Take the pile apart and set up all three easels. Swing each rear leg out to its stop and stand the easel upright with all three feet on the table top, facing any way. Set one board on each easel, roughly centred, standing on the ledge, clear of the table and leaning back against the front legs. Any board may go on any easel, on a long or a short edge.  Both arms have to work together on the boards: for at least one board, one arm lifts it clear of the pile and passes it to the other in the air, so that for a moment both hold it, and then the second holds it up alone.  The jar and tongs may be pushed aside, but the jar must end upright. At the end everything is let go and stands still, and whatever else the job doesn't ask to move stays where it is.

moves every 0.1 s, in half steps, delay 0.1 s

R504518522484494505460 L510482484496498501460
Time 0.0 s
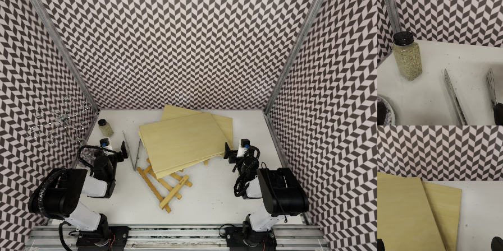C550 R555688376493509599600503507094 L402689375482512598598500518093

R508538542469490509460 L524462469488496501460
R510548558457484513460 L534444453486496495466
R507556558449482519460 L532452447481494492486
R505568549443480522460 L520472451477494480493
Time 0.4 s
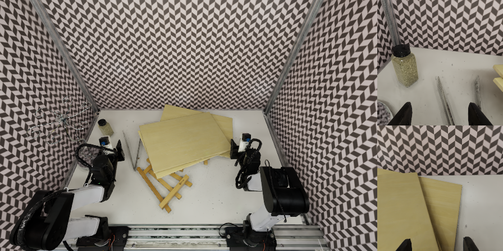C550 R557689383490519598599507509035 L408678370484509598599499516044

R504574545440480524476 L513480455477496470500
R501564530449484519494 L503492465481496472500
R503556530449486522500 L499482463483496465500
R509552534446486525500 L498474461485496458500
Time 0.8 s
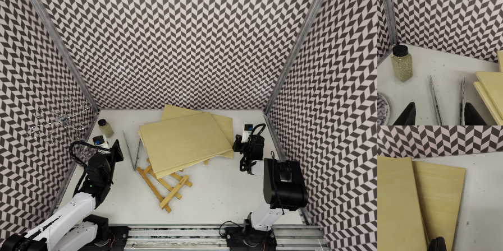C550 R560696392482539590598517512000 L410670364485514598598487517041

R520546545443488527500 L496452452490496452500
R522546544439488530500 L493444449495496448500
R517552532437488529500 L491452449491496446500
R513558523433490532500 L491460449488496446500
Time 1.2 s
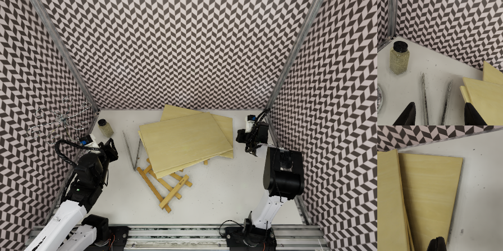C550 R566699404474556579595530510000 L409659357486517598592466520041

R514558522439492530500 L488456449488496446500
R517556525447494526500 L486452450490496445500
R508560519465494520500 L484450454490494445500
R501562514478494514500 L482446458490494445500
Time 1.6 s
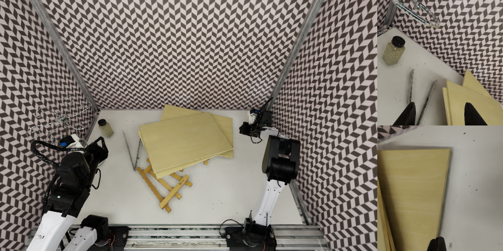C550 R571705413467569564591541502000 L406647350486520597579443523041

R489568499487494510500 L482440464490492445500
R486562498492494506500 L478440469491492446500
R486550501498496504500 L477444480491490453500
R483546501 L475448487495490461500
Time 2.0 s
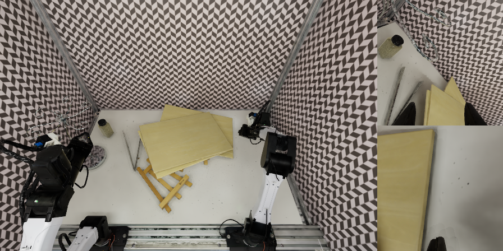C550 R572715414464573558590545499000 L400634345484523596560425528041

R484544500 L481454492497492470500
R470544498497498505500 L493474495497498480500
R458540498497498505500 L505492496497502487500
R444530496497498505500 L508504497495504491500
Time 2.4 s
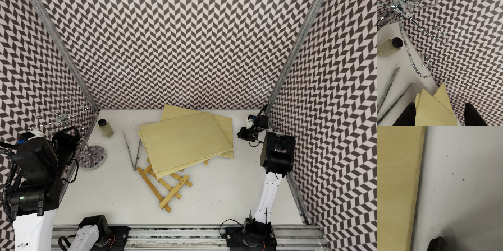C550 R571720414464572559589545499000 L396626344481526595548418532041

R436526496495498504500 L505502496498502494500
R437526491492500503500 L503498498
R442526484490500503500 L503494498
R450526481488500504500 L503492498
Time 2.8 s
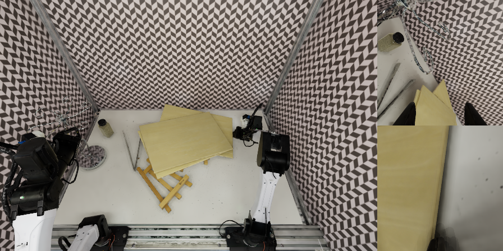C550 R564720416464570561589545501000 L396627344483528594546417533041

R446528476485498504500 L502492499
R443528473485496504500 L500496500
R441528470484494505500
R439528467485492507500
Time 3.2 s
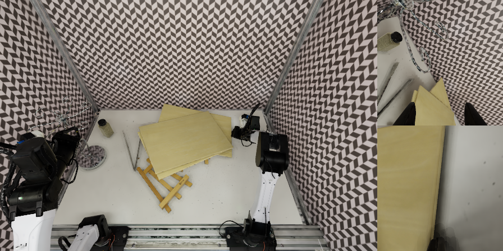C550 R562720417466570563590544499000 L397626343483527595545417532041

R439528467483490508500
R436528466483490508500
R440528466482490506500
R444528465482490506500
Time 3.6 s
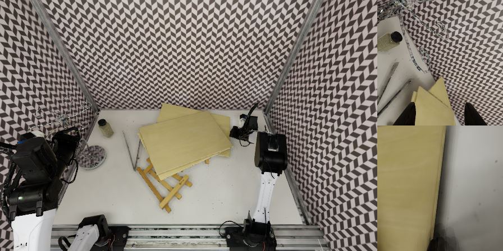C550 R560720417467570563590544499000 L397626343483527595545417532040

R452530464483490508500
R454530465483490508500
R456528463483490508500
R454530465483490508500
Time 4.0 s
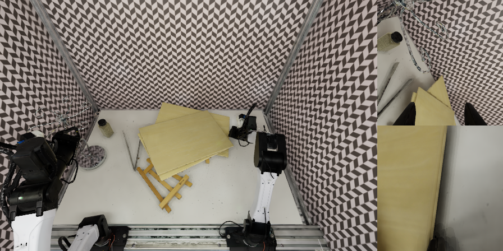C550 R559720417467570564590543500000 L397626343483527595545417532040

R456530463483490508500
R456528463483490508500
R482518471487494505540
R510506477492496503540
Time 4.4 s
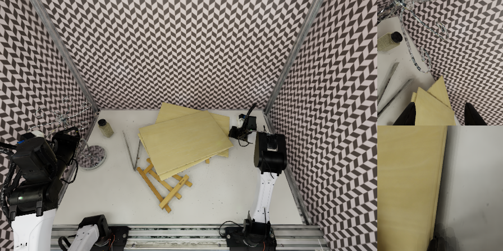C550 R559719417466569564590544500007 L397626343483527595545417532040

R539500482494500499530
R542510480492502496505
R539492472490502497500
R528472468488502497500
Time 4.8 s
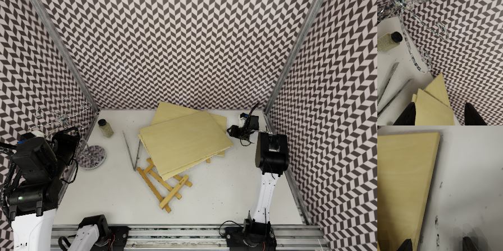C550 R561717417464567565589545503044 L397626343483527595545417532040

R519450465488500497500
R514428469492500496500
R489406463501492492500
R467394455507486487500
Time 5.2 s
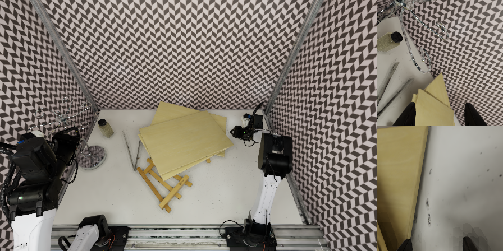C550 R564714412465572560590544499044 L397626343483527595545417532040

R448406447508482484500
R435432436503478485500
R427458435499478486500
R430472433497478487500
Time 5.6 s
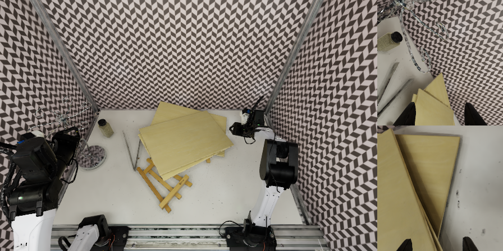C550 R557699406465571562592538508044 L397626343483527595545417532040

R433472431497480487500
R435466434500480487500
R434462435502478486500
R434462435505478486500
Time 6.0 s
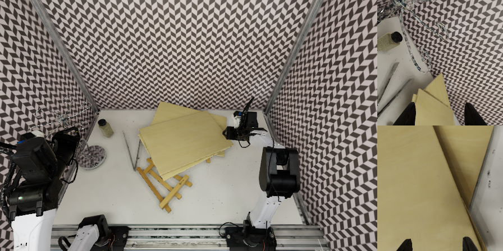C550 R547696396463573557593533517044 L397626343483527595545417532040

R435468434503478488500
R437472430503478488500
R437474430503478488500
R440474430503480488500
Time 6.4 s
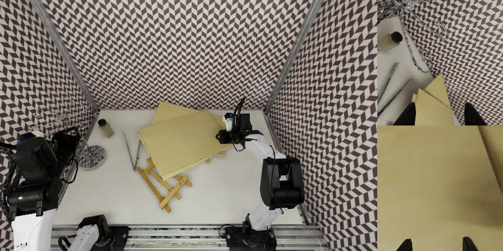C550 R536691387460574555592528529044 L397627343483527595545417532040

R440474430503480488500
R442476429503478488500
R445478429503478488500
R445480426503478488500
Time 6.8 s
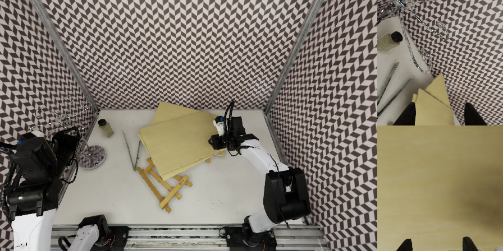C550 R525687377458574552589522540044 L397627343483528595545417532040

R446480425503478488500
R446480425503480488500
R448480424504480489500
R449482425504478489500
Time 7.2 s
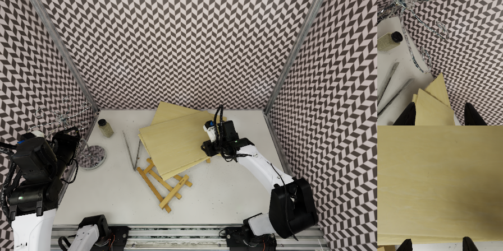C550 R515683367455575549584517552044 L397627343483528595545417532040

R454484425503480490500
R455484426503480490500
R455484423504478489500
R455486423504480489500
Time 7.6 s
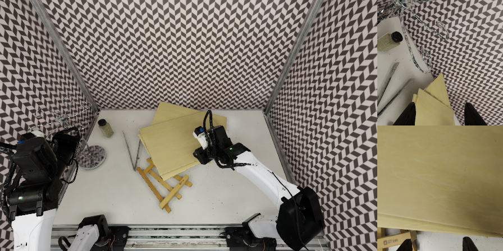C550 R505680356452575545577512562044 L397627343483528595545417532040

R457486422504478489500
R458486424505480491500
R462484426504480492500
R462482426505480493500
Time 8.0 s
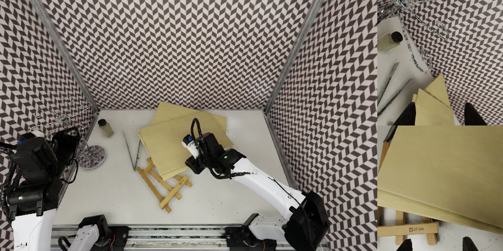C550 R496678344449576540568507573044 L397627343483528595545417532040

R462480426505480493500
R463476430506482495500
R476476453505490496500
R480472465507492499500
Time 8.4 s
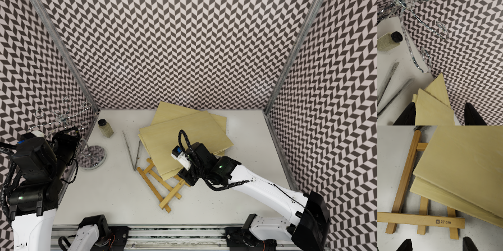C550 R488677331446577534557504582044 L397627343483528595545417532040

R482468471507492502500
R479468466507490502500
R481466469505492503500
R483466475505494503500
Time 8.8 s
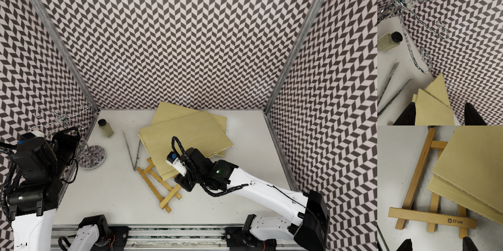C550 R485676326446578532552501586044 L397627343483527595545417532040

R487470480504496505500
R489472483502496503500
R492474483502496503500
R489474483502496503500
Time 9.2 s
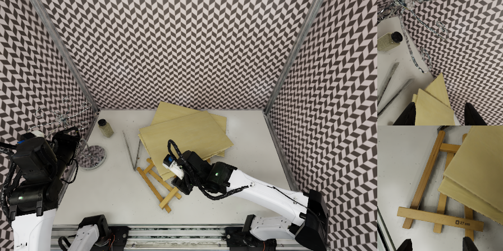C550 R483675323444577530549501587044 L397627343483527595545417532040

R489476483504496502500
R492478486
R495480494
R498482497
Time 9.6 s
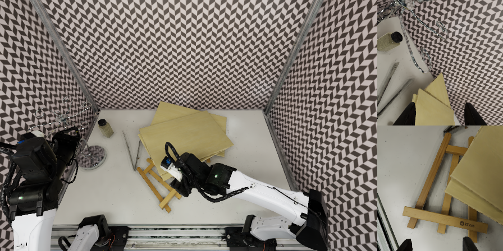C550 R481674321443577530546500589044 L397627343483527595545417532040

R499482498
R499482498
R498482497
R499484498
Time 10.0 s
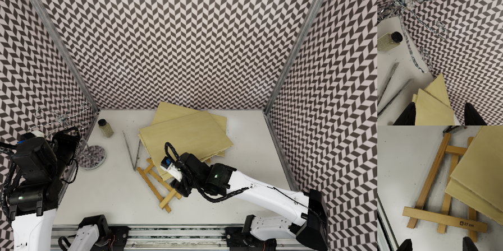C550 R481673321444577530547500588044 L397627343483527595545417532040

R500490497
R502496499
R502496499
R502496499
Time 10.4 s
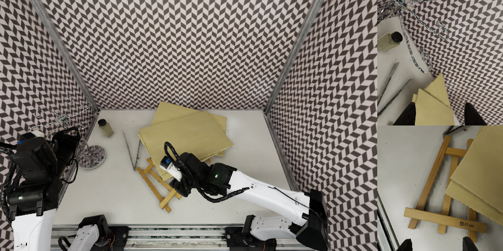C550 R481672321443577531547499588044 L397627343483527595545417532040

R500494500
R500496500
hold
hold
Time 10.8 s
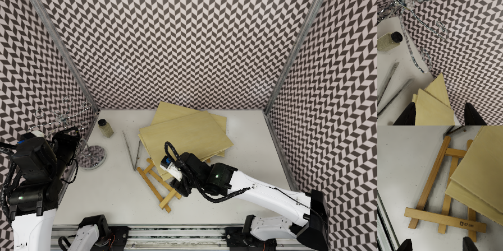C550 R481672321443576531547499588044 L397627343483527595545417532040

hold
R516506523497506502460 L500500500500500500508
R534510550494514505460 L502500499500500500508
R543514565491518507479
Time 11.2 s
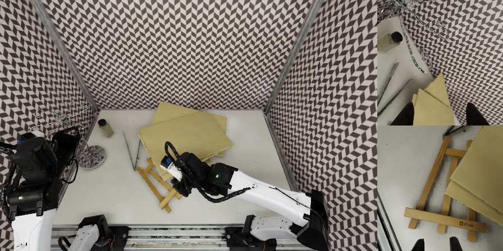C550 R482671322443576532549500587011 L397627343483527595545417532046

R549522569489520506500
R544530562488516507500
R541530559488514507500
R542532561488514507500
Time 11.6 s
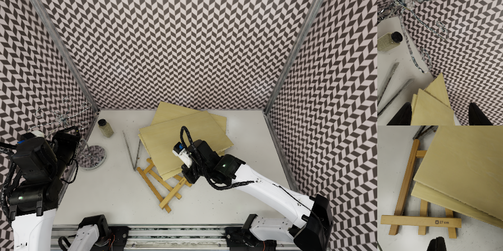C550 R491672335446575538562505579000 L397627343483527595545417532048

R542532561488514507500
R544538562488514507500
R528538539490508503500
R528540539490508503500 L509514498492504506500
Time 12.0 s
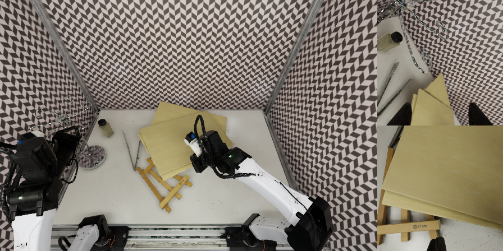C550 R500673346448575542571510569000 L397627343483527595545417532048

R534538544489508506500 L520528497484510512500
R547542560488514507500 L529542495475514517500
R534538544489510506500 L521538494478510514500
R531538539489508506500 L517542492477510516500
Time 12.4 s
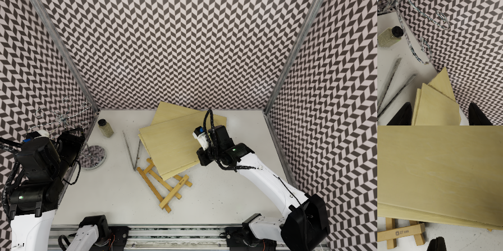C550 R507676354451575544578514561000 L400629343487531594551421533048

R534534544491508507500 L517544492476510518500
R549538556489514509500 L527550492472514522500
R536532543492510506500 L519542495477510516500
R533528543493508508500 L518542494476510518500
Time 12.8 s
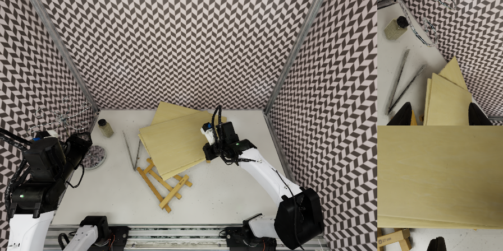C550 R515680362454576546583518553000 L405634342492539592560428536048

R535524549493510511500 L519542492476512518500
R548528561491514512500 L528544491476516521500
R535520549495510509500 L518536494480512516500
R534518547496508511500 L518536494481512518500
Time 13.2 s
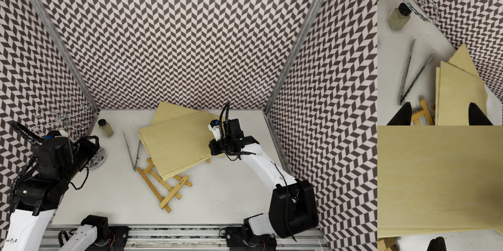C550 R522683369456577547587522544000 L409639342496547588568437537048

R539516550497510512500 L519538492479514519500
R551522562494514515500 L528544491478518520500
R540522548496510511500 L519536492482512516500
R536522543494510512500 L518536491481512518500
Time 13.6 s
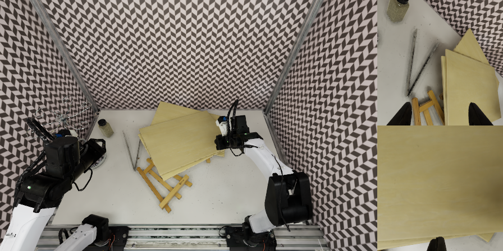C550 R530686377458576549590526536000 L413643341500553585576445535048

R541522546495512514500 L523540490479514519500
R553526558494516515500 L530546489476518521500
R543526545494512512500 L518536491482512516500
R540528542494510512500 L516534488484512518500
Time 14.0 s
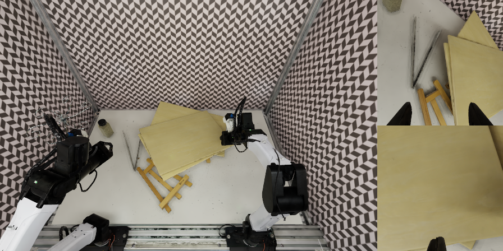C550 R538688384460576551591530528000 L418647341503559581583453531048

R543526545494512515500 L519536485485514520500
R554530557495514517500 L530544484480520523500
R545528541495512514500 L517538489482514519500
R544532540494512515500 L517538489482514519500
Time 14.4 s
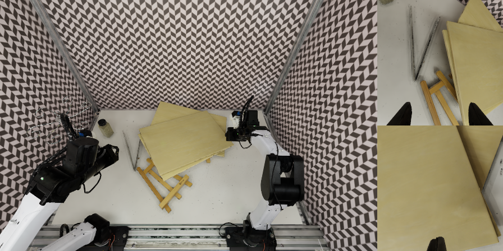C550 R546691391461575553592534519000 L423651339507564577589461525048

R545532541495512517500 L520538487482516519500
R555536554496514518500 L529542482482520522500
R545536538497512515500 L519536485484514518500
R544540537497510515500 L518538484485514520500
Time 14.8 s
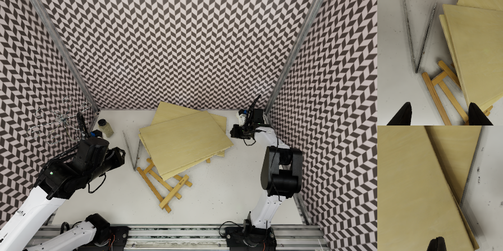C550 R554694398462574555592538511000 L429655338509569572593469518048

R543542542498510514500 L519538482485516520500
R552548553500512516500 L530542479482522522500
R542544538500510513500 L518534484485516520500
R533554525499508511500 L525542480483520521500
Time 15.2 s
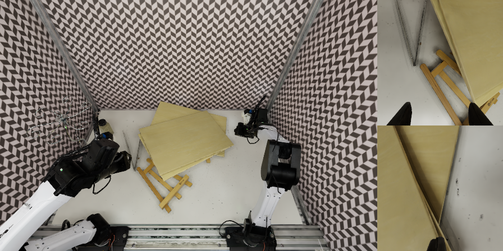C550 R562699404463573557591542504000 L434660337511574566597476510048

R519560521502504509500 L536548474481526525500
R508576517501500507500 L550556466479536529500
R496590508498498507500 L553560464476538531500
R490598497496500508500 L552562462476538531500
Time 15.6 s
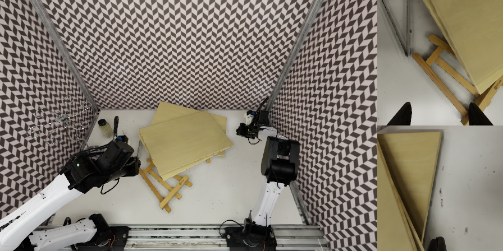C550 R565705408465572560590543501000 L442666334514581558599486496048

R487600490493500508500 L552560459477538528500
R490578490495500507500 L534542469482528522500
R477566493495500507500 L536542464482528519500
R463560491497500505500 L540544461480532520500
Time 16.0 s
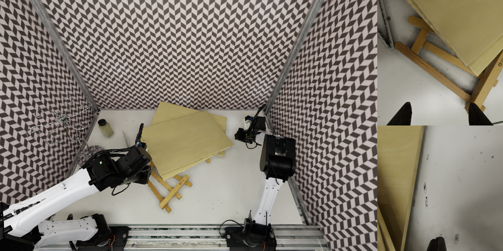C550 R565715408464572559589545499000 L451674330513587548598497478048

R466556489495498504500 L534538463484528518500
R460554485492500503500 L539540462481530518500
R460548488492500503500 L545538460481532518500
R467542487492502503500 L539532465484528515500
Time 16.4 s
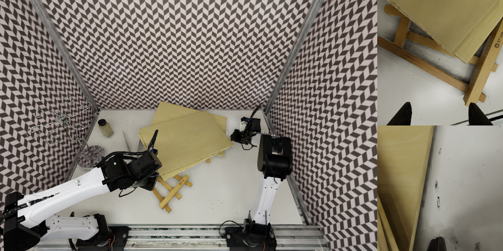C550 R559717408463571559589546500000 L458680325512591539593503464048

R462540487492500503500 L546534461483530514500
R460540485491502502500 L550530461481532512500
R460542481490500503500 L546526464483528511500
R450544475488498504500 L543526464483526511500
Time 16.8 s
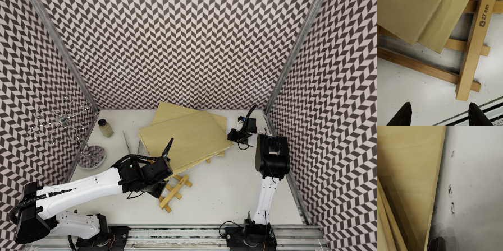C550 R555717410465570562589545500000 L465687319511595530586506449048

R448546469487496505500 L534522469486522511500
R447548465485496504500 L532520470487520510500
R445548462484494505500 L529520472487518510500
R447550458482492506500 L517512479491512507500
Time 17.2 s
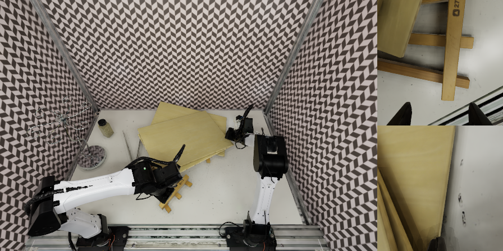C550 R553716412468569565590544498000 L471691316509597523579507439048

R443552453479488509500 L507502487494506505500
R441554450479486509500 L501498492495504504500
R437556448476486508500 L498496491
R431556447476484508500 L498496491
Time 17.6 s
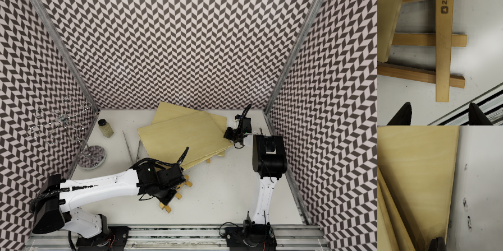C550 R552716413469568566590543498000 L473693314509597521577507436048

R428558444476484508500 L498496491
R428558444475484510500 L497498492
R432558442475484510500 L495502494497500505500
R436560441475484510500 L492504496
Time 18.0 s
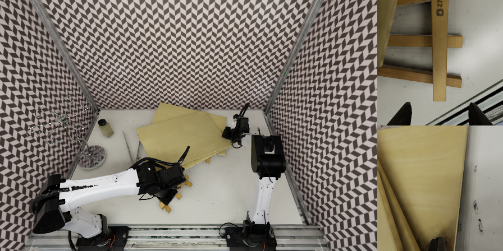C550 R549715414470568567591542498000 L474692314510597520576506435048

R440562440473482511500 L495502497
R443562440473482511500
R445564439473482511500
R445564439473482511500
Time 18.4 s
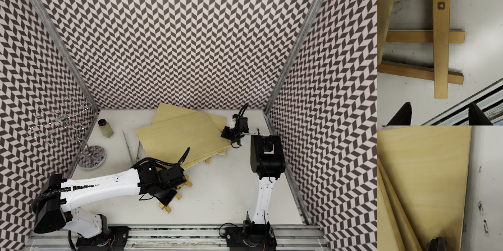C550 R548715414470567568591542498000 L473692313508598519576507435048

R445564439473482511500
R445564439473482511500
R445564439473482511500
R457550445470482511500
R470536452470482511500
R482522461470482511500
R493512465470480511500 L501498502
R510506477477482510500
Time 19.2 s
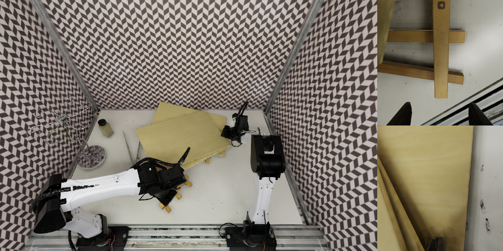C550 R548714413468570563590543498000 L473692313508598519576507435048

R527498492486486508500
R550506502492490506500
R566518507495494504500 L501500502
R552550502494496502500 L507528509502500496500
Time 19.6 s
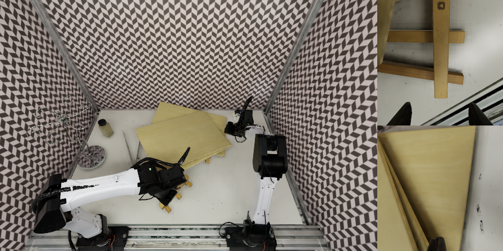C550 R552708415464571560589545501000 L473692313508598519576507435048

R532576493492496503500 L514556515503500495500
R511582489491494505500 L514570517505500496500
R496578488494494505500 L512584519505502496500
R489576489494496505500 L516588523506502495500
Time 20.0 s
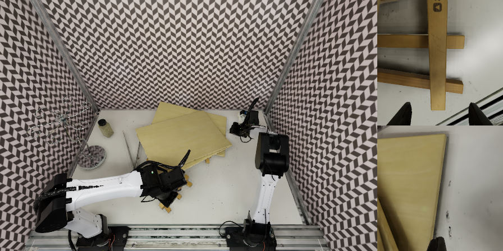C550 R559713416465572560589545499000 L474699314509598520576506435048

R487570487494496505500 L513574523506502495500
R476564486492496503500 L504572522503502500500
R465556484491496505500 L498566520502502503500
R461552482491496505500 L490564516501500507500
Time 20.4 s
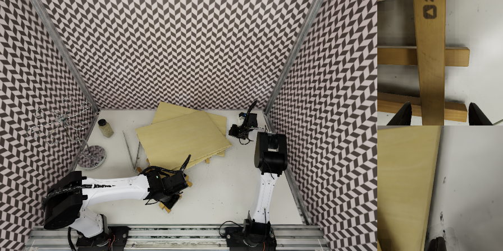C550 R557717416464571560589545499000 L476710316510597520576506435048

R459548484492498503500 L487546510501502507500
R464550483491500502500 L491526507
R469548483491502502500 L491514507
R472546481490500503500 L487514505
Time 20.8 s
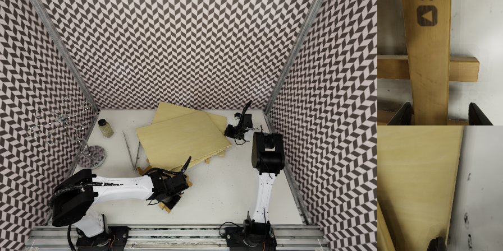C550 R551717417463571560589546501000 L476715317509598520576506435048

R474548477488500501500 L485514504
R475550474487498503500 L482514504
R475552471486498501500 L484512502
R472552471486498501500 L490508503
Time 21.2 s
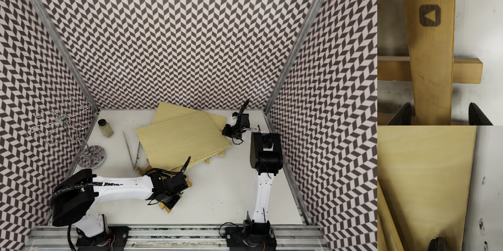C550 R548717418463570561589546501000 L475716317509598520576507435048

R474552470486496501500 L496504501
R478554469486496501500
R481554466484496502500
R481554466484496502500
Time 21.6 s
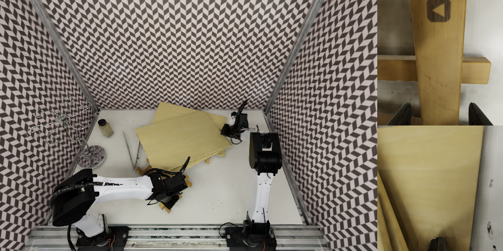C550 R547717418464569562589545501000 L474716317508598521575508435048

R481554466482496504500
R481554466484496502500
R481554466484496502500
R483554465484496502500
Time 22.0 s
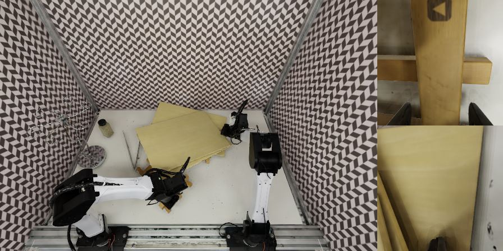C550 R547717418464569563589546501000 L474716317507598521575508435048

R483552465481494502500
R483552465480494503500
R483552462480494503500
R487534467478494502500
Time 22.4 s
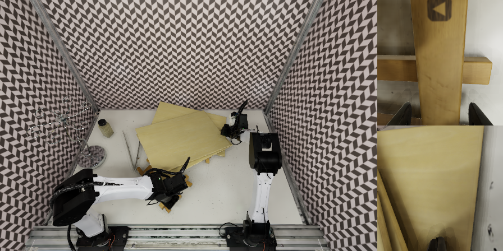C550 R547717419464568564589545502000 L474716317507598521575508435048

R491514472478494502500
R493496475477494503500
R497478480478492502500
R512460483487492503500
R525446486496492501500
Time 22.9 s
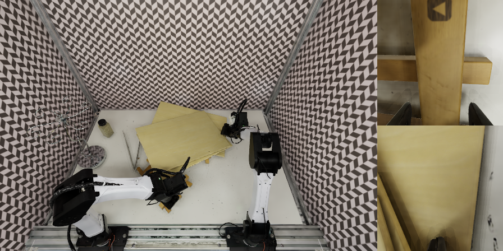C550 R547717417464574557589545498000 L474716317507598521575508435048

R545446490502494503500
R563446494507496502500
R572446502512496503500
R583442509516498500500
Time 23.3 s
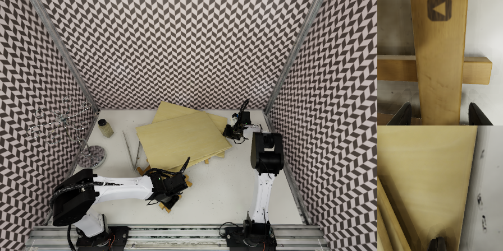C550 R550717412461577550589546497000 L474716317507598521575508435048

R564440516520498500500
R553450525522498498500
R543458532526500497500
R539462533524500499500
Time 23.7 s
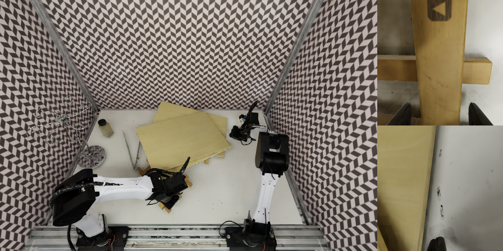C550 R558718411461577550588547496000 L474716317507598521575508435048

R533472530522500498500
R531482524519500498500
R530492522514500499500
R528496519513502500500
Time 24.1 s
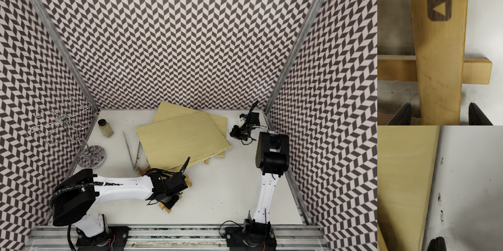C550 R559717412461576552588547498000 L474716317507598521575508435048

R529500518513502500500
R529502518512502499500
R529504518510502500500
R530500519512502499500
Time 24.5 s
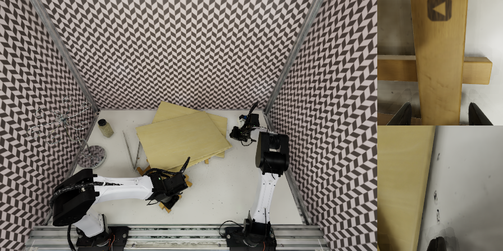C550 R559719411461576552588547498000 L474716317507598521575508435048

R530494519512502499500
R529490518512502499500
R529490518512502499500
R529490518512502499500
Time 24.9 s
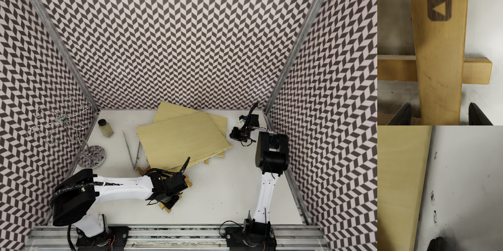C550 R559720412461576552588547499000 L474716317507598521575508435048

R529490518512502499500
R525490516510502500500
R514490512507500499500
R502492509
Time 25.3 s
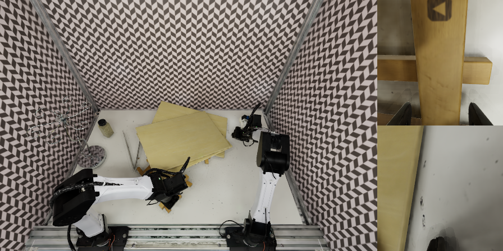C550 R563720413462574555589546499000 L474716317507598521575508435048

R495492507
R497494505
R498496504
R500496503
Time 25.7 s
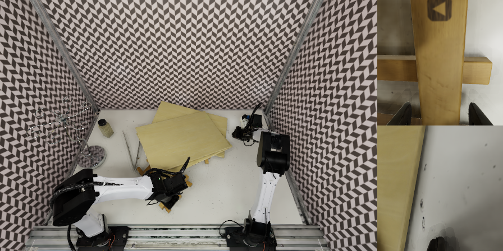C550 R563719413462574556589547500000 L474716317507598521575508435048

R501496504
R501496504
R500496503
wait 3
R496512495
R492524493503502500500
R481528489
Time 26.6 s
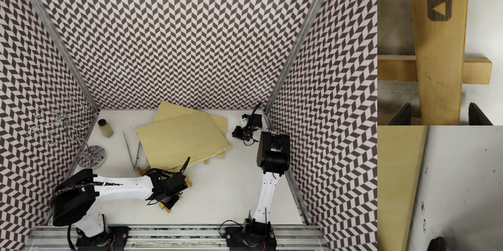C550 R563719414462573557589546500000 L474716317507598521575508435048

R469536483498504501500
R456526486
R445526482492504499500
R444526478487504500500
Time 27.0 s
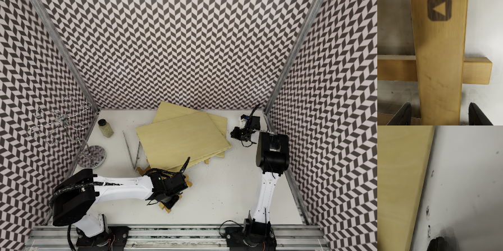C550 R560720415461569561588547503000 L474716317507598521575508435048

R446528473486504498500
R453528473486506498500
R459528471486506498500
R455528469484504500500
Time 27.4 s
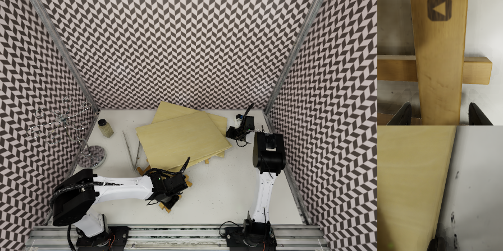C550 R554720416462569562589546503000 L474716317507598521575508435048

R451528467484500500500
R449528464484498502500
R448528462484496502500
R446528461484494502500
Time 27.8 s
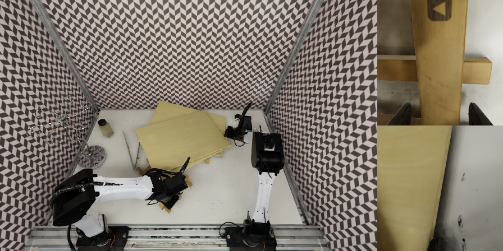C550 R552720417464569563589545501000 L474716317507598521575508435048

R445528459482494504500
R447530458482494504500
R447528458482494504500
R447528458482492504500
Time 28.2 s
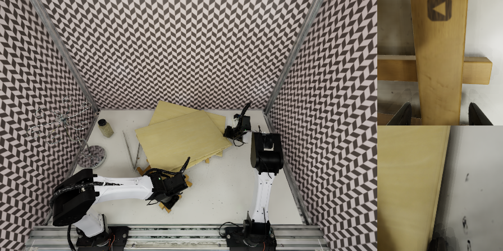C550 R551720417465569563589545500000 L474716317507598521575508435048

R448528457482492504500
R448528457484490505500
R448528457484490505500
R448528457484490505500
R448530457482492504500
R448528457482492504500
R472526458482490504500 L501500502500500500460
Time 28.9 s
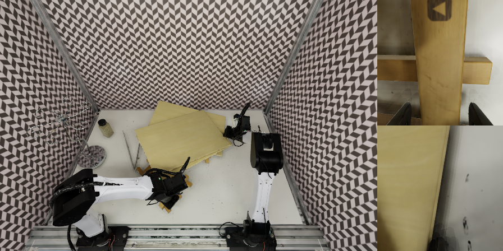C550 R551720417466569563589545499000 L474716317507598521575508435048

R495524461482488504500 L501500502500500500460
R513512472490494503500 L501500502500500497473
R532498483497498500500 L501500502502500499481
R533482477497502500500 L500500500500500500481
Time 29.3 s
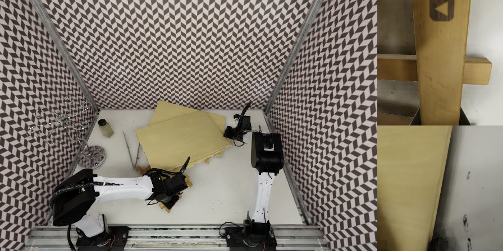C550 R552720417464569562589545502000 L474716317508598521575508435020

R532466470 L500500500500500500481
R526444465
R517422464496500498500
R511404456501492489500
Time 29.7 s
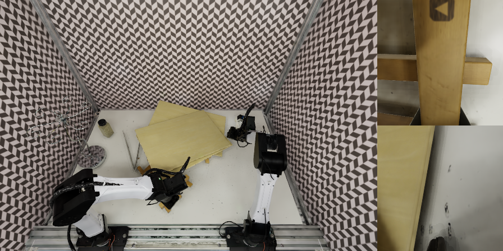C550 R556718414464571561589545499000 L474716317508598521575508435020

R508400445504486479500
R506420452504486479500
R503434439503484475500 L515500496500486500490
R501450426501482469500 L531500494500474500490
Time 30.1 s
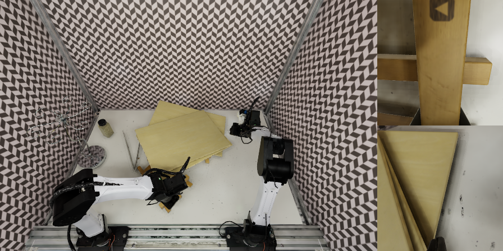C550 R557703410465571561592539507000 L474716317508598521576508435020

R499460424499484470500 L536500497500470500490
R498448423503482468500 L549500495501464502490
R494444424504478464500 L551500491501456502490
R491458431503480468500 L545498493501460502490
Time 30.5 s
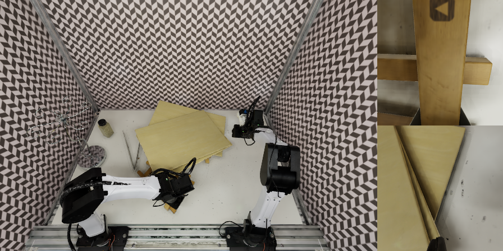C550 R557696401469574560595528516000 L480716316505598521584507446020

R488460426504478466500 L547500491502460503490
R489462417503476465500 L550498489501458504490
R492472425501480469500 L544498491502464503490
R491464423503478468500 L545498490502464503490
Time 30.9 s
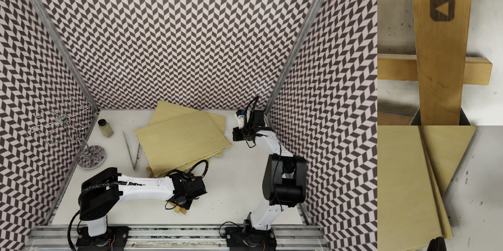C550 R555689391472576559595513528000 L490716315501598521592507462020

R492464418504476464500 L544496488502460506490
R492476425501480469500 L539496492501466504490
R493470419503478468500 L544496488502464506490
R494470418503478465500 L540496486501462507490
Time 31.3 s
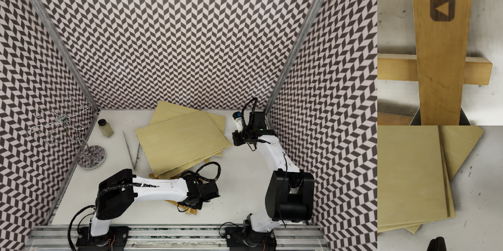C550 R553682382475577559592499540000 L499716314498598521597507478020

R495480425499482470500 L536496487501466507490
R494476421503478468500 L536496484501466507490
R498476416503476465500 L532494483500462510490
R499486424499480470500 L529494485500468510490
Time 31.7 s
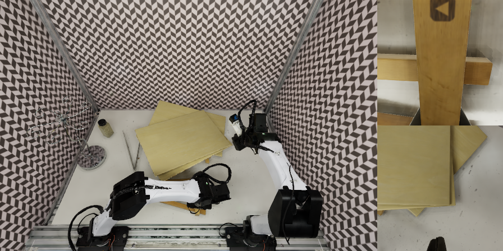C550 R551676373479578559585485550000 L508716313494598521600507495020

R499482424499480470500 L535494486502472506490
R500488429501482472500 L530494487501478504490
R499490430499482473500 L538494490501480502490
R502492440500486477500 L528494491500486503490
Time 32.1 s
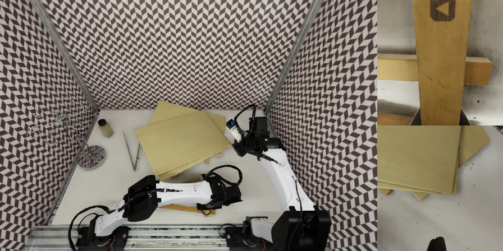C550 R549672365481578559577474559000 L517717312492597521600506508020

R503494449500490480500 L511494491501490504490
R503496455500492484500 L498494491499494506490
R501494459502492486500 L493494491499496506490
R500494462503494488500 L493494491
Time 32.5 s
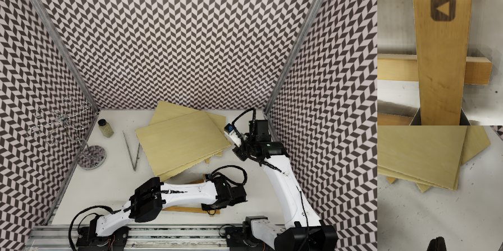C550 R549669359483578560570467563000 L520717312492598521599505512020

R501498466501496489500 L491494492
R503500468500496490500 L493494491
R503500468500496490500 L492494493
R501500469500496490500 L492496496
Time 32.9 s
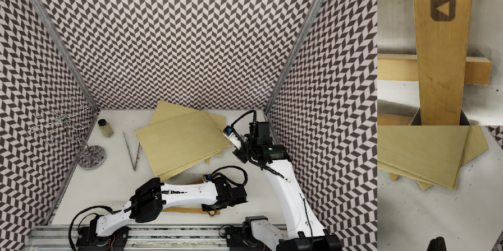C550 R548666356483577561566463565000 L520716311491598520599506513020

R501500472501498492500 L493498501
R503502478501500494500 L494498502
R506504482
R508508484
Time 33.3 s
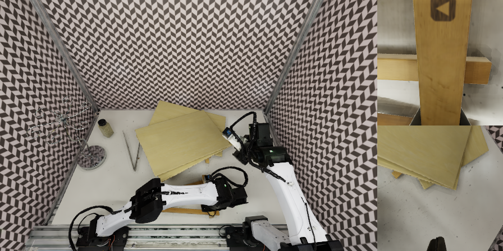C550 R547665355483577562564461566000 L519716310489597520599508513020

R506508485
R506508485
R506506488
R504504492
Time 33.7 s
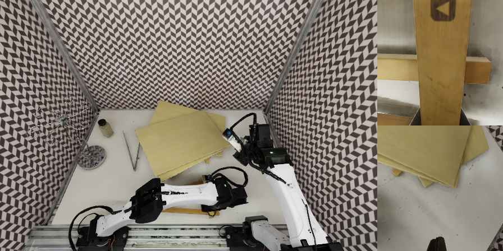C550 R548666353484577562564460566000 L519716310489597520599508513020

R502502496
hold
hold
hold
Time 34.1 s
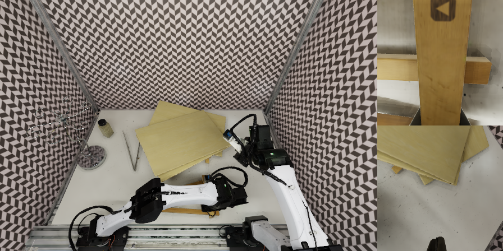C550 R548666353485577562564460566000 L519716310489597520599508513020

R498500501500500500540 L501500502500500500526
R498500501500500500540 L500500500500500500526
R500500500500500500529 L497472492500500503521
R500500500500500500505 L498444484498500504500
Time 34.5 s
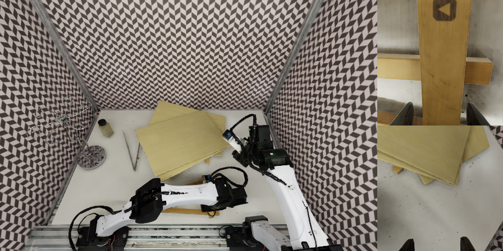C550 R548666352485577561564460566041 L519716310488597520599509513044

L499442486
L493440491500500503500
L479446496501502504500
L461444512
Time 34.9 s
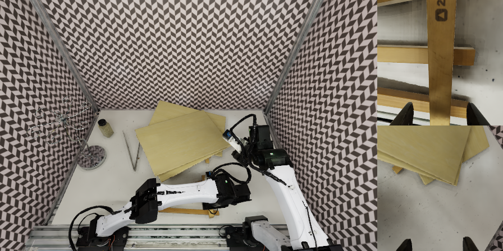C550 R548666352485577561564460566044 L519706310489597521599508513044

L448442528503502500500
L446440532
L444440542506502495500
L440450544506502495500
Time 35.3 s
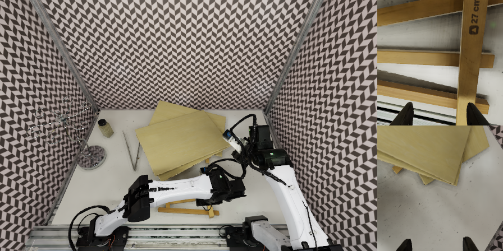C550 R548666352485577561564460566044 L511699313486597522599511512044

L435460541505504496500
L438462544507504492500
L439462545507504489500
L440464544507504489500
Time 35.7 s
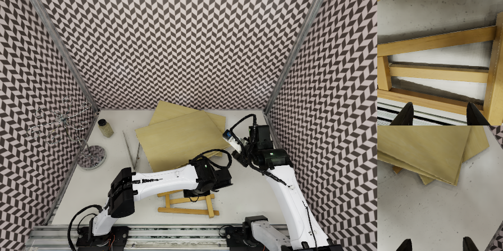C550 R548666352485577561564460566044 L498694319484596524598514512044

R486510495496490498500 L442466543509504488500
R471520489489480496500 L439470542509504488500
R458530485486472495500 L436472542510504490500
R451536483483466495500 L436472542510506490500
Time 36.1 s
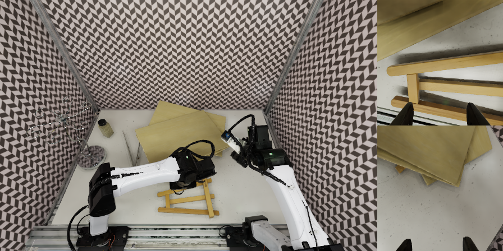C550 R546667352484579559560460569044 L485689325484595526598513513044

R450536481482464496500 L436474542510506490500
R451536480482464496500 L437478539510506490500
R448536479480464498500 L435480541511506489500
R447534478480464498500 L435482541511506489500
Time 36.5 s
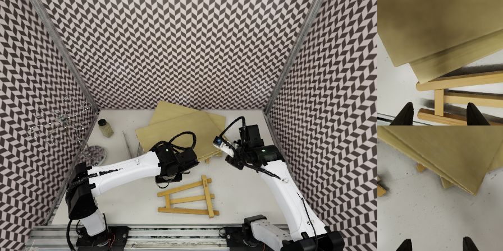C550 R539672349478584550546464581044 L472686331486595529599511513044

R447532478482464499500 L438482541513506487500
R447530478483464498500 L439486542513506487500
R448526479484464500500 L438490544516508488500
R448526479484464500500 L438492544516508488500
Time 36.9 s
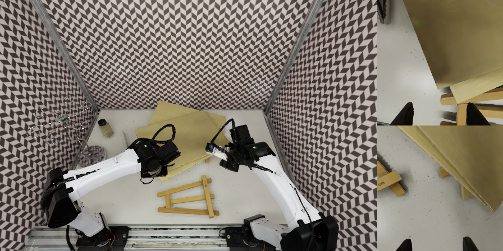C550 R532678346473589538530471591044 L458684336488594532599508514044

R450524478483466501500 L441496548519508488500
R449522477483466501500 L447500552520508487500
R450520478483466501500 L451506554521508488500
R448518479486466501500 L456518557521506488500
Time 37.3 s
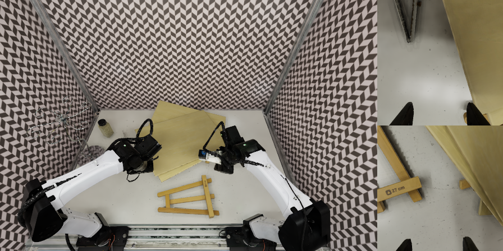C550 R526684343471592525514478597044 L444685341489592537599506516044

R448518479484464502500 L462524562521506488500
R449518477484466502500 L466530564523506487500
R462510484487474503500 L491516553520508487500
R460514478487474503500 L498514542517508486500
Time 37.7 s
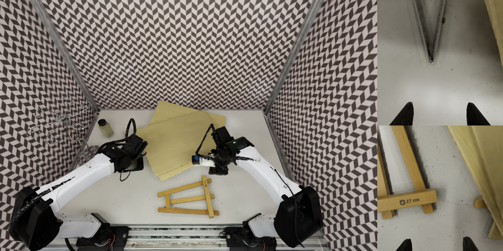C550 R519689340469594514498485599044 L432692347487591540598506519044

R457514478486472501500 L503510536515506486500
R453518476484470502500 L495518529511504489500
R464512483487476503500 L501510524510504490500
R472508484487482503500 L506506523510504490500
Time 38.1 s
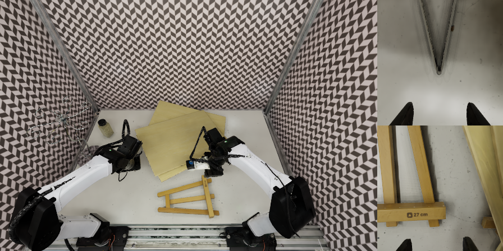C550 R514692338470595505485490598044 L428696349487590542598505519044

R473504485490484503500 L508506524510504490500
R472506484488484501500 L504510522510502490500
R474508483488486501500 L503510520508502491500
R476506486488488501500 L506508521507502489500
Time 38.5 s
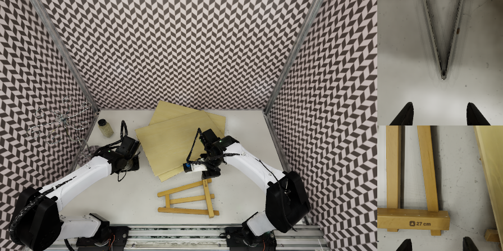C550 R511694336470596500478493597044 L426698350487590542598505519044

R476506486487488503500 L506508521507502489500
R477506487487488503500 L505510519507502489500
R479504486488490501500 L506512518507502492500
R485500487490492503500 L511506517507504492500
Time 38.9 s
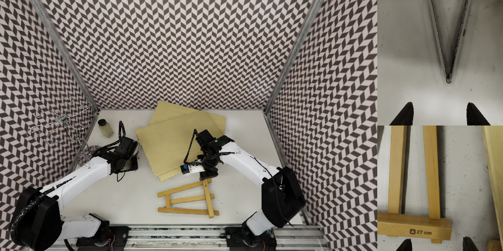C550 R508696336471596497473495596044 L424699351487590542598505520044

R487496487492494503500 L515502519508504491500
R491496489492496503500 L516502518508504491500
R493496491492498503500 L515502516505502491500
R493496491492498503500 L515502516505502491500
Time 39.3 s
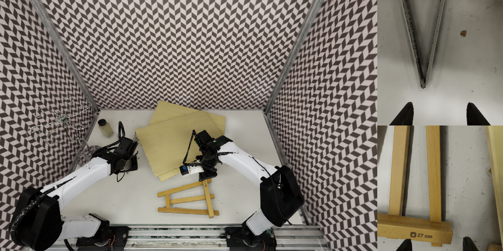C550 R508696335472596496471496596044 L424700351487589543598505520044

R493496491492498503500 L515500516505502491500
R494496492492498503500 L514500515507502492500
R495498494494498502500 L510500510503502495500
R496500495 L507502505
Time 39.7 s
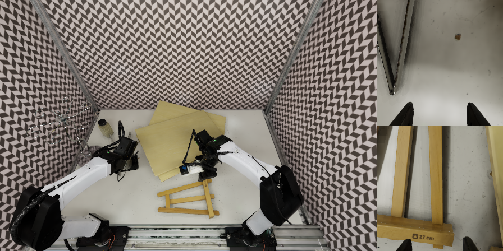C550 R507696334470595494471497596044 L426700352490589544598502519044

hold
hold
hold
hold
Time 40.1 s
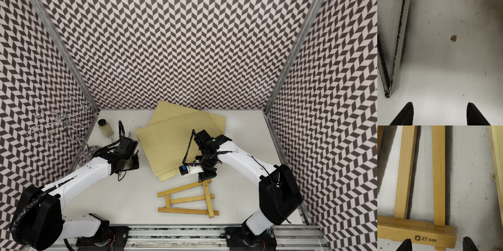C550 R507696334470595492470499595044 L426700353491589545598500519044

R488528504503500500500 L477506493487502500500
R478556507507500502500 L457514488475504497500
R475570510507502502500 L452514484469504496500
R475584510507504502500 L452512481465510494500
R471584515509506505500 L454508480463514491500
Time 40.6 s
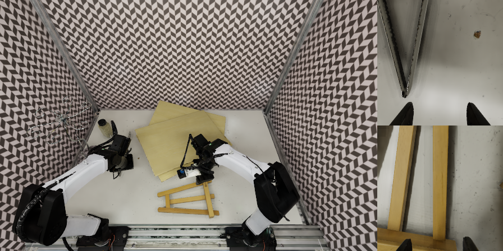C550 R504703333470595491468499595044 L419703352491593535598502521044

R474570515509506505500 L460508481468512492500
R479568506506506501500 L457514493474508493500
R484564500504504499500 L457518503479504493500
R492554496500504497500 L463514511487500493500
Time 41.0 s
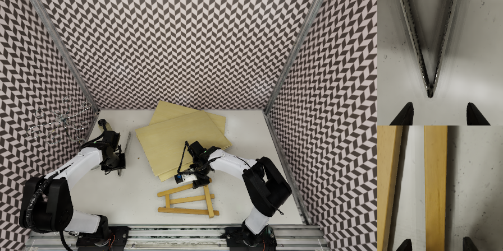C550 R500714333469595492468498595044 L410706351494598520598502520044

R502538499502506496500 L479522512493502495500
R502518506504506499500 L498526514
R505510506504506499500 L505530513
R507510502503504498500 L504534505
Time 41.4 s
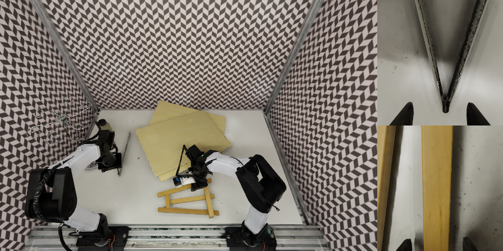C550 R499718332469595491468498595044 L405710353496599516598501520044

R508510501 L503530498497500500500
R508510501 L502524496
R508508501 L502522496496500498500
R507504502 L501520494
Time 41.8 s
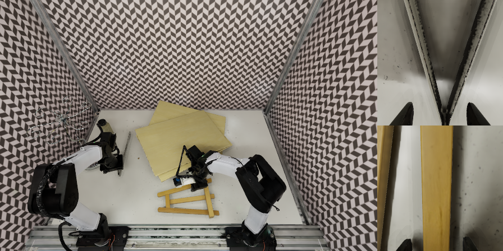C550 R499719332469595491469498595044 L405715353496599515598501520044

R504502505 L502520493
L501520492494500499500
L502518493
L502512493
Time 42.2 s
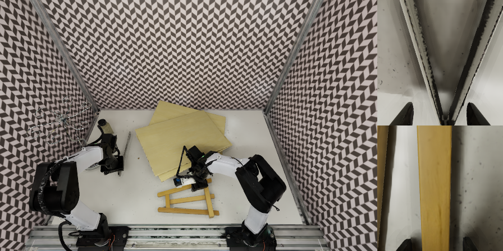C550 R500720332470595493469498595044 L405717353496599514598501520044

L502506493
L502504493
L502502493
L502502493
L502502493
L502502493
L502502496
L502502496
L502502496
L502502496
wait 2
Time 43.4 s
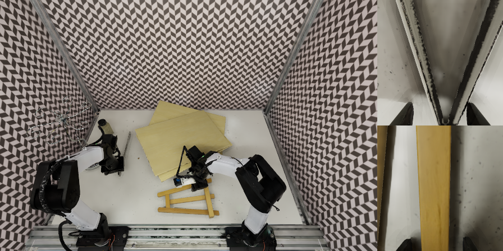C550 R500720332470595493469498595044 L405718352496599513598501520044

hold
hold
R499498498500500500460 L507500502499500498460
R499498498500500500460 L515500503499502498460
R502498499500500500478 L512500503499502498477
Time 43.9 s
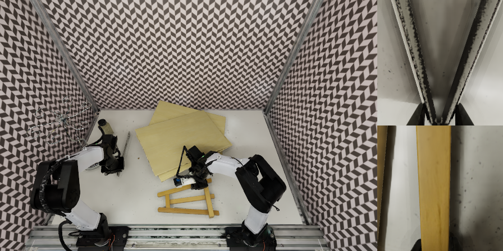C550 R500720332470595493470498595021 L406719352497599513598501519017

R500498500500500500483 L510500503499502498490
R506470495499500498483 L506500485500508500490
R510440490496500498483 L504500466500514500490
R510436490 L504500464500514500490
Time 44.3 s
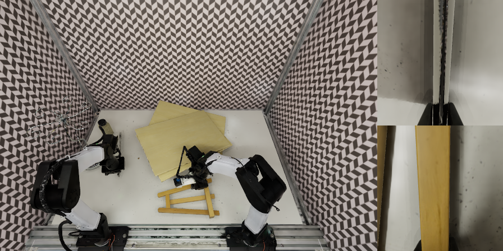C550 R500719331471595492470499595019 L406719351497599513598501518011

R512418493497498500490 L504502444497518500490
R523414490 L504500436497522500490
R526430487493498498490 L502500440497520500490
R529422488 L501500433494522499490
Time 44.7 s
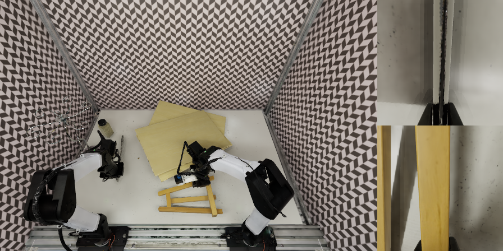C550 R502709331472596491469500595019 L407719344498599514599500510011

R530418489 L502500428494524499490
R523430490 L502500435494520499490
R524420489 L500502429494520499490
R526418487 L500500429494520499490
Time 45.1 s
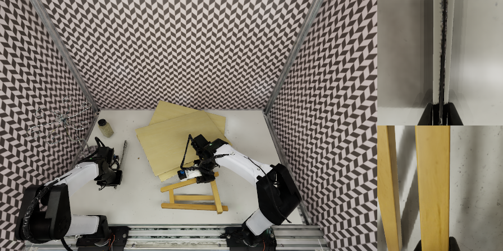C550 R506699331473596491470501595019 L407719335499599514600500500011

R521428488 L499500434494518499490
R516428495501498504490 L499500434492518499490
R513436497502498506490 L500500444493516498490
R511438501502498506490 L500500444493516498490
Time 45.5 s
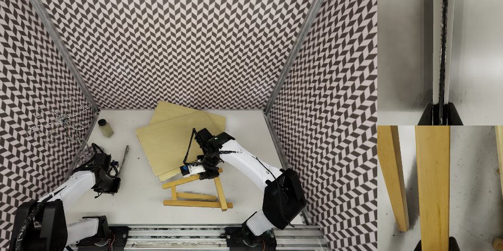C550 R509690331473596491470500595019 L407719327501599513600500493011

R508442504503500508490 L502500448494514499490
R504454499502498506490 L502500460494512499490
R501468494502498506490 L502500463496510501490
R499476493 L500500467497508500490
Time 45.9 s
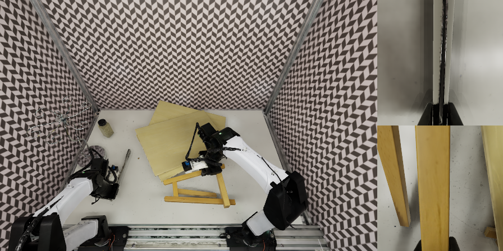C550 R511684333472596493470498595019 L407719321502599512599500487011

R498480494 L500498467499506498490
R496480495 L498498468
R496480498 L499498473500506500490
R496480498 L500498474500506500490
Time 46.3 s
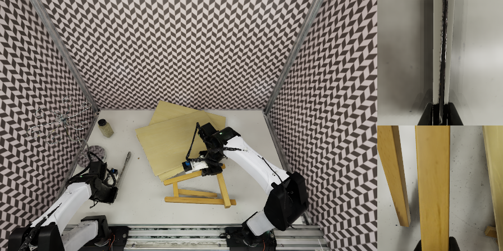C550 R511683332472596493470499595019 L407719317502599512599500485011

R496482498 L500498480
R496486498 L499498488
R496494498 L499498493
R496498498 L499498496
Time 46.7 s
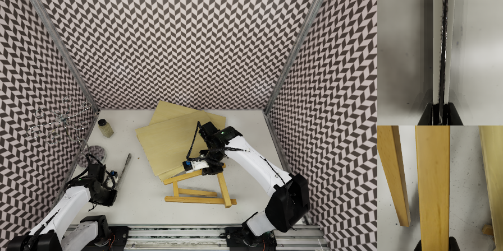C550 R511681332471596494469497595019 L407719315502599512599500483011

R496500501 L499498496
L499498496
L500498497
hold
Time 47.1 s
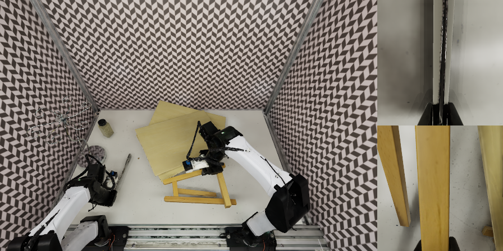C550 R511681332470595493469497595019 L406719315502599512598500482011

hold
hold
hold
R514490522506516501490 L501498502503500500530
R530478542513532500490 L501498502503500500530
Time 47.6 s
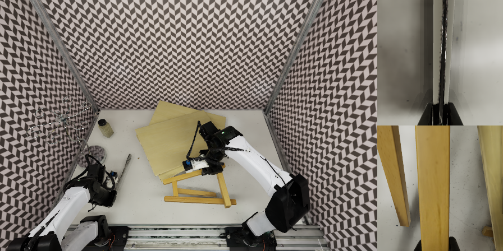C550 R511681332470595493469497595019 L406719314502599511598500482014

R544470562521544501490 L501498502503500500522
R547464573528548501490
R552464579533550500490 L501480494499500498500
R552466583533552500490 L499458486496500498500
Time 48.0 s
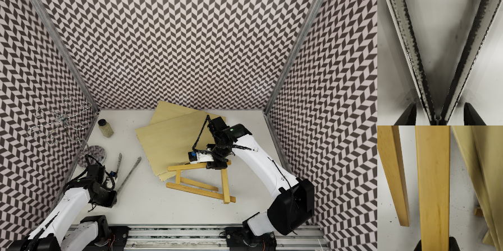C550 R517677340468595505488491599019 L407718314502599512598500482039

R557470585533552500490 L501430489494498499500
R557472585536552500490 L502408496497496500500
R543478568530540499490 L502428496
R541482562529538498490 L506432498494496499500
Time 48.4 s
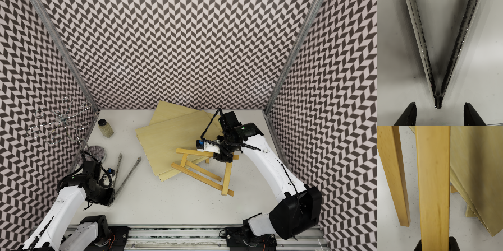C550 R525673350471593524512479597019 L406709314503599512599499483039

R542486561527538499490 L511430504493498501500
R544490560524538499490 L511426517
R545486561527538499490 L516430536502500499500
R542482561527536499490 L519440544505500496500
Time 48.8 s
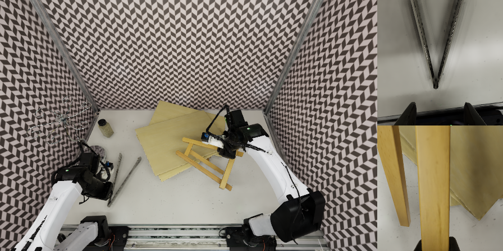C550 R530672356475590535527472592019 L408697316503599512598499482039

R545480561529536498490 L523438556509502493500
R537482554526530497490 L521448550509502493500
R539480553527532499490 L527456557513504490500
R540480555528534501490 L536464566511510489500
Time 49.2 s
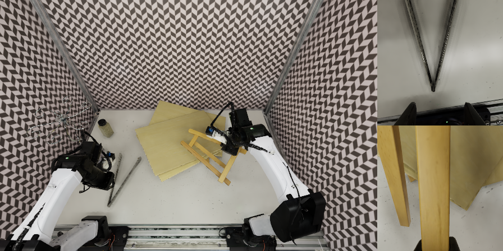C550 R535671362480588544539466585019 L411690323506599513598497480039

R547476560530536499490 L544466580513512485500
R539476553527530499490 L536470568513510487500
R542474556530532499490 L538472574515510486500
R546474558532534498490 L543472581516512485500
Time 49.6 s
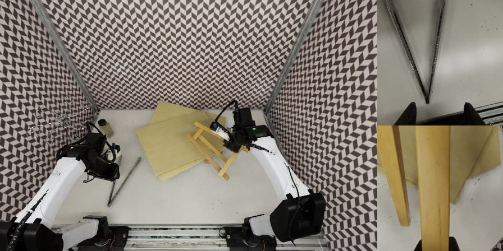C550 R540670367486584552549461578019 L416687332512598515596492475039

R552472563533538500490 L551472592518516484500
R542472554530532499490 L539476573517514486500
R542470556530532499490 L541476575517514486500
R546474558533534500490 L544476580519516485500
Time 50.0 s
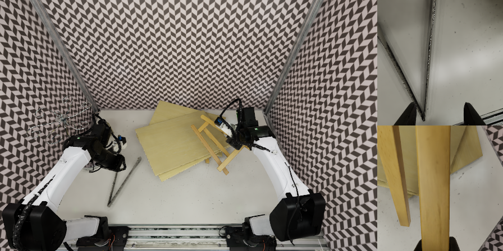C550 R546669372492581559558456568019 L421685341519597517594487469039

R553474565534540499490 L554476595520518484500
R559474568536542500490 L558476600522520483500
R558470571536542500490 L559476601522520483500
R559472573537544502490 L560474603524520482500
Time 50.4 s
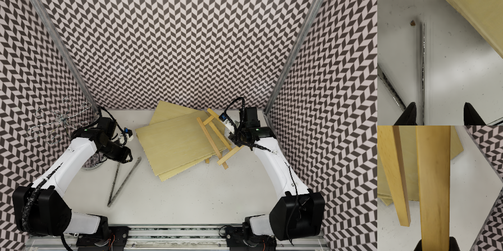C550 R551667378500575566567451556019 L428684352527594520591482461039

R558476571537544502490 L562476602524522482500
R558476571537544502490 L563478600524522482500
R558474571540544502490 L564478598524522482500
R560472570541544501490 L564480598525522483500
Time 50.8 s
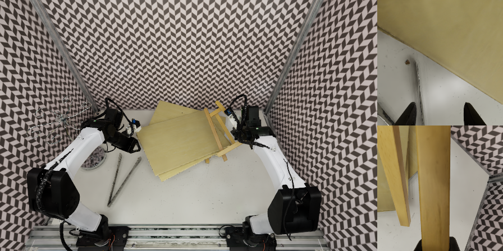C550 R557667384509570571575448541019 L435683365536590523585478452039

R561472569541544501490 L565482599525522483500
R562470566542544502490 L565482599526522482500
R562470566542544502490 L566484598526522482500
R562470563544546504490 L565486596526522482500
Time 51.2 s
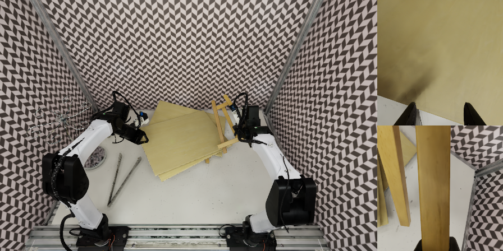C550 R564668391520563575581446524019 L443683378544586526579476443039

R561470562544546504490 L568486597526522482500
R562470560545546503490 L568488597528522483500
R563468558545546503490 L570490595528522483500
R564464556547546501490 L568490594529524482500
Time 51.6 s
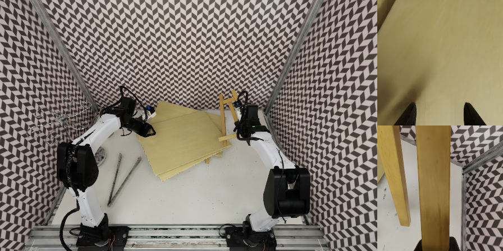C550 R570670398530557576584447507019 L451684391552580529572476435039

R565462554548546503490 L568490594530524484500
R563458552550546502490 L570492593530522484500
R563452552552546502490 L571492591532522483500
R562448550554546501490 L572494589532522483500
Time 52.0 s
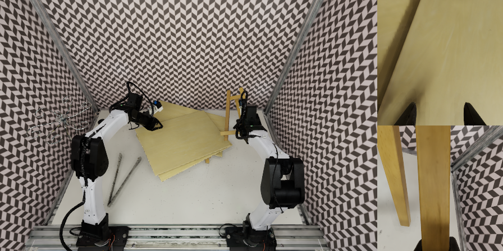C550 R576674404541552575585448490019 L459686404560574531564479427039

R564444549555546502490 L572496589535522483500
R564440549557546501490 L570496590535522483500
R564438546560546502490 L571502587536520484500
R564442544560548502490 L571508584535518486500
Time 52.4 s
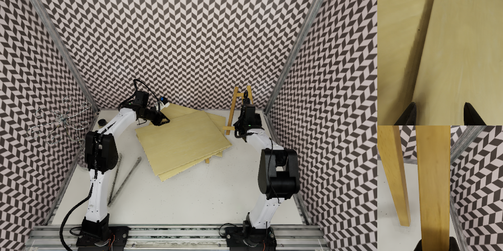C550 R583677409551545573582450473019 L468688416567566534557484419039

R564444539557546501490 L568512577533518487500
R569448540561550503490 L550504555524514489500
R574454539565554502490 L532496531518510491500
R578460538571558503490 L518486514513506495500
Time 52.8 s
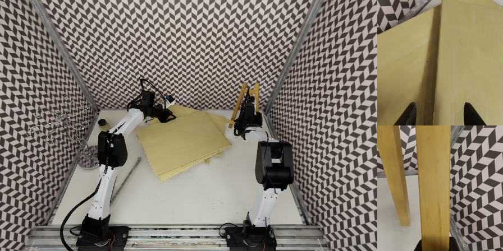C550 R589678415562538569578456455019 L475693426572560536551490415039

R577468534571558503490 L517482512513506495500
R574474526574556503490 L516484510512506496500
R570476521576556504490 L516484510511504494500
R549494510567546501490 L513486510509504495500
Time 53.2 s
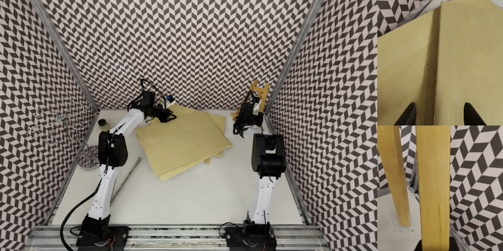C550 R598684422574528561567466434019 L476692427573558537550492414039

R528510501556536500490 L511494507508502497500
R514504492544526498490 L507500505
R504512482534522501490 L504506502
R495528474525520503490 L500512500
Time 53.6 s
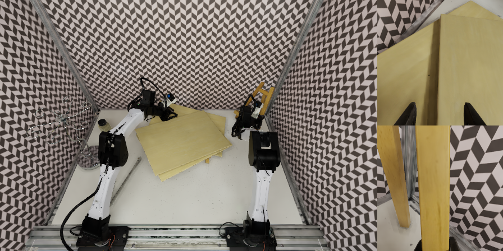C550 R602691424580521556560476424019 L477689428574554539549495413039

R492532471520520502490 L499514498
R477530464512518506490 L498512497
R464530460505514509490 L498508497
R453528456499512511490 L498506497
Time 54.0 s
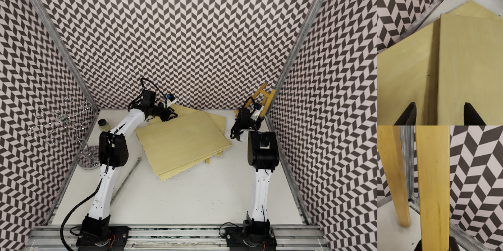C550 R602693423582519554556483419019 L477690428574555539549495413039

R446524453493508511490 L499504498
R446524453489506511490
R447522452489506511490
R451522454489506511490
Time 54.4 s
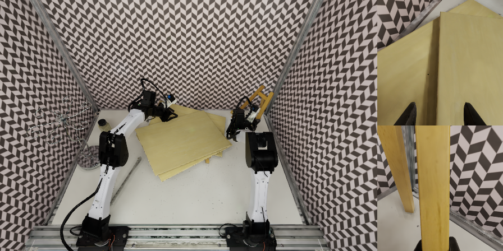C550 R595693419582524551555485418019 L477690428574555538549495413039

R451522454489506511490
R454520455489506511490
R454520455490506510490
R457518455490506510490
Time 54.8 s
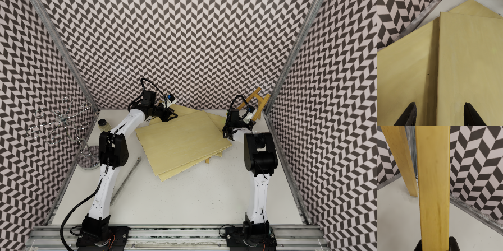C550 R587693415581531550556485419019 L477690428574555538549495413039

R461518457490506510490
R464508460491504507490
R464500460489504506490
R464478460487502503490
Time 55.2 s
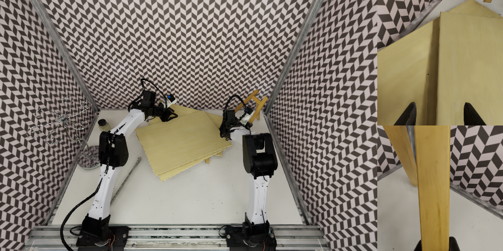C550 R582694411579537548556487418019 L477690428574555538549495413039

R465460461487502500490
R479440460493510498490
R490422462500516497490
R525426460506532495490
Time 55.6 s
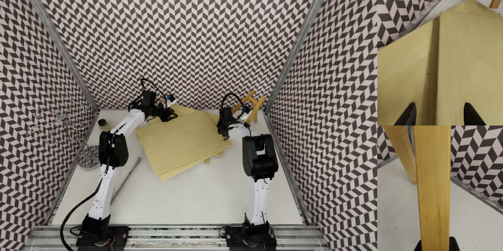C550 R578691407578544545557481420019 L477691428574555538549494413039

R555430460512546493490
R570446479523548490490
R576470494526548487490
R561516493519538482490
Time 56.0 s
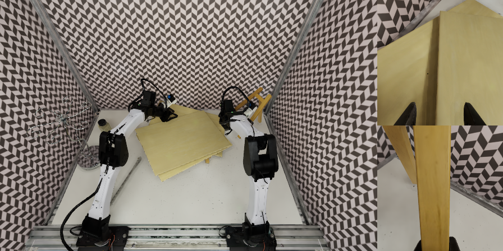C550 R581683405580548536548485413019 L477691428574555538549494413039

R534540491512526480490
R515524490512518480490
R506514488512514480490
R503512488511514481490
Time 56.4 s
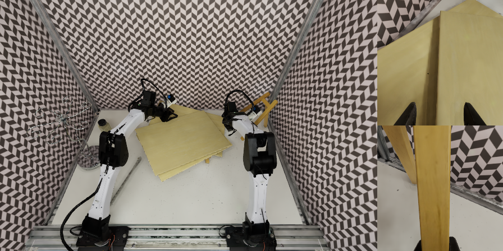C550 R587690404583548528539486409019 L477691428574555538549494413039

R502520486508512481490
R500524484502512480490
R502524483501510482490
R498518484499508483490
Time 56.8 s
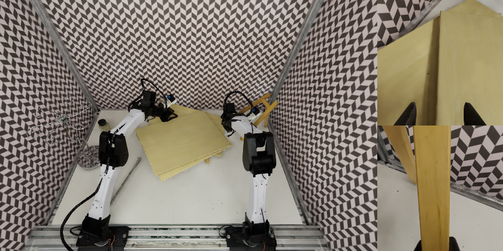C550 R586691404584547528537489408019 L477691428574555538549494413039

R493514485499506483490
R490512487500506484490
R486512488500506484490
R483510491500506484490
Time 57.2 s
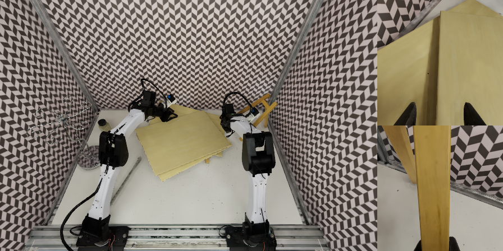C550 R585692403585546527536490407019 L477691428574555538549494413039

R485508491499504486490
R491506495499504486490
R493506495500504487490
R495504497500504487490
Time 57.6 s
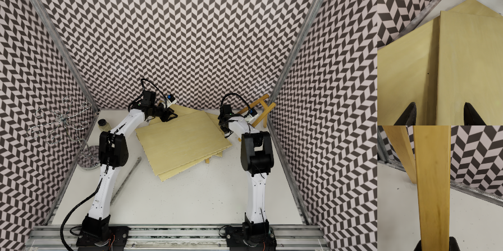C550 R584692403585545527535489407019 L477691428574555538549494413039

R496506495500504487490
R498506497500502487490
R498504497500502487490
R502502496500502490490
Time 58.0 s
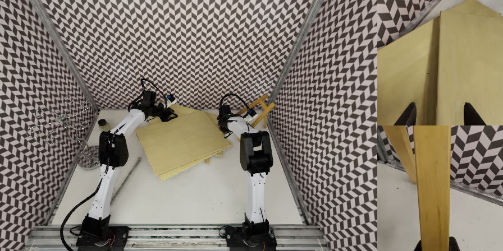C550 R583693403586543527534489407019 L477691428574555538549494413039

R503500495499502493490
R506500495501502494490
R506498495
R506496498
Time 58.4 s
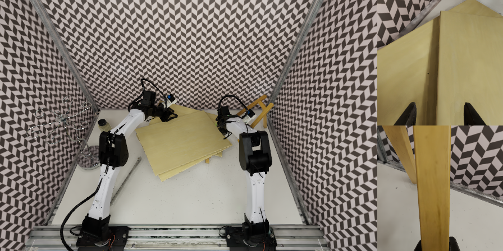C550 R583693402587541526534487407019 L477691428574555538549494413039

R503494500
R503494500
R503494500
R503494500
R503494500
R501494502
R501494502
R501494502
R501496502
R501496502
R498496501
R498496501
R501496502
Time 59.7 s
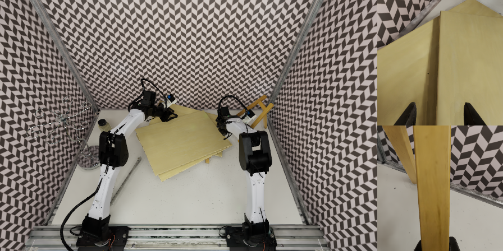C550 R583693402588540526534486407019 L477691428574555538549494413039

R497504500503502498490
R489514499503502495490
R488522497503502495490
R485528497504502492490
R483530498502500493490
R483530498501500494490
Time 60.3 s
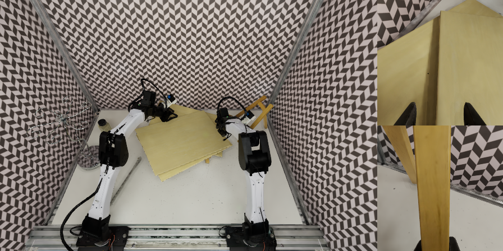C550 R582695402589538526533487406019 L477691428574555538549494413039

R483530498
R483534498498498497490
R482536496
R482536496
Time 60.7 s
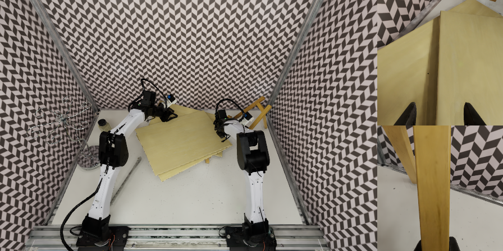C550 R581696401590535526532487406019 L477691428574555538549494413039

R485532497
R486530498494498502490
R488528497494498502490
R488528497494498502490
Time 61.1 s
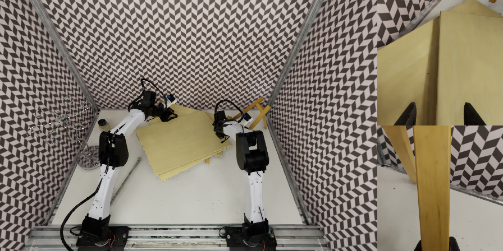C550 R581697401591534526532488406019 L477691428574555538549494413039

R489528499492498503490
R489526499492496503490
R492522499494496505490
R493520501492496506490
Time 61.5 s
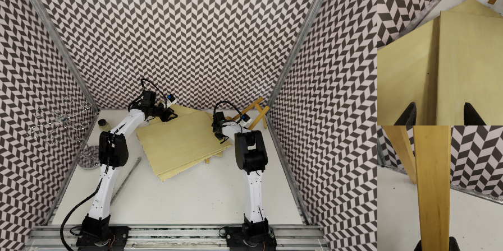C550 R580698401591532526531488406019 L477691428574555538549494413039

R493520501492496506490
R494518499492496506490
R494516499495498507490
R494516499495498507490
R494514499495498507490
R496514501495498507490
R497514500495498507490
R497512500497498505490
R497510500497498505490
R498508501
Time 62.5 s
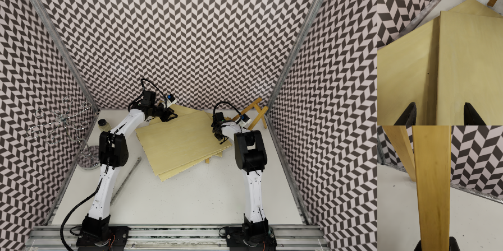C550 R580698401591532526531486406019 L477691428574555538549494413039

R498508501
R498506501
R498506501
R498504501
R498502501500500500535
R500500500500500500535
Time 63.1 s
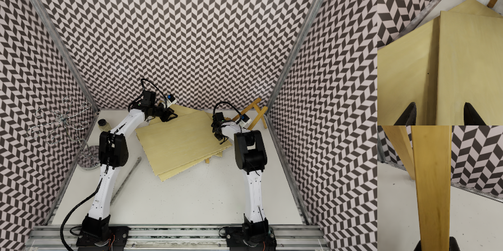C550 R579699401590535526532486406022 L477691428574555538549494413039

R483482488499502496527 L499512498
R470452478502504486500 L500526497502500499500
R456428473503504488500 L499540496
R453404476506504485500 L498542494504502499500
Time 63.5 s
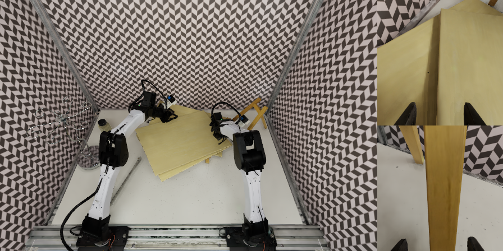C550 R574702400586544526536485408052 L477694427574556538549494413039

R479404483511506481500 L499512498509502498500
R483408478521504491500 L497508502509500498500
R474418467527498502500 L493518501
R482418474529498498500 L492518499
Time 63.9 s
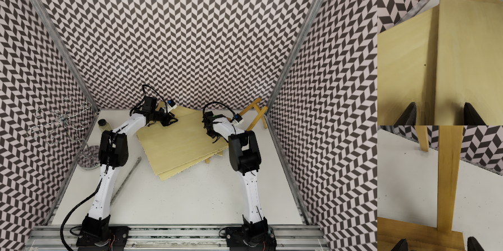C550 R565700397582551526538484409052 L478699427575554538549495413039

R472404471538494506500 L496518482
R469404471547492511500 L501520466497496502500
R483414472542494508500 L502520463495496504500
R476420476545494513500 L509524450492498503500
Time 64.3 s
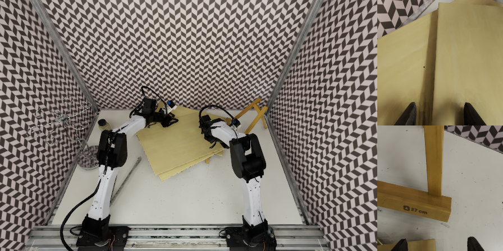C550 R556699388573561531545491411052 L478699426576551540548497413039

R472428477549494517500 L514526443492498503500
R487434480543498510500 L509524450491498505500
R481432479547496514500 L513526442489498506500
R480432480552496521500 L518528435488498504500
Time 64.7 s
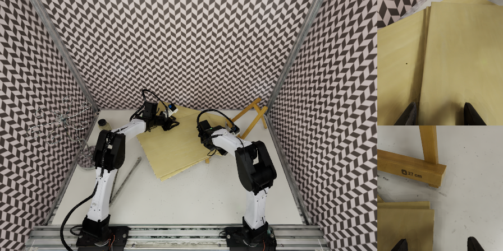C550 R549699380561569539552504414052 L480699420575551542549499413039

R474438464553494525500 L518532420487498505500
R470436465556496530500 L521536413484500505500
R469438471557498534500 L518524422481500508500
R473444473557500537500 L512512435479502509500
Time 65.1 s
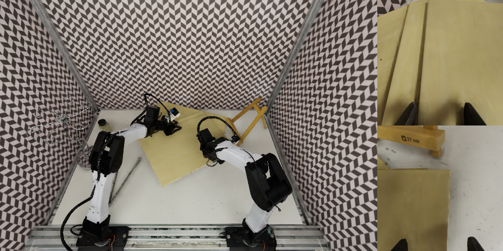C550 R541700369543575550556521420052 L483699411575551542549498413039

R476446473555502538500 L506488455481500508500
R476446476556502540500 L503462468485500507500
R479446483555506541500 L494432469491500502500
R484446490554508539500 L490406467499502496500
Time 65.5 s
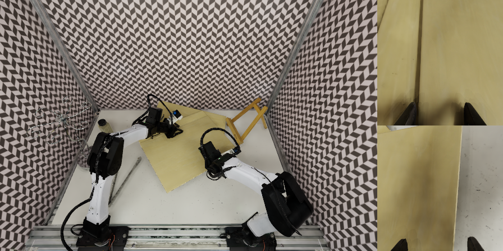C550 R534702358521577560555541427052 L485698406574556537549494413039

R492444503549512533500 L488400469502504493500
R495444507546514530500 L478402462505504491500
R496444508546516530500 L464418454503504490500
R498446504545516531500 L454428445501504492500
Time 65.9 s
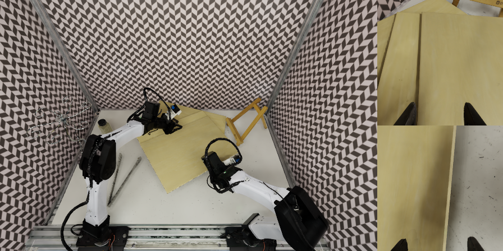C550 R529704352504575566548556433052 L484684402575554538548495412039

R505444513541518524500 L461448457499502493500
R505442516543518525500 L457450458501502492500
R502444516542518528500 L456450450501502492500
R502448509540518532500 L448446439501502492500
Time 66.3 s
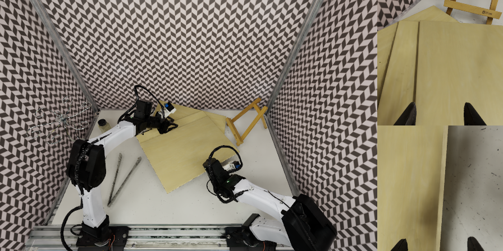C550 R525705348492572569541565437052 L479676396577551538548494412039

R506444518538520526500 L459450454504502492500
R504442522538520529500 L459446454505502491500
R500444520539520533500 L457452448503504490500
R498448514538520536500 L448452439503502490500
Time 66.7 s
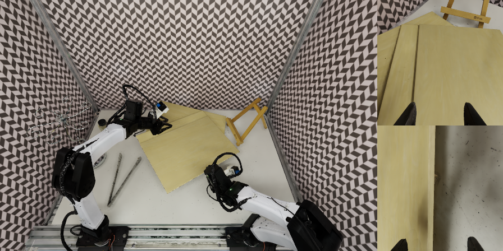C550 R522706344482568571534572440052 L472668390579547540548494413039

R503444520536522530500 L460458452504502492500
R501440524536522533500 L462456448505502491500
R501438524537522537500 L460460442503504490500
R498444517535520541500 L448460434503502490500
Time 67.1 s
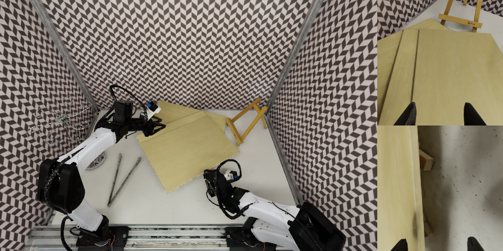C550 R518708341472563572525577442052 L466661383580543542549494413039

R503442523531522534500 L461464450504502492500
R506450521529522531500 L464460444505502491500
R508460517528522529500 L463466440503502490500
R512478506524520527500 L451466431501500489500
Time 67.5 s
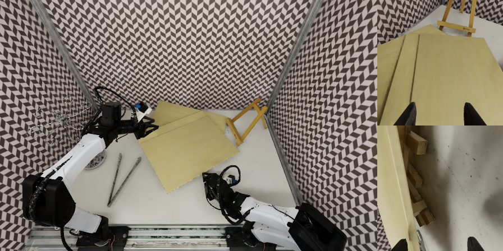C550 R515709338463559572517580443052 L459653376581538544549495413039

R515472516523522523500 L463470446503500490500
R516454530525524519500 L466468443503502490500
R515438542528526516500 L465472439500502490500
R518438542528526513500 L454472432500500487500
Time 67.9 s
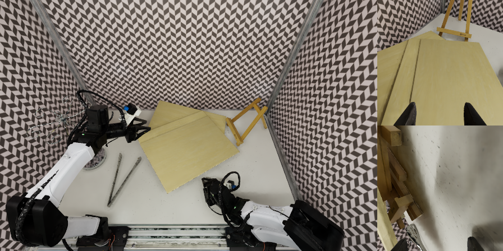C550 R514714334458559569514579441052 L453646368582532547551497414039

R522442541529526511500 L467478442500500490500
R522442541529526511500 L470476439501500489500
R524448540526526507500 L469476438499500488500
R529464533520526502500 L459474431499498486500
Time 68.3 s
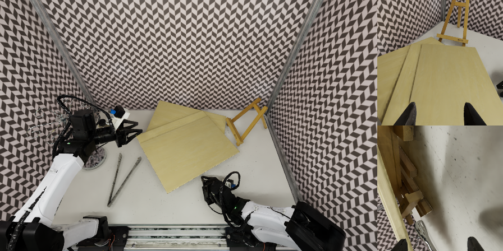C550 R513710335456553572509583444052 L446640360582527551553498415039

R531480527514524499500 L471478444499500488500
R529488521509520495500 L478480439499502488500
R524494514506516495500 L475482436497500487500
R519498511503512495500 L467482432499498486500
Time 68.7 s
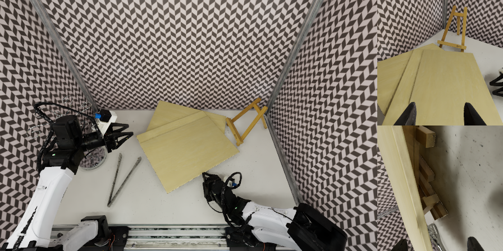C550 R514706338459548578503586449052 L440634352582520554555499417039

R513502507502508496500 L478482439500500487500
R508504504 L483486450500500490500
R503504500 L485494461498498491500
R502504499 L481498466497494492500
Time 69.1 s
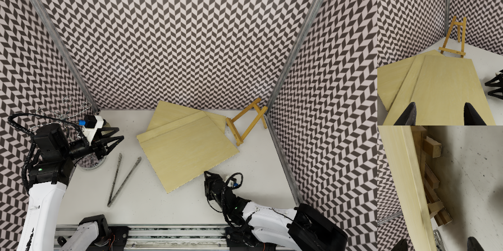C550 R516706339464547581502587451052 L436628344580514558559501419039

R499504498 L485500468498496494500
R499504498 L489500473498496494500
R498504497 L491504479496498495500
L492506483495498494500
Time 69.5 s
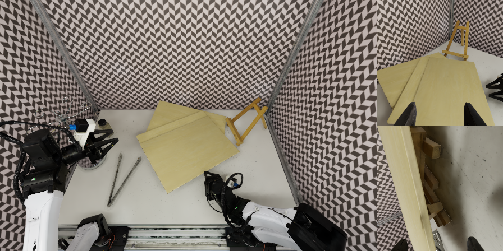C550 R517706339464547581503587450052 L433625340578511562562502422039

L490506485496498495500
L492504483498498494500
L490506485496498495500
L494510489496500495500
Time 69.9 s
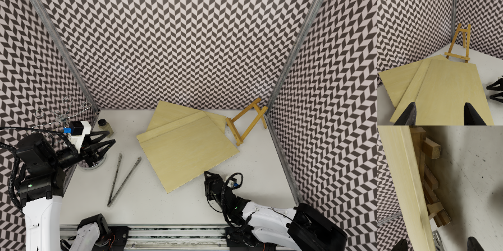C550 R517706339464547581503587450052 L432623337576509564564504423039

L498510494
L501512494
L500512497
L500512497
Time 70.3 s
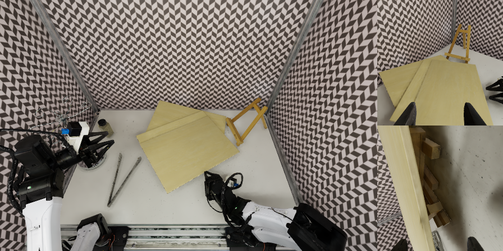C550 R517706339464547581503587450052 L431623336576508564564503423039

L500512497
L499510498
L499504498
hold
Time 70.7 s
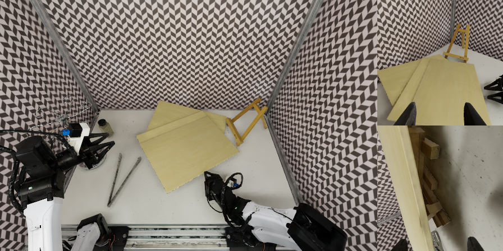C550 R517706339464547580503587450052 L431624336577508564564501423039

hold
hold
R498498520503494500500
R494496541506488498500
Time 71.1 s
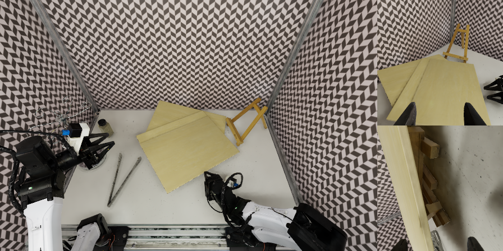C550 R516706339463548580503586450052 L431624336577508564564501423039

R491492553509484498500
R478480553514478502500
R466460547518476506500
R472464539517482505500
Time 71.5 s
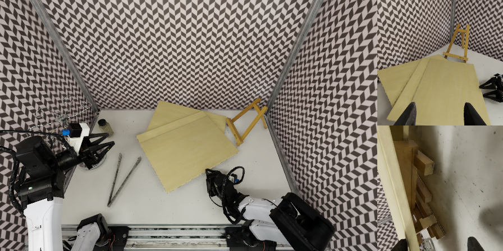C550 R519710345463551577508585448052 L431624336577508564564501423039

R480470533514486505500
R488478530510492503500
R492482529508496501500
R491482527508496501500
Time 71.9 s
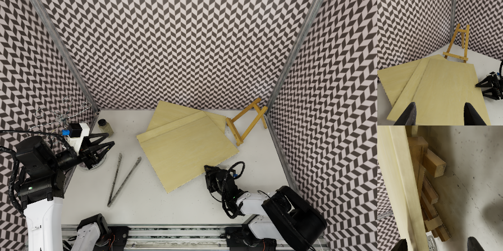C550 R518709349459550577510586450052 L431624336577508564564501423039

R495482529508498501500
R497484528508498501500
R494482525508498501500
R492480519510498503500
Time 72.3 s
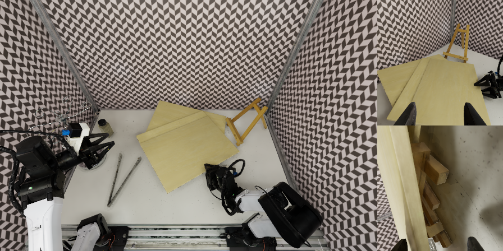C550 R518710351460550576510586449052 L431624336577508564564501423039

R491480515510498503500
R491480515510498503500
R493482513507498502500
R493484513507498502500
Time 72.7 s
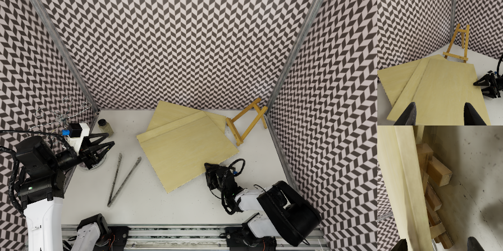C550 R518710352459549577510586450052 L431624336577508564564501423039

R494484512507498502500
R496488508
R498494504
hold
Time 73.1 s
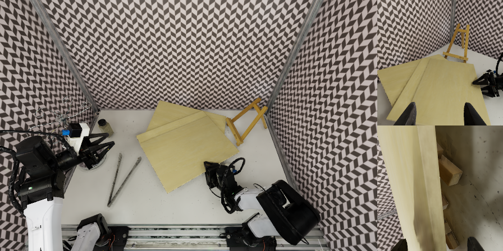C550 R517708353458547578510587453052 L431625336577508564564501423039

hold
hold
hold
R500498500500500500460
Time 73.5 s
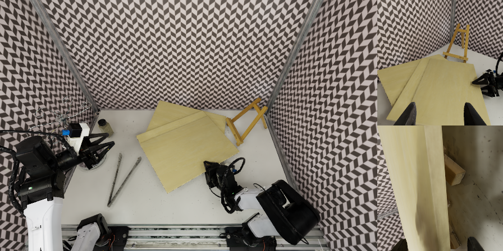C550 R517707353458546578510588453052 L431625336577508564564501423039

R500496500500500500460
R500496500500500500468
R502514493493500498480
R505528483488500497482
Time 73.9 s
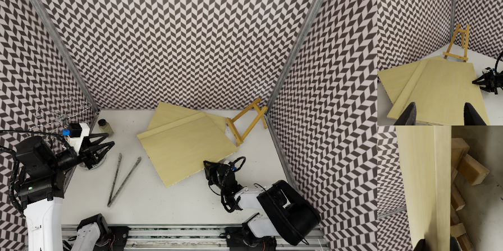C550 R516703356457540581508591459019 L431625336577508564564501423039

R506534482485500497482
R508504481494502499483
R511472481502504503490
R509442485512506506490
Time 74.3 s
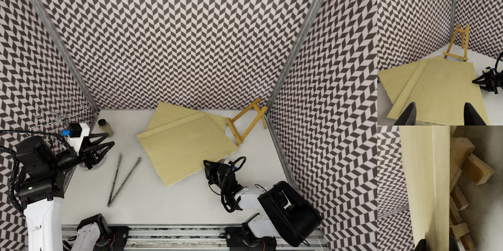C550 R516701356457538582507592461017 L431625336577508564564501423039

R505432491516506508485
R502456493510504503488
R500474497504504499491
R497476500502502499492
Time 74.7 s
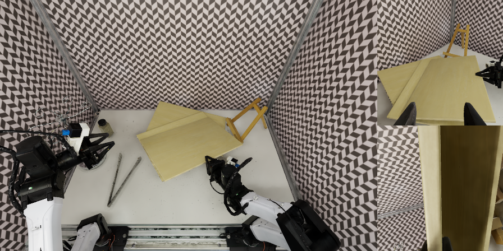C550 R517689355457526586500596471009 L431625336577508564564501423039

R496468501503502500492
R496464501
R497462500502500499492
R493444501506498498492
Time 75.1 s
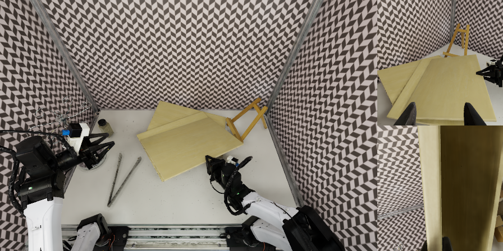C550 R517687355457528586501595469009 L431625336577508564564501423039

R491428502510496497492
R506404518524494489492
R523384533538494480492
R547378550549496472493
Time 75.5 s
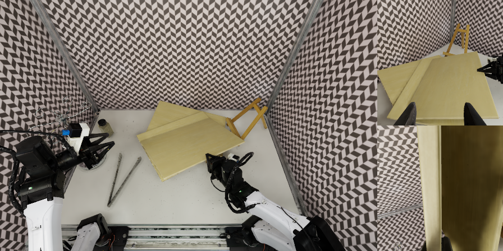C550 R518682355458531585505595468009 L431625336577508564564501423040

R562362563560498466493
R542368551557498478493
R535366549560496476493
R535370549560496473493
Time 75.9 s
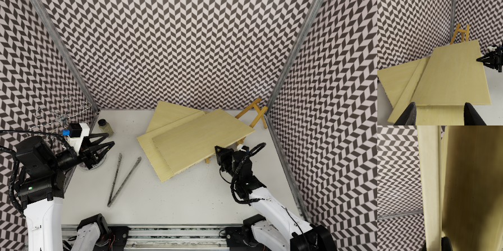C550 R529677362463530588519595475009 L431625336577508564564501423040

R534374547559494472492
R548370551563498466493
R555366551564500462492
R549372546563500464492
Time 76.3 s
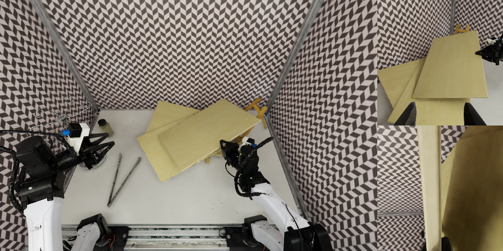C550 R535672368464526590529594485009 L431625336577508564564501423040

R556370545563502461492
R559370546565502457492
R552374541562502459492
R559372540564504455493
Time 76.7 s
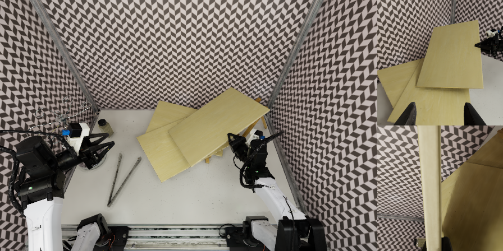C550 R544667374467520592541591495009 L431625336577508564564501423040

R564368536565504449492
R555374531560502453492
R562372530562504449493
R564370526564504445493
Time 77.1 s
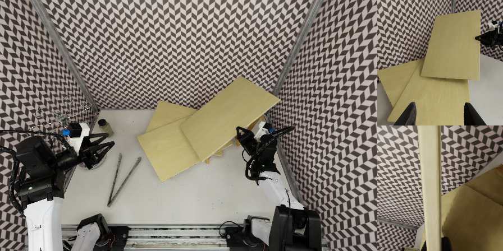C550 R554662379471515595553585503009 L431625336577508564564501423040

R552376521560504450492
R558374518561506445493
R562368518561506442492
R550372515559502449493
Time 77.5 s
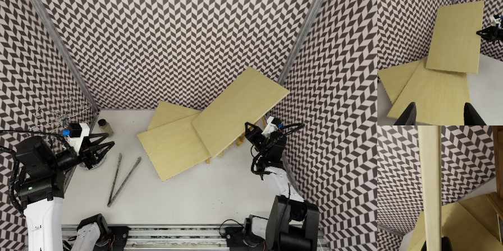C550 R564658383474510596565575510009 L431625336577508564564501423040

R553368512559504446492
R547366509559502446492
R542360508561500445493
R541364506559502452493
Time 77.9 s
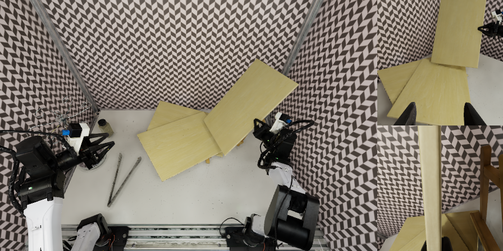C550 R575655386478507597576563513009 L431625336577508564564501423040

R530366502557502456492
R520366500555500460492
R516364498553500464493
R513366497551500465492
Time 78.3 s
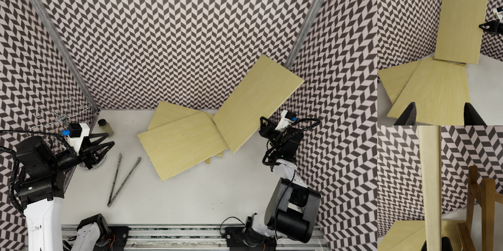C550 R581654388480505598582555514009 L431625336577508564564501423040

R512370496551502468492
R512374496551502468492
R512376496548502467492
R512376496547502469492
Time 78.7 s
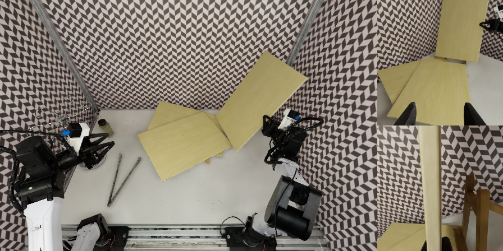C550 R584652388481503598584552515009 L431625336577508564564501423040

R506374495548502470492
R501378494546500471492
R497384492545500473492
R497384492543500474492
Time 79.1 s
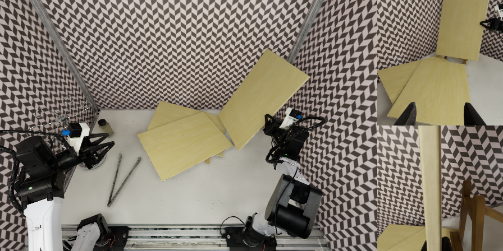C550 R585651389482502598585550515009 L431625336577508564564501423040

R497384492543500474492
R497384492544500476492
R497390492543500477492
R497408490537500479493
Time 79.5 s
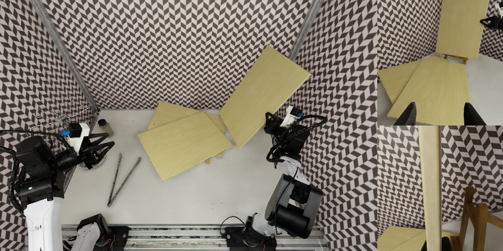C550 R586647389481498598587546518009 L431625336577508564564501423040

R496430488530500484492
R496448488523500487492
R495462491518502491493
R497470492512502493492
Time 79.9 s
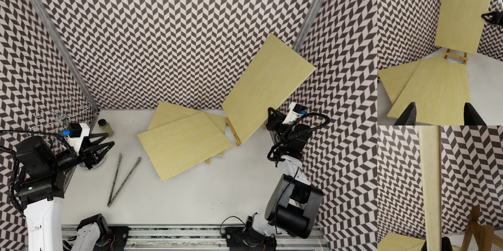C550 R585640389480490597589540523009 L431625336577508564564501423040

R498478494509502495492
R498486494506502498492
R499492498
hold
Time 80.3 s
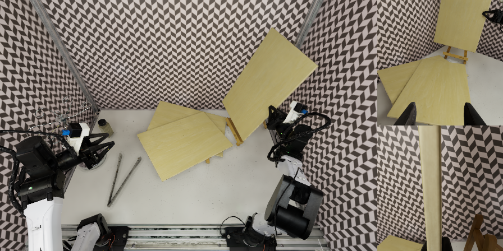C550 R585636388479485597590535525009 L431625336577508564564501423040

R503506500
R506508501
R504508502
R504508502
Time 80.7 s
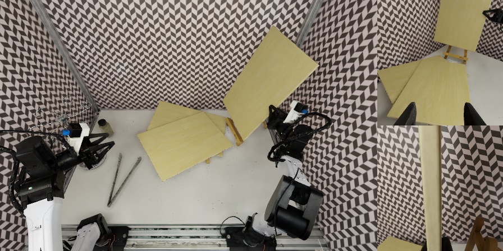C550 R585636388479484597590535525009 L431625336577508564564501423040

R503508500
R503508500
R500508500
R498508501
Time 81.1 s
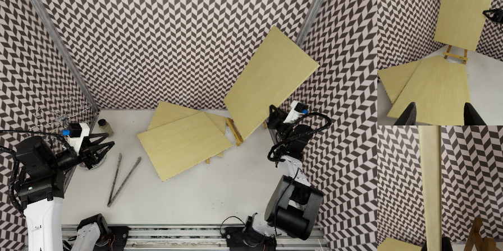C550 R585636388480484597591535524009 L431625336577508564564501423040

R500508500
R518530501495498504493
R534550501494496505493
R548570503493492508493
R552582508493490508492
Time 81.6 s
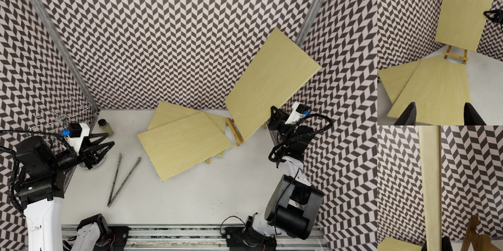C550 R588638387481485597590536523009 L431625336577508564564501423040

R530568509493488508493
R518554506494490505493
R510538503500490503493
R512536503501492502492
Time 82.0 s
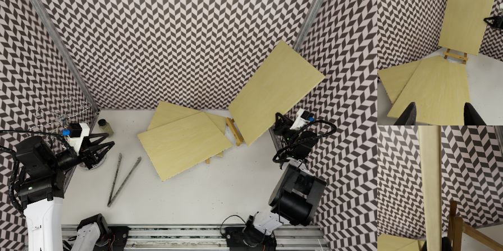C550 R596648388482488598588542521009 L431625336577508564564501423040

R511538504497494502493
R508544504495496507493
R502542503495494507493
R499542506497494505493
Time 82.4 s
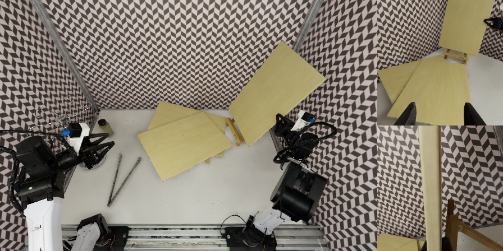C550 R598650388482487598588542522009 L431625336577508564564501423040

R502544506495494507493
R501544504495494507493
R502542503495494507493
R502542503494496505493
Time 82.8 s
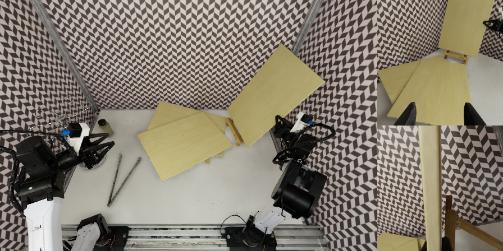C550 R598653389482488598587545522009 L431625336577508564564501423040

R502538503494496505492
R500532503495496504492
R500530503495496504493
R500530503495496504493
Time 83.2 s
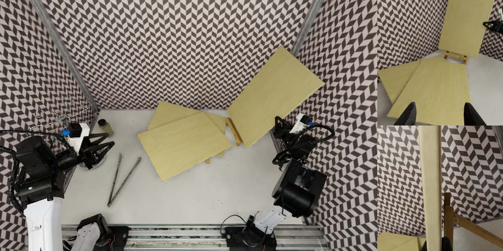C550 R598654389482488598586546522009 L431625336577508564564501423040

R500528503495496504493
R500528503495496504492
R500526503497496502492
R498516501
R497506500
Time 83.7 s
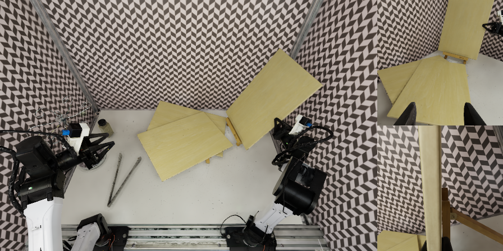C550 R599657389481489598585547522009 L431625336577508564564501423040

R496504501
R497504500
R498506501
R498506501
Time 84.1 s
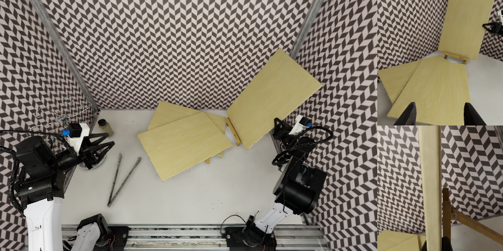C550 R599657389480489597585547523009 L431625336577508564564501423040

R498506501
R498506501
R500506500
R500506500
R500506500
R501506502
R501504502
R501504502
R501504502
R501504502
R501504502
R500504500
R500504500
R500502500498500501540
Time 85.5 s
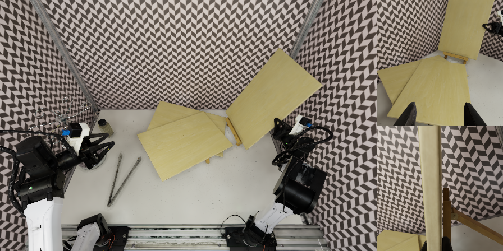C550 R598657389480489597585547523009 L431625336577508564564501423040

R500500500500500500540
R505502471500498500532
R510504441498496501505
R513508432495496504500
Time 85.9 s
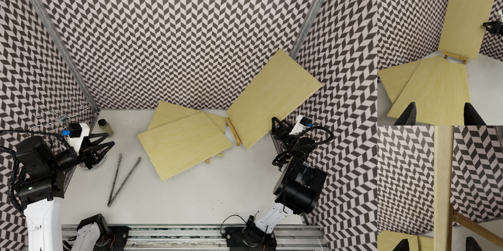C550 R599657387480487597586545523051 L431625336577508564564501423040

R499508427491498512500
R485510428490498520500
R459530438483498531500
R444544455480500539500
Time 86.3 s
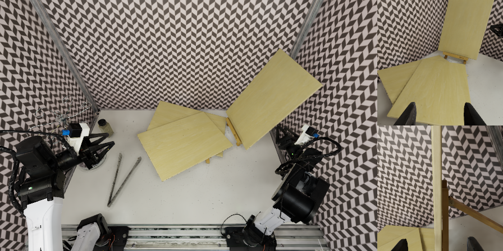C550 R600659376482489598585549521052 L431625336577508564564501423040

R449540474481500535500
R443546486480500539500
R441550493476502541500
R444552493476504541500
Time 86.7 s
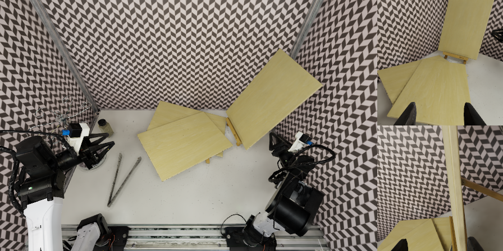C550 R591664370481493598577561519052 L431625336577508564564501423040

R442554494475504540500
R442558497474506541500
R445558498474506538500
R444558496471508538500
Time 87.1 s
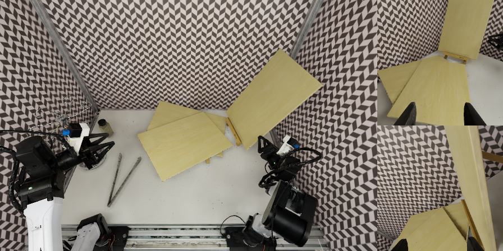C550 R579670370479499598566573515052 L431625336577508564564501423040

R444558496471510538500
R448556495471508535500
R447562493470508536500
R445564492467510536500
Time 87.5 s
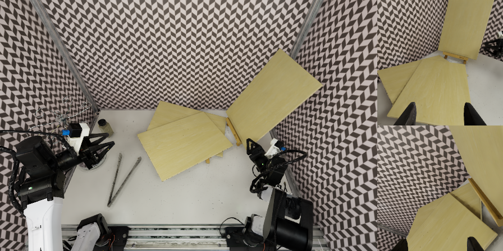C550 R567676369477506597555583508052 L431625336577508564564501423040

R446560489467510533500
R446558486467510533500
R448560485466512531500
R449562484466510531500
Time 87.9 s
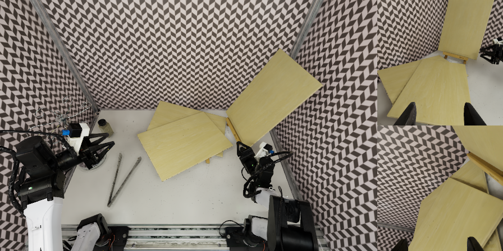C550 R556683368475514596543590498052 L431625336577508564564501423040

R447562481465510530500
R447560478465512530500
R449558477465510527500
R449560474465512527500
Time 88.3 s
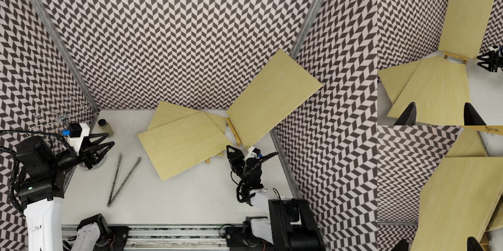C550 R544689366471523593531594486052 L431625336577508564564501423040

R448560469464512526500
R447562468466512524500
R449566464463512521500
R452568461462512520500
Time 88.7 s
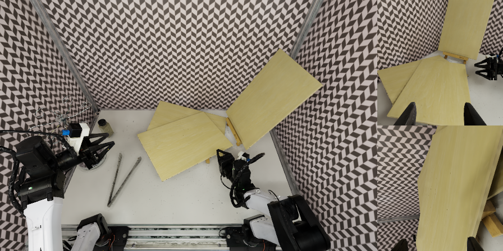C550 R531694362466530589519595475052 L431625336577508564564501423040

R451566460462512520500
R474554470470512513500
R480546475475510510500
R482536481479508506500
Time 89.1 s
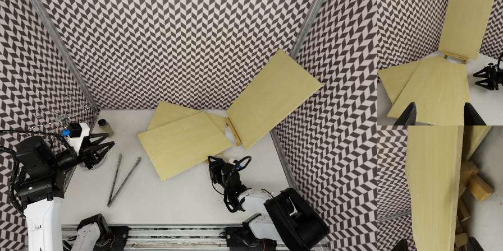C550 R522700357463539584511592463052 L431625336577508564564501423040

R474534477482504504500
R477530480483504501500
R483522485486504501500
R488518491488504501500
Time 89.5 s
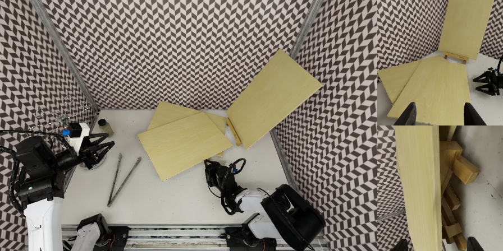C550 R517704353460543581509590457052 L431625336577508564564501423040

R491518492489504499500
R490520490489504499500
R490516490492502499500
R491516492490502497500
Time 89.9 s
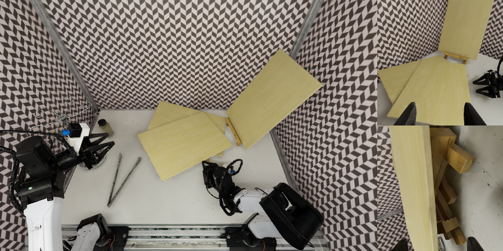C550 R514705352459544580508589455052 L431625336577508564564501423040

R495516494492504499500
R498512497493504498500
R500512497495504497500
R503508500495504497500
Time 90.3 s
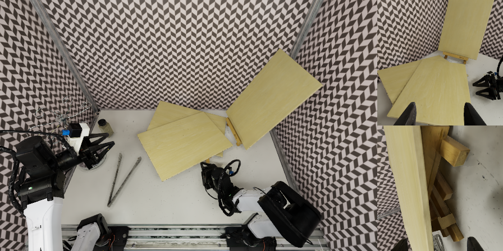C550 R513706351458546579508588453052 L431625336577508564564501423040

R503506500496504498500
R503506500496504498500
R504506499495504497500
R503508498495504497500
R503506498
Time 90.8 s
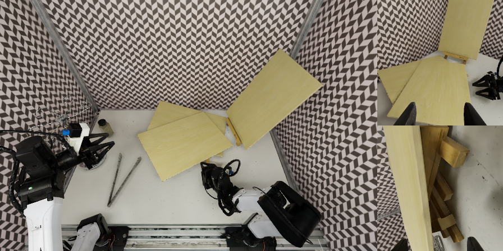C550 R513706351459546579508588452052 L431625336577508564564501423040

R503504498
hold
hold
R498494501
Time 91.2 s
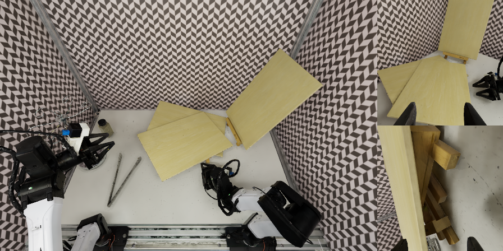C550 R513708351461549578508586450052 L431625336577508564564501423040

R498494501
R498494501
hold
hold
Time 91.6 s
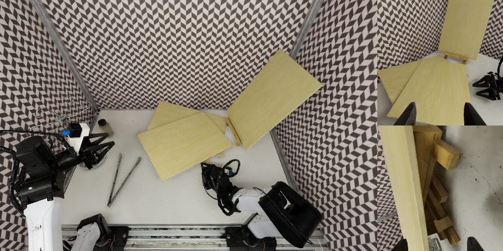C550 R513707351461548578508587451052 L431625336577508564564501423040

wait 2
R489500519503498500500
R481500538
R481500535
R481500538
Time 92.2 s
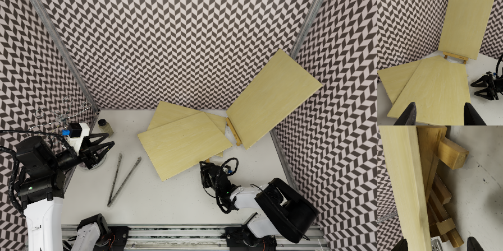C550 R511707354461548578508587451052 L431625336577508564564501423040

R486500534
R486506537
R488504524
R490506520
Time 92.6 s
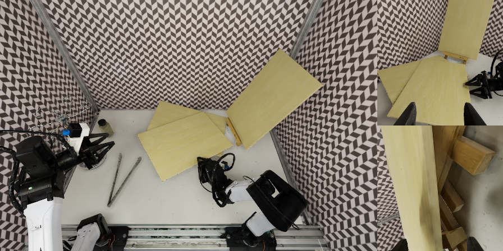C550 R509707359461547579508587451052 L431625336577508564564501423040

R494506518
R495510519
R495510519
R495508519
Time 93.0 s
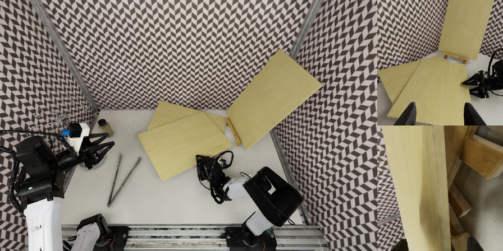C550 R507707362461547579507587452052 L431625336577508564564501423040

R495508519
R497508515
R499510511
R499510506
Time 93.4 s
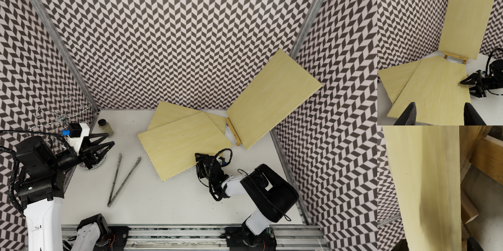C550 R506706364460547579507587452052 L431625336577508564564501423040

R501510504
R502510503
R502510503
R502510503
R501508502
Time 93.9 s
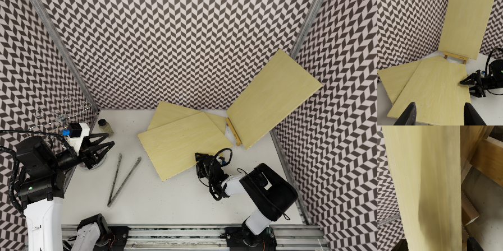C550 R506707365460547579508587452052 L431625336577508564564501423040

hold
hold
hold
hold
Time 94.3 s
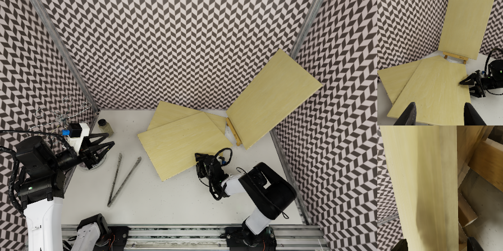C550 R506707365459547578508587452052 L431625336577508564564501423040

hold
R500500500501502502460 L500500500500500500506
R500498500501502502460 L500500500500500500506
R500498500501502502468
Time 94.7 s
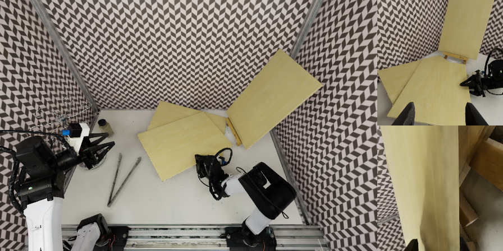C550 R506706366459544580508589455027 L431625336577508564564501423043

R505522491490502497480
R510546480479502493485
R513564472474500490488
R517542469480502490489
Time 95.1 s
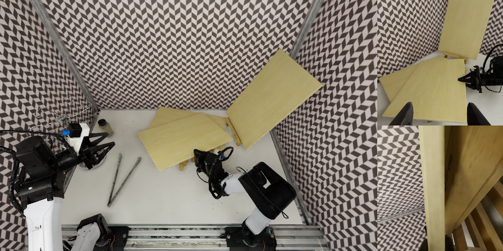C550 R504697370458532585502594466012 L431625336577508564564501423045

R518512471489504496489
R519492472495506497489
R514482479499506498490 L503516526492496496500
R510482484500504497492 L502530552487492493500
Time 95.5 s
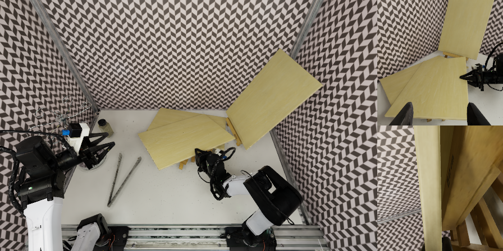C550 R506693368458529586501595468009 L431625336576508564564501423045

R505470491506504501492 L502546577480490488500
R505472493505504503492 L495538568483488491500
R503470495504504502492 L495536572484484490500
R502466496 L500530571487482487500
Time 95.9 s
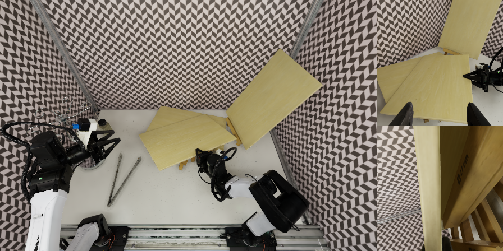C550 R506692367459530586502595468009 L432631345575512565566490425045

R502462496503504500492 L508538578486484485500
R500438500506502498492 L508544582485482484500
R498414504512498496492 L510544584485482484500
R498398507516496495492 L512548580482482484500
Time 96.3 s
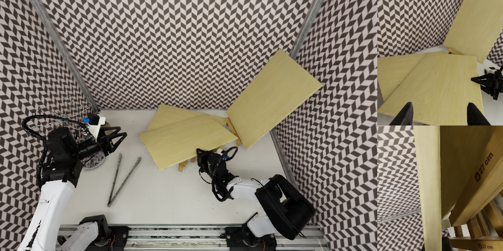C550 R507689366459531586503594467009 L434638355573514567568479430045

R516392518527496492492 L512548577484482482500
R534388527534496489493 L514544573486484483500
R544378534545496486493 L515546572486484483500
R550370537549496482493 L515550572485484481500
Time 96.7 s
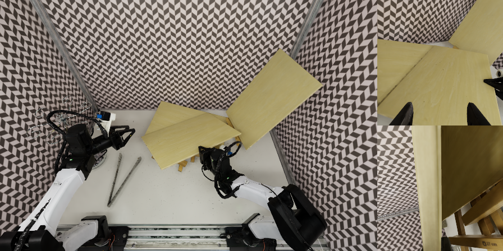C550 R511684367460534585511594467008 L437648366570517570570465438045

R551360539556496481493 L516550569486484478500
R551352539561494480493 L516550566486484478500
R529362531556496487493 L510530545493488485500
R531360529558496483493 L507530545492490483500
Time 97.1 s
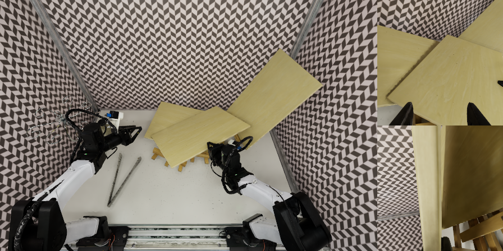C550 R521681371463532587521594474008 L440659376567520572570452448045

R539358530561496480493 L508536549492490481500
R551354533563496476493 L512554557486490478500
R539362528559498482493 L511540540489492483500
R537358524561498478493 L504536538491494482500
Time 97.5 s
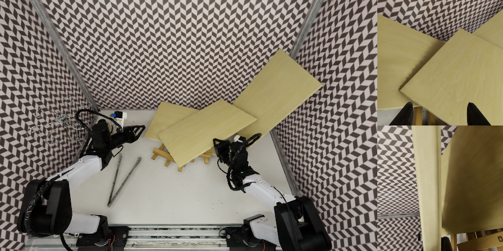C550 R529678373464529589529594481008 L441667383565521573568442456045

R543354522563498474493 L499538541491494479500
R534360521560498479493 L500536536492496483500
R542358521562500475493 L501542534488498481500
R548356519563500471493 L493534536490500477500
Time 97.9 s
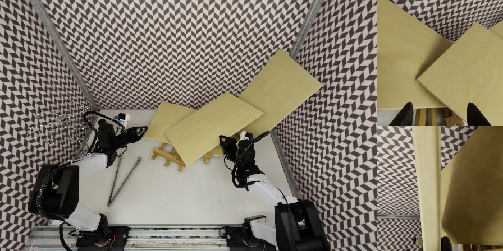C550 R535674376465525590536593488008 L442675388565522573564433463045

R538360516560500473493 L493522531495500481500
R547356514564500468493 L483532534490502477500
R543356512564500468493 L486522531493504478500
R561350510568500460493 L473532537486506473500
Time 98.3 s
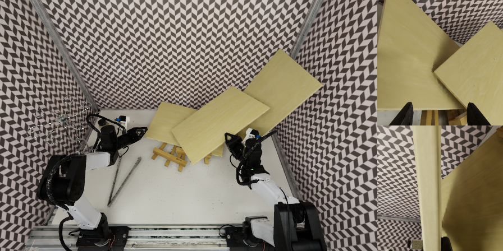C550 R542671377467521592543590495008 L440683393566522572558424470045

R545356508563502466493 L478522524491506479500
R551350506565502459493 L470524523486506475500
R528358503560500466493 L485508514494508482500
R522360503560498466493 L488508514495506484500
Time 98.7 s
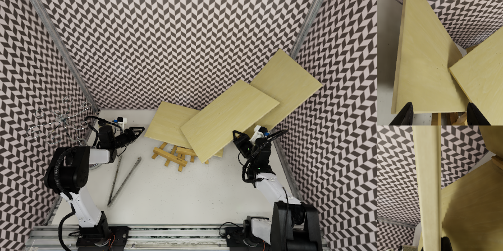C550 R551668378470517594551586501008 L434689397568521570549416478045

R540354499563500461493 L490520513488508481500
R534358499561500465493 L493516511490508485500
R550350499565502457493 L487528515484508480500
R530354499562500462493 L493518508489508483500
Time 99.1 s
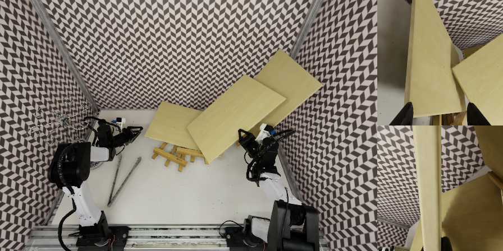C550 R557666378471515595559581505008 L432692399571520568542411483045

R520356500558498464493 L496516508492508486500
R533350497561500458493 L505520506486510483500
R523354497559498462493 L507514505490510487500
R545348496564500455493 L509526508484512482500
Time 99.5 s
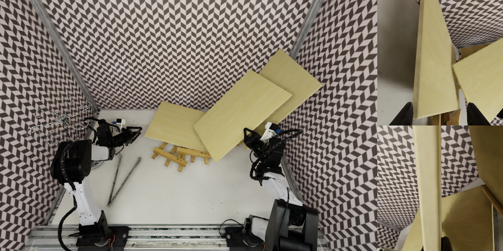C550 R563663378474512596566575509008 L431694400574519565535407488045

R528354496560498460493 L507522502486508485500
R518356496557496463493 L505520503487508487500
R525346493561498455493 L510526503487508487500
R517350492559496459493 L508520504491508489500
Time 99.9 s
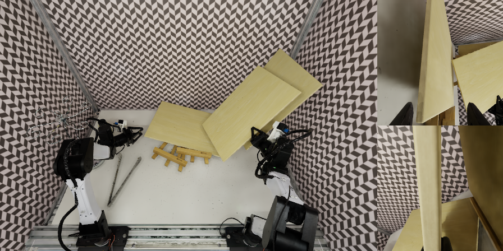C550 R570661378477510597572569510008 L432697401577519561528404494045

R509354493557496463493 L505518503494506492500
R518356491558498460493 L510520503491508492500
R525356490557498456493 L512520506491508492500
R535354490557500453493 L509520505492506493500
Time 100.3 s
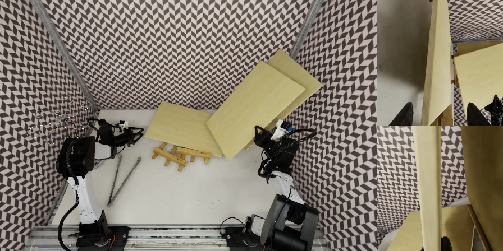C550 R574658378477506597576563514008 L433699402579518559525403498045

R522358493554502458493 L509520498493506495500
R513362490552500459493 L508514497496506495500
R510368490549500462493 L508512497498504497500
R511370489549500462493 L507512499
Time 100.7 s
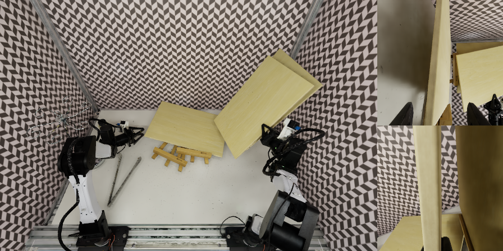C550 R580655378480503598581557515008 L433700402580518558523403500045

R515372490547502463493 L507510499
R513372490547502463493 L504508499
R510372490546502464493 L503504500
R508374491546500464493
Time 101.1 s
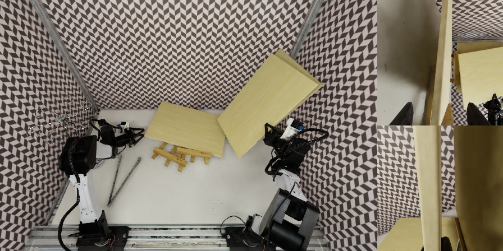C550 R584654377481502598583554515008 L433702402580518557522402501045

R508374491544500463493
R504378492544500466493
R498380491543500467493
R493382491543500467493
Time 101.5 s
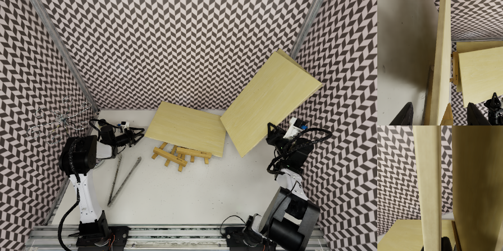C550 R586653377482501598584552515008 L433701403580518557522402500045

R493384491541500468493
R493384491541500468493
R493384491541500468493
R493390491541500471493
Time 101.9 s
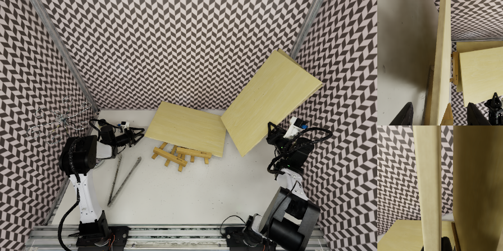C550 R586651378482499598585550516008 L433701403580518557522402500045

R493410488534500476493
R492434486526500482493
R493454488519500488493
R497472492512500493493
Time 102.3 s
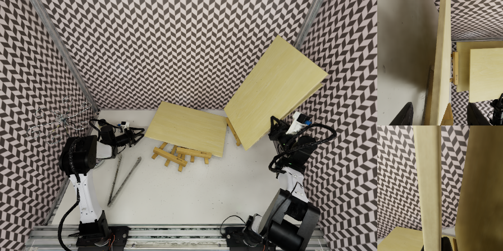C550 R585641377480489597589539523008 L433701403580518557522402500045

R502486499508502497493
R504496502
R504502502
R505506503
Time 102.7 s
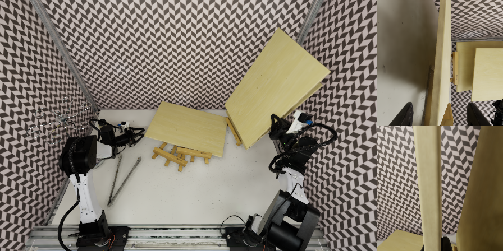C550 R584637376479485596590535525008 L433701403580518557522402500045

R505508503
R505508503
R505508503
R505508503
R505508503
R504508502
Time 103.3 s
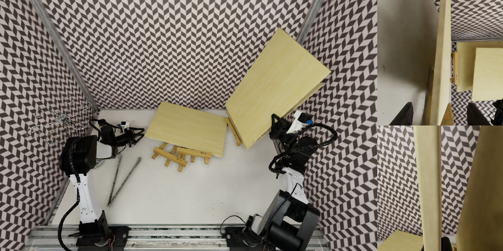C550 R585637376479484597590535525008 L433701403580518557522402500045

R502508503
R501508502
R501508502
R501508502
R501508502
R501506502
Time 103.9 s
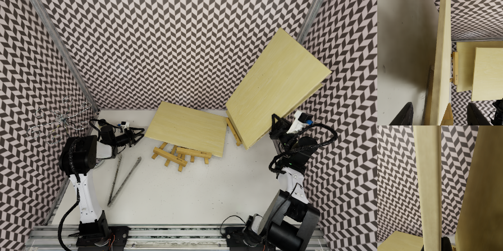C550 R585637376480484597590535524008 L433701403580518557522402500045

R500504500
hold
hold
hold
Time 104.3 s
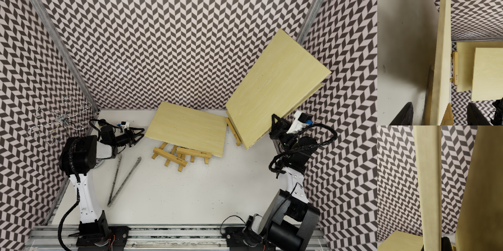C550 R585638377480485597590536524008 L433701403580518557522402500045

hold
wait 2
R514522505498500501493 L519504508499502498500
R529546508495500504493 L538508519497504500500
R541566514494498505493 L552510528
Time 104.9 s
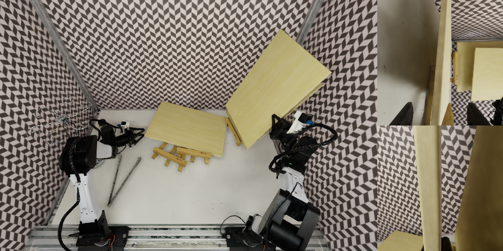C550 R586639377481486597590536523008 L434702403581518556521402500045

R540574512494498505493 L558508528497504500500
R519552505497494502493 L539506520
R507536499500494500493 L530506519497500500500
R502520499503494498493 L528504519499502498500
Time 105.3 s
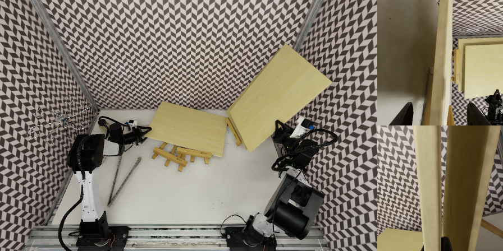C550 R595651380485492599588544517008 L443704406583518553522402500045

R503522500503494498493 L532502521
R500522500 L528502513
R498526497500496500493 L518500506
R496526495 L505498506
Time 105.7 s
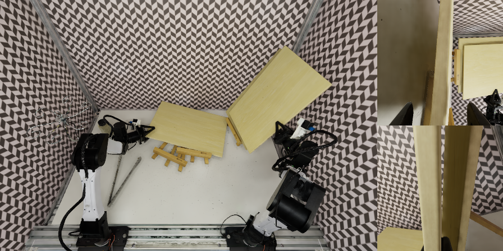C550 R596654380483491598587545519008 L447705408584518551521402500045

R496524495502498499493 L499496506
R498526497500498500493 L499496506
R499526496498498501493 L499496506
R499526496 L501496504
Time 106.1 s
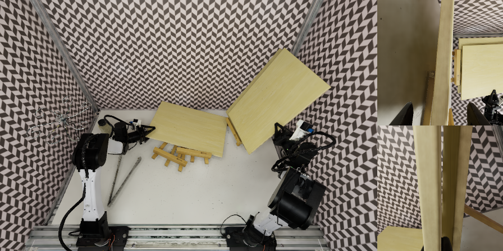C550 R596656380483491598587546519008 L447705409584518552521402501045

R499528496498498501493 L500496503
R499526496
R499520496
R499514496
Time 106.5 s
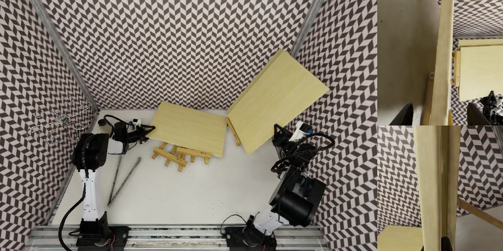C550 R596658381482492598586548519008 L447705409583518552521402501045

R499514496
R499514496
R499514496
R499512496
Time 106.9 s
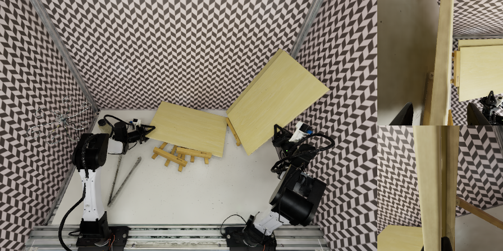C550 R596659380482491598586548520008 L447705409583518552521402501045

R499508498
R499508498
R500508500
R500508500
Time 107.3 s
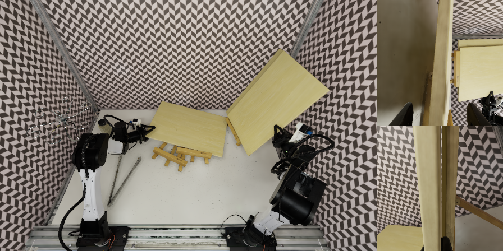C550 R596659380482491598586547520008 L447705409583518552521402501045

R500508500
R500508500
R498508501
R498508501
R500508500
R500508500
R500508500
R500508500
R500508500
R500508500
R500508500
R500508500
R500508500
R500508500
R500506500
R500504500498500501533 L500498500501502502460
R500500500500500500533 L503496500501502502460
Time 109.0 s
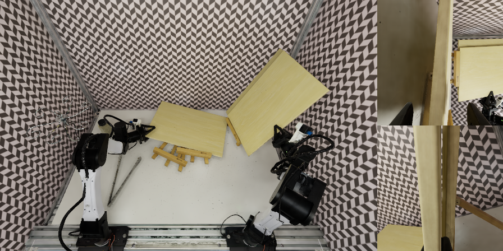C550 R596659380482491598587546520013 L447705409583518552521402501034

R498498501500500503523 L501496502501502502477
R498494501499498508500 L498510501495496504491
R500494503499498511500 L484514502493496501492
R500494503500498513500 L473510501494496499492
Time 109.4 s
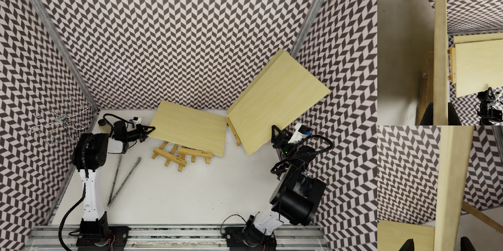C550 R596660379483491598589541520040 L448702409585515550520402495009

R497494502498498514500 L463504501496498495492
R497494502498498514500 L458500502498498494492
R502494473500496513500 L451500503498498494492
R506494442499494511500 L450500504
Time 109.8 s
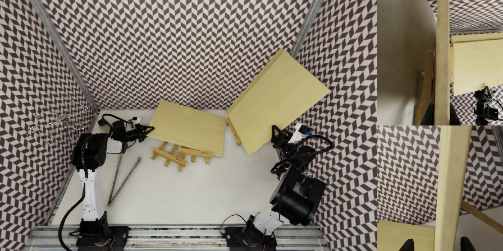C550 R597660379483491598588542519040 L446701409586513549517402496008

R504494431499492506500 L455496504498496497493
R488490426498492504500 L461476505
R473496427495492504500 L465456504
R451508434489494506500 L471432505500492497493
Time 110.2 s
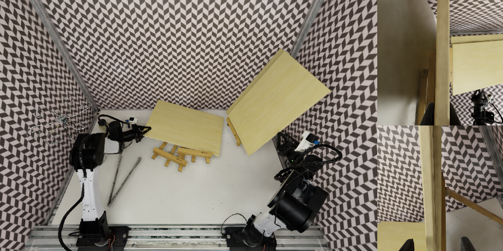C550 R600662369486493599587547516040 L442701409586513549516401497008

R438518447485496510500 L472408504503486495493
R422530475480498510500 L485390494504476489493
R415542495476498511500 L500374484509468485493
R437542506476500511500 L505380486512474486493
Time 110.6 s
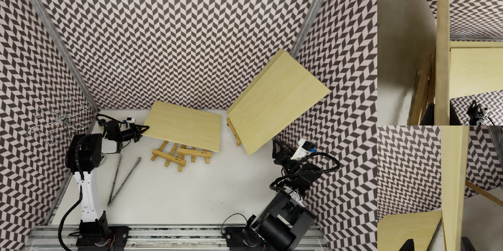C550 R590662361485497599586549515040 L440698408582515555515401505008

R448546515475504510500 L515370483516474485493
R447546523473506508500 L522360476519476482493
R435544528472504507500 L524352466521476481493
R458532518480506503500 L515360480526482485493
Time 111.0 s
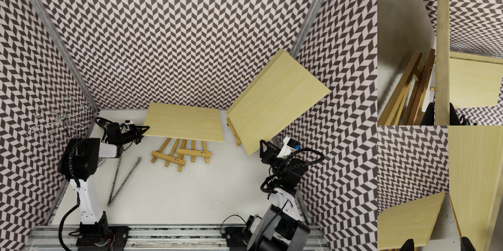C550 R579667364482507598584553512040 L443692403575517564510402515008

R464528518478508502500 L508350481530480484493
R454524526476506498500 L503346475531476481493
R433518532475502497500 L503340465528474478493
R460500524485504497500 L502350476532480480493
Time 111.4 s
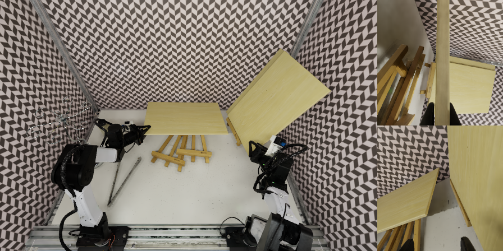C550 R569674367481520596584555505040 L446684398569516571505402517008

R464500523483508495500 L502346473534480479493
R453506524481508495500 L497346467532476475493
R431506531477504493500 L496340455530474474493
R457502523482506496500 L495350468533480477493
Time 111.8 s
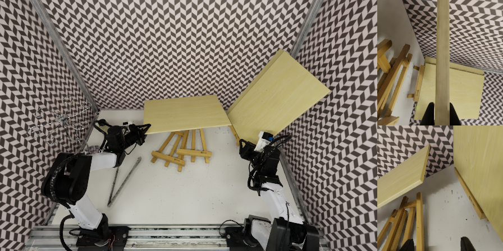C550 R559676370481530593585552501040 L448676393562513577499401517008

R463506521481510495500 L491344466536478474493
R452510520478510494500 L488346461535476473493
R427510524475506494500 L488342449535472470493
R452502517483506498500 L486350460536478474493
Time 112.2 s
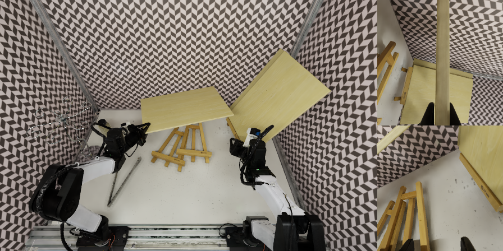C550 R549679374482541589588548496040 L449667387555508583493401514008

R458504515482510496500 L482342458539478472493
R450508514479510493500 L477340454539476469493
R451500513483506495500 L476360460536478472493
R449500512483506495500 L476350453537476469493
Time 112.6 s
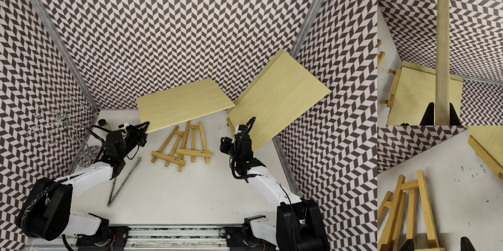C550 R539682376483551584590543492040 L450658382548503587488401510008

R446506509482508494500 L475342446540476466493
R456502509486506495500 L475356451537480469493
R445506508484506492500 L470346445541478465493
R472500504489508496500 L468362459538482468493
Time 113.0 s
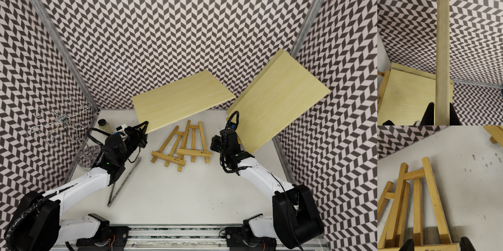C550 R530684377485559579592538489040 L451651376542498591484401506008

R452500507487506493500 L468356449539478465493
R440506504484506492500 L464346437540476464493
R450504504488506494500 L466356443539480465493
R474500500492506496500 L461368457538486468493
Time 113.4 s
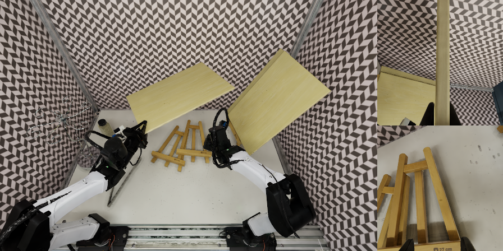C550 R522686379489565575594532486040 L451645372535494594480402501008

R473504498489508493500 L457362452539482465493
R448506502485506491500 L459354438539480462493
R448502505489504493500 L460356440537482463493
R470502498492504496500 L461360450539488465493
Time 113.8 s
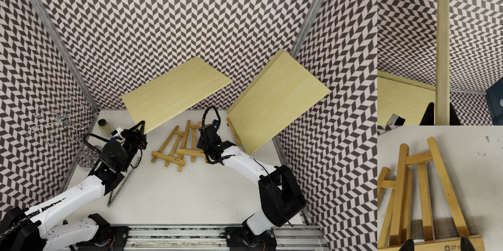C550 R515688379492570571595527484040 L451640367529491595477403497008

R475506494489506493500 L460352445540490464493
R479498499493506495500 L464366454537492466493
R453502501491504492500 L468346436540494461493
R468504495492504493500 L468348443542496462493
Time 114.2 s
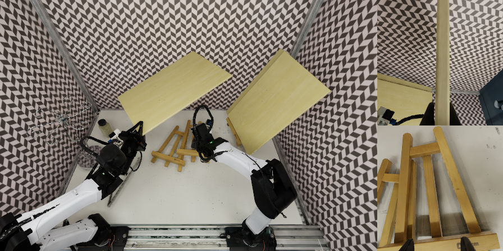C550 R511690379494574567596523483040 L450637364525488596475403494008

R479500496495506497500 L466354450540496464493
R498496494496506498500 L460364462539494465493
R478500497493506495500 L462352448539494459493
R474498500496504495500 L464356447539496462493
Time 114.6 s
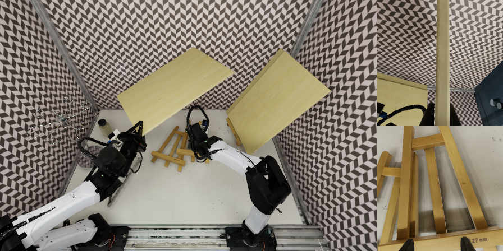C550 R508691379496576565596520482040 L451633361524485596474404492008

R477496500 L465356449539498462493
R492498493 L460362458539498462493
R492496496498506497500 L457366458536496462493
R470498501496504495500 L461372460534498463493
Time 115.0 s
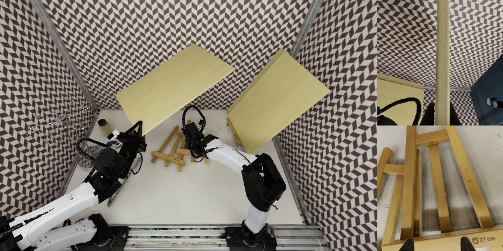C550 R505692379497577564597518482040 L451631359524483596472404490008

R452500504495500497500 L462372458536500464493
R447500503 L462372461536500464493
R468500497 L463376463536500464493
R476498498498502497500 L463378463536500464493
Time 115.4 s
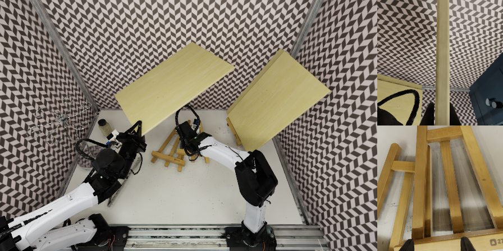C550 R498693380497578562597516483040 L451630358523482596472405489008

R479498499 L463378463534500466493
R473496501 L466384466534500466493
R473498498498502497500 L471404472529500469493
R476498498 L481438482521500478493
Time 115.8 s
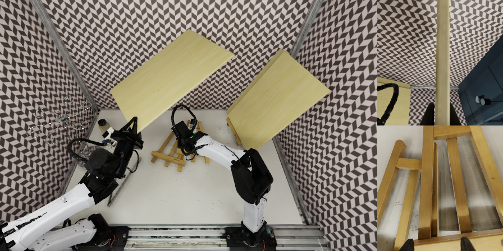C550 R495693381498579561597515484040 L449620356521473594465408482008

R479496499 L493472491512500486493
R480498498498502497500 L499494498505502493493
R482498496 L503504500
R488498497 L505510503
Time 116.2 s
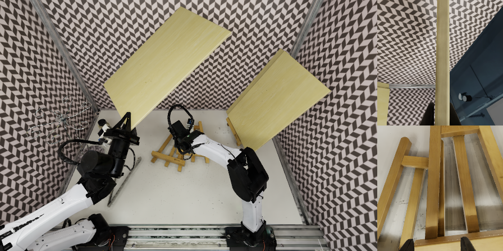C550 R492693381498580560598515484040 L446613354518464591457413474008

R492496496 L508512504
R495496497 L507514505
R495494497 L509516505497502505493
R495494497 L508514504
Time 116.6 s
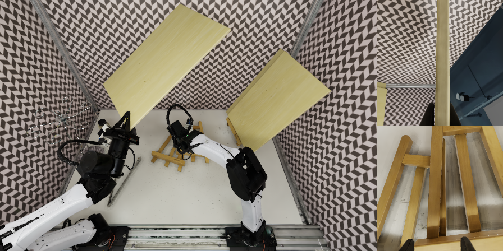C550 R492694381498580560598514485040 L446612354518463591456414474008

R495494497 L510514503
R495496497 L507510502
L504508502
L503504500
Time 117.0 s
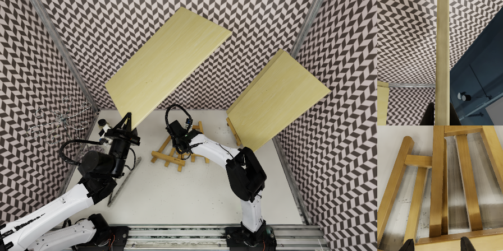C550 R491693381499580560598514484040 L447614354519464591457413475008

L501504502
hold
hold
hold
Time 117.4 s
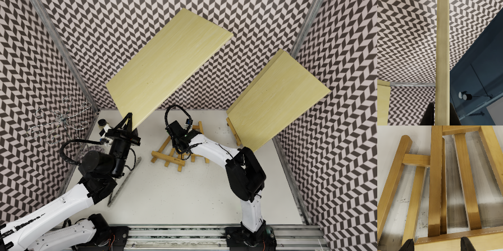C550 R491693380500580560598513483040 L447614354520464591457413475008

hold
hold
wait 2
R494520522502502499500
R492540545
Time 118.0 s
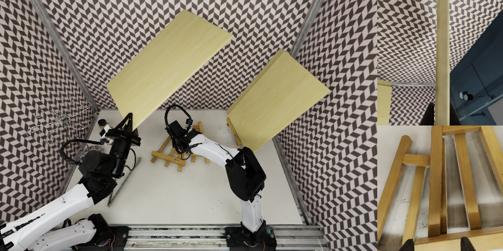C550 R491693381500580560598513483040 L448614354520465592458413476008

R491550553503504498500
R496554556
R499542557
R500530558507502502500
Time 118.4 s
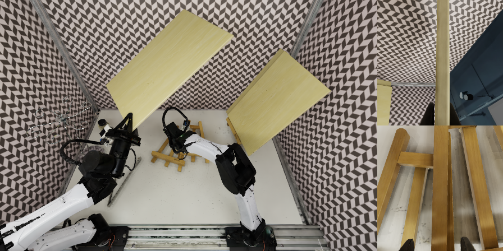C550 R488703386502581559598511482040 L448614354520465592458413476008

R500520548507502502500
R501520537
R505518529
R508518527
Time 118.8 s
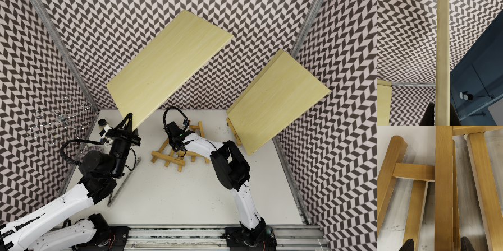C550 R488707391502580560598511481040 L448614354520465592458413476008

R510516525502500499500
R508516524
R509516521
R510516520
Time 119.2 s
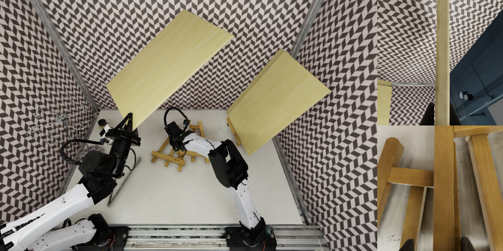C550 R488710394503580560598511481040 L448614354520465592458413476008

R510516520500502500500
R508512517
R507508512
R507504509
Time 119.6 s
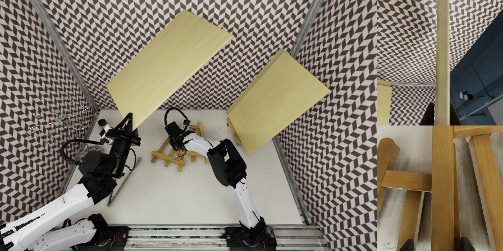C550 R488712395503580560598510481040 L448614354520465592458413476008

R509502508
R509502508
R507502509
R506502508
R504502505
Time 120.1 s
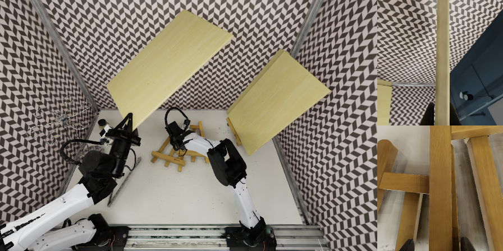C550 R489712396504580560597510480040 L448614354520465592458413476008

hold
hold
R499504498
R499504498
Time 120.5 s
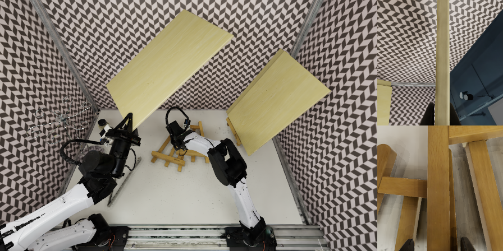C550 R489712397504579561597511480040 L448614354520465592458413476008

R499504498
R499504498
R499504498
hold
hold
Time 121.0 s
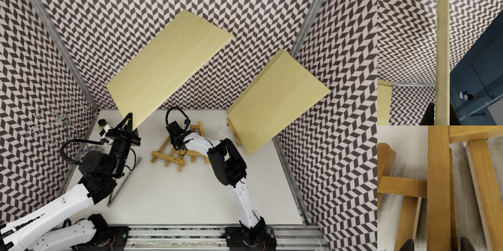C550 R489712397504580560597511480040 L448614354520465592458413476008

hold
R500500500500500500460
R500498500500500500460
R500498500500500500482
R500498500500500500482
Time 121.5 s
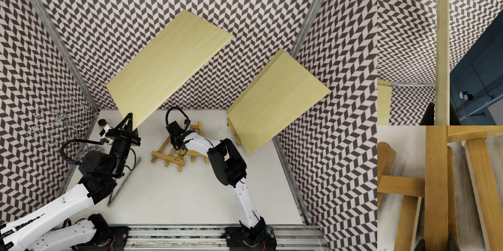C550 R489713397504580560597511480019 L448614354520465592458413476008

R504464505497500500482
R509428511495500497490
R511396507493500495490
R517374499495500494490
R520368490494500492490
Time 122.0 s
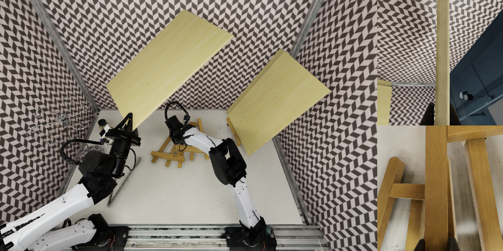C550 R489705399504581558597510480019 L448614354520465592458413476008

R521362481495500494490
R511344494504500499490
R501340504511500504490
R504384502510500503490
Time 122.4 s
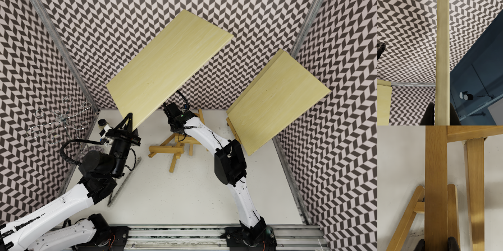C550 R488685400503581558598510480019 L448614354520465592458413476008

R509440495
R516492485494500492490
R516502488494500492490
R509494495
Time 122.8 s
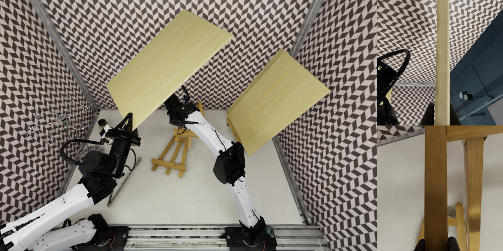C550 R488675400502580560597512481019 L447614354520465592458413476008

R506482501
R506480501
R506480501
R504480502
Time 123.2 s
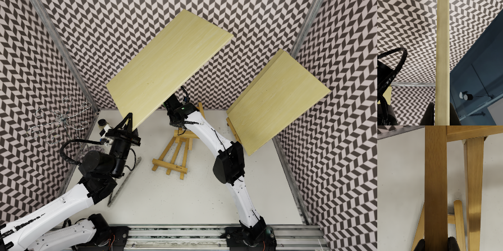C550 R488676399503581558598510481019 L447614354520465592458413476008

R504482502
R504482502
R506486501
R506486501
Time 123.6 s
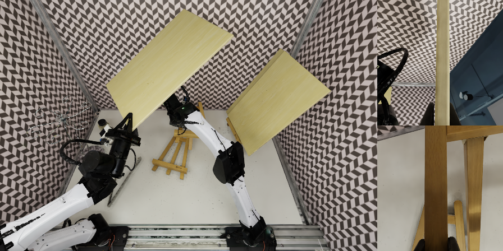C550 R488676400503581559598511481019 L447614354520465592458413476008

R506486501
R503486500
R502488499
R502488499
R502490499
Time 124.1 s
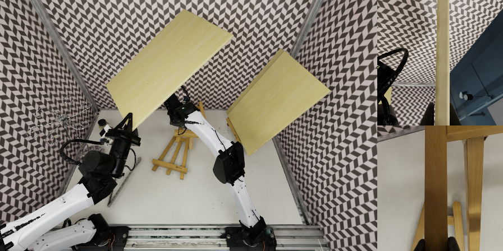C550 R489675400503581559598510481019 L447614354520465592458413476008

R500494500
hold
R497506500
R498508501
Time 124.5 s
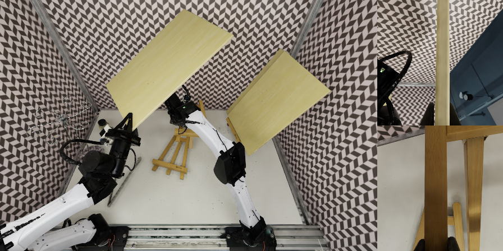C550 R489673400503580560597511481019 L447614354520465592458413476008

R498508501
R497508500
R498506501
R478484514510492510490
R459460529522484518490
R442444543531476527490
R430428547536468533490
R425424551541464536490
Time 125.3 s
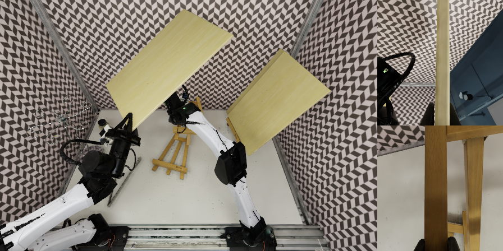C550 R485670403495575566598517487019 L447614354520465592458413476008

R424424552544462537490
R422432553546460535490
R419432553548460536490
R421438549551458533490
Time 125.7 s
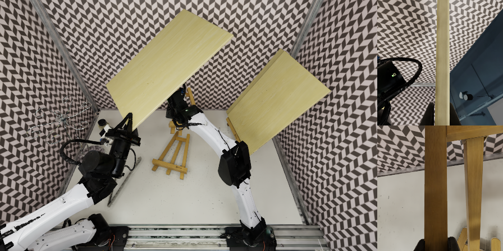C550 R477665410476561575595531505019 L447614354520465592458413476008

R423438545554456534490
R425438541556454532490
R428438538560454532490
R432448536561454529490
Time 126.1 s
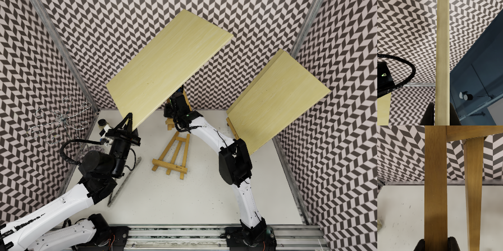C550 R470663417458543580589538527019 L447614354520465592458413476008

R433472532560452524490
R438498528559452520490
R443522524556452517490
R450534521557452514490
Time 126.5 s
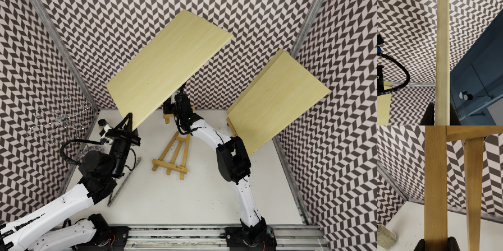C550 R464659423442518579578537550019 L447614354520465592458413476008

R458530518560452514490
R471528518564454516490
R479520519568454518490
R494512522560462519490
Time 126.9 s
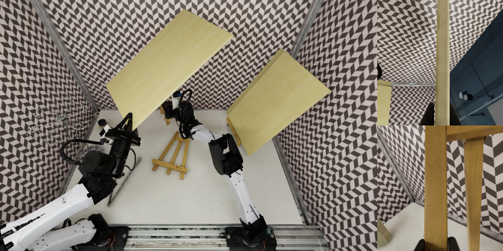C550 R461671430429501570567529568019 L447614354520465592458413476008

R509512518551470516490
R518518516544476514490
R511510504536480510490
R507530489526484507490
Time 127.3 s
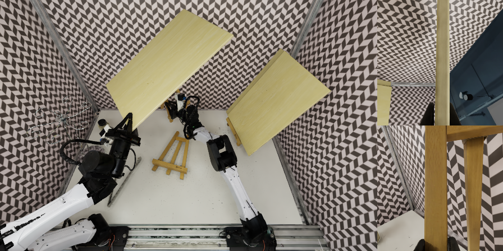C550 R465676438424483563560520577019 L447614354520465592458413476008

R504554476518484504490
R508566468513484500490
R512586460507484492490
R529584449496486482490
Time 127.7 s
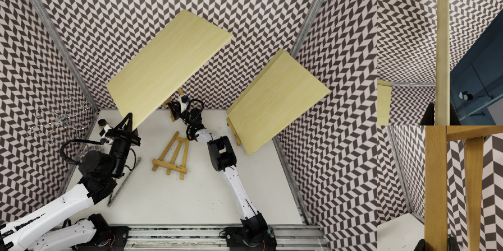C550 R468681438424478561559516579019 L447614354520465592458413476008

R549560446492486476490
R567512443492488473490
R573508448484490470490
R569508446485490468490
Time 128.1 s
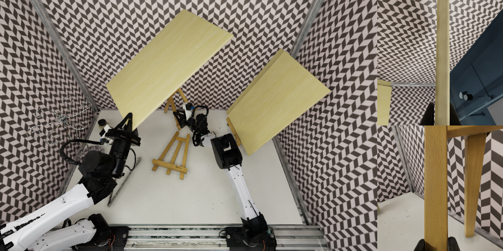C550 R477690431421491560559516580019 L447614354520465592458413475008

R562506444487488470490
R551488448487488477490
R540470451490486485490
R524444456493486491490
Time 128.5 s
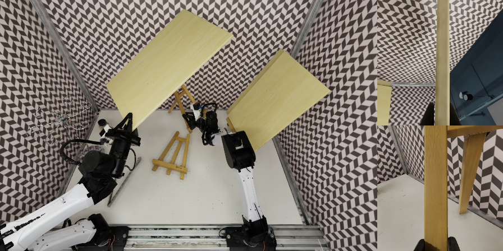C550 R490689426422507562562515577019 L447614354520465592458413475008

R515422458498484494490
R474422457503476498490
R437428455506468501490
R435454462506470501490
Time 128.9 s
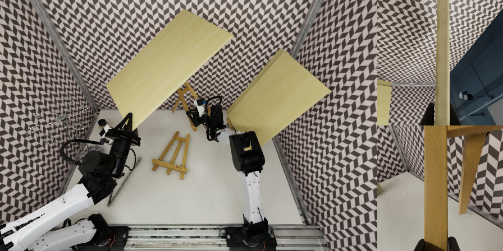C550 R494680423422512561562515577019 L447614354520465592458413475008

R414468461504466502490
R398472458504464502490
R388470458507462502490
R410482466507468502490
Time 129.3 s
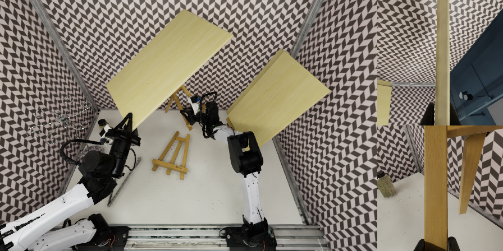C550 R484674420417513554555515582019 L447614354520465592458413475008

R412504465503468500490
R411526468497468500490
R401532468496466498490
R414530468497470500490
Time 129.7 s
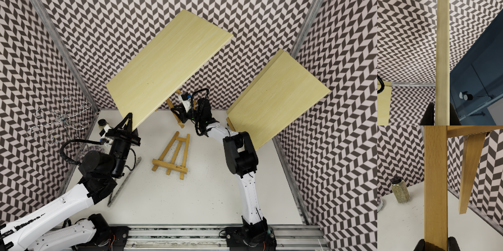C550 R473669417412511546547513587019 L447614354520465592458413475008

R411524461498468501490
R410518459501468502490
R400514459501466502490
R419518462501470502490
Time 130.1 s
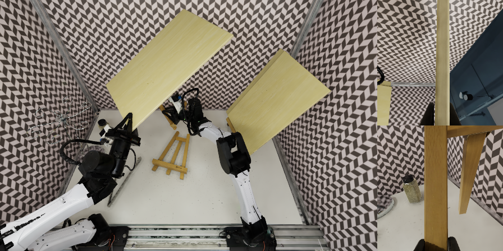C550 R461670415408511538539514591019 L447614354520465592458413475008

R416522454500470500490
R413526454498468501490
R403526454501468502490
R421526458501470502490
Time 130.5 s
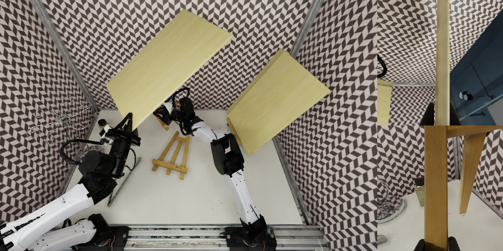C550 R450670411405511530531514594019 L447614354520465592458413475008

R419532449501470502490
R417532446502470503490
R410528446504470505490
R418540447505470506490
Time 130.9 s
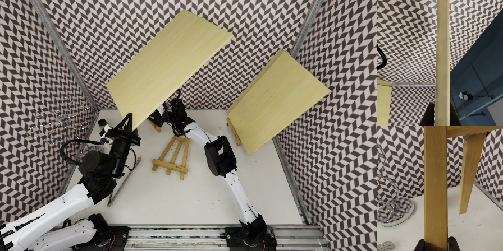C550 R439671407403510523524513596019 L447614354520465592458413475008

R431552450507472505490
R456572460504478505490
R477580474504482505490
R498576478505484503490
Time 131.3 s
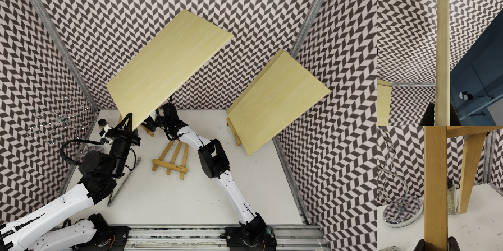C550 R430676403402509516517513598019 L447614354520465592458413475008

R510576477504484502490
R524558479504484502490
R535530480505486503490
R536510484510486510490
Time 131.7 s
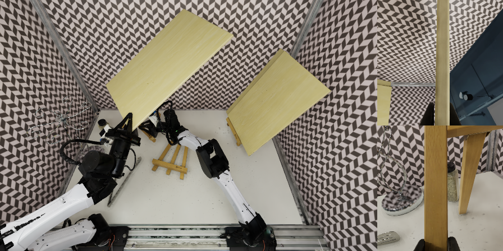C550 R431687401402511514516515598019 L447614354520465592458413475008

R532508485507488509490
R526512487506488511490
R520514484503488510490
R514512482502490509490
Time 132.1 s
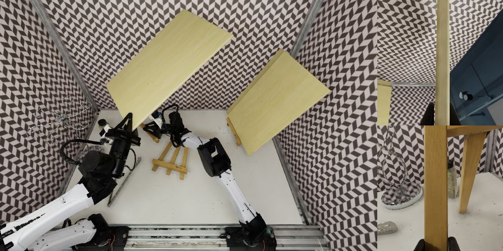C550 R436689401401508514514512598019 L447614354520465592458413475008

R511514481501490507490
R509518483499488506490
R509520483498488504490
R510524484497488502490
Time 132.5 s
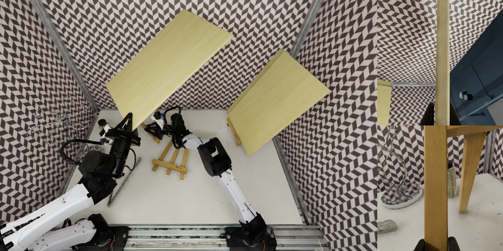C550 R438690401401505514515512598019 L447614354520465592458413475008

R511530481497488502490
R508530481497488502490
R505528481497488502490
R504528482496488501490
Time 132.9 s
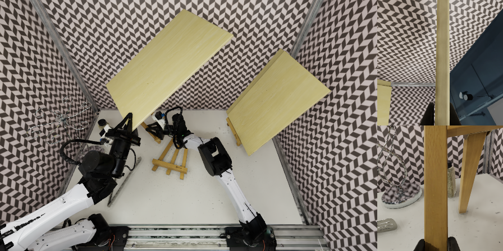C550 R439691402401504514515512598019 L447614354520465592458413475008

R502526480498488501490
R502528480498488501490
R502528480498488501490
R501526482497490500490
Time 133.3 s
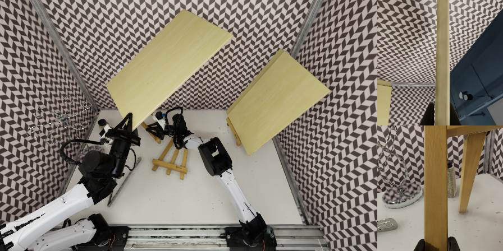C550 R439691401401504513514512598019 L447614354520465592458413475008

R499524486497492500490
R497522490497494500490
R498520494
R498518497
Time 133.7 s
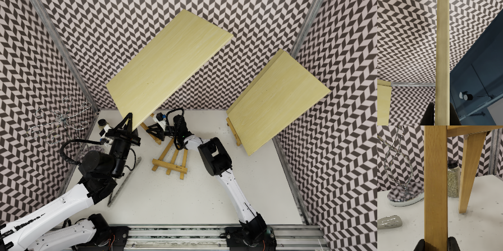C550 R440692400401502510510511599019 L447614354520465592458413475008

R499516498495500497490
R497514500493500495490
R498514501493500495490
R500514500493500495490
R501514502493502495490
R500514500493502495490
R500512500493500495490
R501512502493502495490
R501510502495502497490
R501510502495502497490
R501510502495502497490
R501510502
R501508502
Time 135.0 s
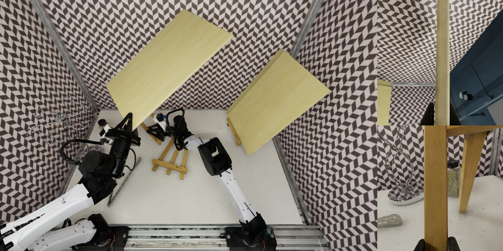C550 R440692399400502509509510599019 L447614354520465592458413475008

R501508502
R500506500
hold
hold
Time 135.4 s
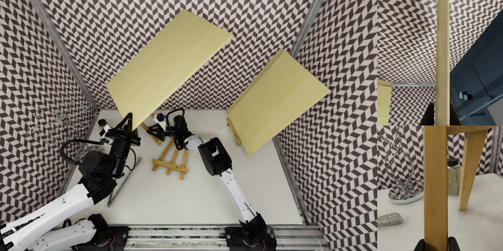C550 R440693400400503509509511599019 L447614354520465592458413475008

R500502500500500500522
R500500500500500500522
R524480499501500502519
R547438499511498507500
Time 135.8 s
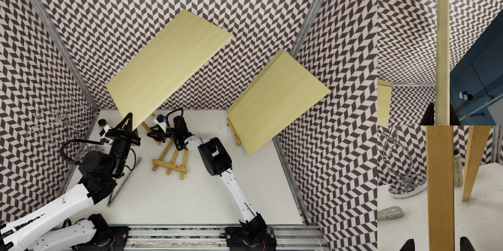C550 R440697399401507509510516598039 L447614354520465592458413475008

R553432499511498507500
R549404507509506508500
R539372518509514508500
R521362514506522508500
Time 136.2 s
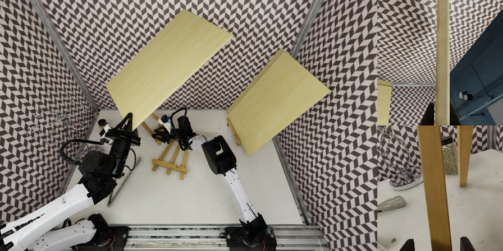C550 R448699398402514511515525596040 L447614354520465592458413475008

R509358518506530508500
R498376514503534508500 L500470500
R489402509502536506500 L500440500
R485416507505528506500 L499432498
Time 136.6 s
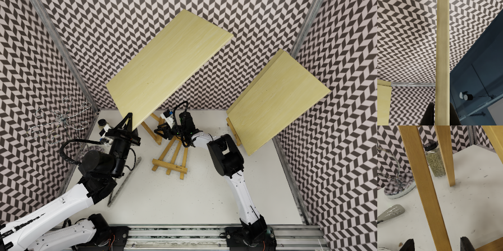C550 R452691400405522524530534589040 L447613354520465592458413476008

R485420507505530506500 L500452500
R487414510503536508500 L504490505
R489406509502540506500 L511520511492500506493
R485398507505542506500 L511526511491500507493
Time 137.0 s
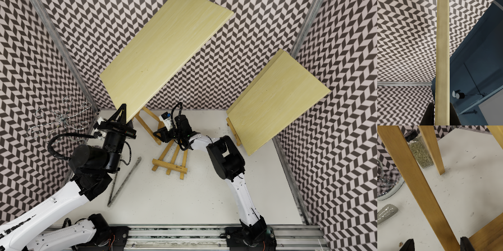C550 R451696397413535534547541578040 L446602353518461590455415472008

R487398505505544506500 L511522511492500506493
R491404507504546505500 L509520511492498506493
R495412507502548506500 L507518509495498507493
R495416507502548506500 L506514508495500504493
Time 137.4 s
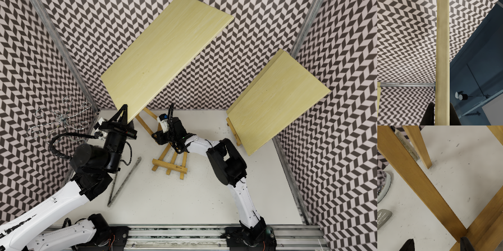C550 R451696393425548546566542563040 L446604354518463591456414474008

R497418502502548506500 L505508503
R496416501502550506500
R497414500505550506500
R496410501506550508500
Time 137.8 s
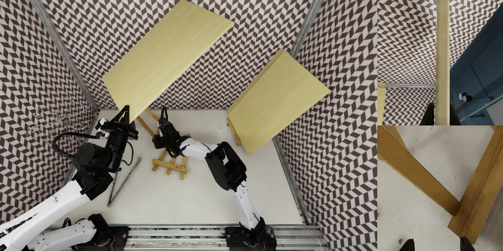C550 R453700388444563554582538542040 L447606354519465592458413475008

R494402502510552510500
R494398502511552511500
R496400498511554511500
R496406495511554511500
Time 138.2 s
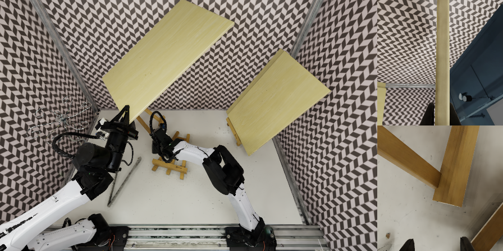C550 R456703381465573559594529520040 L447606354519465592458413475008

R499414493510554510500
R501426489510554510500
R506444482508554507500
R508464478507554505500
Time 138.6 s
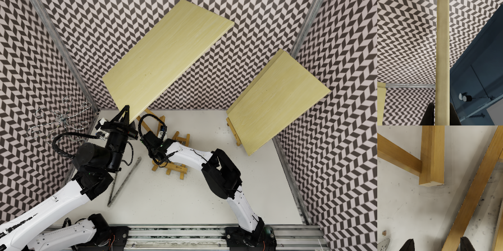C550 R459699375485577562598521497040 L447606354519465592458413475008

R498472491509542508500
R498486494509538508500
R495486497509534508500
R489482499511532511500
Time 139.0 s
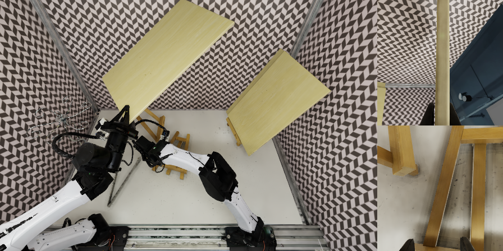C550 R464699368503580560597513477040 L447605354519465592458413475008

R480476500513526513500
R476474508514518515500
R470476513515516516500
R464478516516514518500
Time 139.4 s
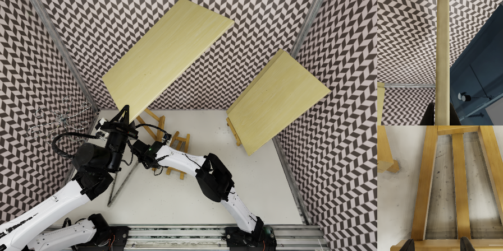C550 R467700365513581558594509467040 L447605354519465592457413475008

R459480512516514518500
R456480509516512518500
R456480509516512518500
R457480513516510518500
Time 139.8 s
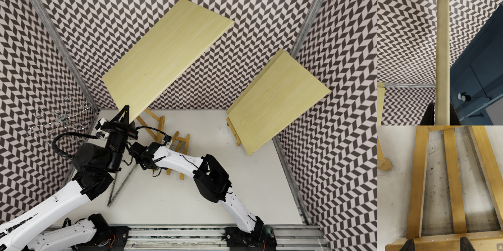C550 R467701362517581557592507462040 L447605354519465592457413475008

R459478519516508518500
R460478524516506518500
R458476525518504519500
R457476526518502519500
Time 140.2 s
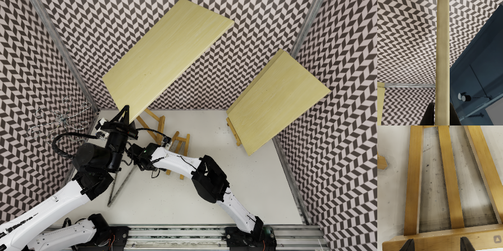C550 R467701361520581556591506459040 L447605354519465592457413475008

R457476526518502519500
R460480524516502518500
R466486519512502516500
R477492513509500511500
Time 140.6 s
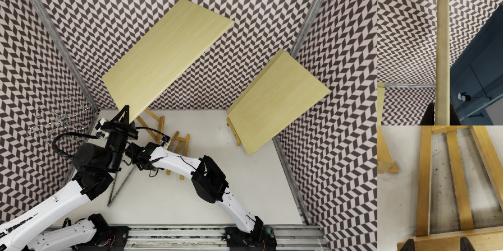C550 R464699363517579559590512459040 L447605354519465592457413475008

R485496510506500508500
R491498505504500505500
R497500502
hold
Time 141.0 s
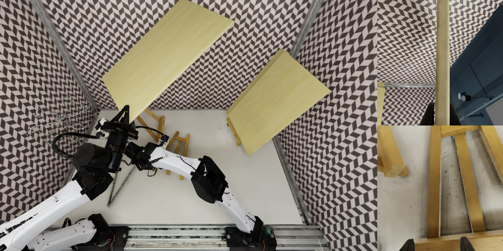C550 R462698364514577562590516459040 L447605354519465592457413475008

hold
R503504498
R503502498
R503502498
R503502498
R503504498
R503502498
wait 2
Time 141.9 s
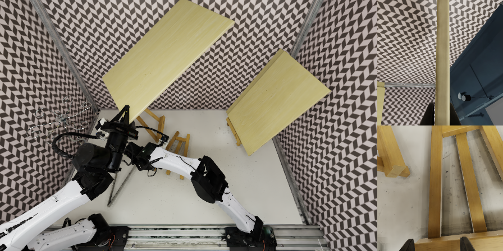C550 R462699364514577562590517459040 L447605354519465592457413475008

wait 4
R501512514494502492500
R502528529486504483500
R504542540482504476500
R519556541476502473500
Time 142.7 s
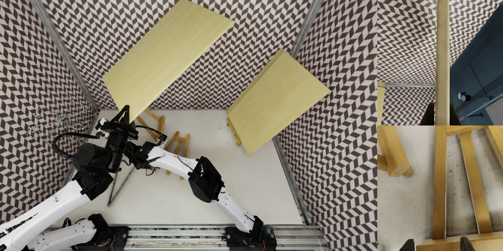C550 R459700366516578561590515458040 L447605354519465592457413475008

R529560546481502479500
R520552548487500490500
R506542546494500499500
R496528536495498504500
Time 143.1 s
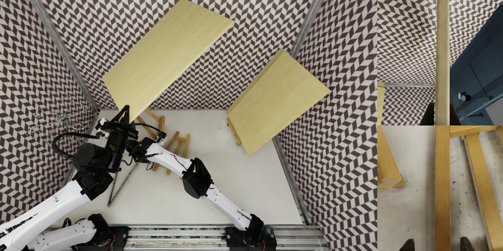C550 R460709375523579557590505456040 L447605354519465592457413475008

R504528525494498502500
R514528517492498499500
R520530512492500496500
R514512515
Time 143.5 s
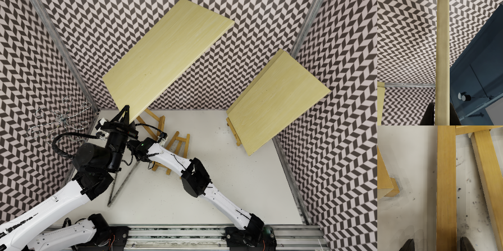C550 R461715378525579556590502456040 L447605354519465592457413475008

R511504517497502505500
R513504513495502504500
R510506510494502502500
R512510509494500502500
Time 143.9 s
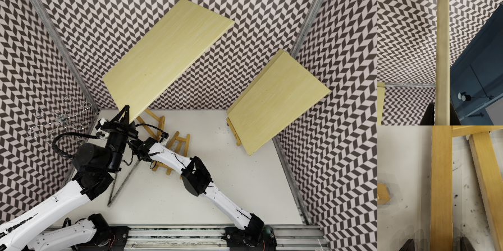C550 R463717379526579555590502456040 L447605354519465592457413475008

R512512509494500502500
R512510509494502502500
R508506504494502502500
R504504502494502502500
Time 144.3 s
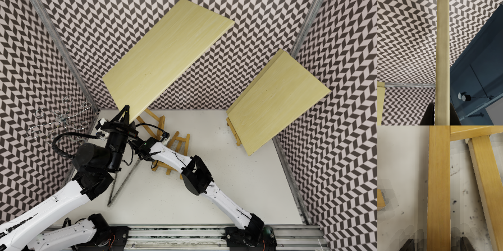C550 R464718380526579555590501456040 L447605354519465592457413475008

R504504502494502502500
R505504503495502504500
R506508501
R506508501
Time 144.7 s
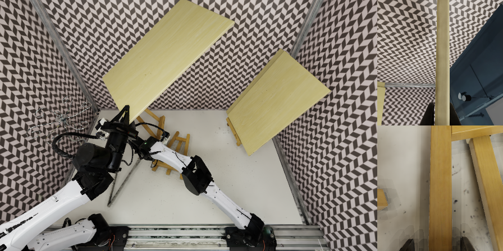C550 R464717380526580554590501456040 L447606354519465592457413475008

hold
hold
hold
hold
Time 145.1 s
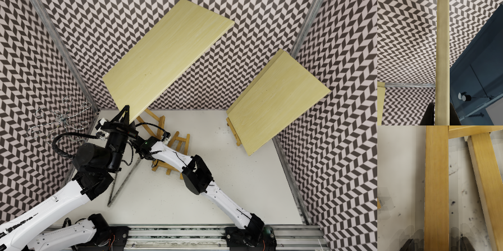C550 R464718381526581553590501456040 L447606354519465592457413475008

R499498498500500500461
R499496498500500500461
R500496500500500500483
R501496502500500500483
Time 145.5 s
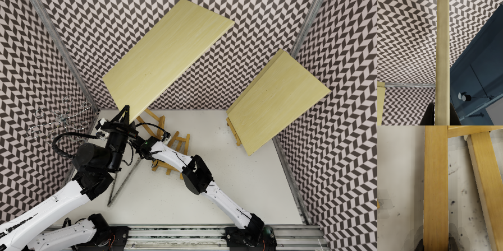C550 R464719380526581553590501456019 L447606354519465592457413475008

R503468485500500500483
R505440468499500498490
R515408460502500503490
R519376460509500508490
R528350455513498510490
R526336462520498515490
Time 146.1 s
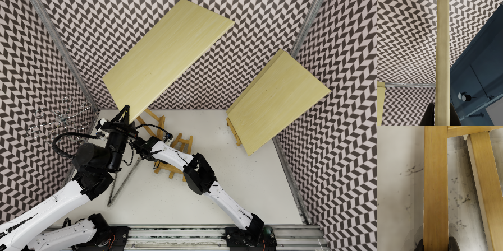C550 R469713375529582549589496454019 L447606354519465592457413475008

R532344460518498514490
R538360458516498510490
R538372458517498509490
R542376457516498508490
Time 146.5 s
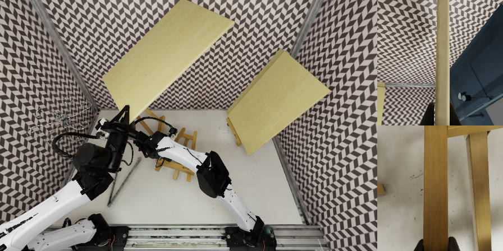C550 R474693368523582553589505454019 L447606354519465592457413475008

R531404471514498505490
R517430486512498503490
R510458497512500499490
R507474499509500495490
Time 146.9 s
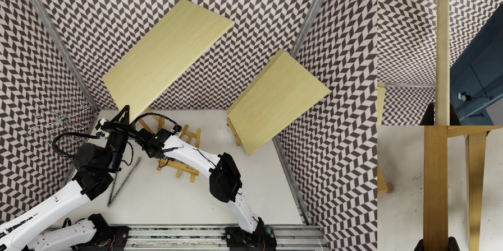C550 R478683364519581556588511455019 L447606354519465592457413475008

R507474499509498495490
R507474499509498495490
R506474501509498495490
R506476501508498497490
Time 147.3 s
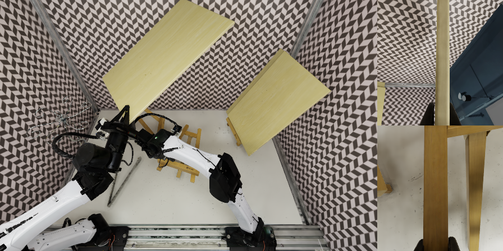C550 R478682363520580556589510455019 L447606354519465592457413475008

R504478502507498499490
R502482503
R502488503
hold
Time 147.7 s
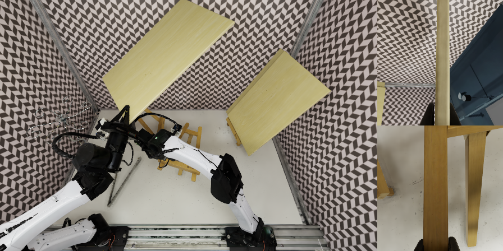C550 R479679363520578559589511455019 L447606354519465592457413475008

R497506502
R496508501
R496508501
R496508501
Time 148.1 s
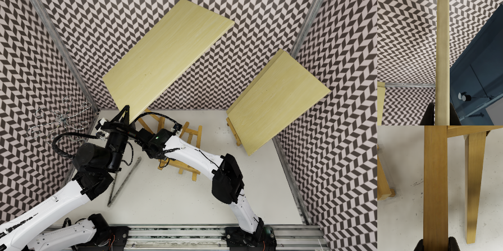C550 R479679363520578560589511456019 L447606354519465592457413475008

R497506500
R497506500
R497506500
R499506498
R499506498
R499504498
R499504498
R499504498
R497504500
R492492519502492506490
R486480541507484512490
R481462560513472520490
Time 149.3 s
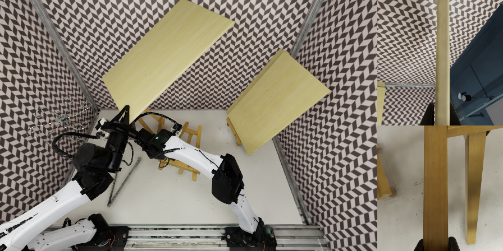C550 R478679364519578560590511458019 L447606354519465592457413475008

R478436576519464528490
R480410584527458535490
R477394587532454538490
R477400584537450537490
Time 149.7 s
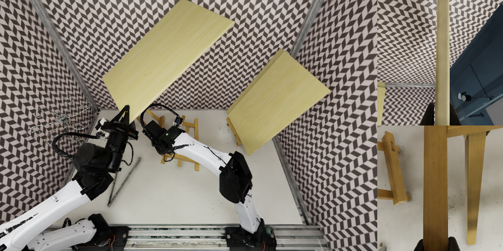C550 R478676373503576565594520471019 L447606354519465592457413475008

R474406584540448538490
R474418581543448535490
R473420579546446535490
R474420577550446535490
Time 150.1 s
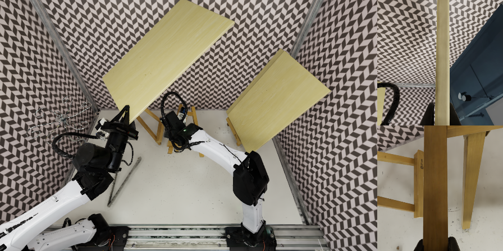C550 R480672384481568571594534493019 L447606354519465592457413475008

R475414573554444537490
R477410568558444536490
R479406564561444536490
R479404557566446535490
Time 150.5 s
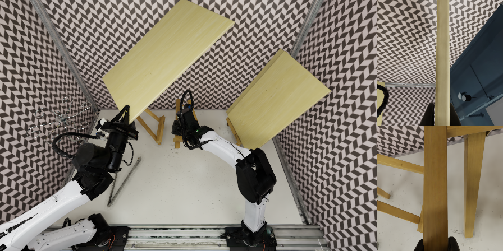C550 R482674394460557572589543516019 L447606354519465592457413475008

R479406552568446535490
R481416548570446531490
R483430544569446527490
R487444538568448523490
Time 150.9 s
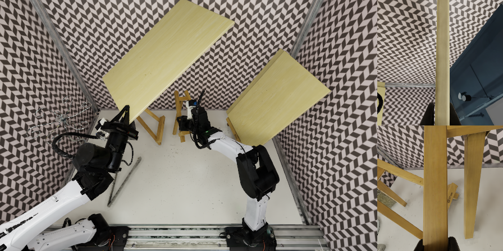C550 R484671402441537572578547541019 L447606354519465592457413475008

R492450529569450520490
R496450521572452520490
R500448516573452519490
R497454510575454518490
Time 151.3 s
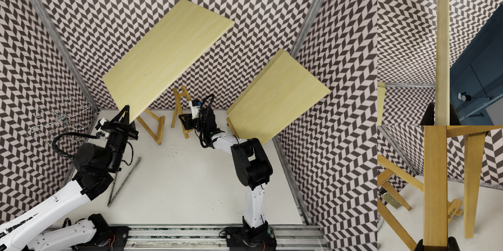C550 R486674409427519565566543562019 L447606354519465592457413475008

R495458504576454516490
R489464496579456517490
R485462491582456517490
R492476486569466514490
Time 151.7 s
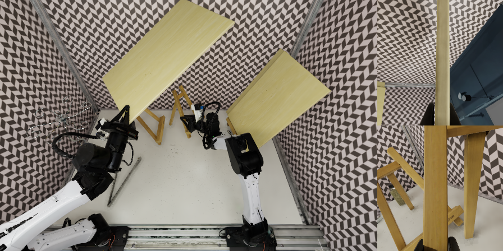C550 R486681413416503555552534578019 L447606354519465592457413475008

R500492484557474511490
R508498484545482508490
R516510485534486501490
R525524483523488497490
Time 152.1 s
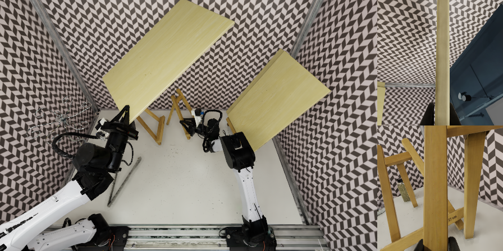C550 R486688413411492546543523587019 L447606354519465592457413475008

R522522486519490495490
R537522479513492490490
R549520475506494485490
R561516470502494480490
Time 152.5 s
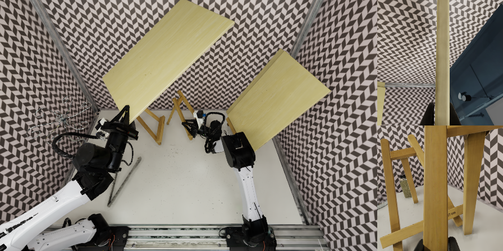C550 R489690411410491543541517590019 L447606354519465592457413475008

R563510474496494478490
R555498473496494478490
R549494472497492480490
R547496473496492482490
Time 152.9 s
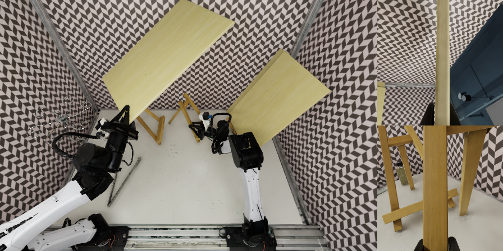C550 R498692408410501544544516589019 L447606354519465592457413475008

R547496476498492484490
R544498478501494492490
R538498480505494496490
R531506481506494501490
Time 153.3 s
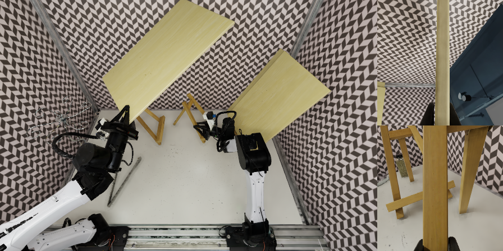C550 R505691406410507544544514589019 L447606354519465592457413475008

R526510482505494503490
R523510484505494503490
R520512487504494502490
R517516489502494503490
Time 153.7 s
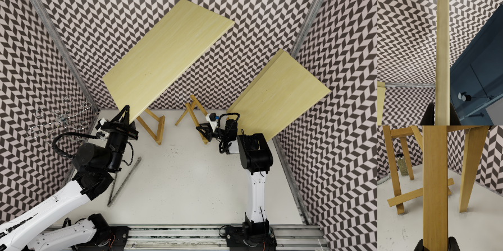C550 R508691405410506544544513589019 L447606354519465592457413475008

R516520488502494503490
R516524488502494503490
R517526489501494502490
R514524489
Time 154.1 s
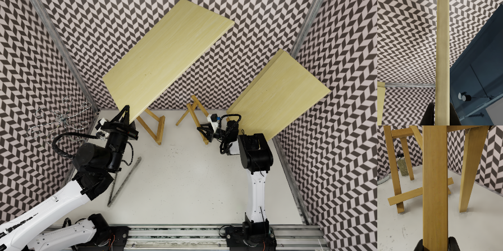C550 R509692405410505544544513589019 L447606354519465592457413475008

R513522490
R511524491
R509522493
R509522493
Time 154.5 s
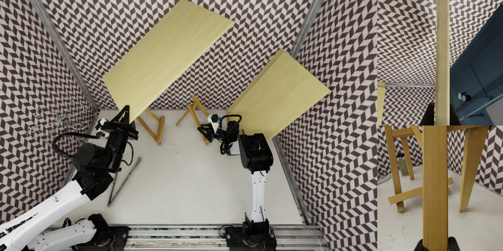C550 R509692404410504544544512589019 L447606354519465592457413475008

R509520493
R505518493
R501516494493498501490
R499514496493500501490
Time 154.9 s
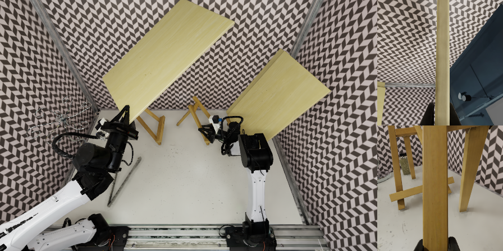C550 R511693404409503542542510590019 L447606354519465592457413475008

R499514496493500501490
R498512497493500501490
R499512498493500501490
R499510498493500501490
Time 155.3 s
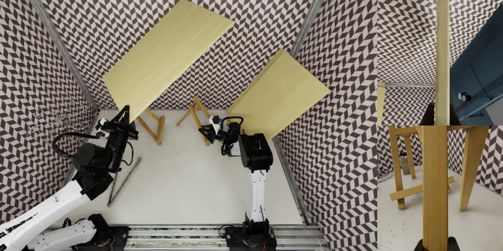C550 R511694404410503543543511590019 L447606354519465592457413475008

R499510498493500501490
R497510500
R497508500
R497508500
R499506498
R500504500
R500504500
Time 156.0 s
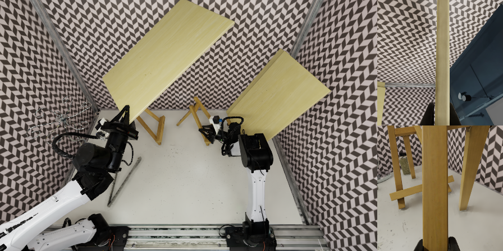C550 R511694404410503543543512590019 L447606354519465592457413475008

R500504500
R500504500
R500504500
R500504500
R500504500
R500502500500500500532
R500500500500500500532
R527476489500500500526
R555446480504500499500
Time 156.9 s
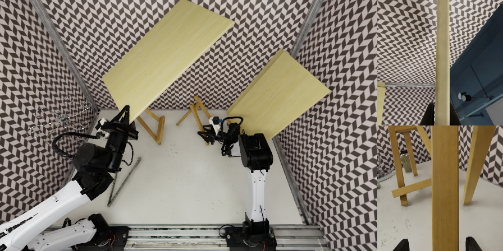C550 R511696403409505541542515590049 L447606354519465592457413475008

R560408479500508503500
R550366486501516504500
R520360497517510505500
R493328495525516506500
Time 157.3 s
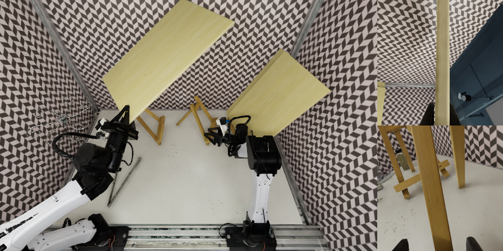C550 R520694399412511546547530583050 L447606354519465592457413475008

R482322486522524508500
R480350488521522507500
R474330483523526510500
R474326480520532512500
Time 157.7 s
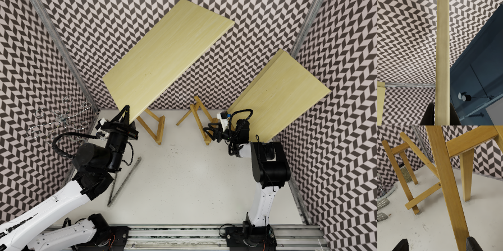C550 R518680396415512552553535577050 L447606354519465592457413475008

R482354481519528511500
R479334473522530516500
R481326469519536518500
R486354473520530515500
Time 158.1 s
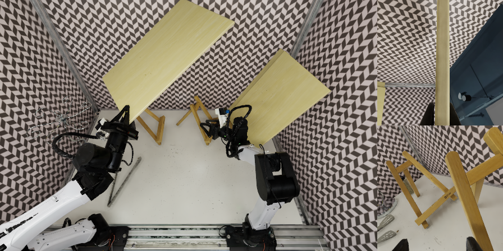C550 R514668392422512562561541568050 L447606354519465592457413475008

R483332462523532520500
R487328457521536524500
R491352466520530520500
R491332453523532526500
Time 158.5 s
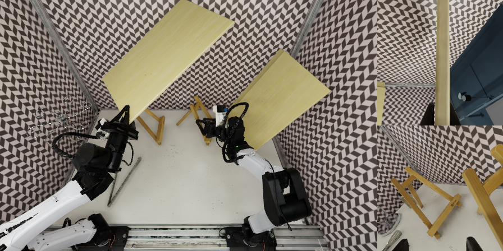C550 R508656386430512570566548557050 L447606354519465592457413475008

R498324448521538530500
R500338457523530526500
R508346471530522522500
R514332469529526528500
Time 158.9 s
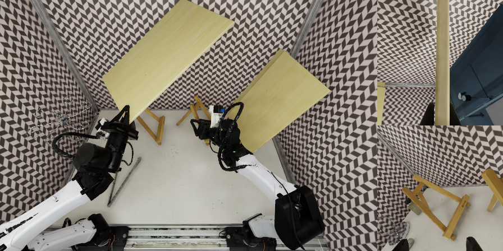C550 R504648378438513577570554547050 L447606354519465592457413475008

R512352473530522525500
R511350471534516524500
R519354482539512520500
R512330463535520529500
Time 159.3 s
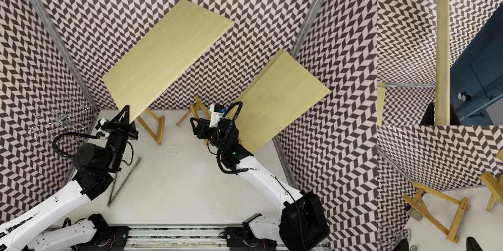C550 R504645377444515581572557539050 L447606354519465592457413475008

R506332459535516529500
R508332461539512528500
R523348477540510525500
R517332456533518533500
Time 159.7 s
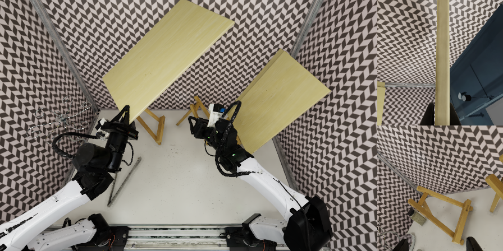C550 R502640374447513584572559536050 L447606354519465592457413475008

R514336459533516530500
R514336459536512530500
R529352475537510527500
R523336454531518534500
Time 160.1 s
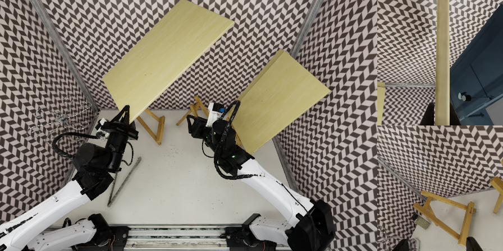C550 R500635371451512586572561533050 L447606354519465592457413475008

R517338454531516534500
R517338456533512533500
R533356474533512530500
R527336453530518538500
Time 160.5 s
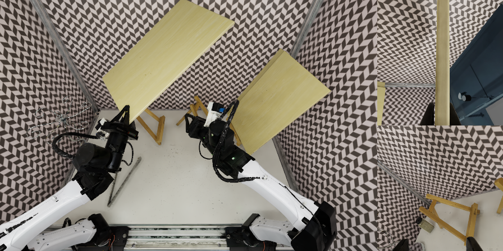C550 R499630368454511588572563530050 L447606354519465592457413475008

R521340453530516538500
R522342457533512535500
R532328447529520543500
R533344451526518540500
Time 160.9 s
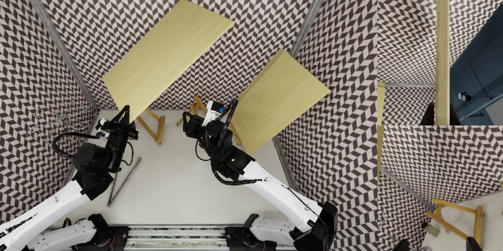C550 R497624364458509590570566526050 L447606354519465592457413475008

R531348455528514539500
R529334452524520547500
R528352458520518542500
R526356462524512540500
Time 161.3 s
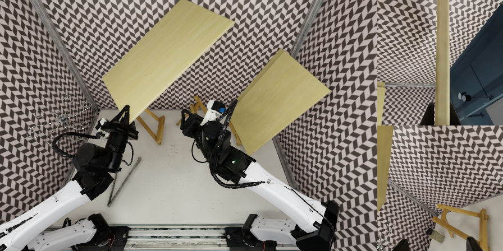C550 R495616359462506592567570523050 L447606354519465592457413475008

R528350458520518548500
R508350458517516548500
R510354461519512546500
R513360472517512545500
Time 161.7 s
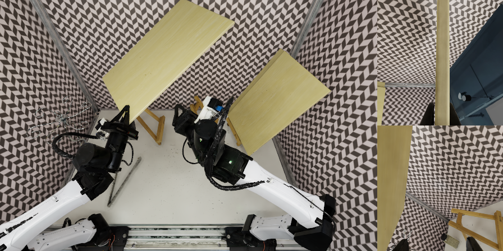C550 R490606355465502594562575522050 L447606354519465592457413475008

R512370476514512545500
R493358472516510546500
R506376472515506542500
R530396477516508536500
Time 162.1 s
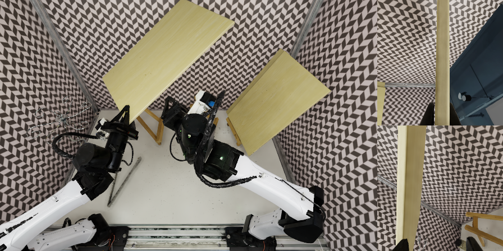C550 R483598354468499595556580521050 L447606354519465592457413475008

R548408480516508533500
R546408481516506533500
R544408478516504533500
R541408478516502533500
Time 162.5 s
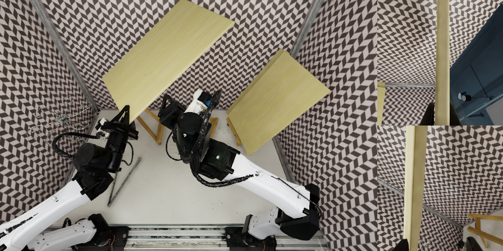C550 R483597354470498595556581519050 L447606354519465592457413475008

R540414479516502530500
R535426483514500527500
R526446487512500521500
R512466493508500514500
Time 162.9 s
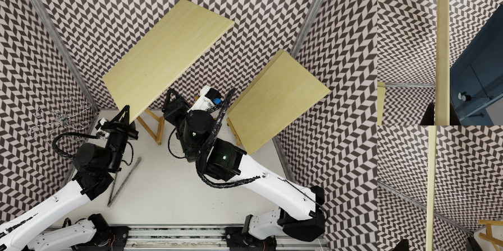C550 R487588352471491595548585522050 L447606354519465592457413475008

R500488500504500505500
R491502502
R490508503
R490508503
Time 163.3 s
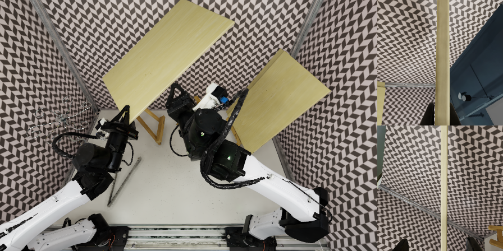C550 R489584351473487595543587524050 L447606354519465592457413475008

R492508503
R492508503
R494508502
R496506501
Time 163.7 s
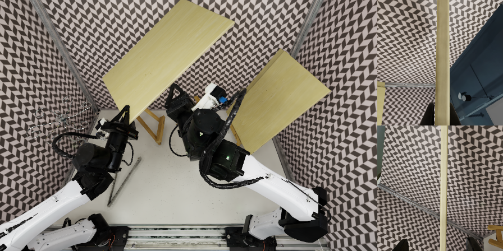C550 R489585351473487595544587524050 L447606354519465592457413475008

R497504500
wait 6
R492502522
R485500542500498500500
R485498540
R488498543500496500500
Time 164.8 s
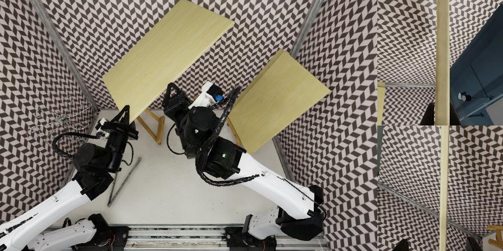C550 R486586354473488595545586524050 L447606354519465592457413475008

R491494537501494502500
R493488536501494504500
R497492528501496504500
R496494524501496504500
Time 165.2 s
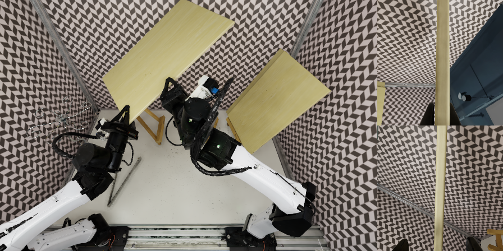C550 R485586360472489595546585524050 L447606354519465592457413475008

R499494521
R501492524
R503492523
R502492522499500506500
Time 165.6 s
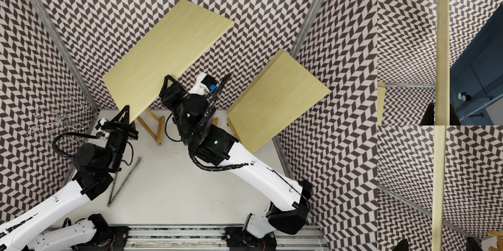C550 R484586363471489595546585524050 L447606354519465592457413475008

R503492523
R504492522
R505496516
R506496511
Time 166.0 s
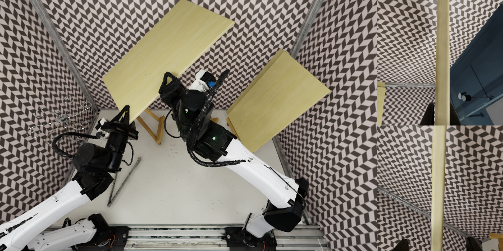C550 R483585366471489595546585524050 L447606354519465592457413475008

R505494506
R505494506
R505494506
R505494506
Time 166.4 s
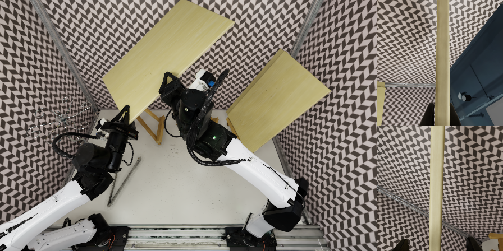C550 R483585366471489595546585524050 L447606354519465592457413475008

R505494506
R502496503
hold
hold
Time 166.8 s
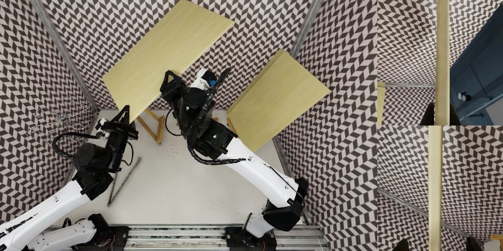C550 R484585367471489595545586524050 L447606354519465592457413475008

hold
R497500505503502500482
R496498511503502500482
R494498515503502500490
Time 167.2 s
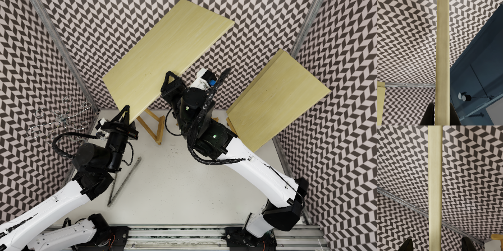C550 R484585367471488595544586524037 L447606354519465592457413475008

R494496518
R497492515
R499488508
R501490502
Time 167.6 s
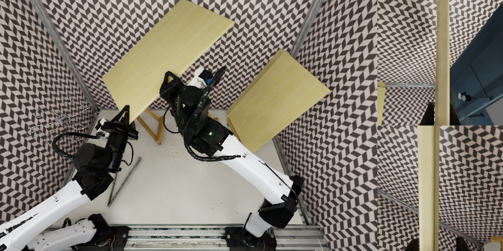C550 R482586370472489595545586523033 L447606354519465592457413475008

R502492499
R502494499
R502494499
R502494499
R502494499
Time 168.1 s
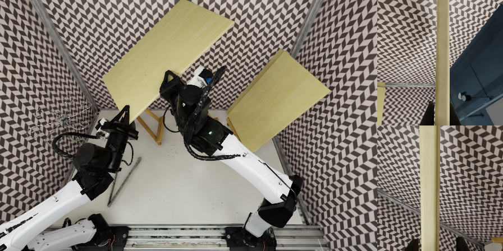C550 R482585370472488595545586524033 L447606354519465592457413475008

R502496499
R502496499
hold
hold
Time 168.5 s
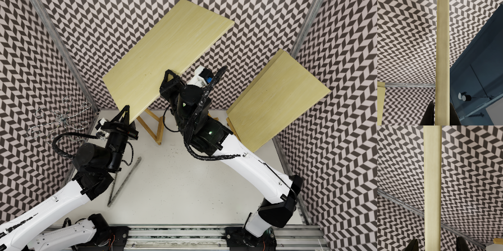C550 R482585370472487595544586524033 L447606354519465592457413475008

hold
R502500499500500500468
R502500499501500502468
R502500499501500502488
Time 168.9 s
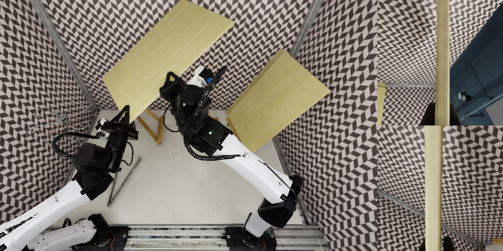C550 R482585370472487595544586525010 L447606354519465592457413475008

R502500499500502497493
R502500499500502497493
R502500499500502497493
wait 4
R503498500 L500500500500500500538
R503496500502500499493 L500500500500500500538
R503496500 L493516475497498502526
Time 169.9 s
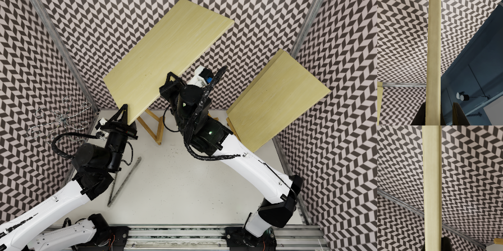C550 R482585370472488595545586524009 L447604354518463591455414474032

R502490499502498506493 L489540453493494508500
R502490496502500506493 L485546445492494509500
R507490499503502508493 L480560445489490519500
R512488503502504509493 L480572452487488528500
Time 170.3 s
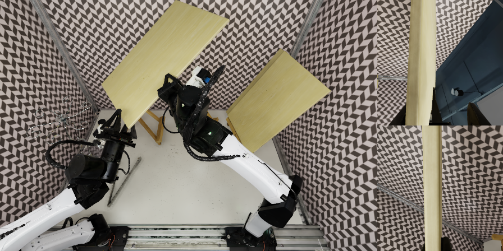C550 R480586369468489594546585526009 L446605345520461590452416474046

R519488508503508508493 L485570468485488530500
R521486507503508508493 L475570494482484539500
R518488506503508508493 L470572516478478550500
R507498515508512491493 L457578526474476558500
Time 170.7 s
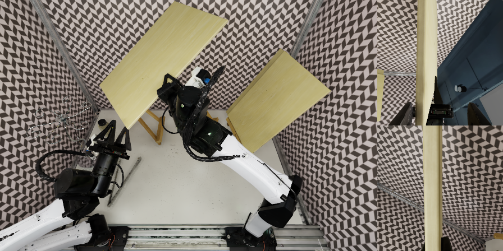C550 R481586370470488595545585525009 L442608337522462590457414474046

R486506518514514479493 L459584532471476566500
R457508513519510470493 L471592538463480572500
R443508512523506464493 L485610545455484579500
R435510508523504464493 L483614544449486578500
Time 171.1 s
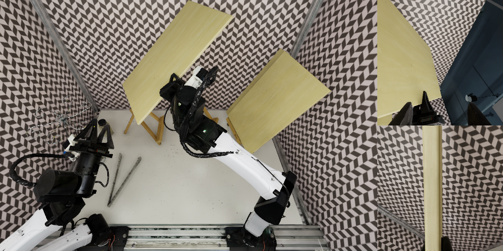C550 R484591377483489598563575519009 L429606338513465593472409469046

R434506503523504464493 L477614538448486576500
R435502498524504466493 L473612534444488572500
R436502496523504467493 L471616531442488568500
R435506495523502467493 L465616527441488564500
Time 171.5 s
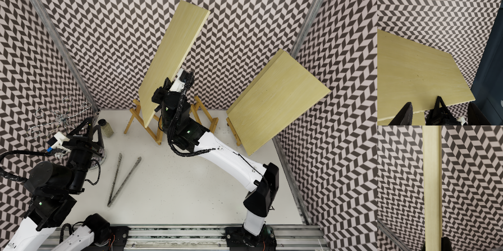C550 R478598382490487599583554515009 L421609340509477597498403478046

R434510496521502468493 L463618527438488561500
R424520494520502467493 L458620525434488559500
R417526491519500465493 L456622524432488556500
R412534488517498464493 L453622521429488553500
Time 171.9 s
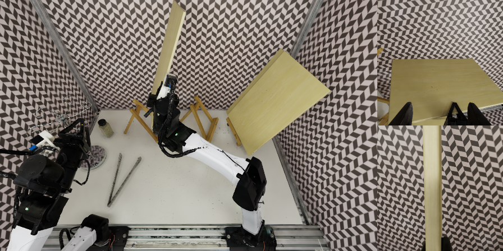C550 R472606386496484599594532509009 L412611341500491600521403491046

R411534483516498465493 L451620518430488547500
R427512478516492478493 L465612514437494536500
R427512475515492480493 L459604512441490528500
R425510475517492479493 L446596509444486526500
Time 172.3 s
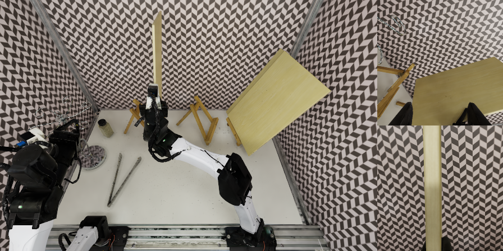C550 R463618389499484599600508502009 L404615342492506599538408508046

R431502473517490486493 L447586506449484519500
R422514475516490482493 L467584506455490514500
R416516474516490478493 L489584506461498508500
R424502471516488485493 L495582504462500504500
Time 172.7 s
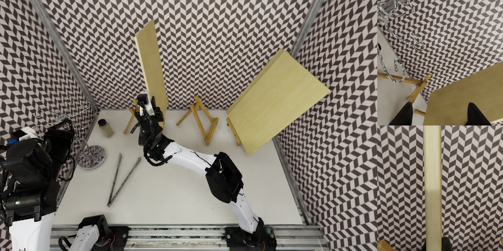C550 R458627390501482598600491497009 L397617343483513598544412519046

R423506469516488482493 L494580505464498503500
R424506468516488482493 L494578505466498501500
R425500469516488485493 L491576505466498501500
R428500470516484488493 L492570503470498501500
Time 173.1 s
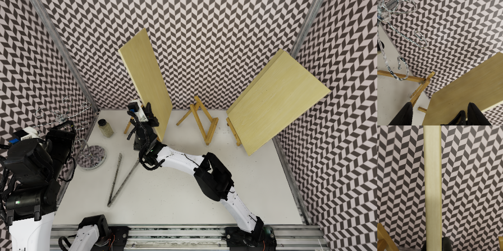C550 R452636391503480598596474492009 L397618343484516597545414522046

R434494468515482493493 L494560499474498500500
R439488467513480497493 L496544495482498499500
R440480468512480503493 L496534495487498500500
R441476467512478506493 L496524498492498499500
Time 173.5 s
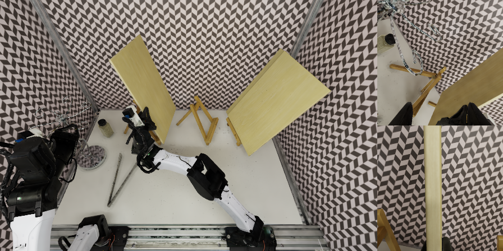C550 R448643391503480598593464490009 L397624344484525596546416529046

R441476467512478506493 L497512500
R441478467512478506493
R440480468512478506493 L499496498
R439482467511476504493 L500494500
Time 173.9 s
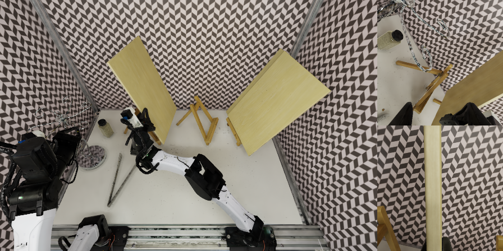C550 R447644391504479598591461488009 L397627343484529595546417533046

R441480467511476507493 L500496500
R446474466511476507493 L500496500
R446470466510476510493 L500496500
R449468467511476511493 L500496500
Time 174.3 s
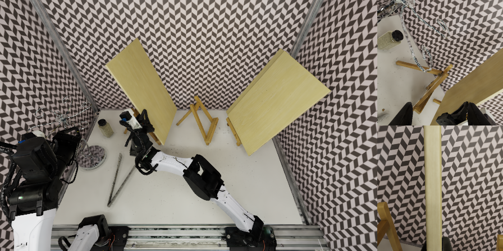C550 R446646391503479598590459488009 L397627343484529594546417533046

R449466467511476511493 L500496500
R447468468511474511493 L500496500
R451472470509476508493 L500496500
R460478478509478505493 L500494500
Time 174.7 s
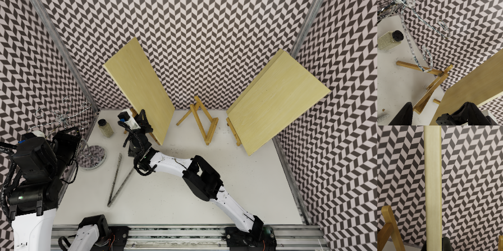C550 R444644389502478597592462489009 L397627343484528594546417533046

R473486491507484502493 L500496500
R487490503506490501493
R497494505
R499498506
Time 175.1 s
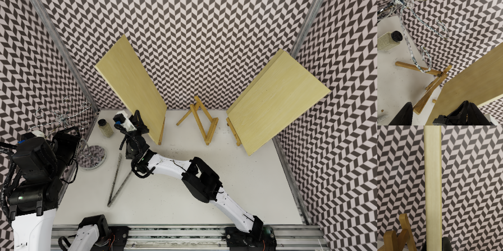C550 R439642386494475597593464496009 L397627343484528595546417532046

R502502506
R504504505
R505502503
R504502502
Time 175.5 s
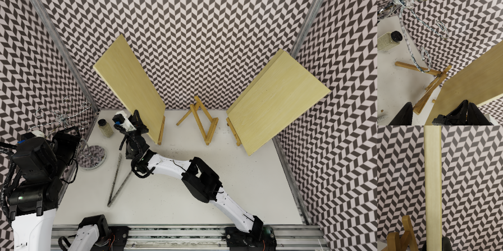C550 R438642386493474596593464497009 L397627343484528595546417532046

R504500502
R504500502
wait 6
R481524502502500496493
R461546505505500491493
R459550506505498491493
R457560506505498486493
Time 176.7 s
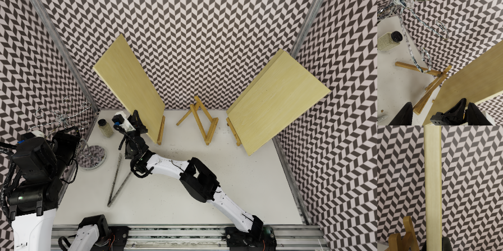C550 R436645387494472596593464496009 L397627343484528595546417532046

R460550504505496486493
R462528500508496494493
R466514496508494497493
R475510494508494497493
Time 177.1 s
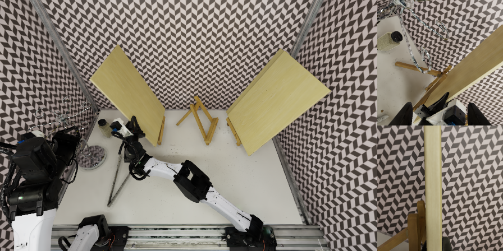C550 R431656390493473596591458495009 L397627343484528595546417532046

R480510490506494495493
R484510490505496493493
R485512491503496495493
R485516491502496496493
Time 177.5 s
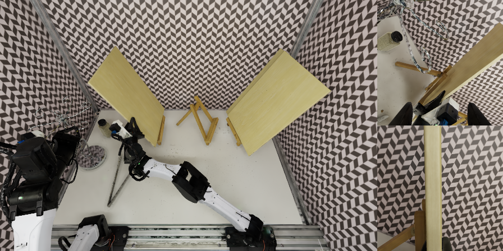C550 R430658390491471595590456495009 L397627343484528595546417532046

R485518491501496494493
R487522493501496494493
R487524493499496493493
R487522493499498493493
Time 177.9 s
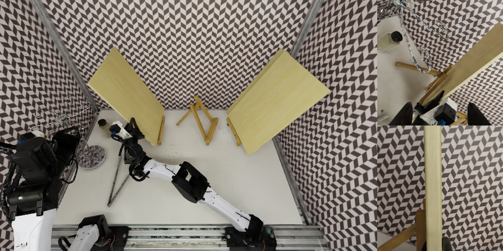C550 R430658390491470595590456495009 L397627343484528595546417532046

R487522493499498493493
R487522493499498493493
R487520493498498494493
R488518494
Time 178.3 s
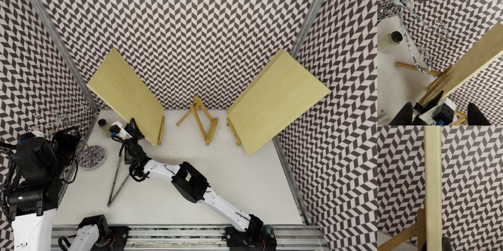C550 R429659389490470595589455495009 L397627343484528595546417532046

R489518493
R491516495
R493514495
R496510498
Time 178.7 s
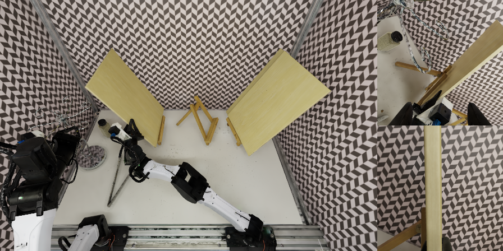C550 R428660389489470595588453496009 L397627343484528595546417532046

hold
R504500502
R505500503
R505500503
R505500503
R505500503
R505500503
R504500502
R504500502
R504500502
R504500502
hold
R501500502500500500540
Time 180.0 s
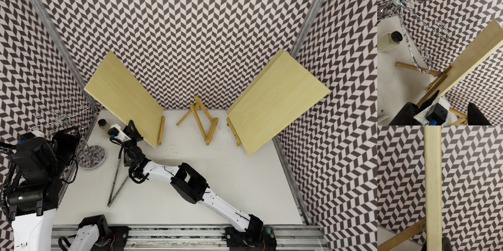C550 R427661388488470595588453496009 L397627343484528595546417532046

R500500500500500500540
R499498470500500500530
R500496439
R499496424503502498500
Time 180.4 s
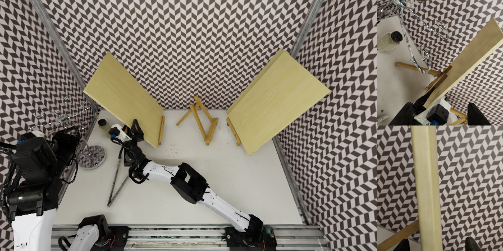C550 R429662387490471595589455496049 L397627343484528595546417532046

R501482410502496503500
R510474409502492509500
R541476430499488511500
R562468449498486517500
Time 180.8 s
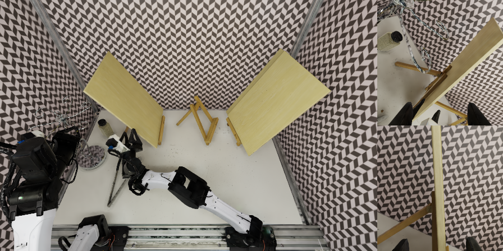C550 R429664374487473595589455499050 L397627343484528595546417532046

R580470476496484518500
R585474492496484518500
R576482499497482515500
R574490511497482512500
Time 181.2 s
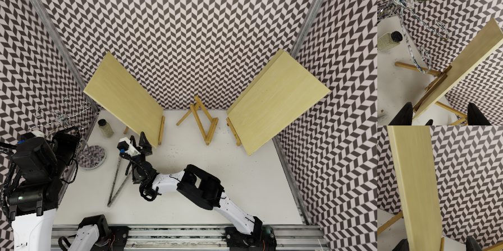C550 R441660368484476596592462506050 L397627343484528595546417532046

R573496512496482508500
R571498510495480507500
R570498509495480507500
R570498509495480507500
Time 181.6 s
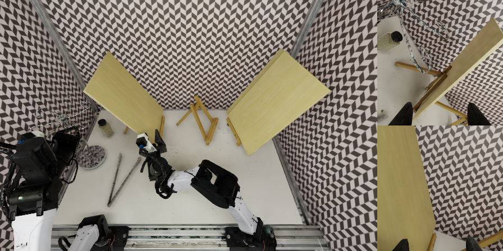C550 R456659371481478596594469511050 L397627343484528595546417532046

R567504508495480504500
R569510507494478502500
R568514505493478501500
R566514504491478502500
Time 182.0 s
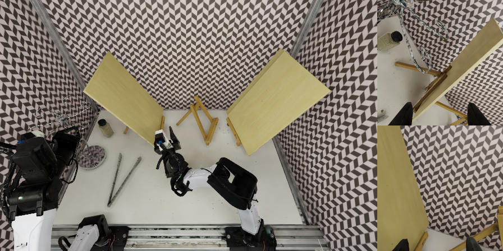C550 R471657373478479595596476517050 L397627343484528595546417532046

R565514502492480503500
R565516502491480502500
R565522502491480502500
R566522499488480501500
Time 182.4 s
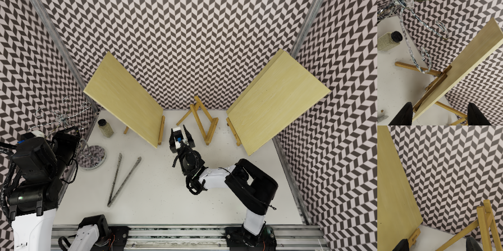C550 R486656374475480595596482522050 L397627343484528595546417532046

R566522497490478503500
R565524495488478501500
R565526495488480501500
R563530494487480503500
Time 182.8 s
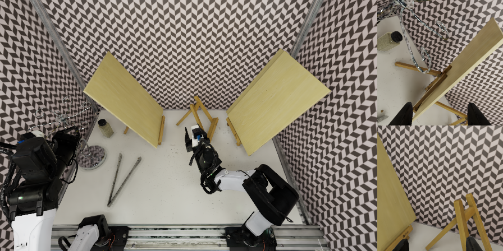C550 R501655375472482594596489526050 L397627343484528595546417532046

R561532490487480503500
R563534489485480504500
R561534488485480504500
R561534488485480504500
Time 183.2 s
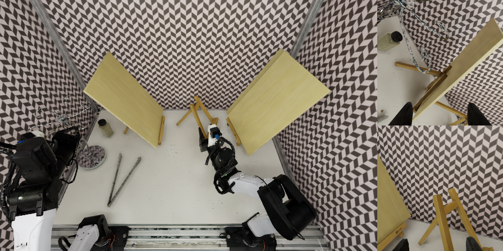C550 R516655375470483594596497529050 L397627343484528595546417532046

R562536485484480505500
R560538483484480505500
R559538482482482506500
R558538480482482506500
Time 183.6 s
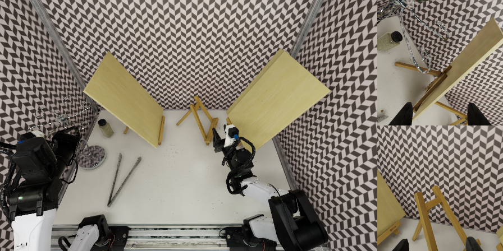C550 R531655374470483594595504531050 L397627343484528595546417532046

R558538477481482508500
R558538477479482509500
R557538476479484509500
R556538474477484510500
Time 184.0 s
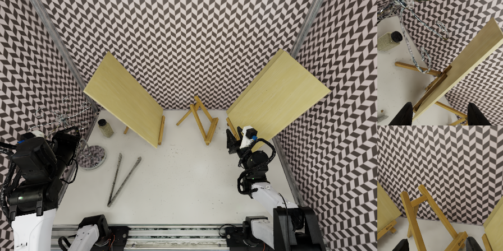C550 R546655372471485594594512531050 L397627343484528595546417532046

R557542473479484512500
R559540472477486513500
R559540472477486513500
R557534468477486513500
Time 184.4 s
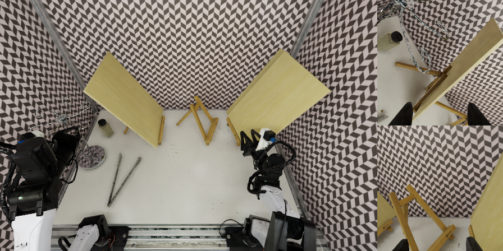C550 R561655368473487595593520529050 L397627343484528595546417532046

R528530478482486509500
R528526481483486511500
R538520480484488512500
R566514477484494512500
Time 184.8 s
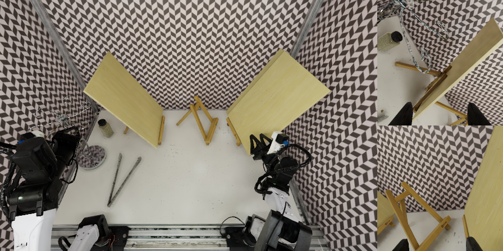C550 R570657364473492596592529528050 L397627343484528595546417532046

R545512486486492508500
R541514491486490511500
R549516495484490512500
R571516493484496515500
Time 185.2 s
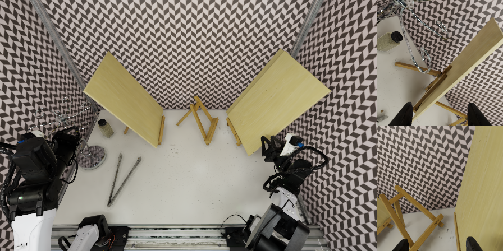C550 R581656361475494597590534525050 L397627343484528595546417532046

R556516494484496512500
R541516501487492510500
R535518506489492509500
R537518509490494510500
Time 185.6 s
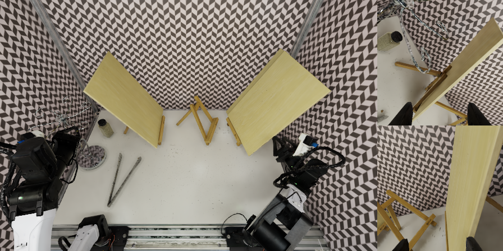C550 R592655361478497598589540521050 L397627343484528595546417532046

R526518505491496507500
R521516504492496506500
R519516505494496505500
R523518507494496505500
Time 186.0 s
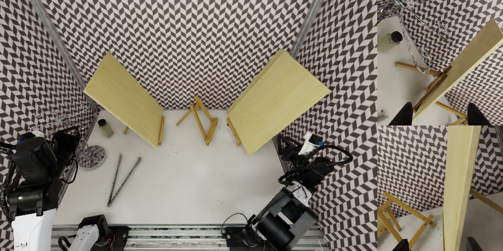C550 R596655361478498598588544520050 L397627343484528595546417532046

R522518506494496505500
R521514504495496504500
R518512504494496502500
R519514505494498502500
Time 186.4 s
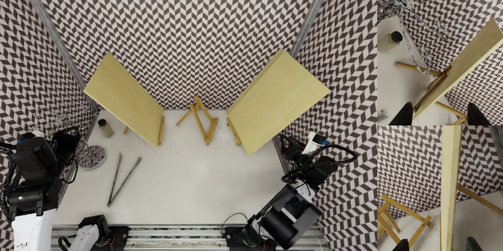C550 R600656362479499598587546519050 L397627343484528595546417532046

R515516503494496502500
R511520504494496502500
R507522502494496502500
R504520502496496501500
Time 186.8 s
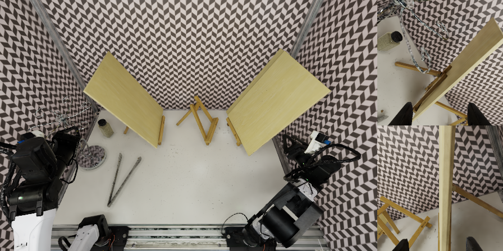C550 R602655363480499598587547518050 L397627343484528595546417532046

R503518500
R501518502
R501514502
R501508502
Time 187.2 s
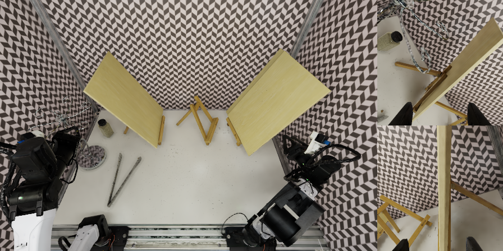C550 R602657363479500598586548519050 L397627343484528595546417532046

hold
hold
hold
hold
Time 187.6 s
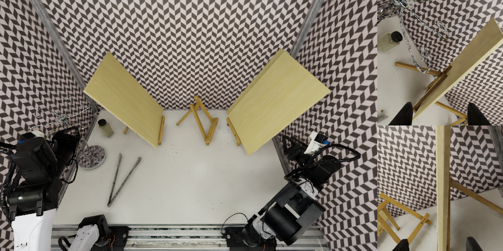C550 R602657363478501597586547519050 L397627343484528595546417532046

R497502522
R496502544501504502500
R497502558
R496498559500506500500
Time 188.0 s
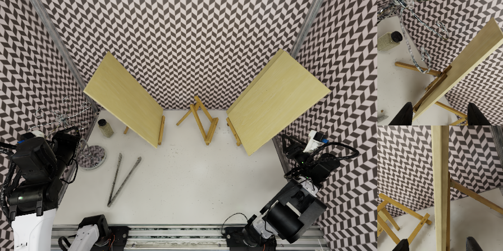C550 R602658366477502597585548520050 L397627343484528595546417532046

R501492550503508498500
R505490532503510498500
R501496527502508499500
R498496524
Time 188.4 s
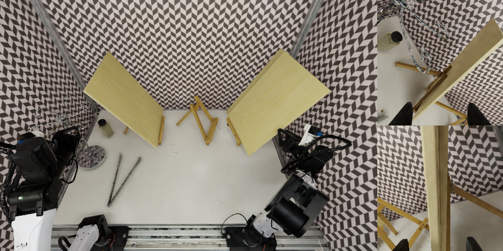C550 R601658373477502597586548519050 L397627343484528595546417532046

R495496526502502499500
R494498525
R496500524
R493500523
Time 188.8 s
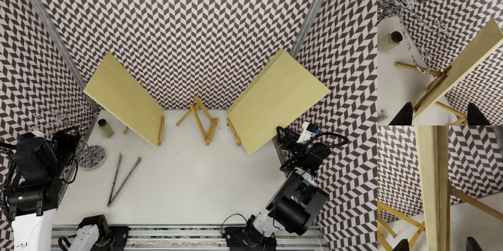C550 R600658376477502597586548519050 L397627343484528595546417532046

R494498522502502499500
R495496517
R499496511
R498496507
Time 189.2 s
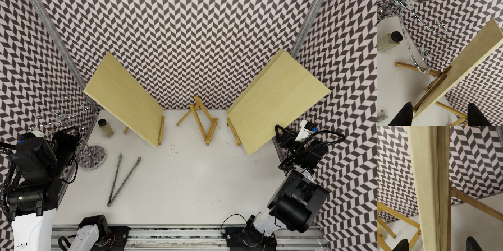C550 R599659378477502597586548519050 L397627343484528595546417532046

R498496507
R498496507
R498496507
R499496506
R500496503
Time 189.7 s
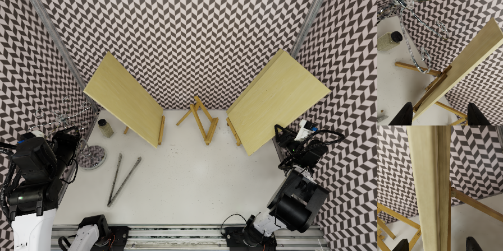C550 R599658379478502597586548519050 L397627343484528595546417532046

hold
hold
hold
hold
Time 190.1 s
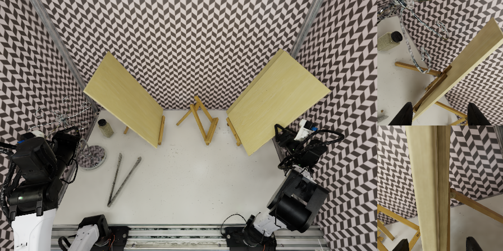C550 R599658379478502598586547518050 L397627343484528595546417532046

hold
hold
hold
hold
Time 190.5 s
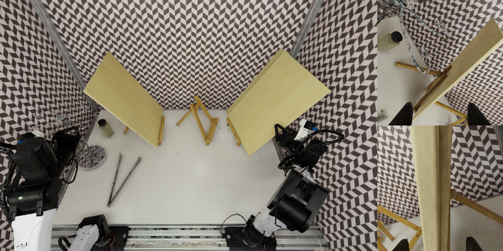C550 R599658379478501598586547518050 L397627343484528595546417532046

R500500500501498502460
R500498500501498502460
R500498500501498502470
R500500500500500500490
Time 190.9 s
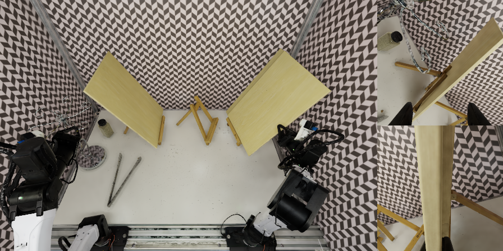C550 R599658379478501597586547519009 L397627343484528595546417532046

R503502500499502498493
R503502500499502498493
R503502500499502498493
hold
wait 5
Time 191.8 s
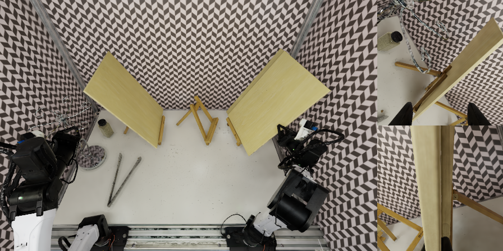C550 R599657379477501597586547520008 L397627343484528595546417532046

hold
hold
hold
hold
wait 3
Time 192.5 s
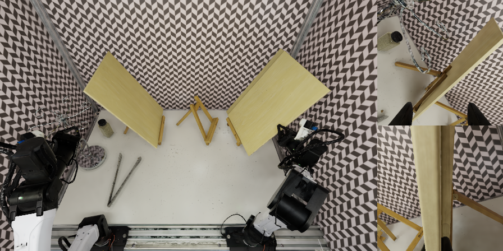C550 R599657379477501597586547520008 L397627343484528595546417532046

hold
hold
R507490499
R511478501
R514466502
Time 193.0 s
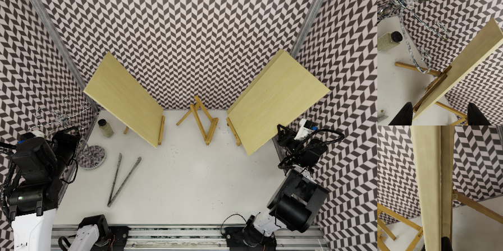C550 R599657379477501597586547520008 L397627343484528595546417532046

R515456503499500498493
R517446499
R519434498503502498493
R507422492508504494493
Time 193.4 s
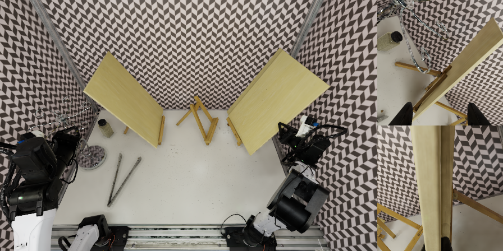C550 R600656381476505597586547519008 L397627343484528595546417532046

R495408487510504490493
R479398483513504487493
R466388483516504485493
R464382490518510478493
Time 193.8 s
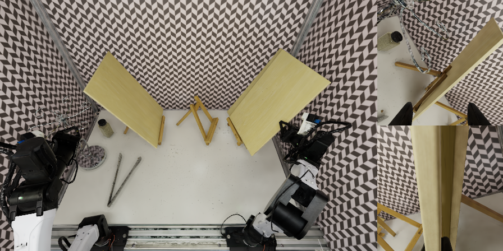C550 R599651379478510597587546515008 L397627343484528595546417532046

R465380494522514473493
R448382508526516465493
R437386516528520461493
R438390521530522461493
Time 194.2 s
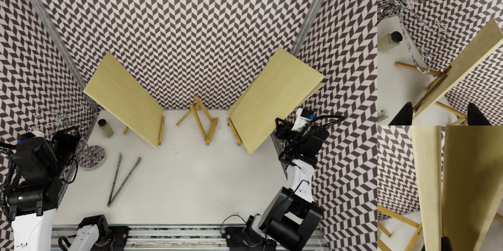C550 R591647380484515598592539509008 L397627343484528595546417532046

R439394520532522463493
R440402521531522468493
R440408521531524471493
R438414521530524474493
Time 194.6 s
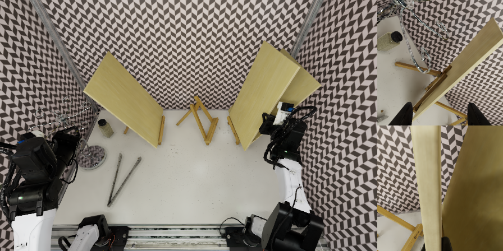C550 R577643384492516598598521505008 L397627343484528595546417532046

R438418521527526476493
R444422519528526481493
R442424517526526485493
R442428517526526487493
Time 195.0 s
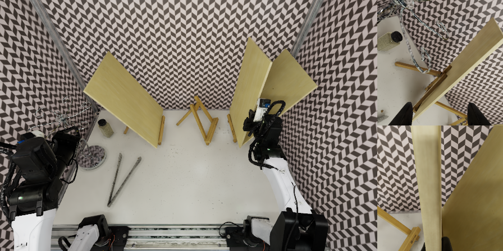C550 R563642387501516599600503498008 L397627343484528595546417532046

R439430520527526489493
R438432518527526492493
R437434516526526495493
R435434515526526497493
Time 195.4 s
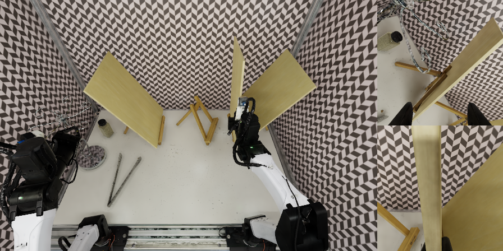C550 R549642389510515598599486492008 L397627343484528595546417532046

R460434511528522506493
R459434506529522508493
R451434505529522508493
R435434505529524505493
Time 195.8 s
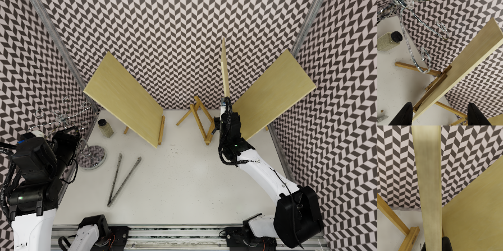C550 R538644390518515597595474486008 L397627343484528595546417532046

R454430506530522509493
R454428503530522512493
R449426499532522515493
R435426498533524513493
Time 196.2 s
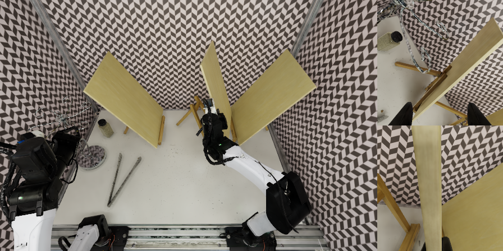C550 R527646391526514596590460481008 L397627343484528595546417532046

R450426498534520517493
R454424500534514524493
R460418501537510532493
R457416500538508536493
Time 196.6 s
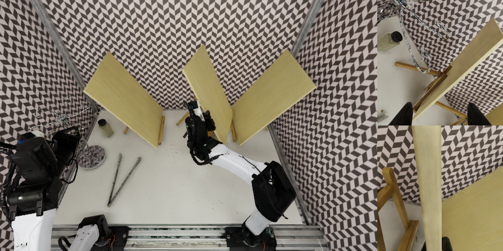C550 R517648391534512593582448477008 L397627343484528595546417532046

R466422501537504537493
R467428503535502539493
R470432503534500537493
R468432505534500537493
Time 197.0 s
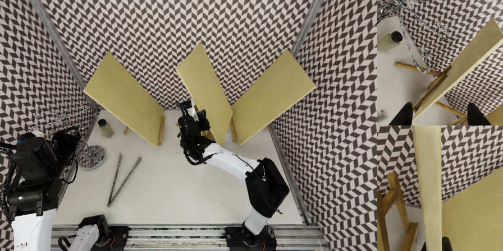C550 R513646390537509592580447473008 L397627343484528595546417532046

R465434504532498538493
R465434504532496538493
R468434505532496538493
R470438503532496538493
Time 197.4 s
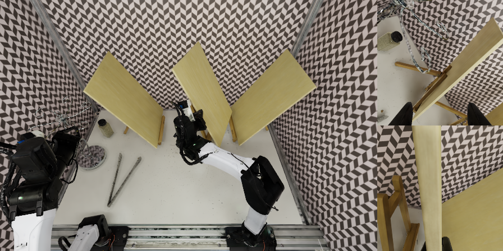C550 R509646390538508592579445472008 L397627343484528595546417532046

R470440503531496539493
R475438504531496539493
R480436503532496541493
R485436504532496541493
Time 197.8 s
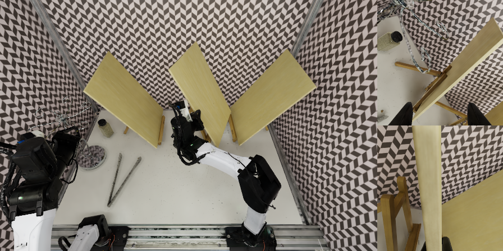C550 R507646390538507592578445472008 L397627343484528595546417532046

R485438504532496541493
R484440505531494539493
R484440505529494541493
R485444504528494539493
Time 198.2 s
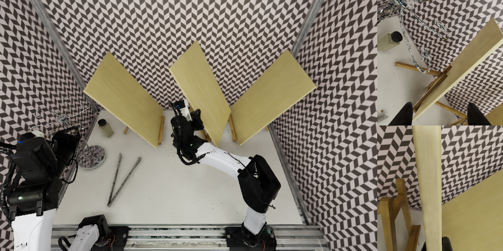C550 R507645390539506592579447470008 L397627343484528595546417532046

R487456503524494534493
R491470502520494525493
R494482502514496517493
R496488501507496509493
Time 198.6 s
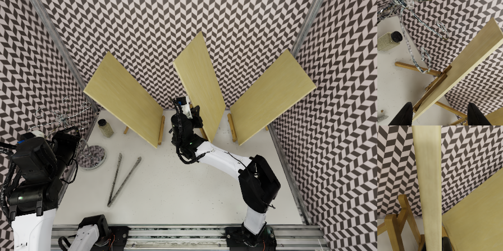C550 R506640391538502593585460466008 L397627343484528595546417532046

R496494501504498505493
hold
hold
hold
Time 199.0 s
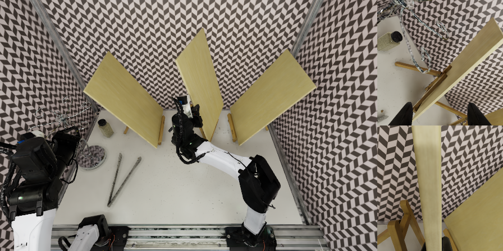C550 R506638391537501593587465466008 L397627343484528595546417532046

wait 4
R484522505498500494493
R466542509497500492493
R451560513495502491493
R450564514494502489493
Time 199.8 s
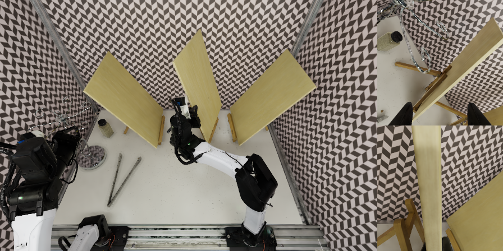C550 R502642392536501593587463467008 L397627343484528595546417532046

R468542507497504492493
R484526505501506494493
R495512504503508498493
R495510504503508500493
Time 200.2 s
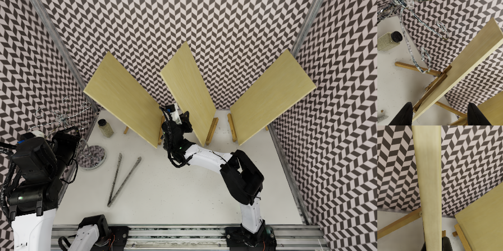C550 R494652393533503594585455472008 L397627343484528595546417532046

R498516501502508499493
R502518499500506497493
R504518499500506497493
R503520498499504496493
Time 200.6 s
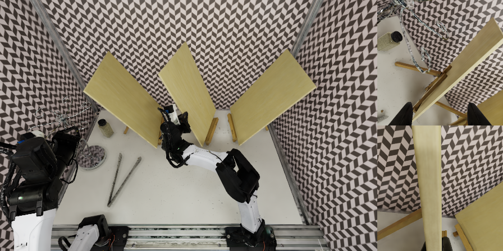C550 R493654394534502594584455470008 L397627343484528595546417532046

R503524498499504496493
R503530498498504494493
R503532498495504494493
R505530496495504494493
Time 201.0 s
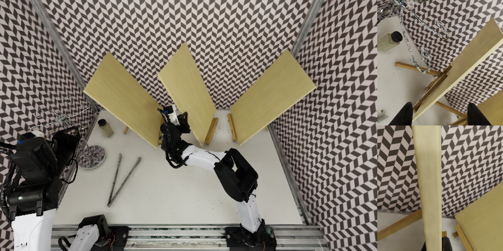C550 R492654395535501594583454469008 L397627343484528595546417532046

R505528496496502495493
R506526495496502495493
R506526495496502495493
R506526495496502495493
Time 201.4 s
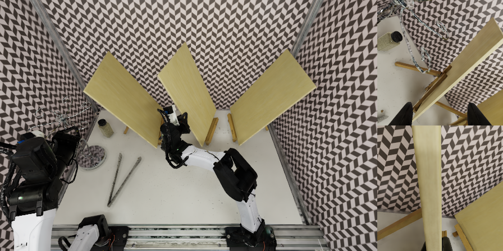C550 R492655395535501594583454469008 L397627343484528595546417532046

R506526495496504495493
R505522496496502495493
R503514498
R502508499
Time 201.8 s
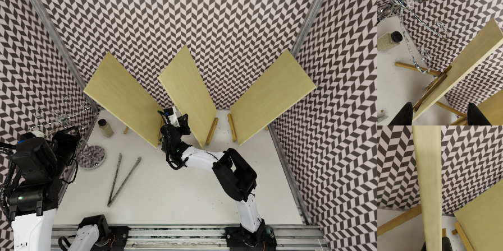C550 R493657394536501593582453469008 L397627343484528595546417532046

hold
hold
hold
R500500500500500500538
R500500500500500500538
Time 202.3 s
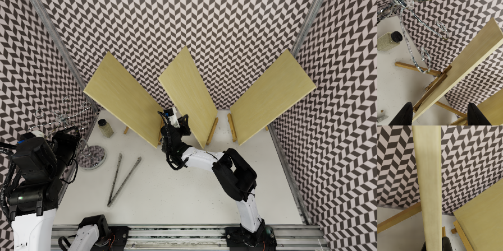C550 R493658394536501593582453469014 L397627343484528595546417532046

R491504472499502498526
R483510442496502495500
R484512441495504494500
R491508433493506495500
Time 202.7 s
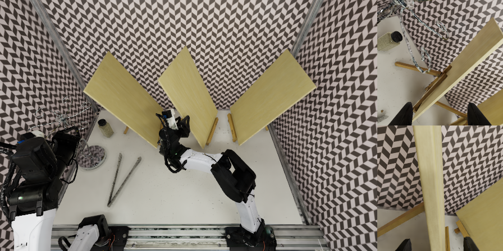C550 R490658390535500594584455469045 L397627343484528595546417532046

R503496439495510497500
R509492437496510498500
R511496453496510495500
R509502463495508494500
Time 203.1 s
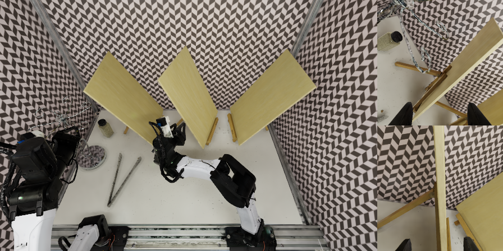C550 R486658380535500594584455469045 L397627343484528595546417532046

R508504471495506494500
R505504471495504494500
R503504472495502494500
R506500475495502494500
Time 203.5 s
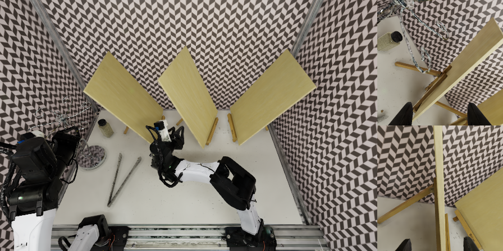C550 R484658376536500593583455468045 L397627343484528595546417532046

R507500477495502494500
R507500479495502494500
R507502479497502492500
R508504481497502492500
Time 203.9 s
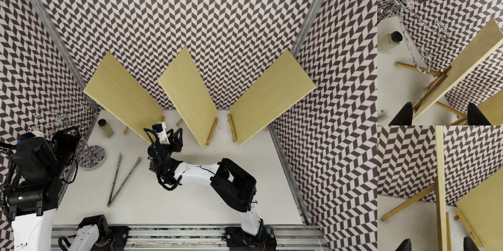C550 R483658373535501594584456469045 L397627343484528595546417532046

R510504487497502492500
R511500491497504492500
R512500496495504494500
R512502496494504492500
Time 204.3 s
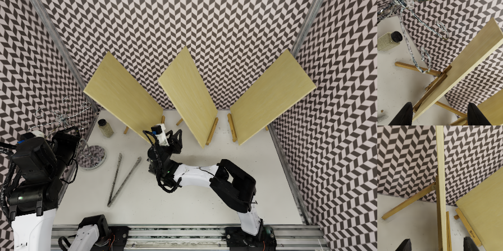C550 R483658371535500594584456469045 L397627343484528595546417532046

R512502496494502492500
R510498497497502492500
R510496497
R509500498
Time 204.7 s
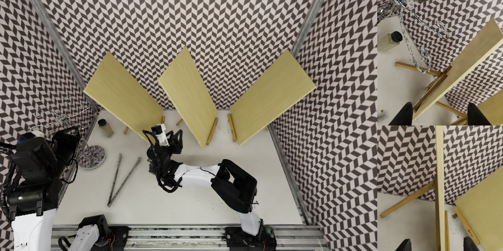C550 R483658371535501594583454469045 L397627343484528595546417532046

R506504498
hold
hold
hold
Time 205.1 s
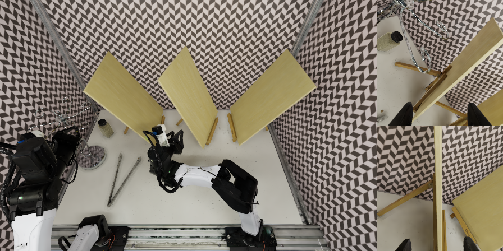C550 R484658370536501593582452469045 L397627343484528595546417532046

hold
hold
hold
hold
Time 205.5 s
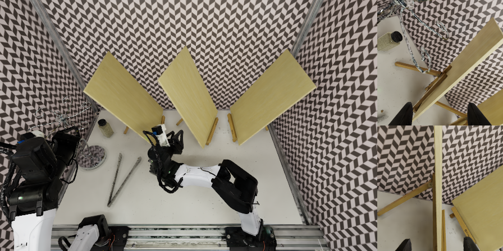C550 R484658370536501593582452469045 L397627343484528595546417532046

hold
hold
hold
hold
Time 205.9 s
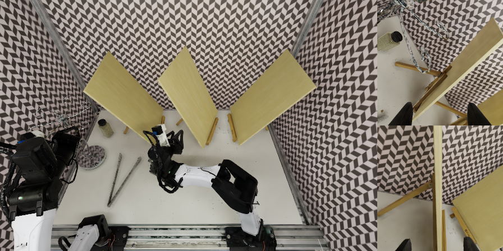C550 R484658370536501593582452469045 L397627343484528595546417532046

hold
hold
hold
hold
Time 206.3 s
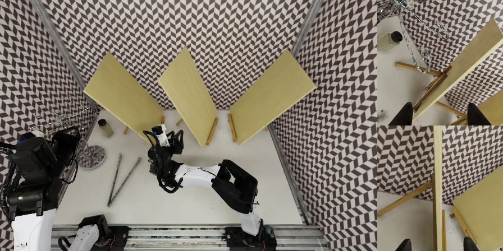C550 R484658370536501593582452469045 L397627343484528595546417532046

done
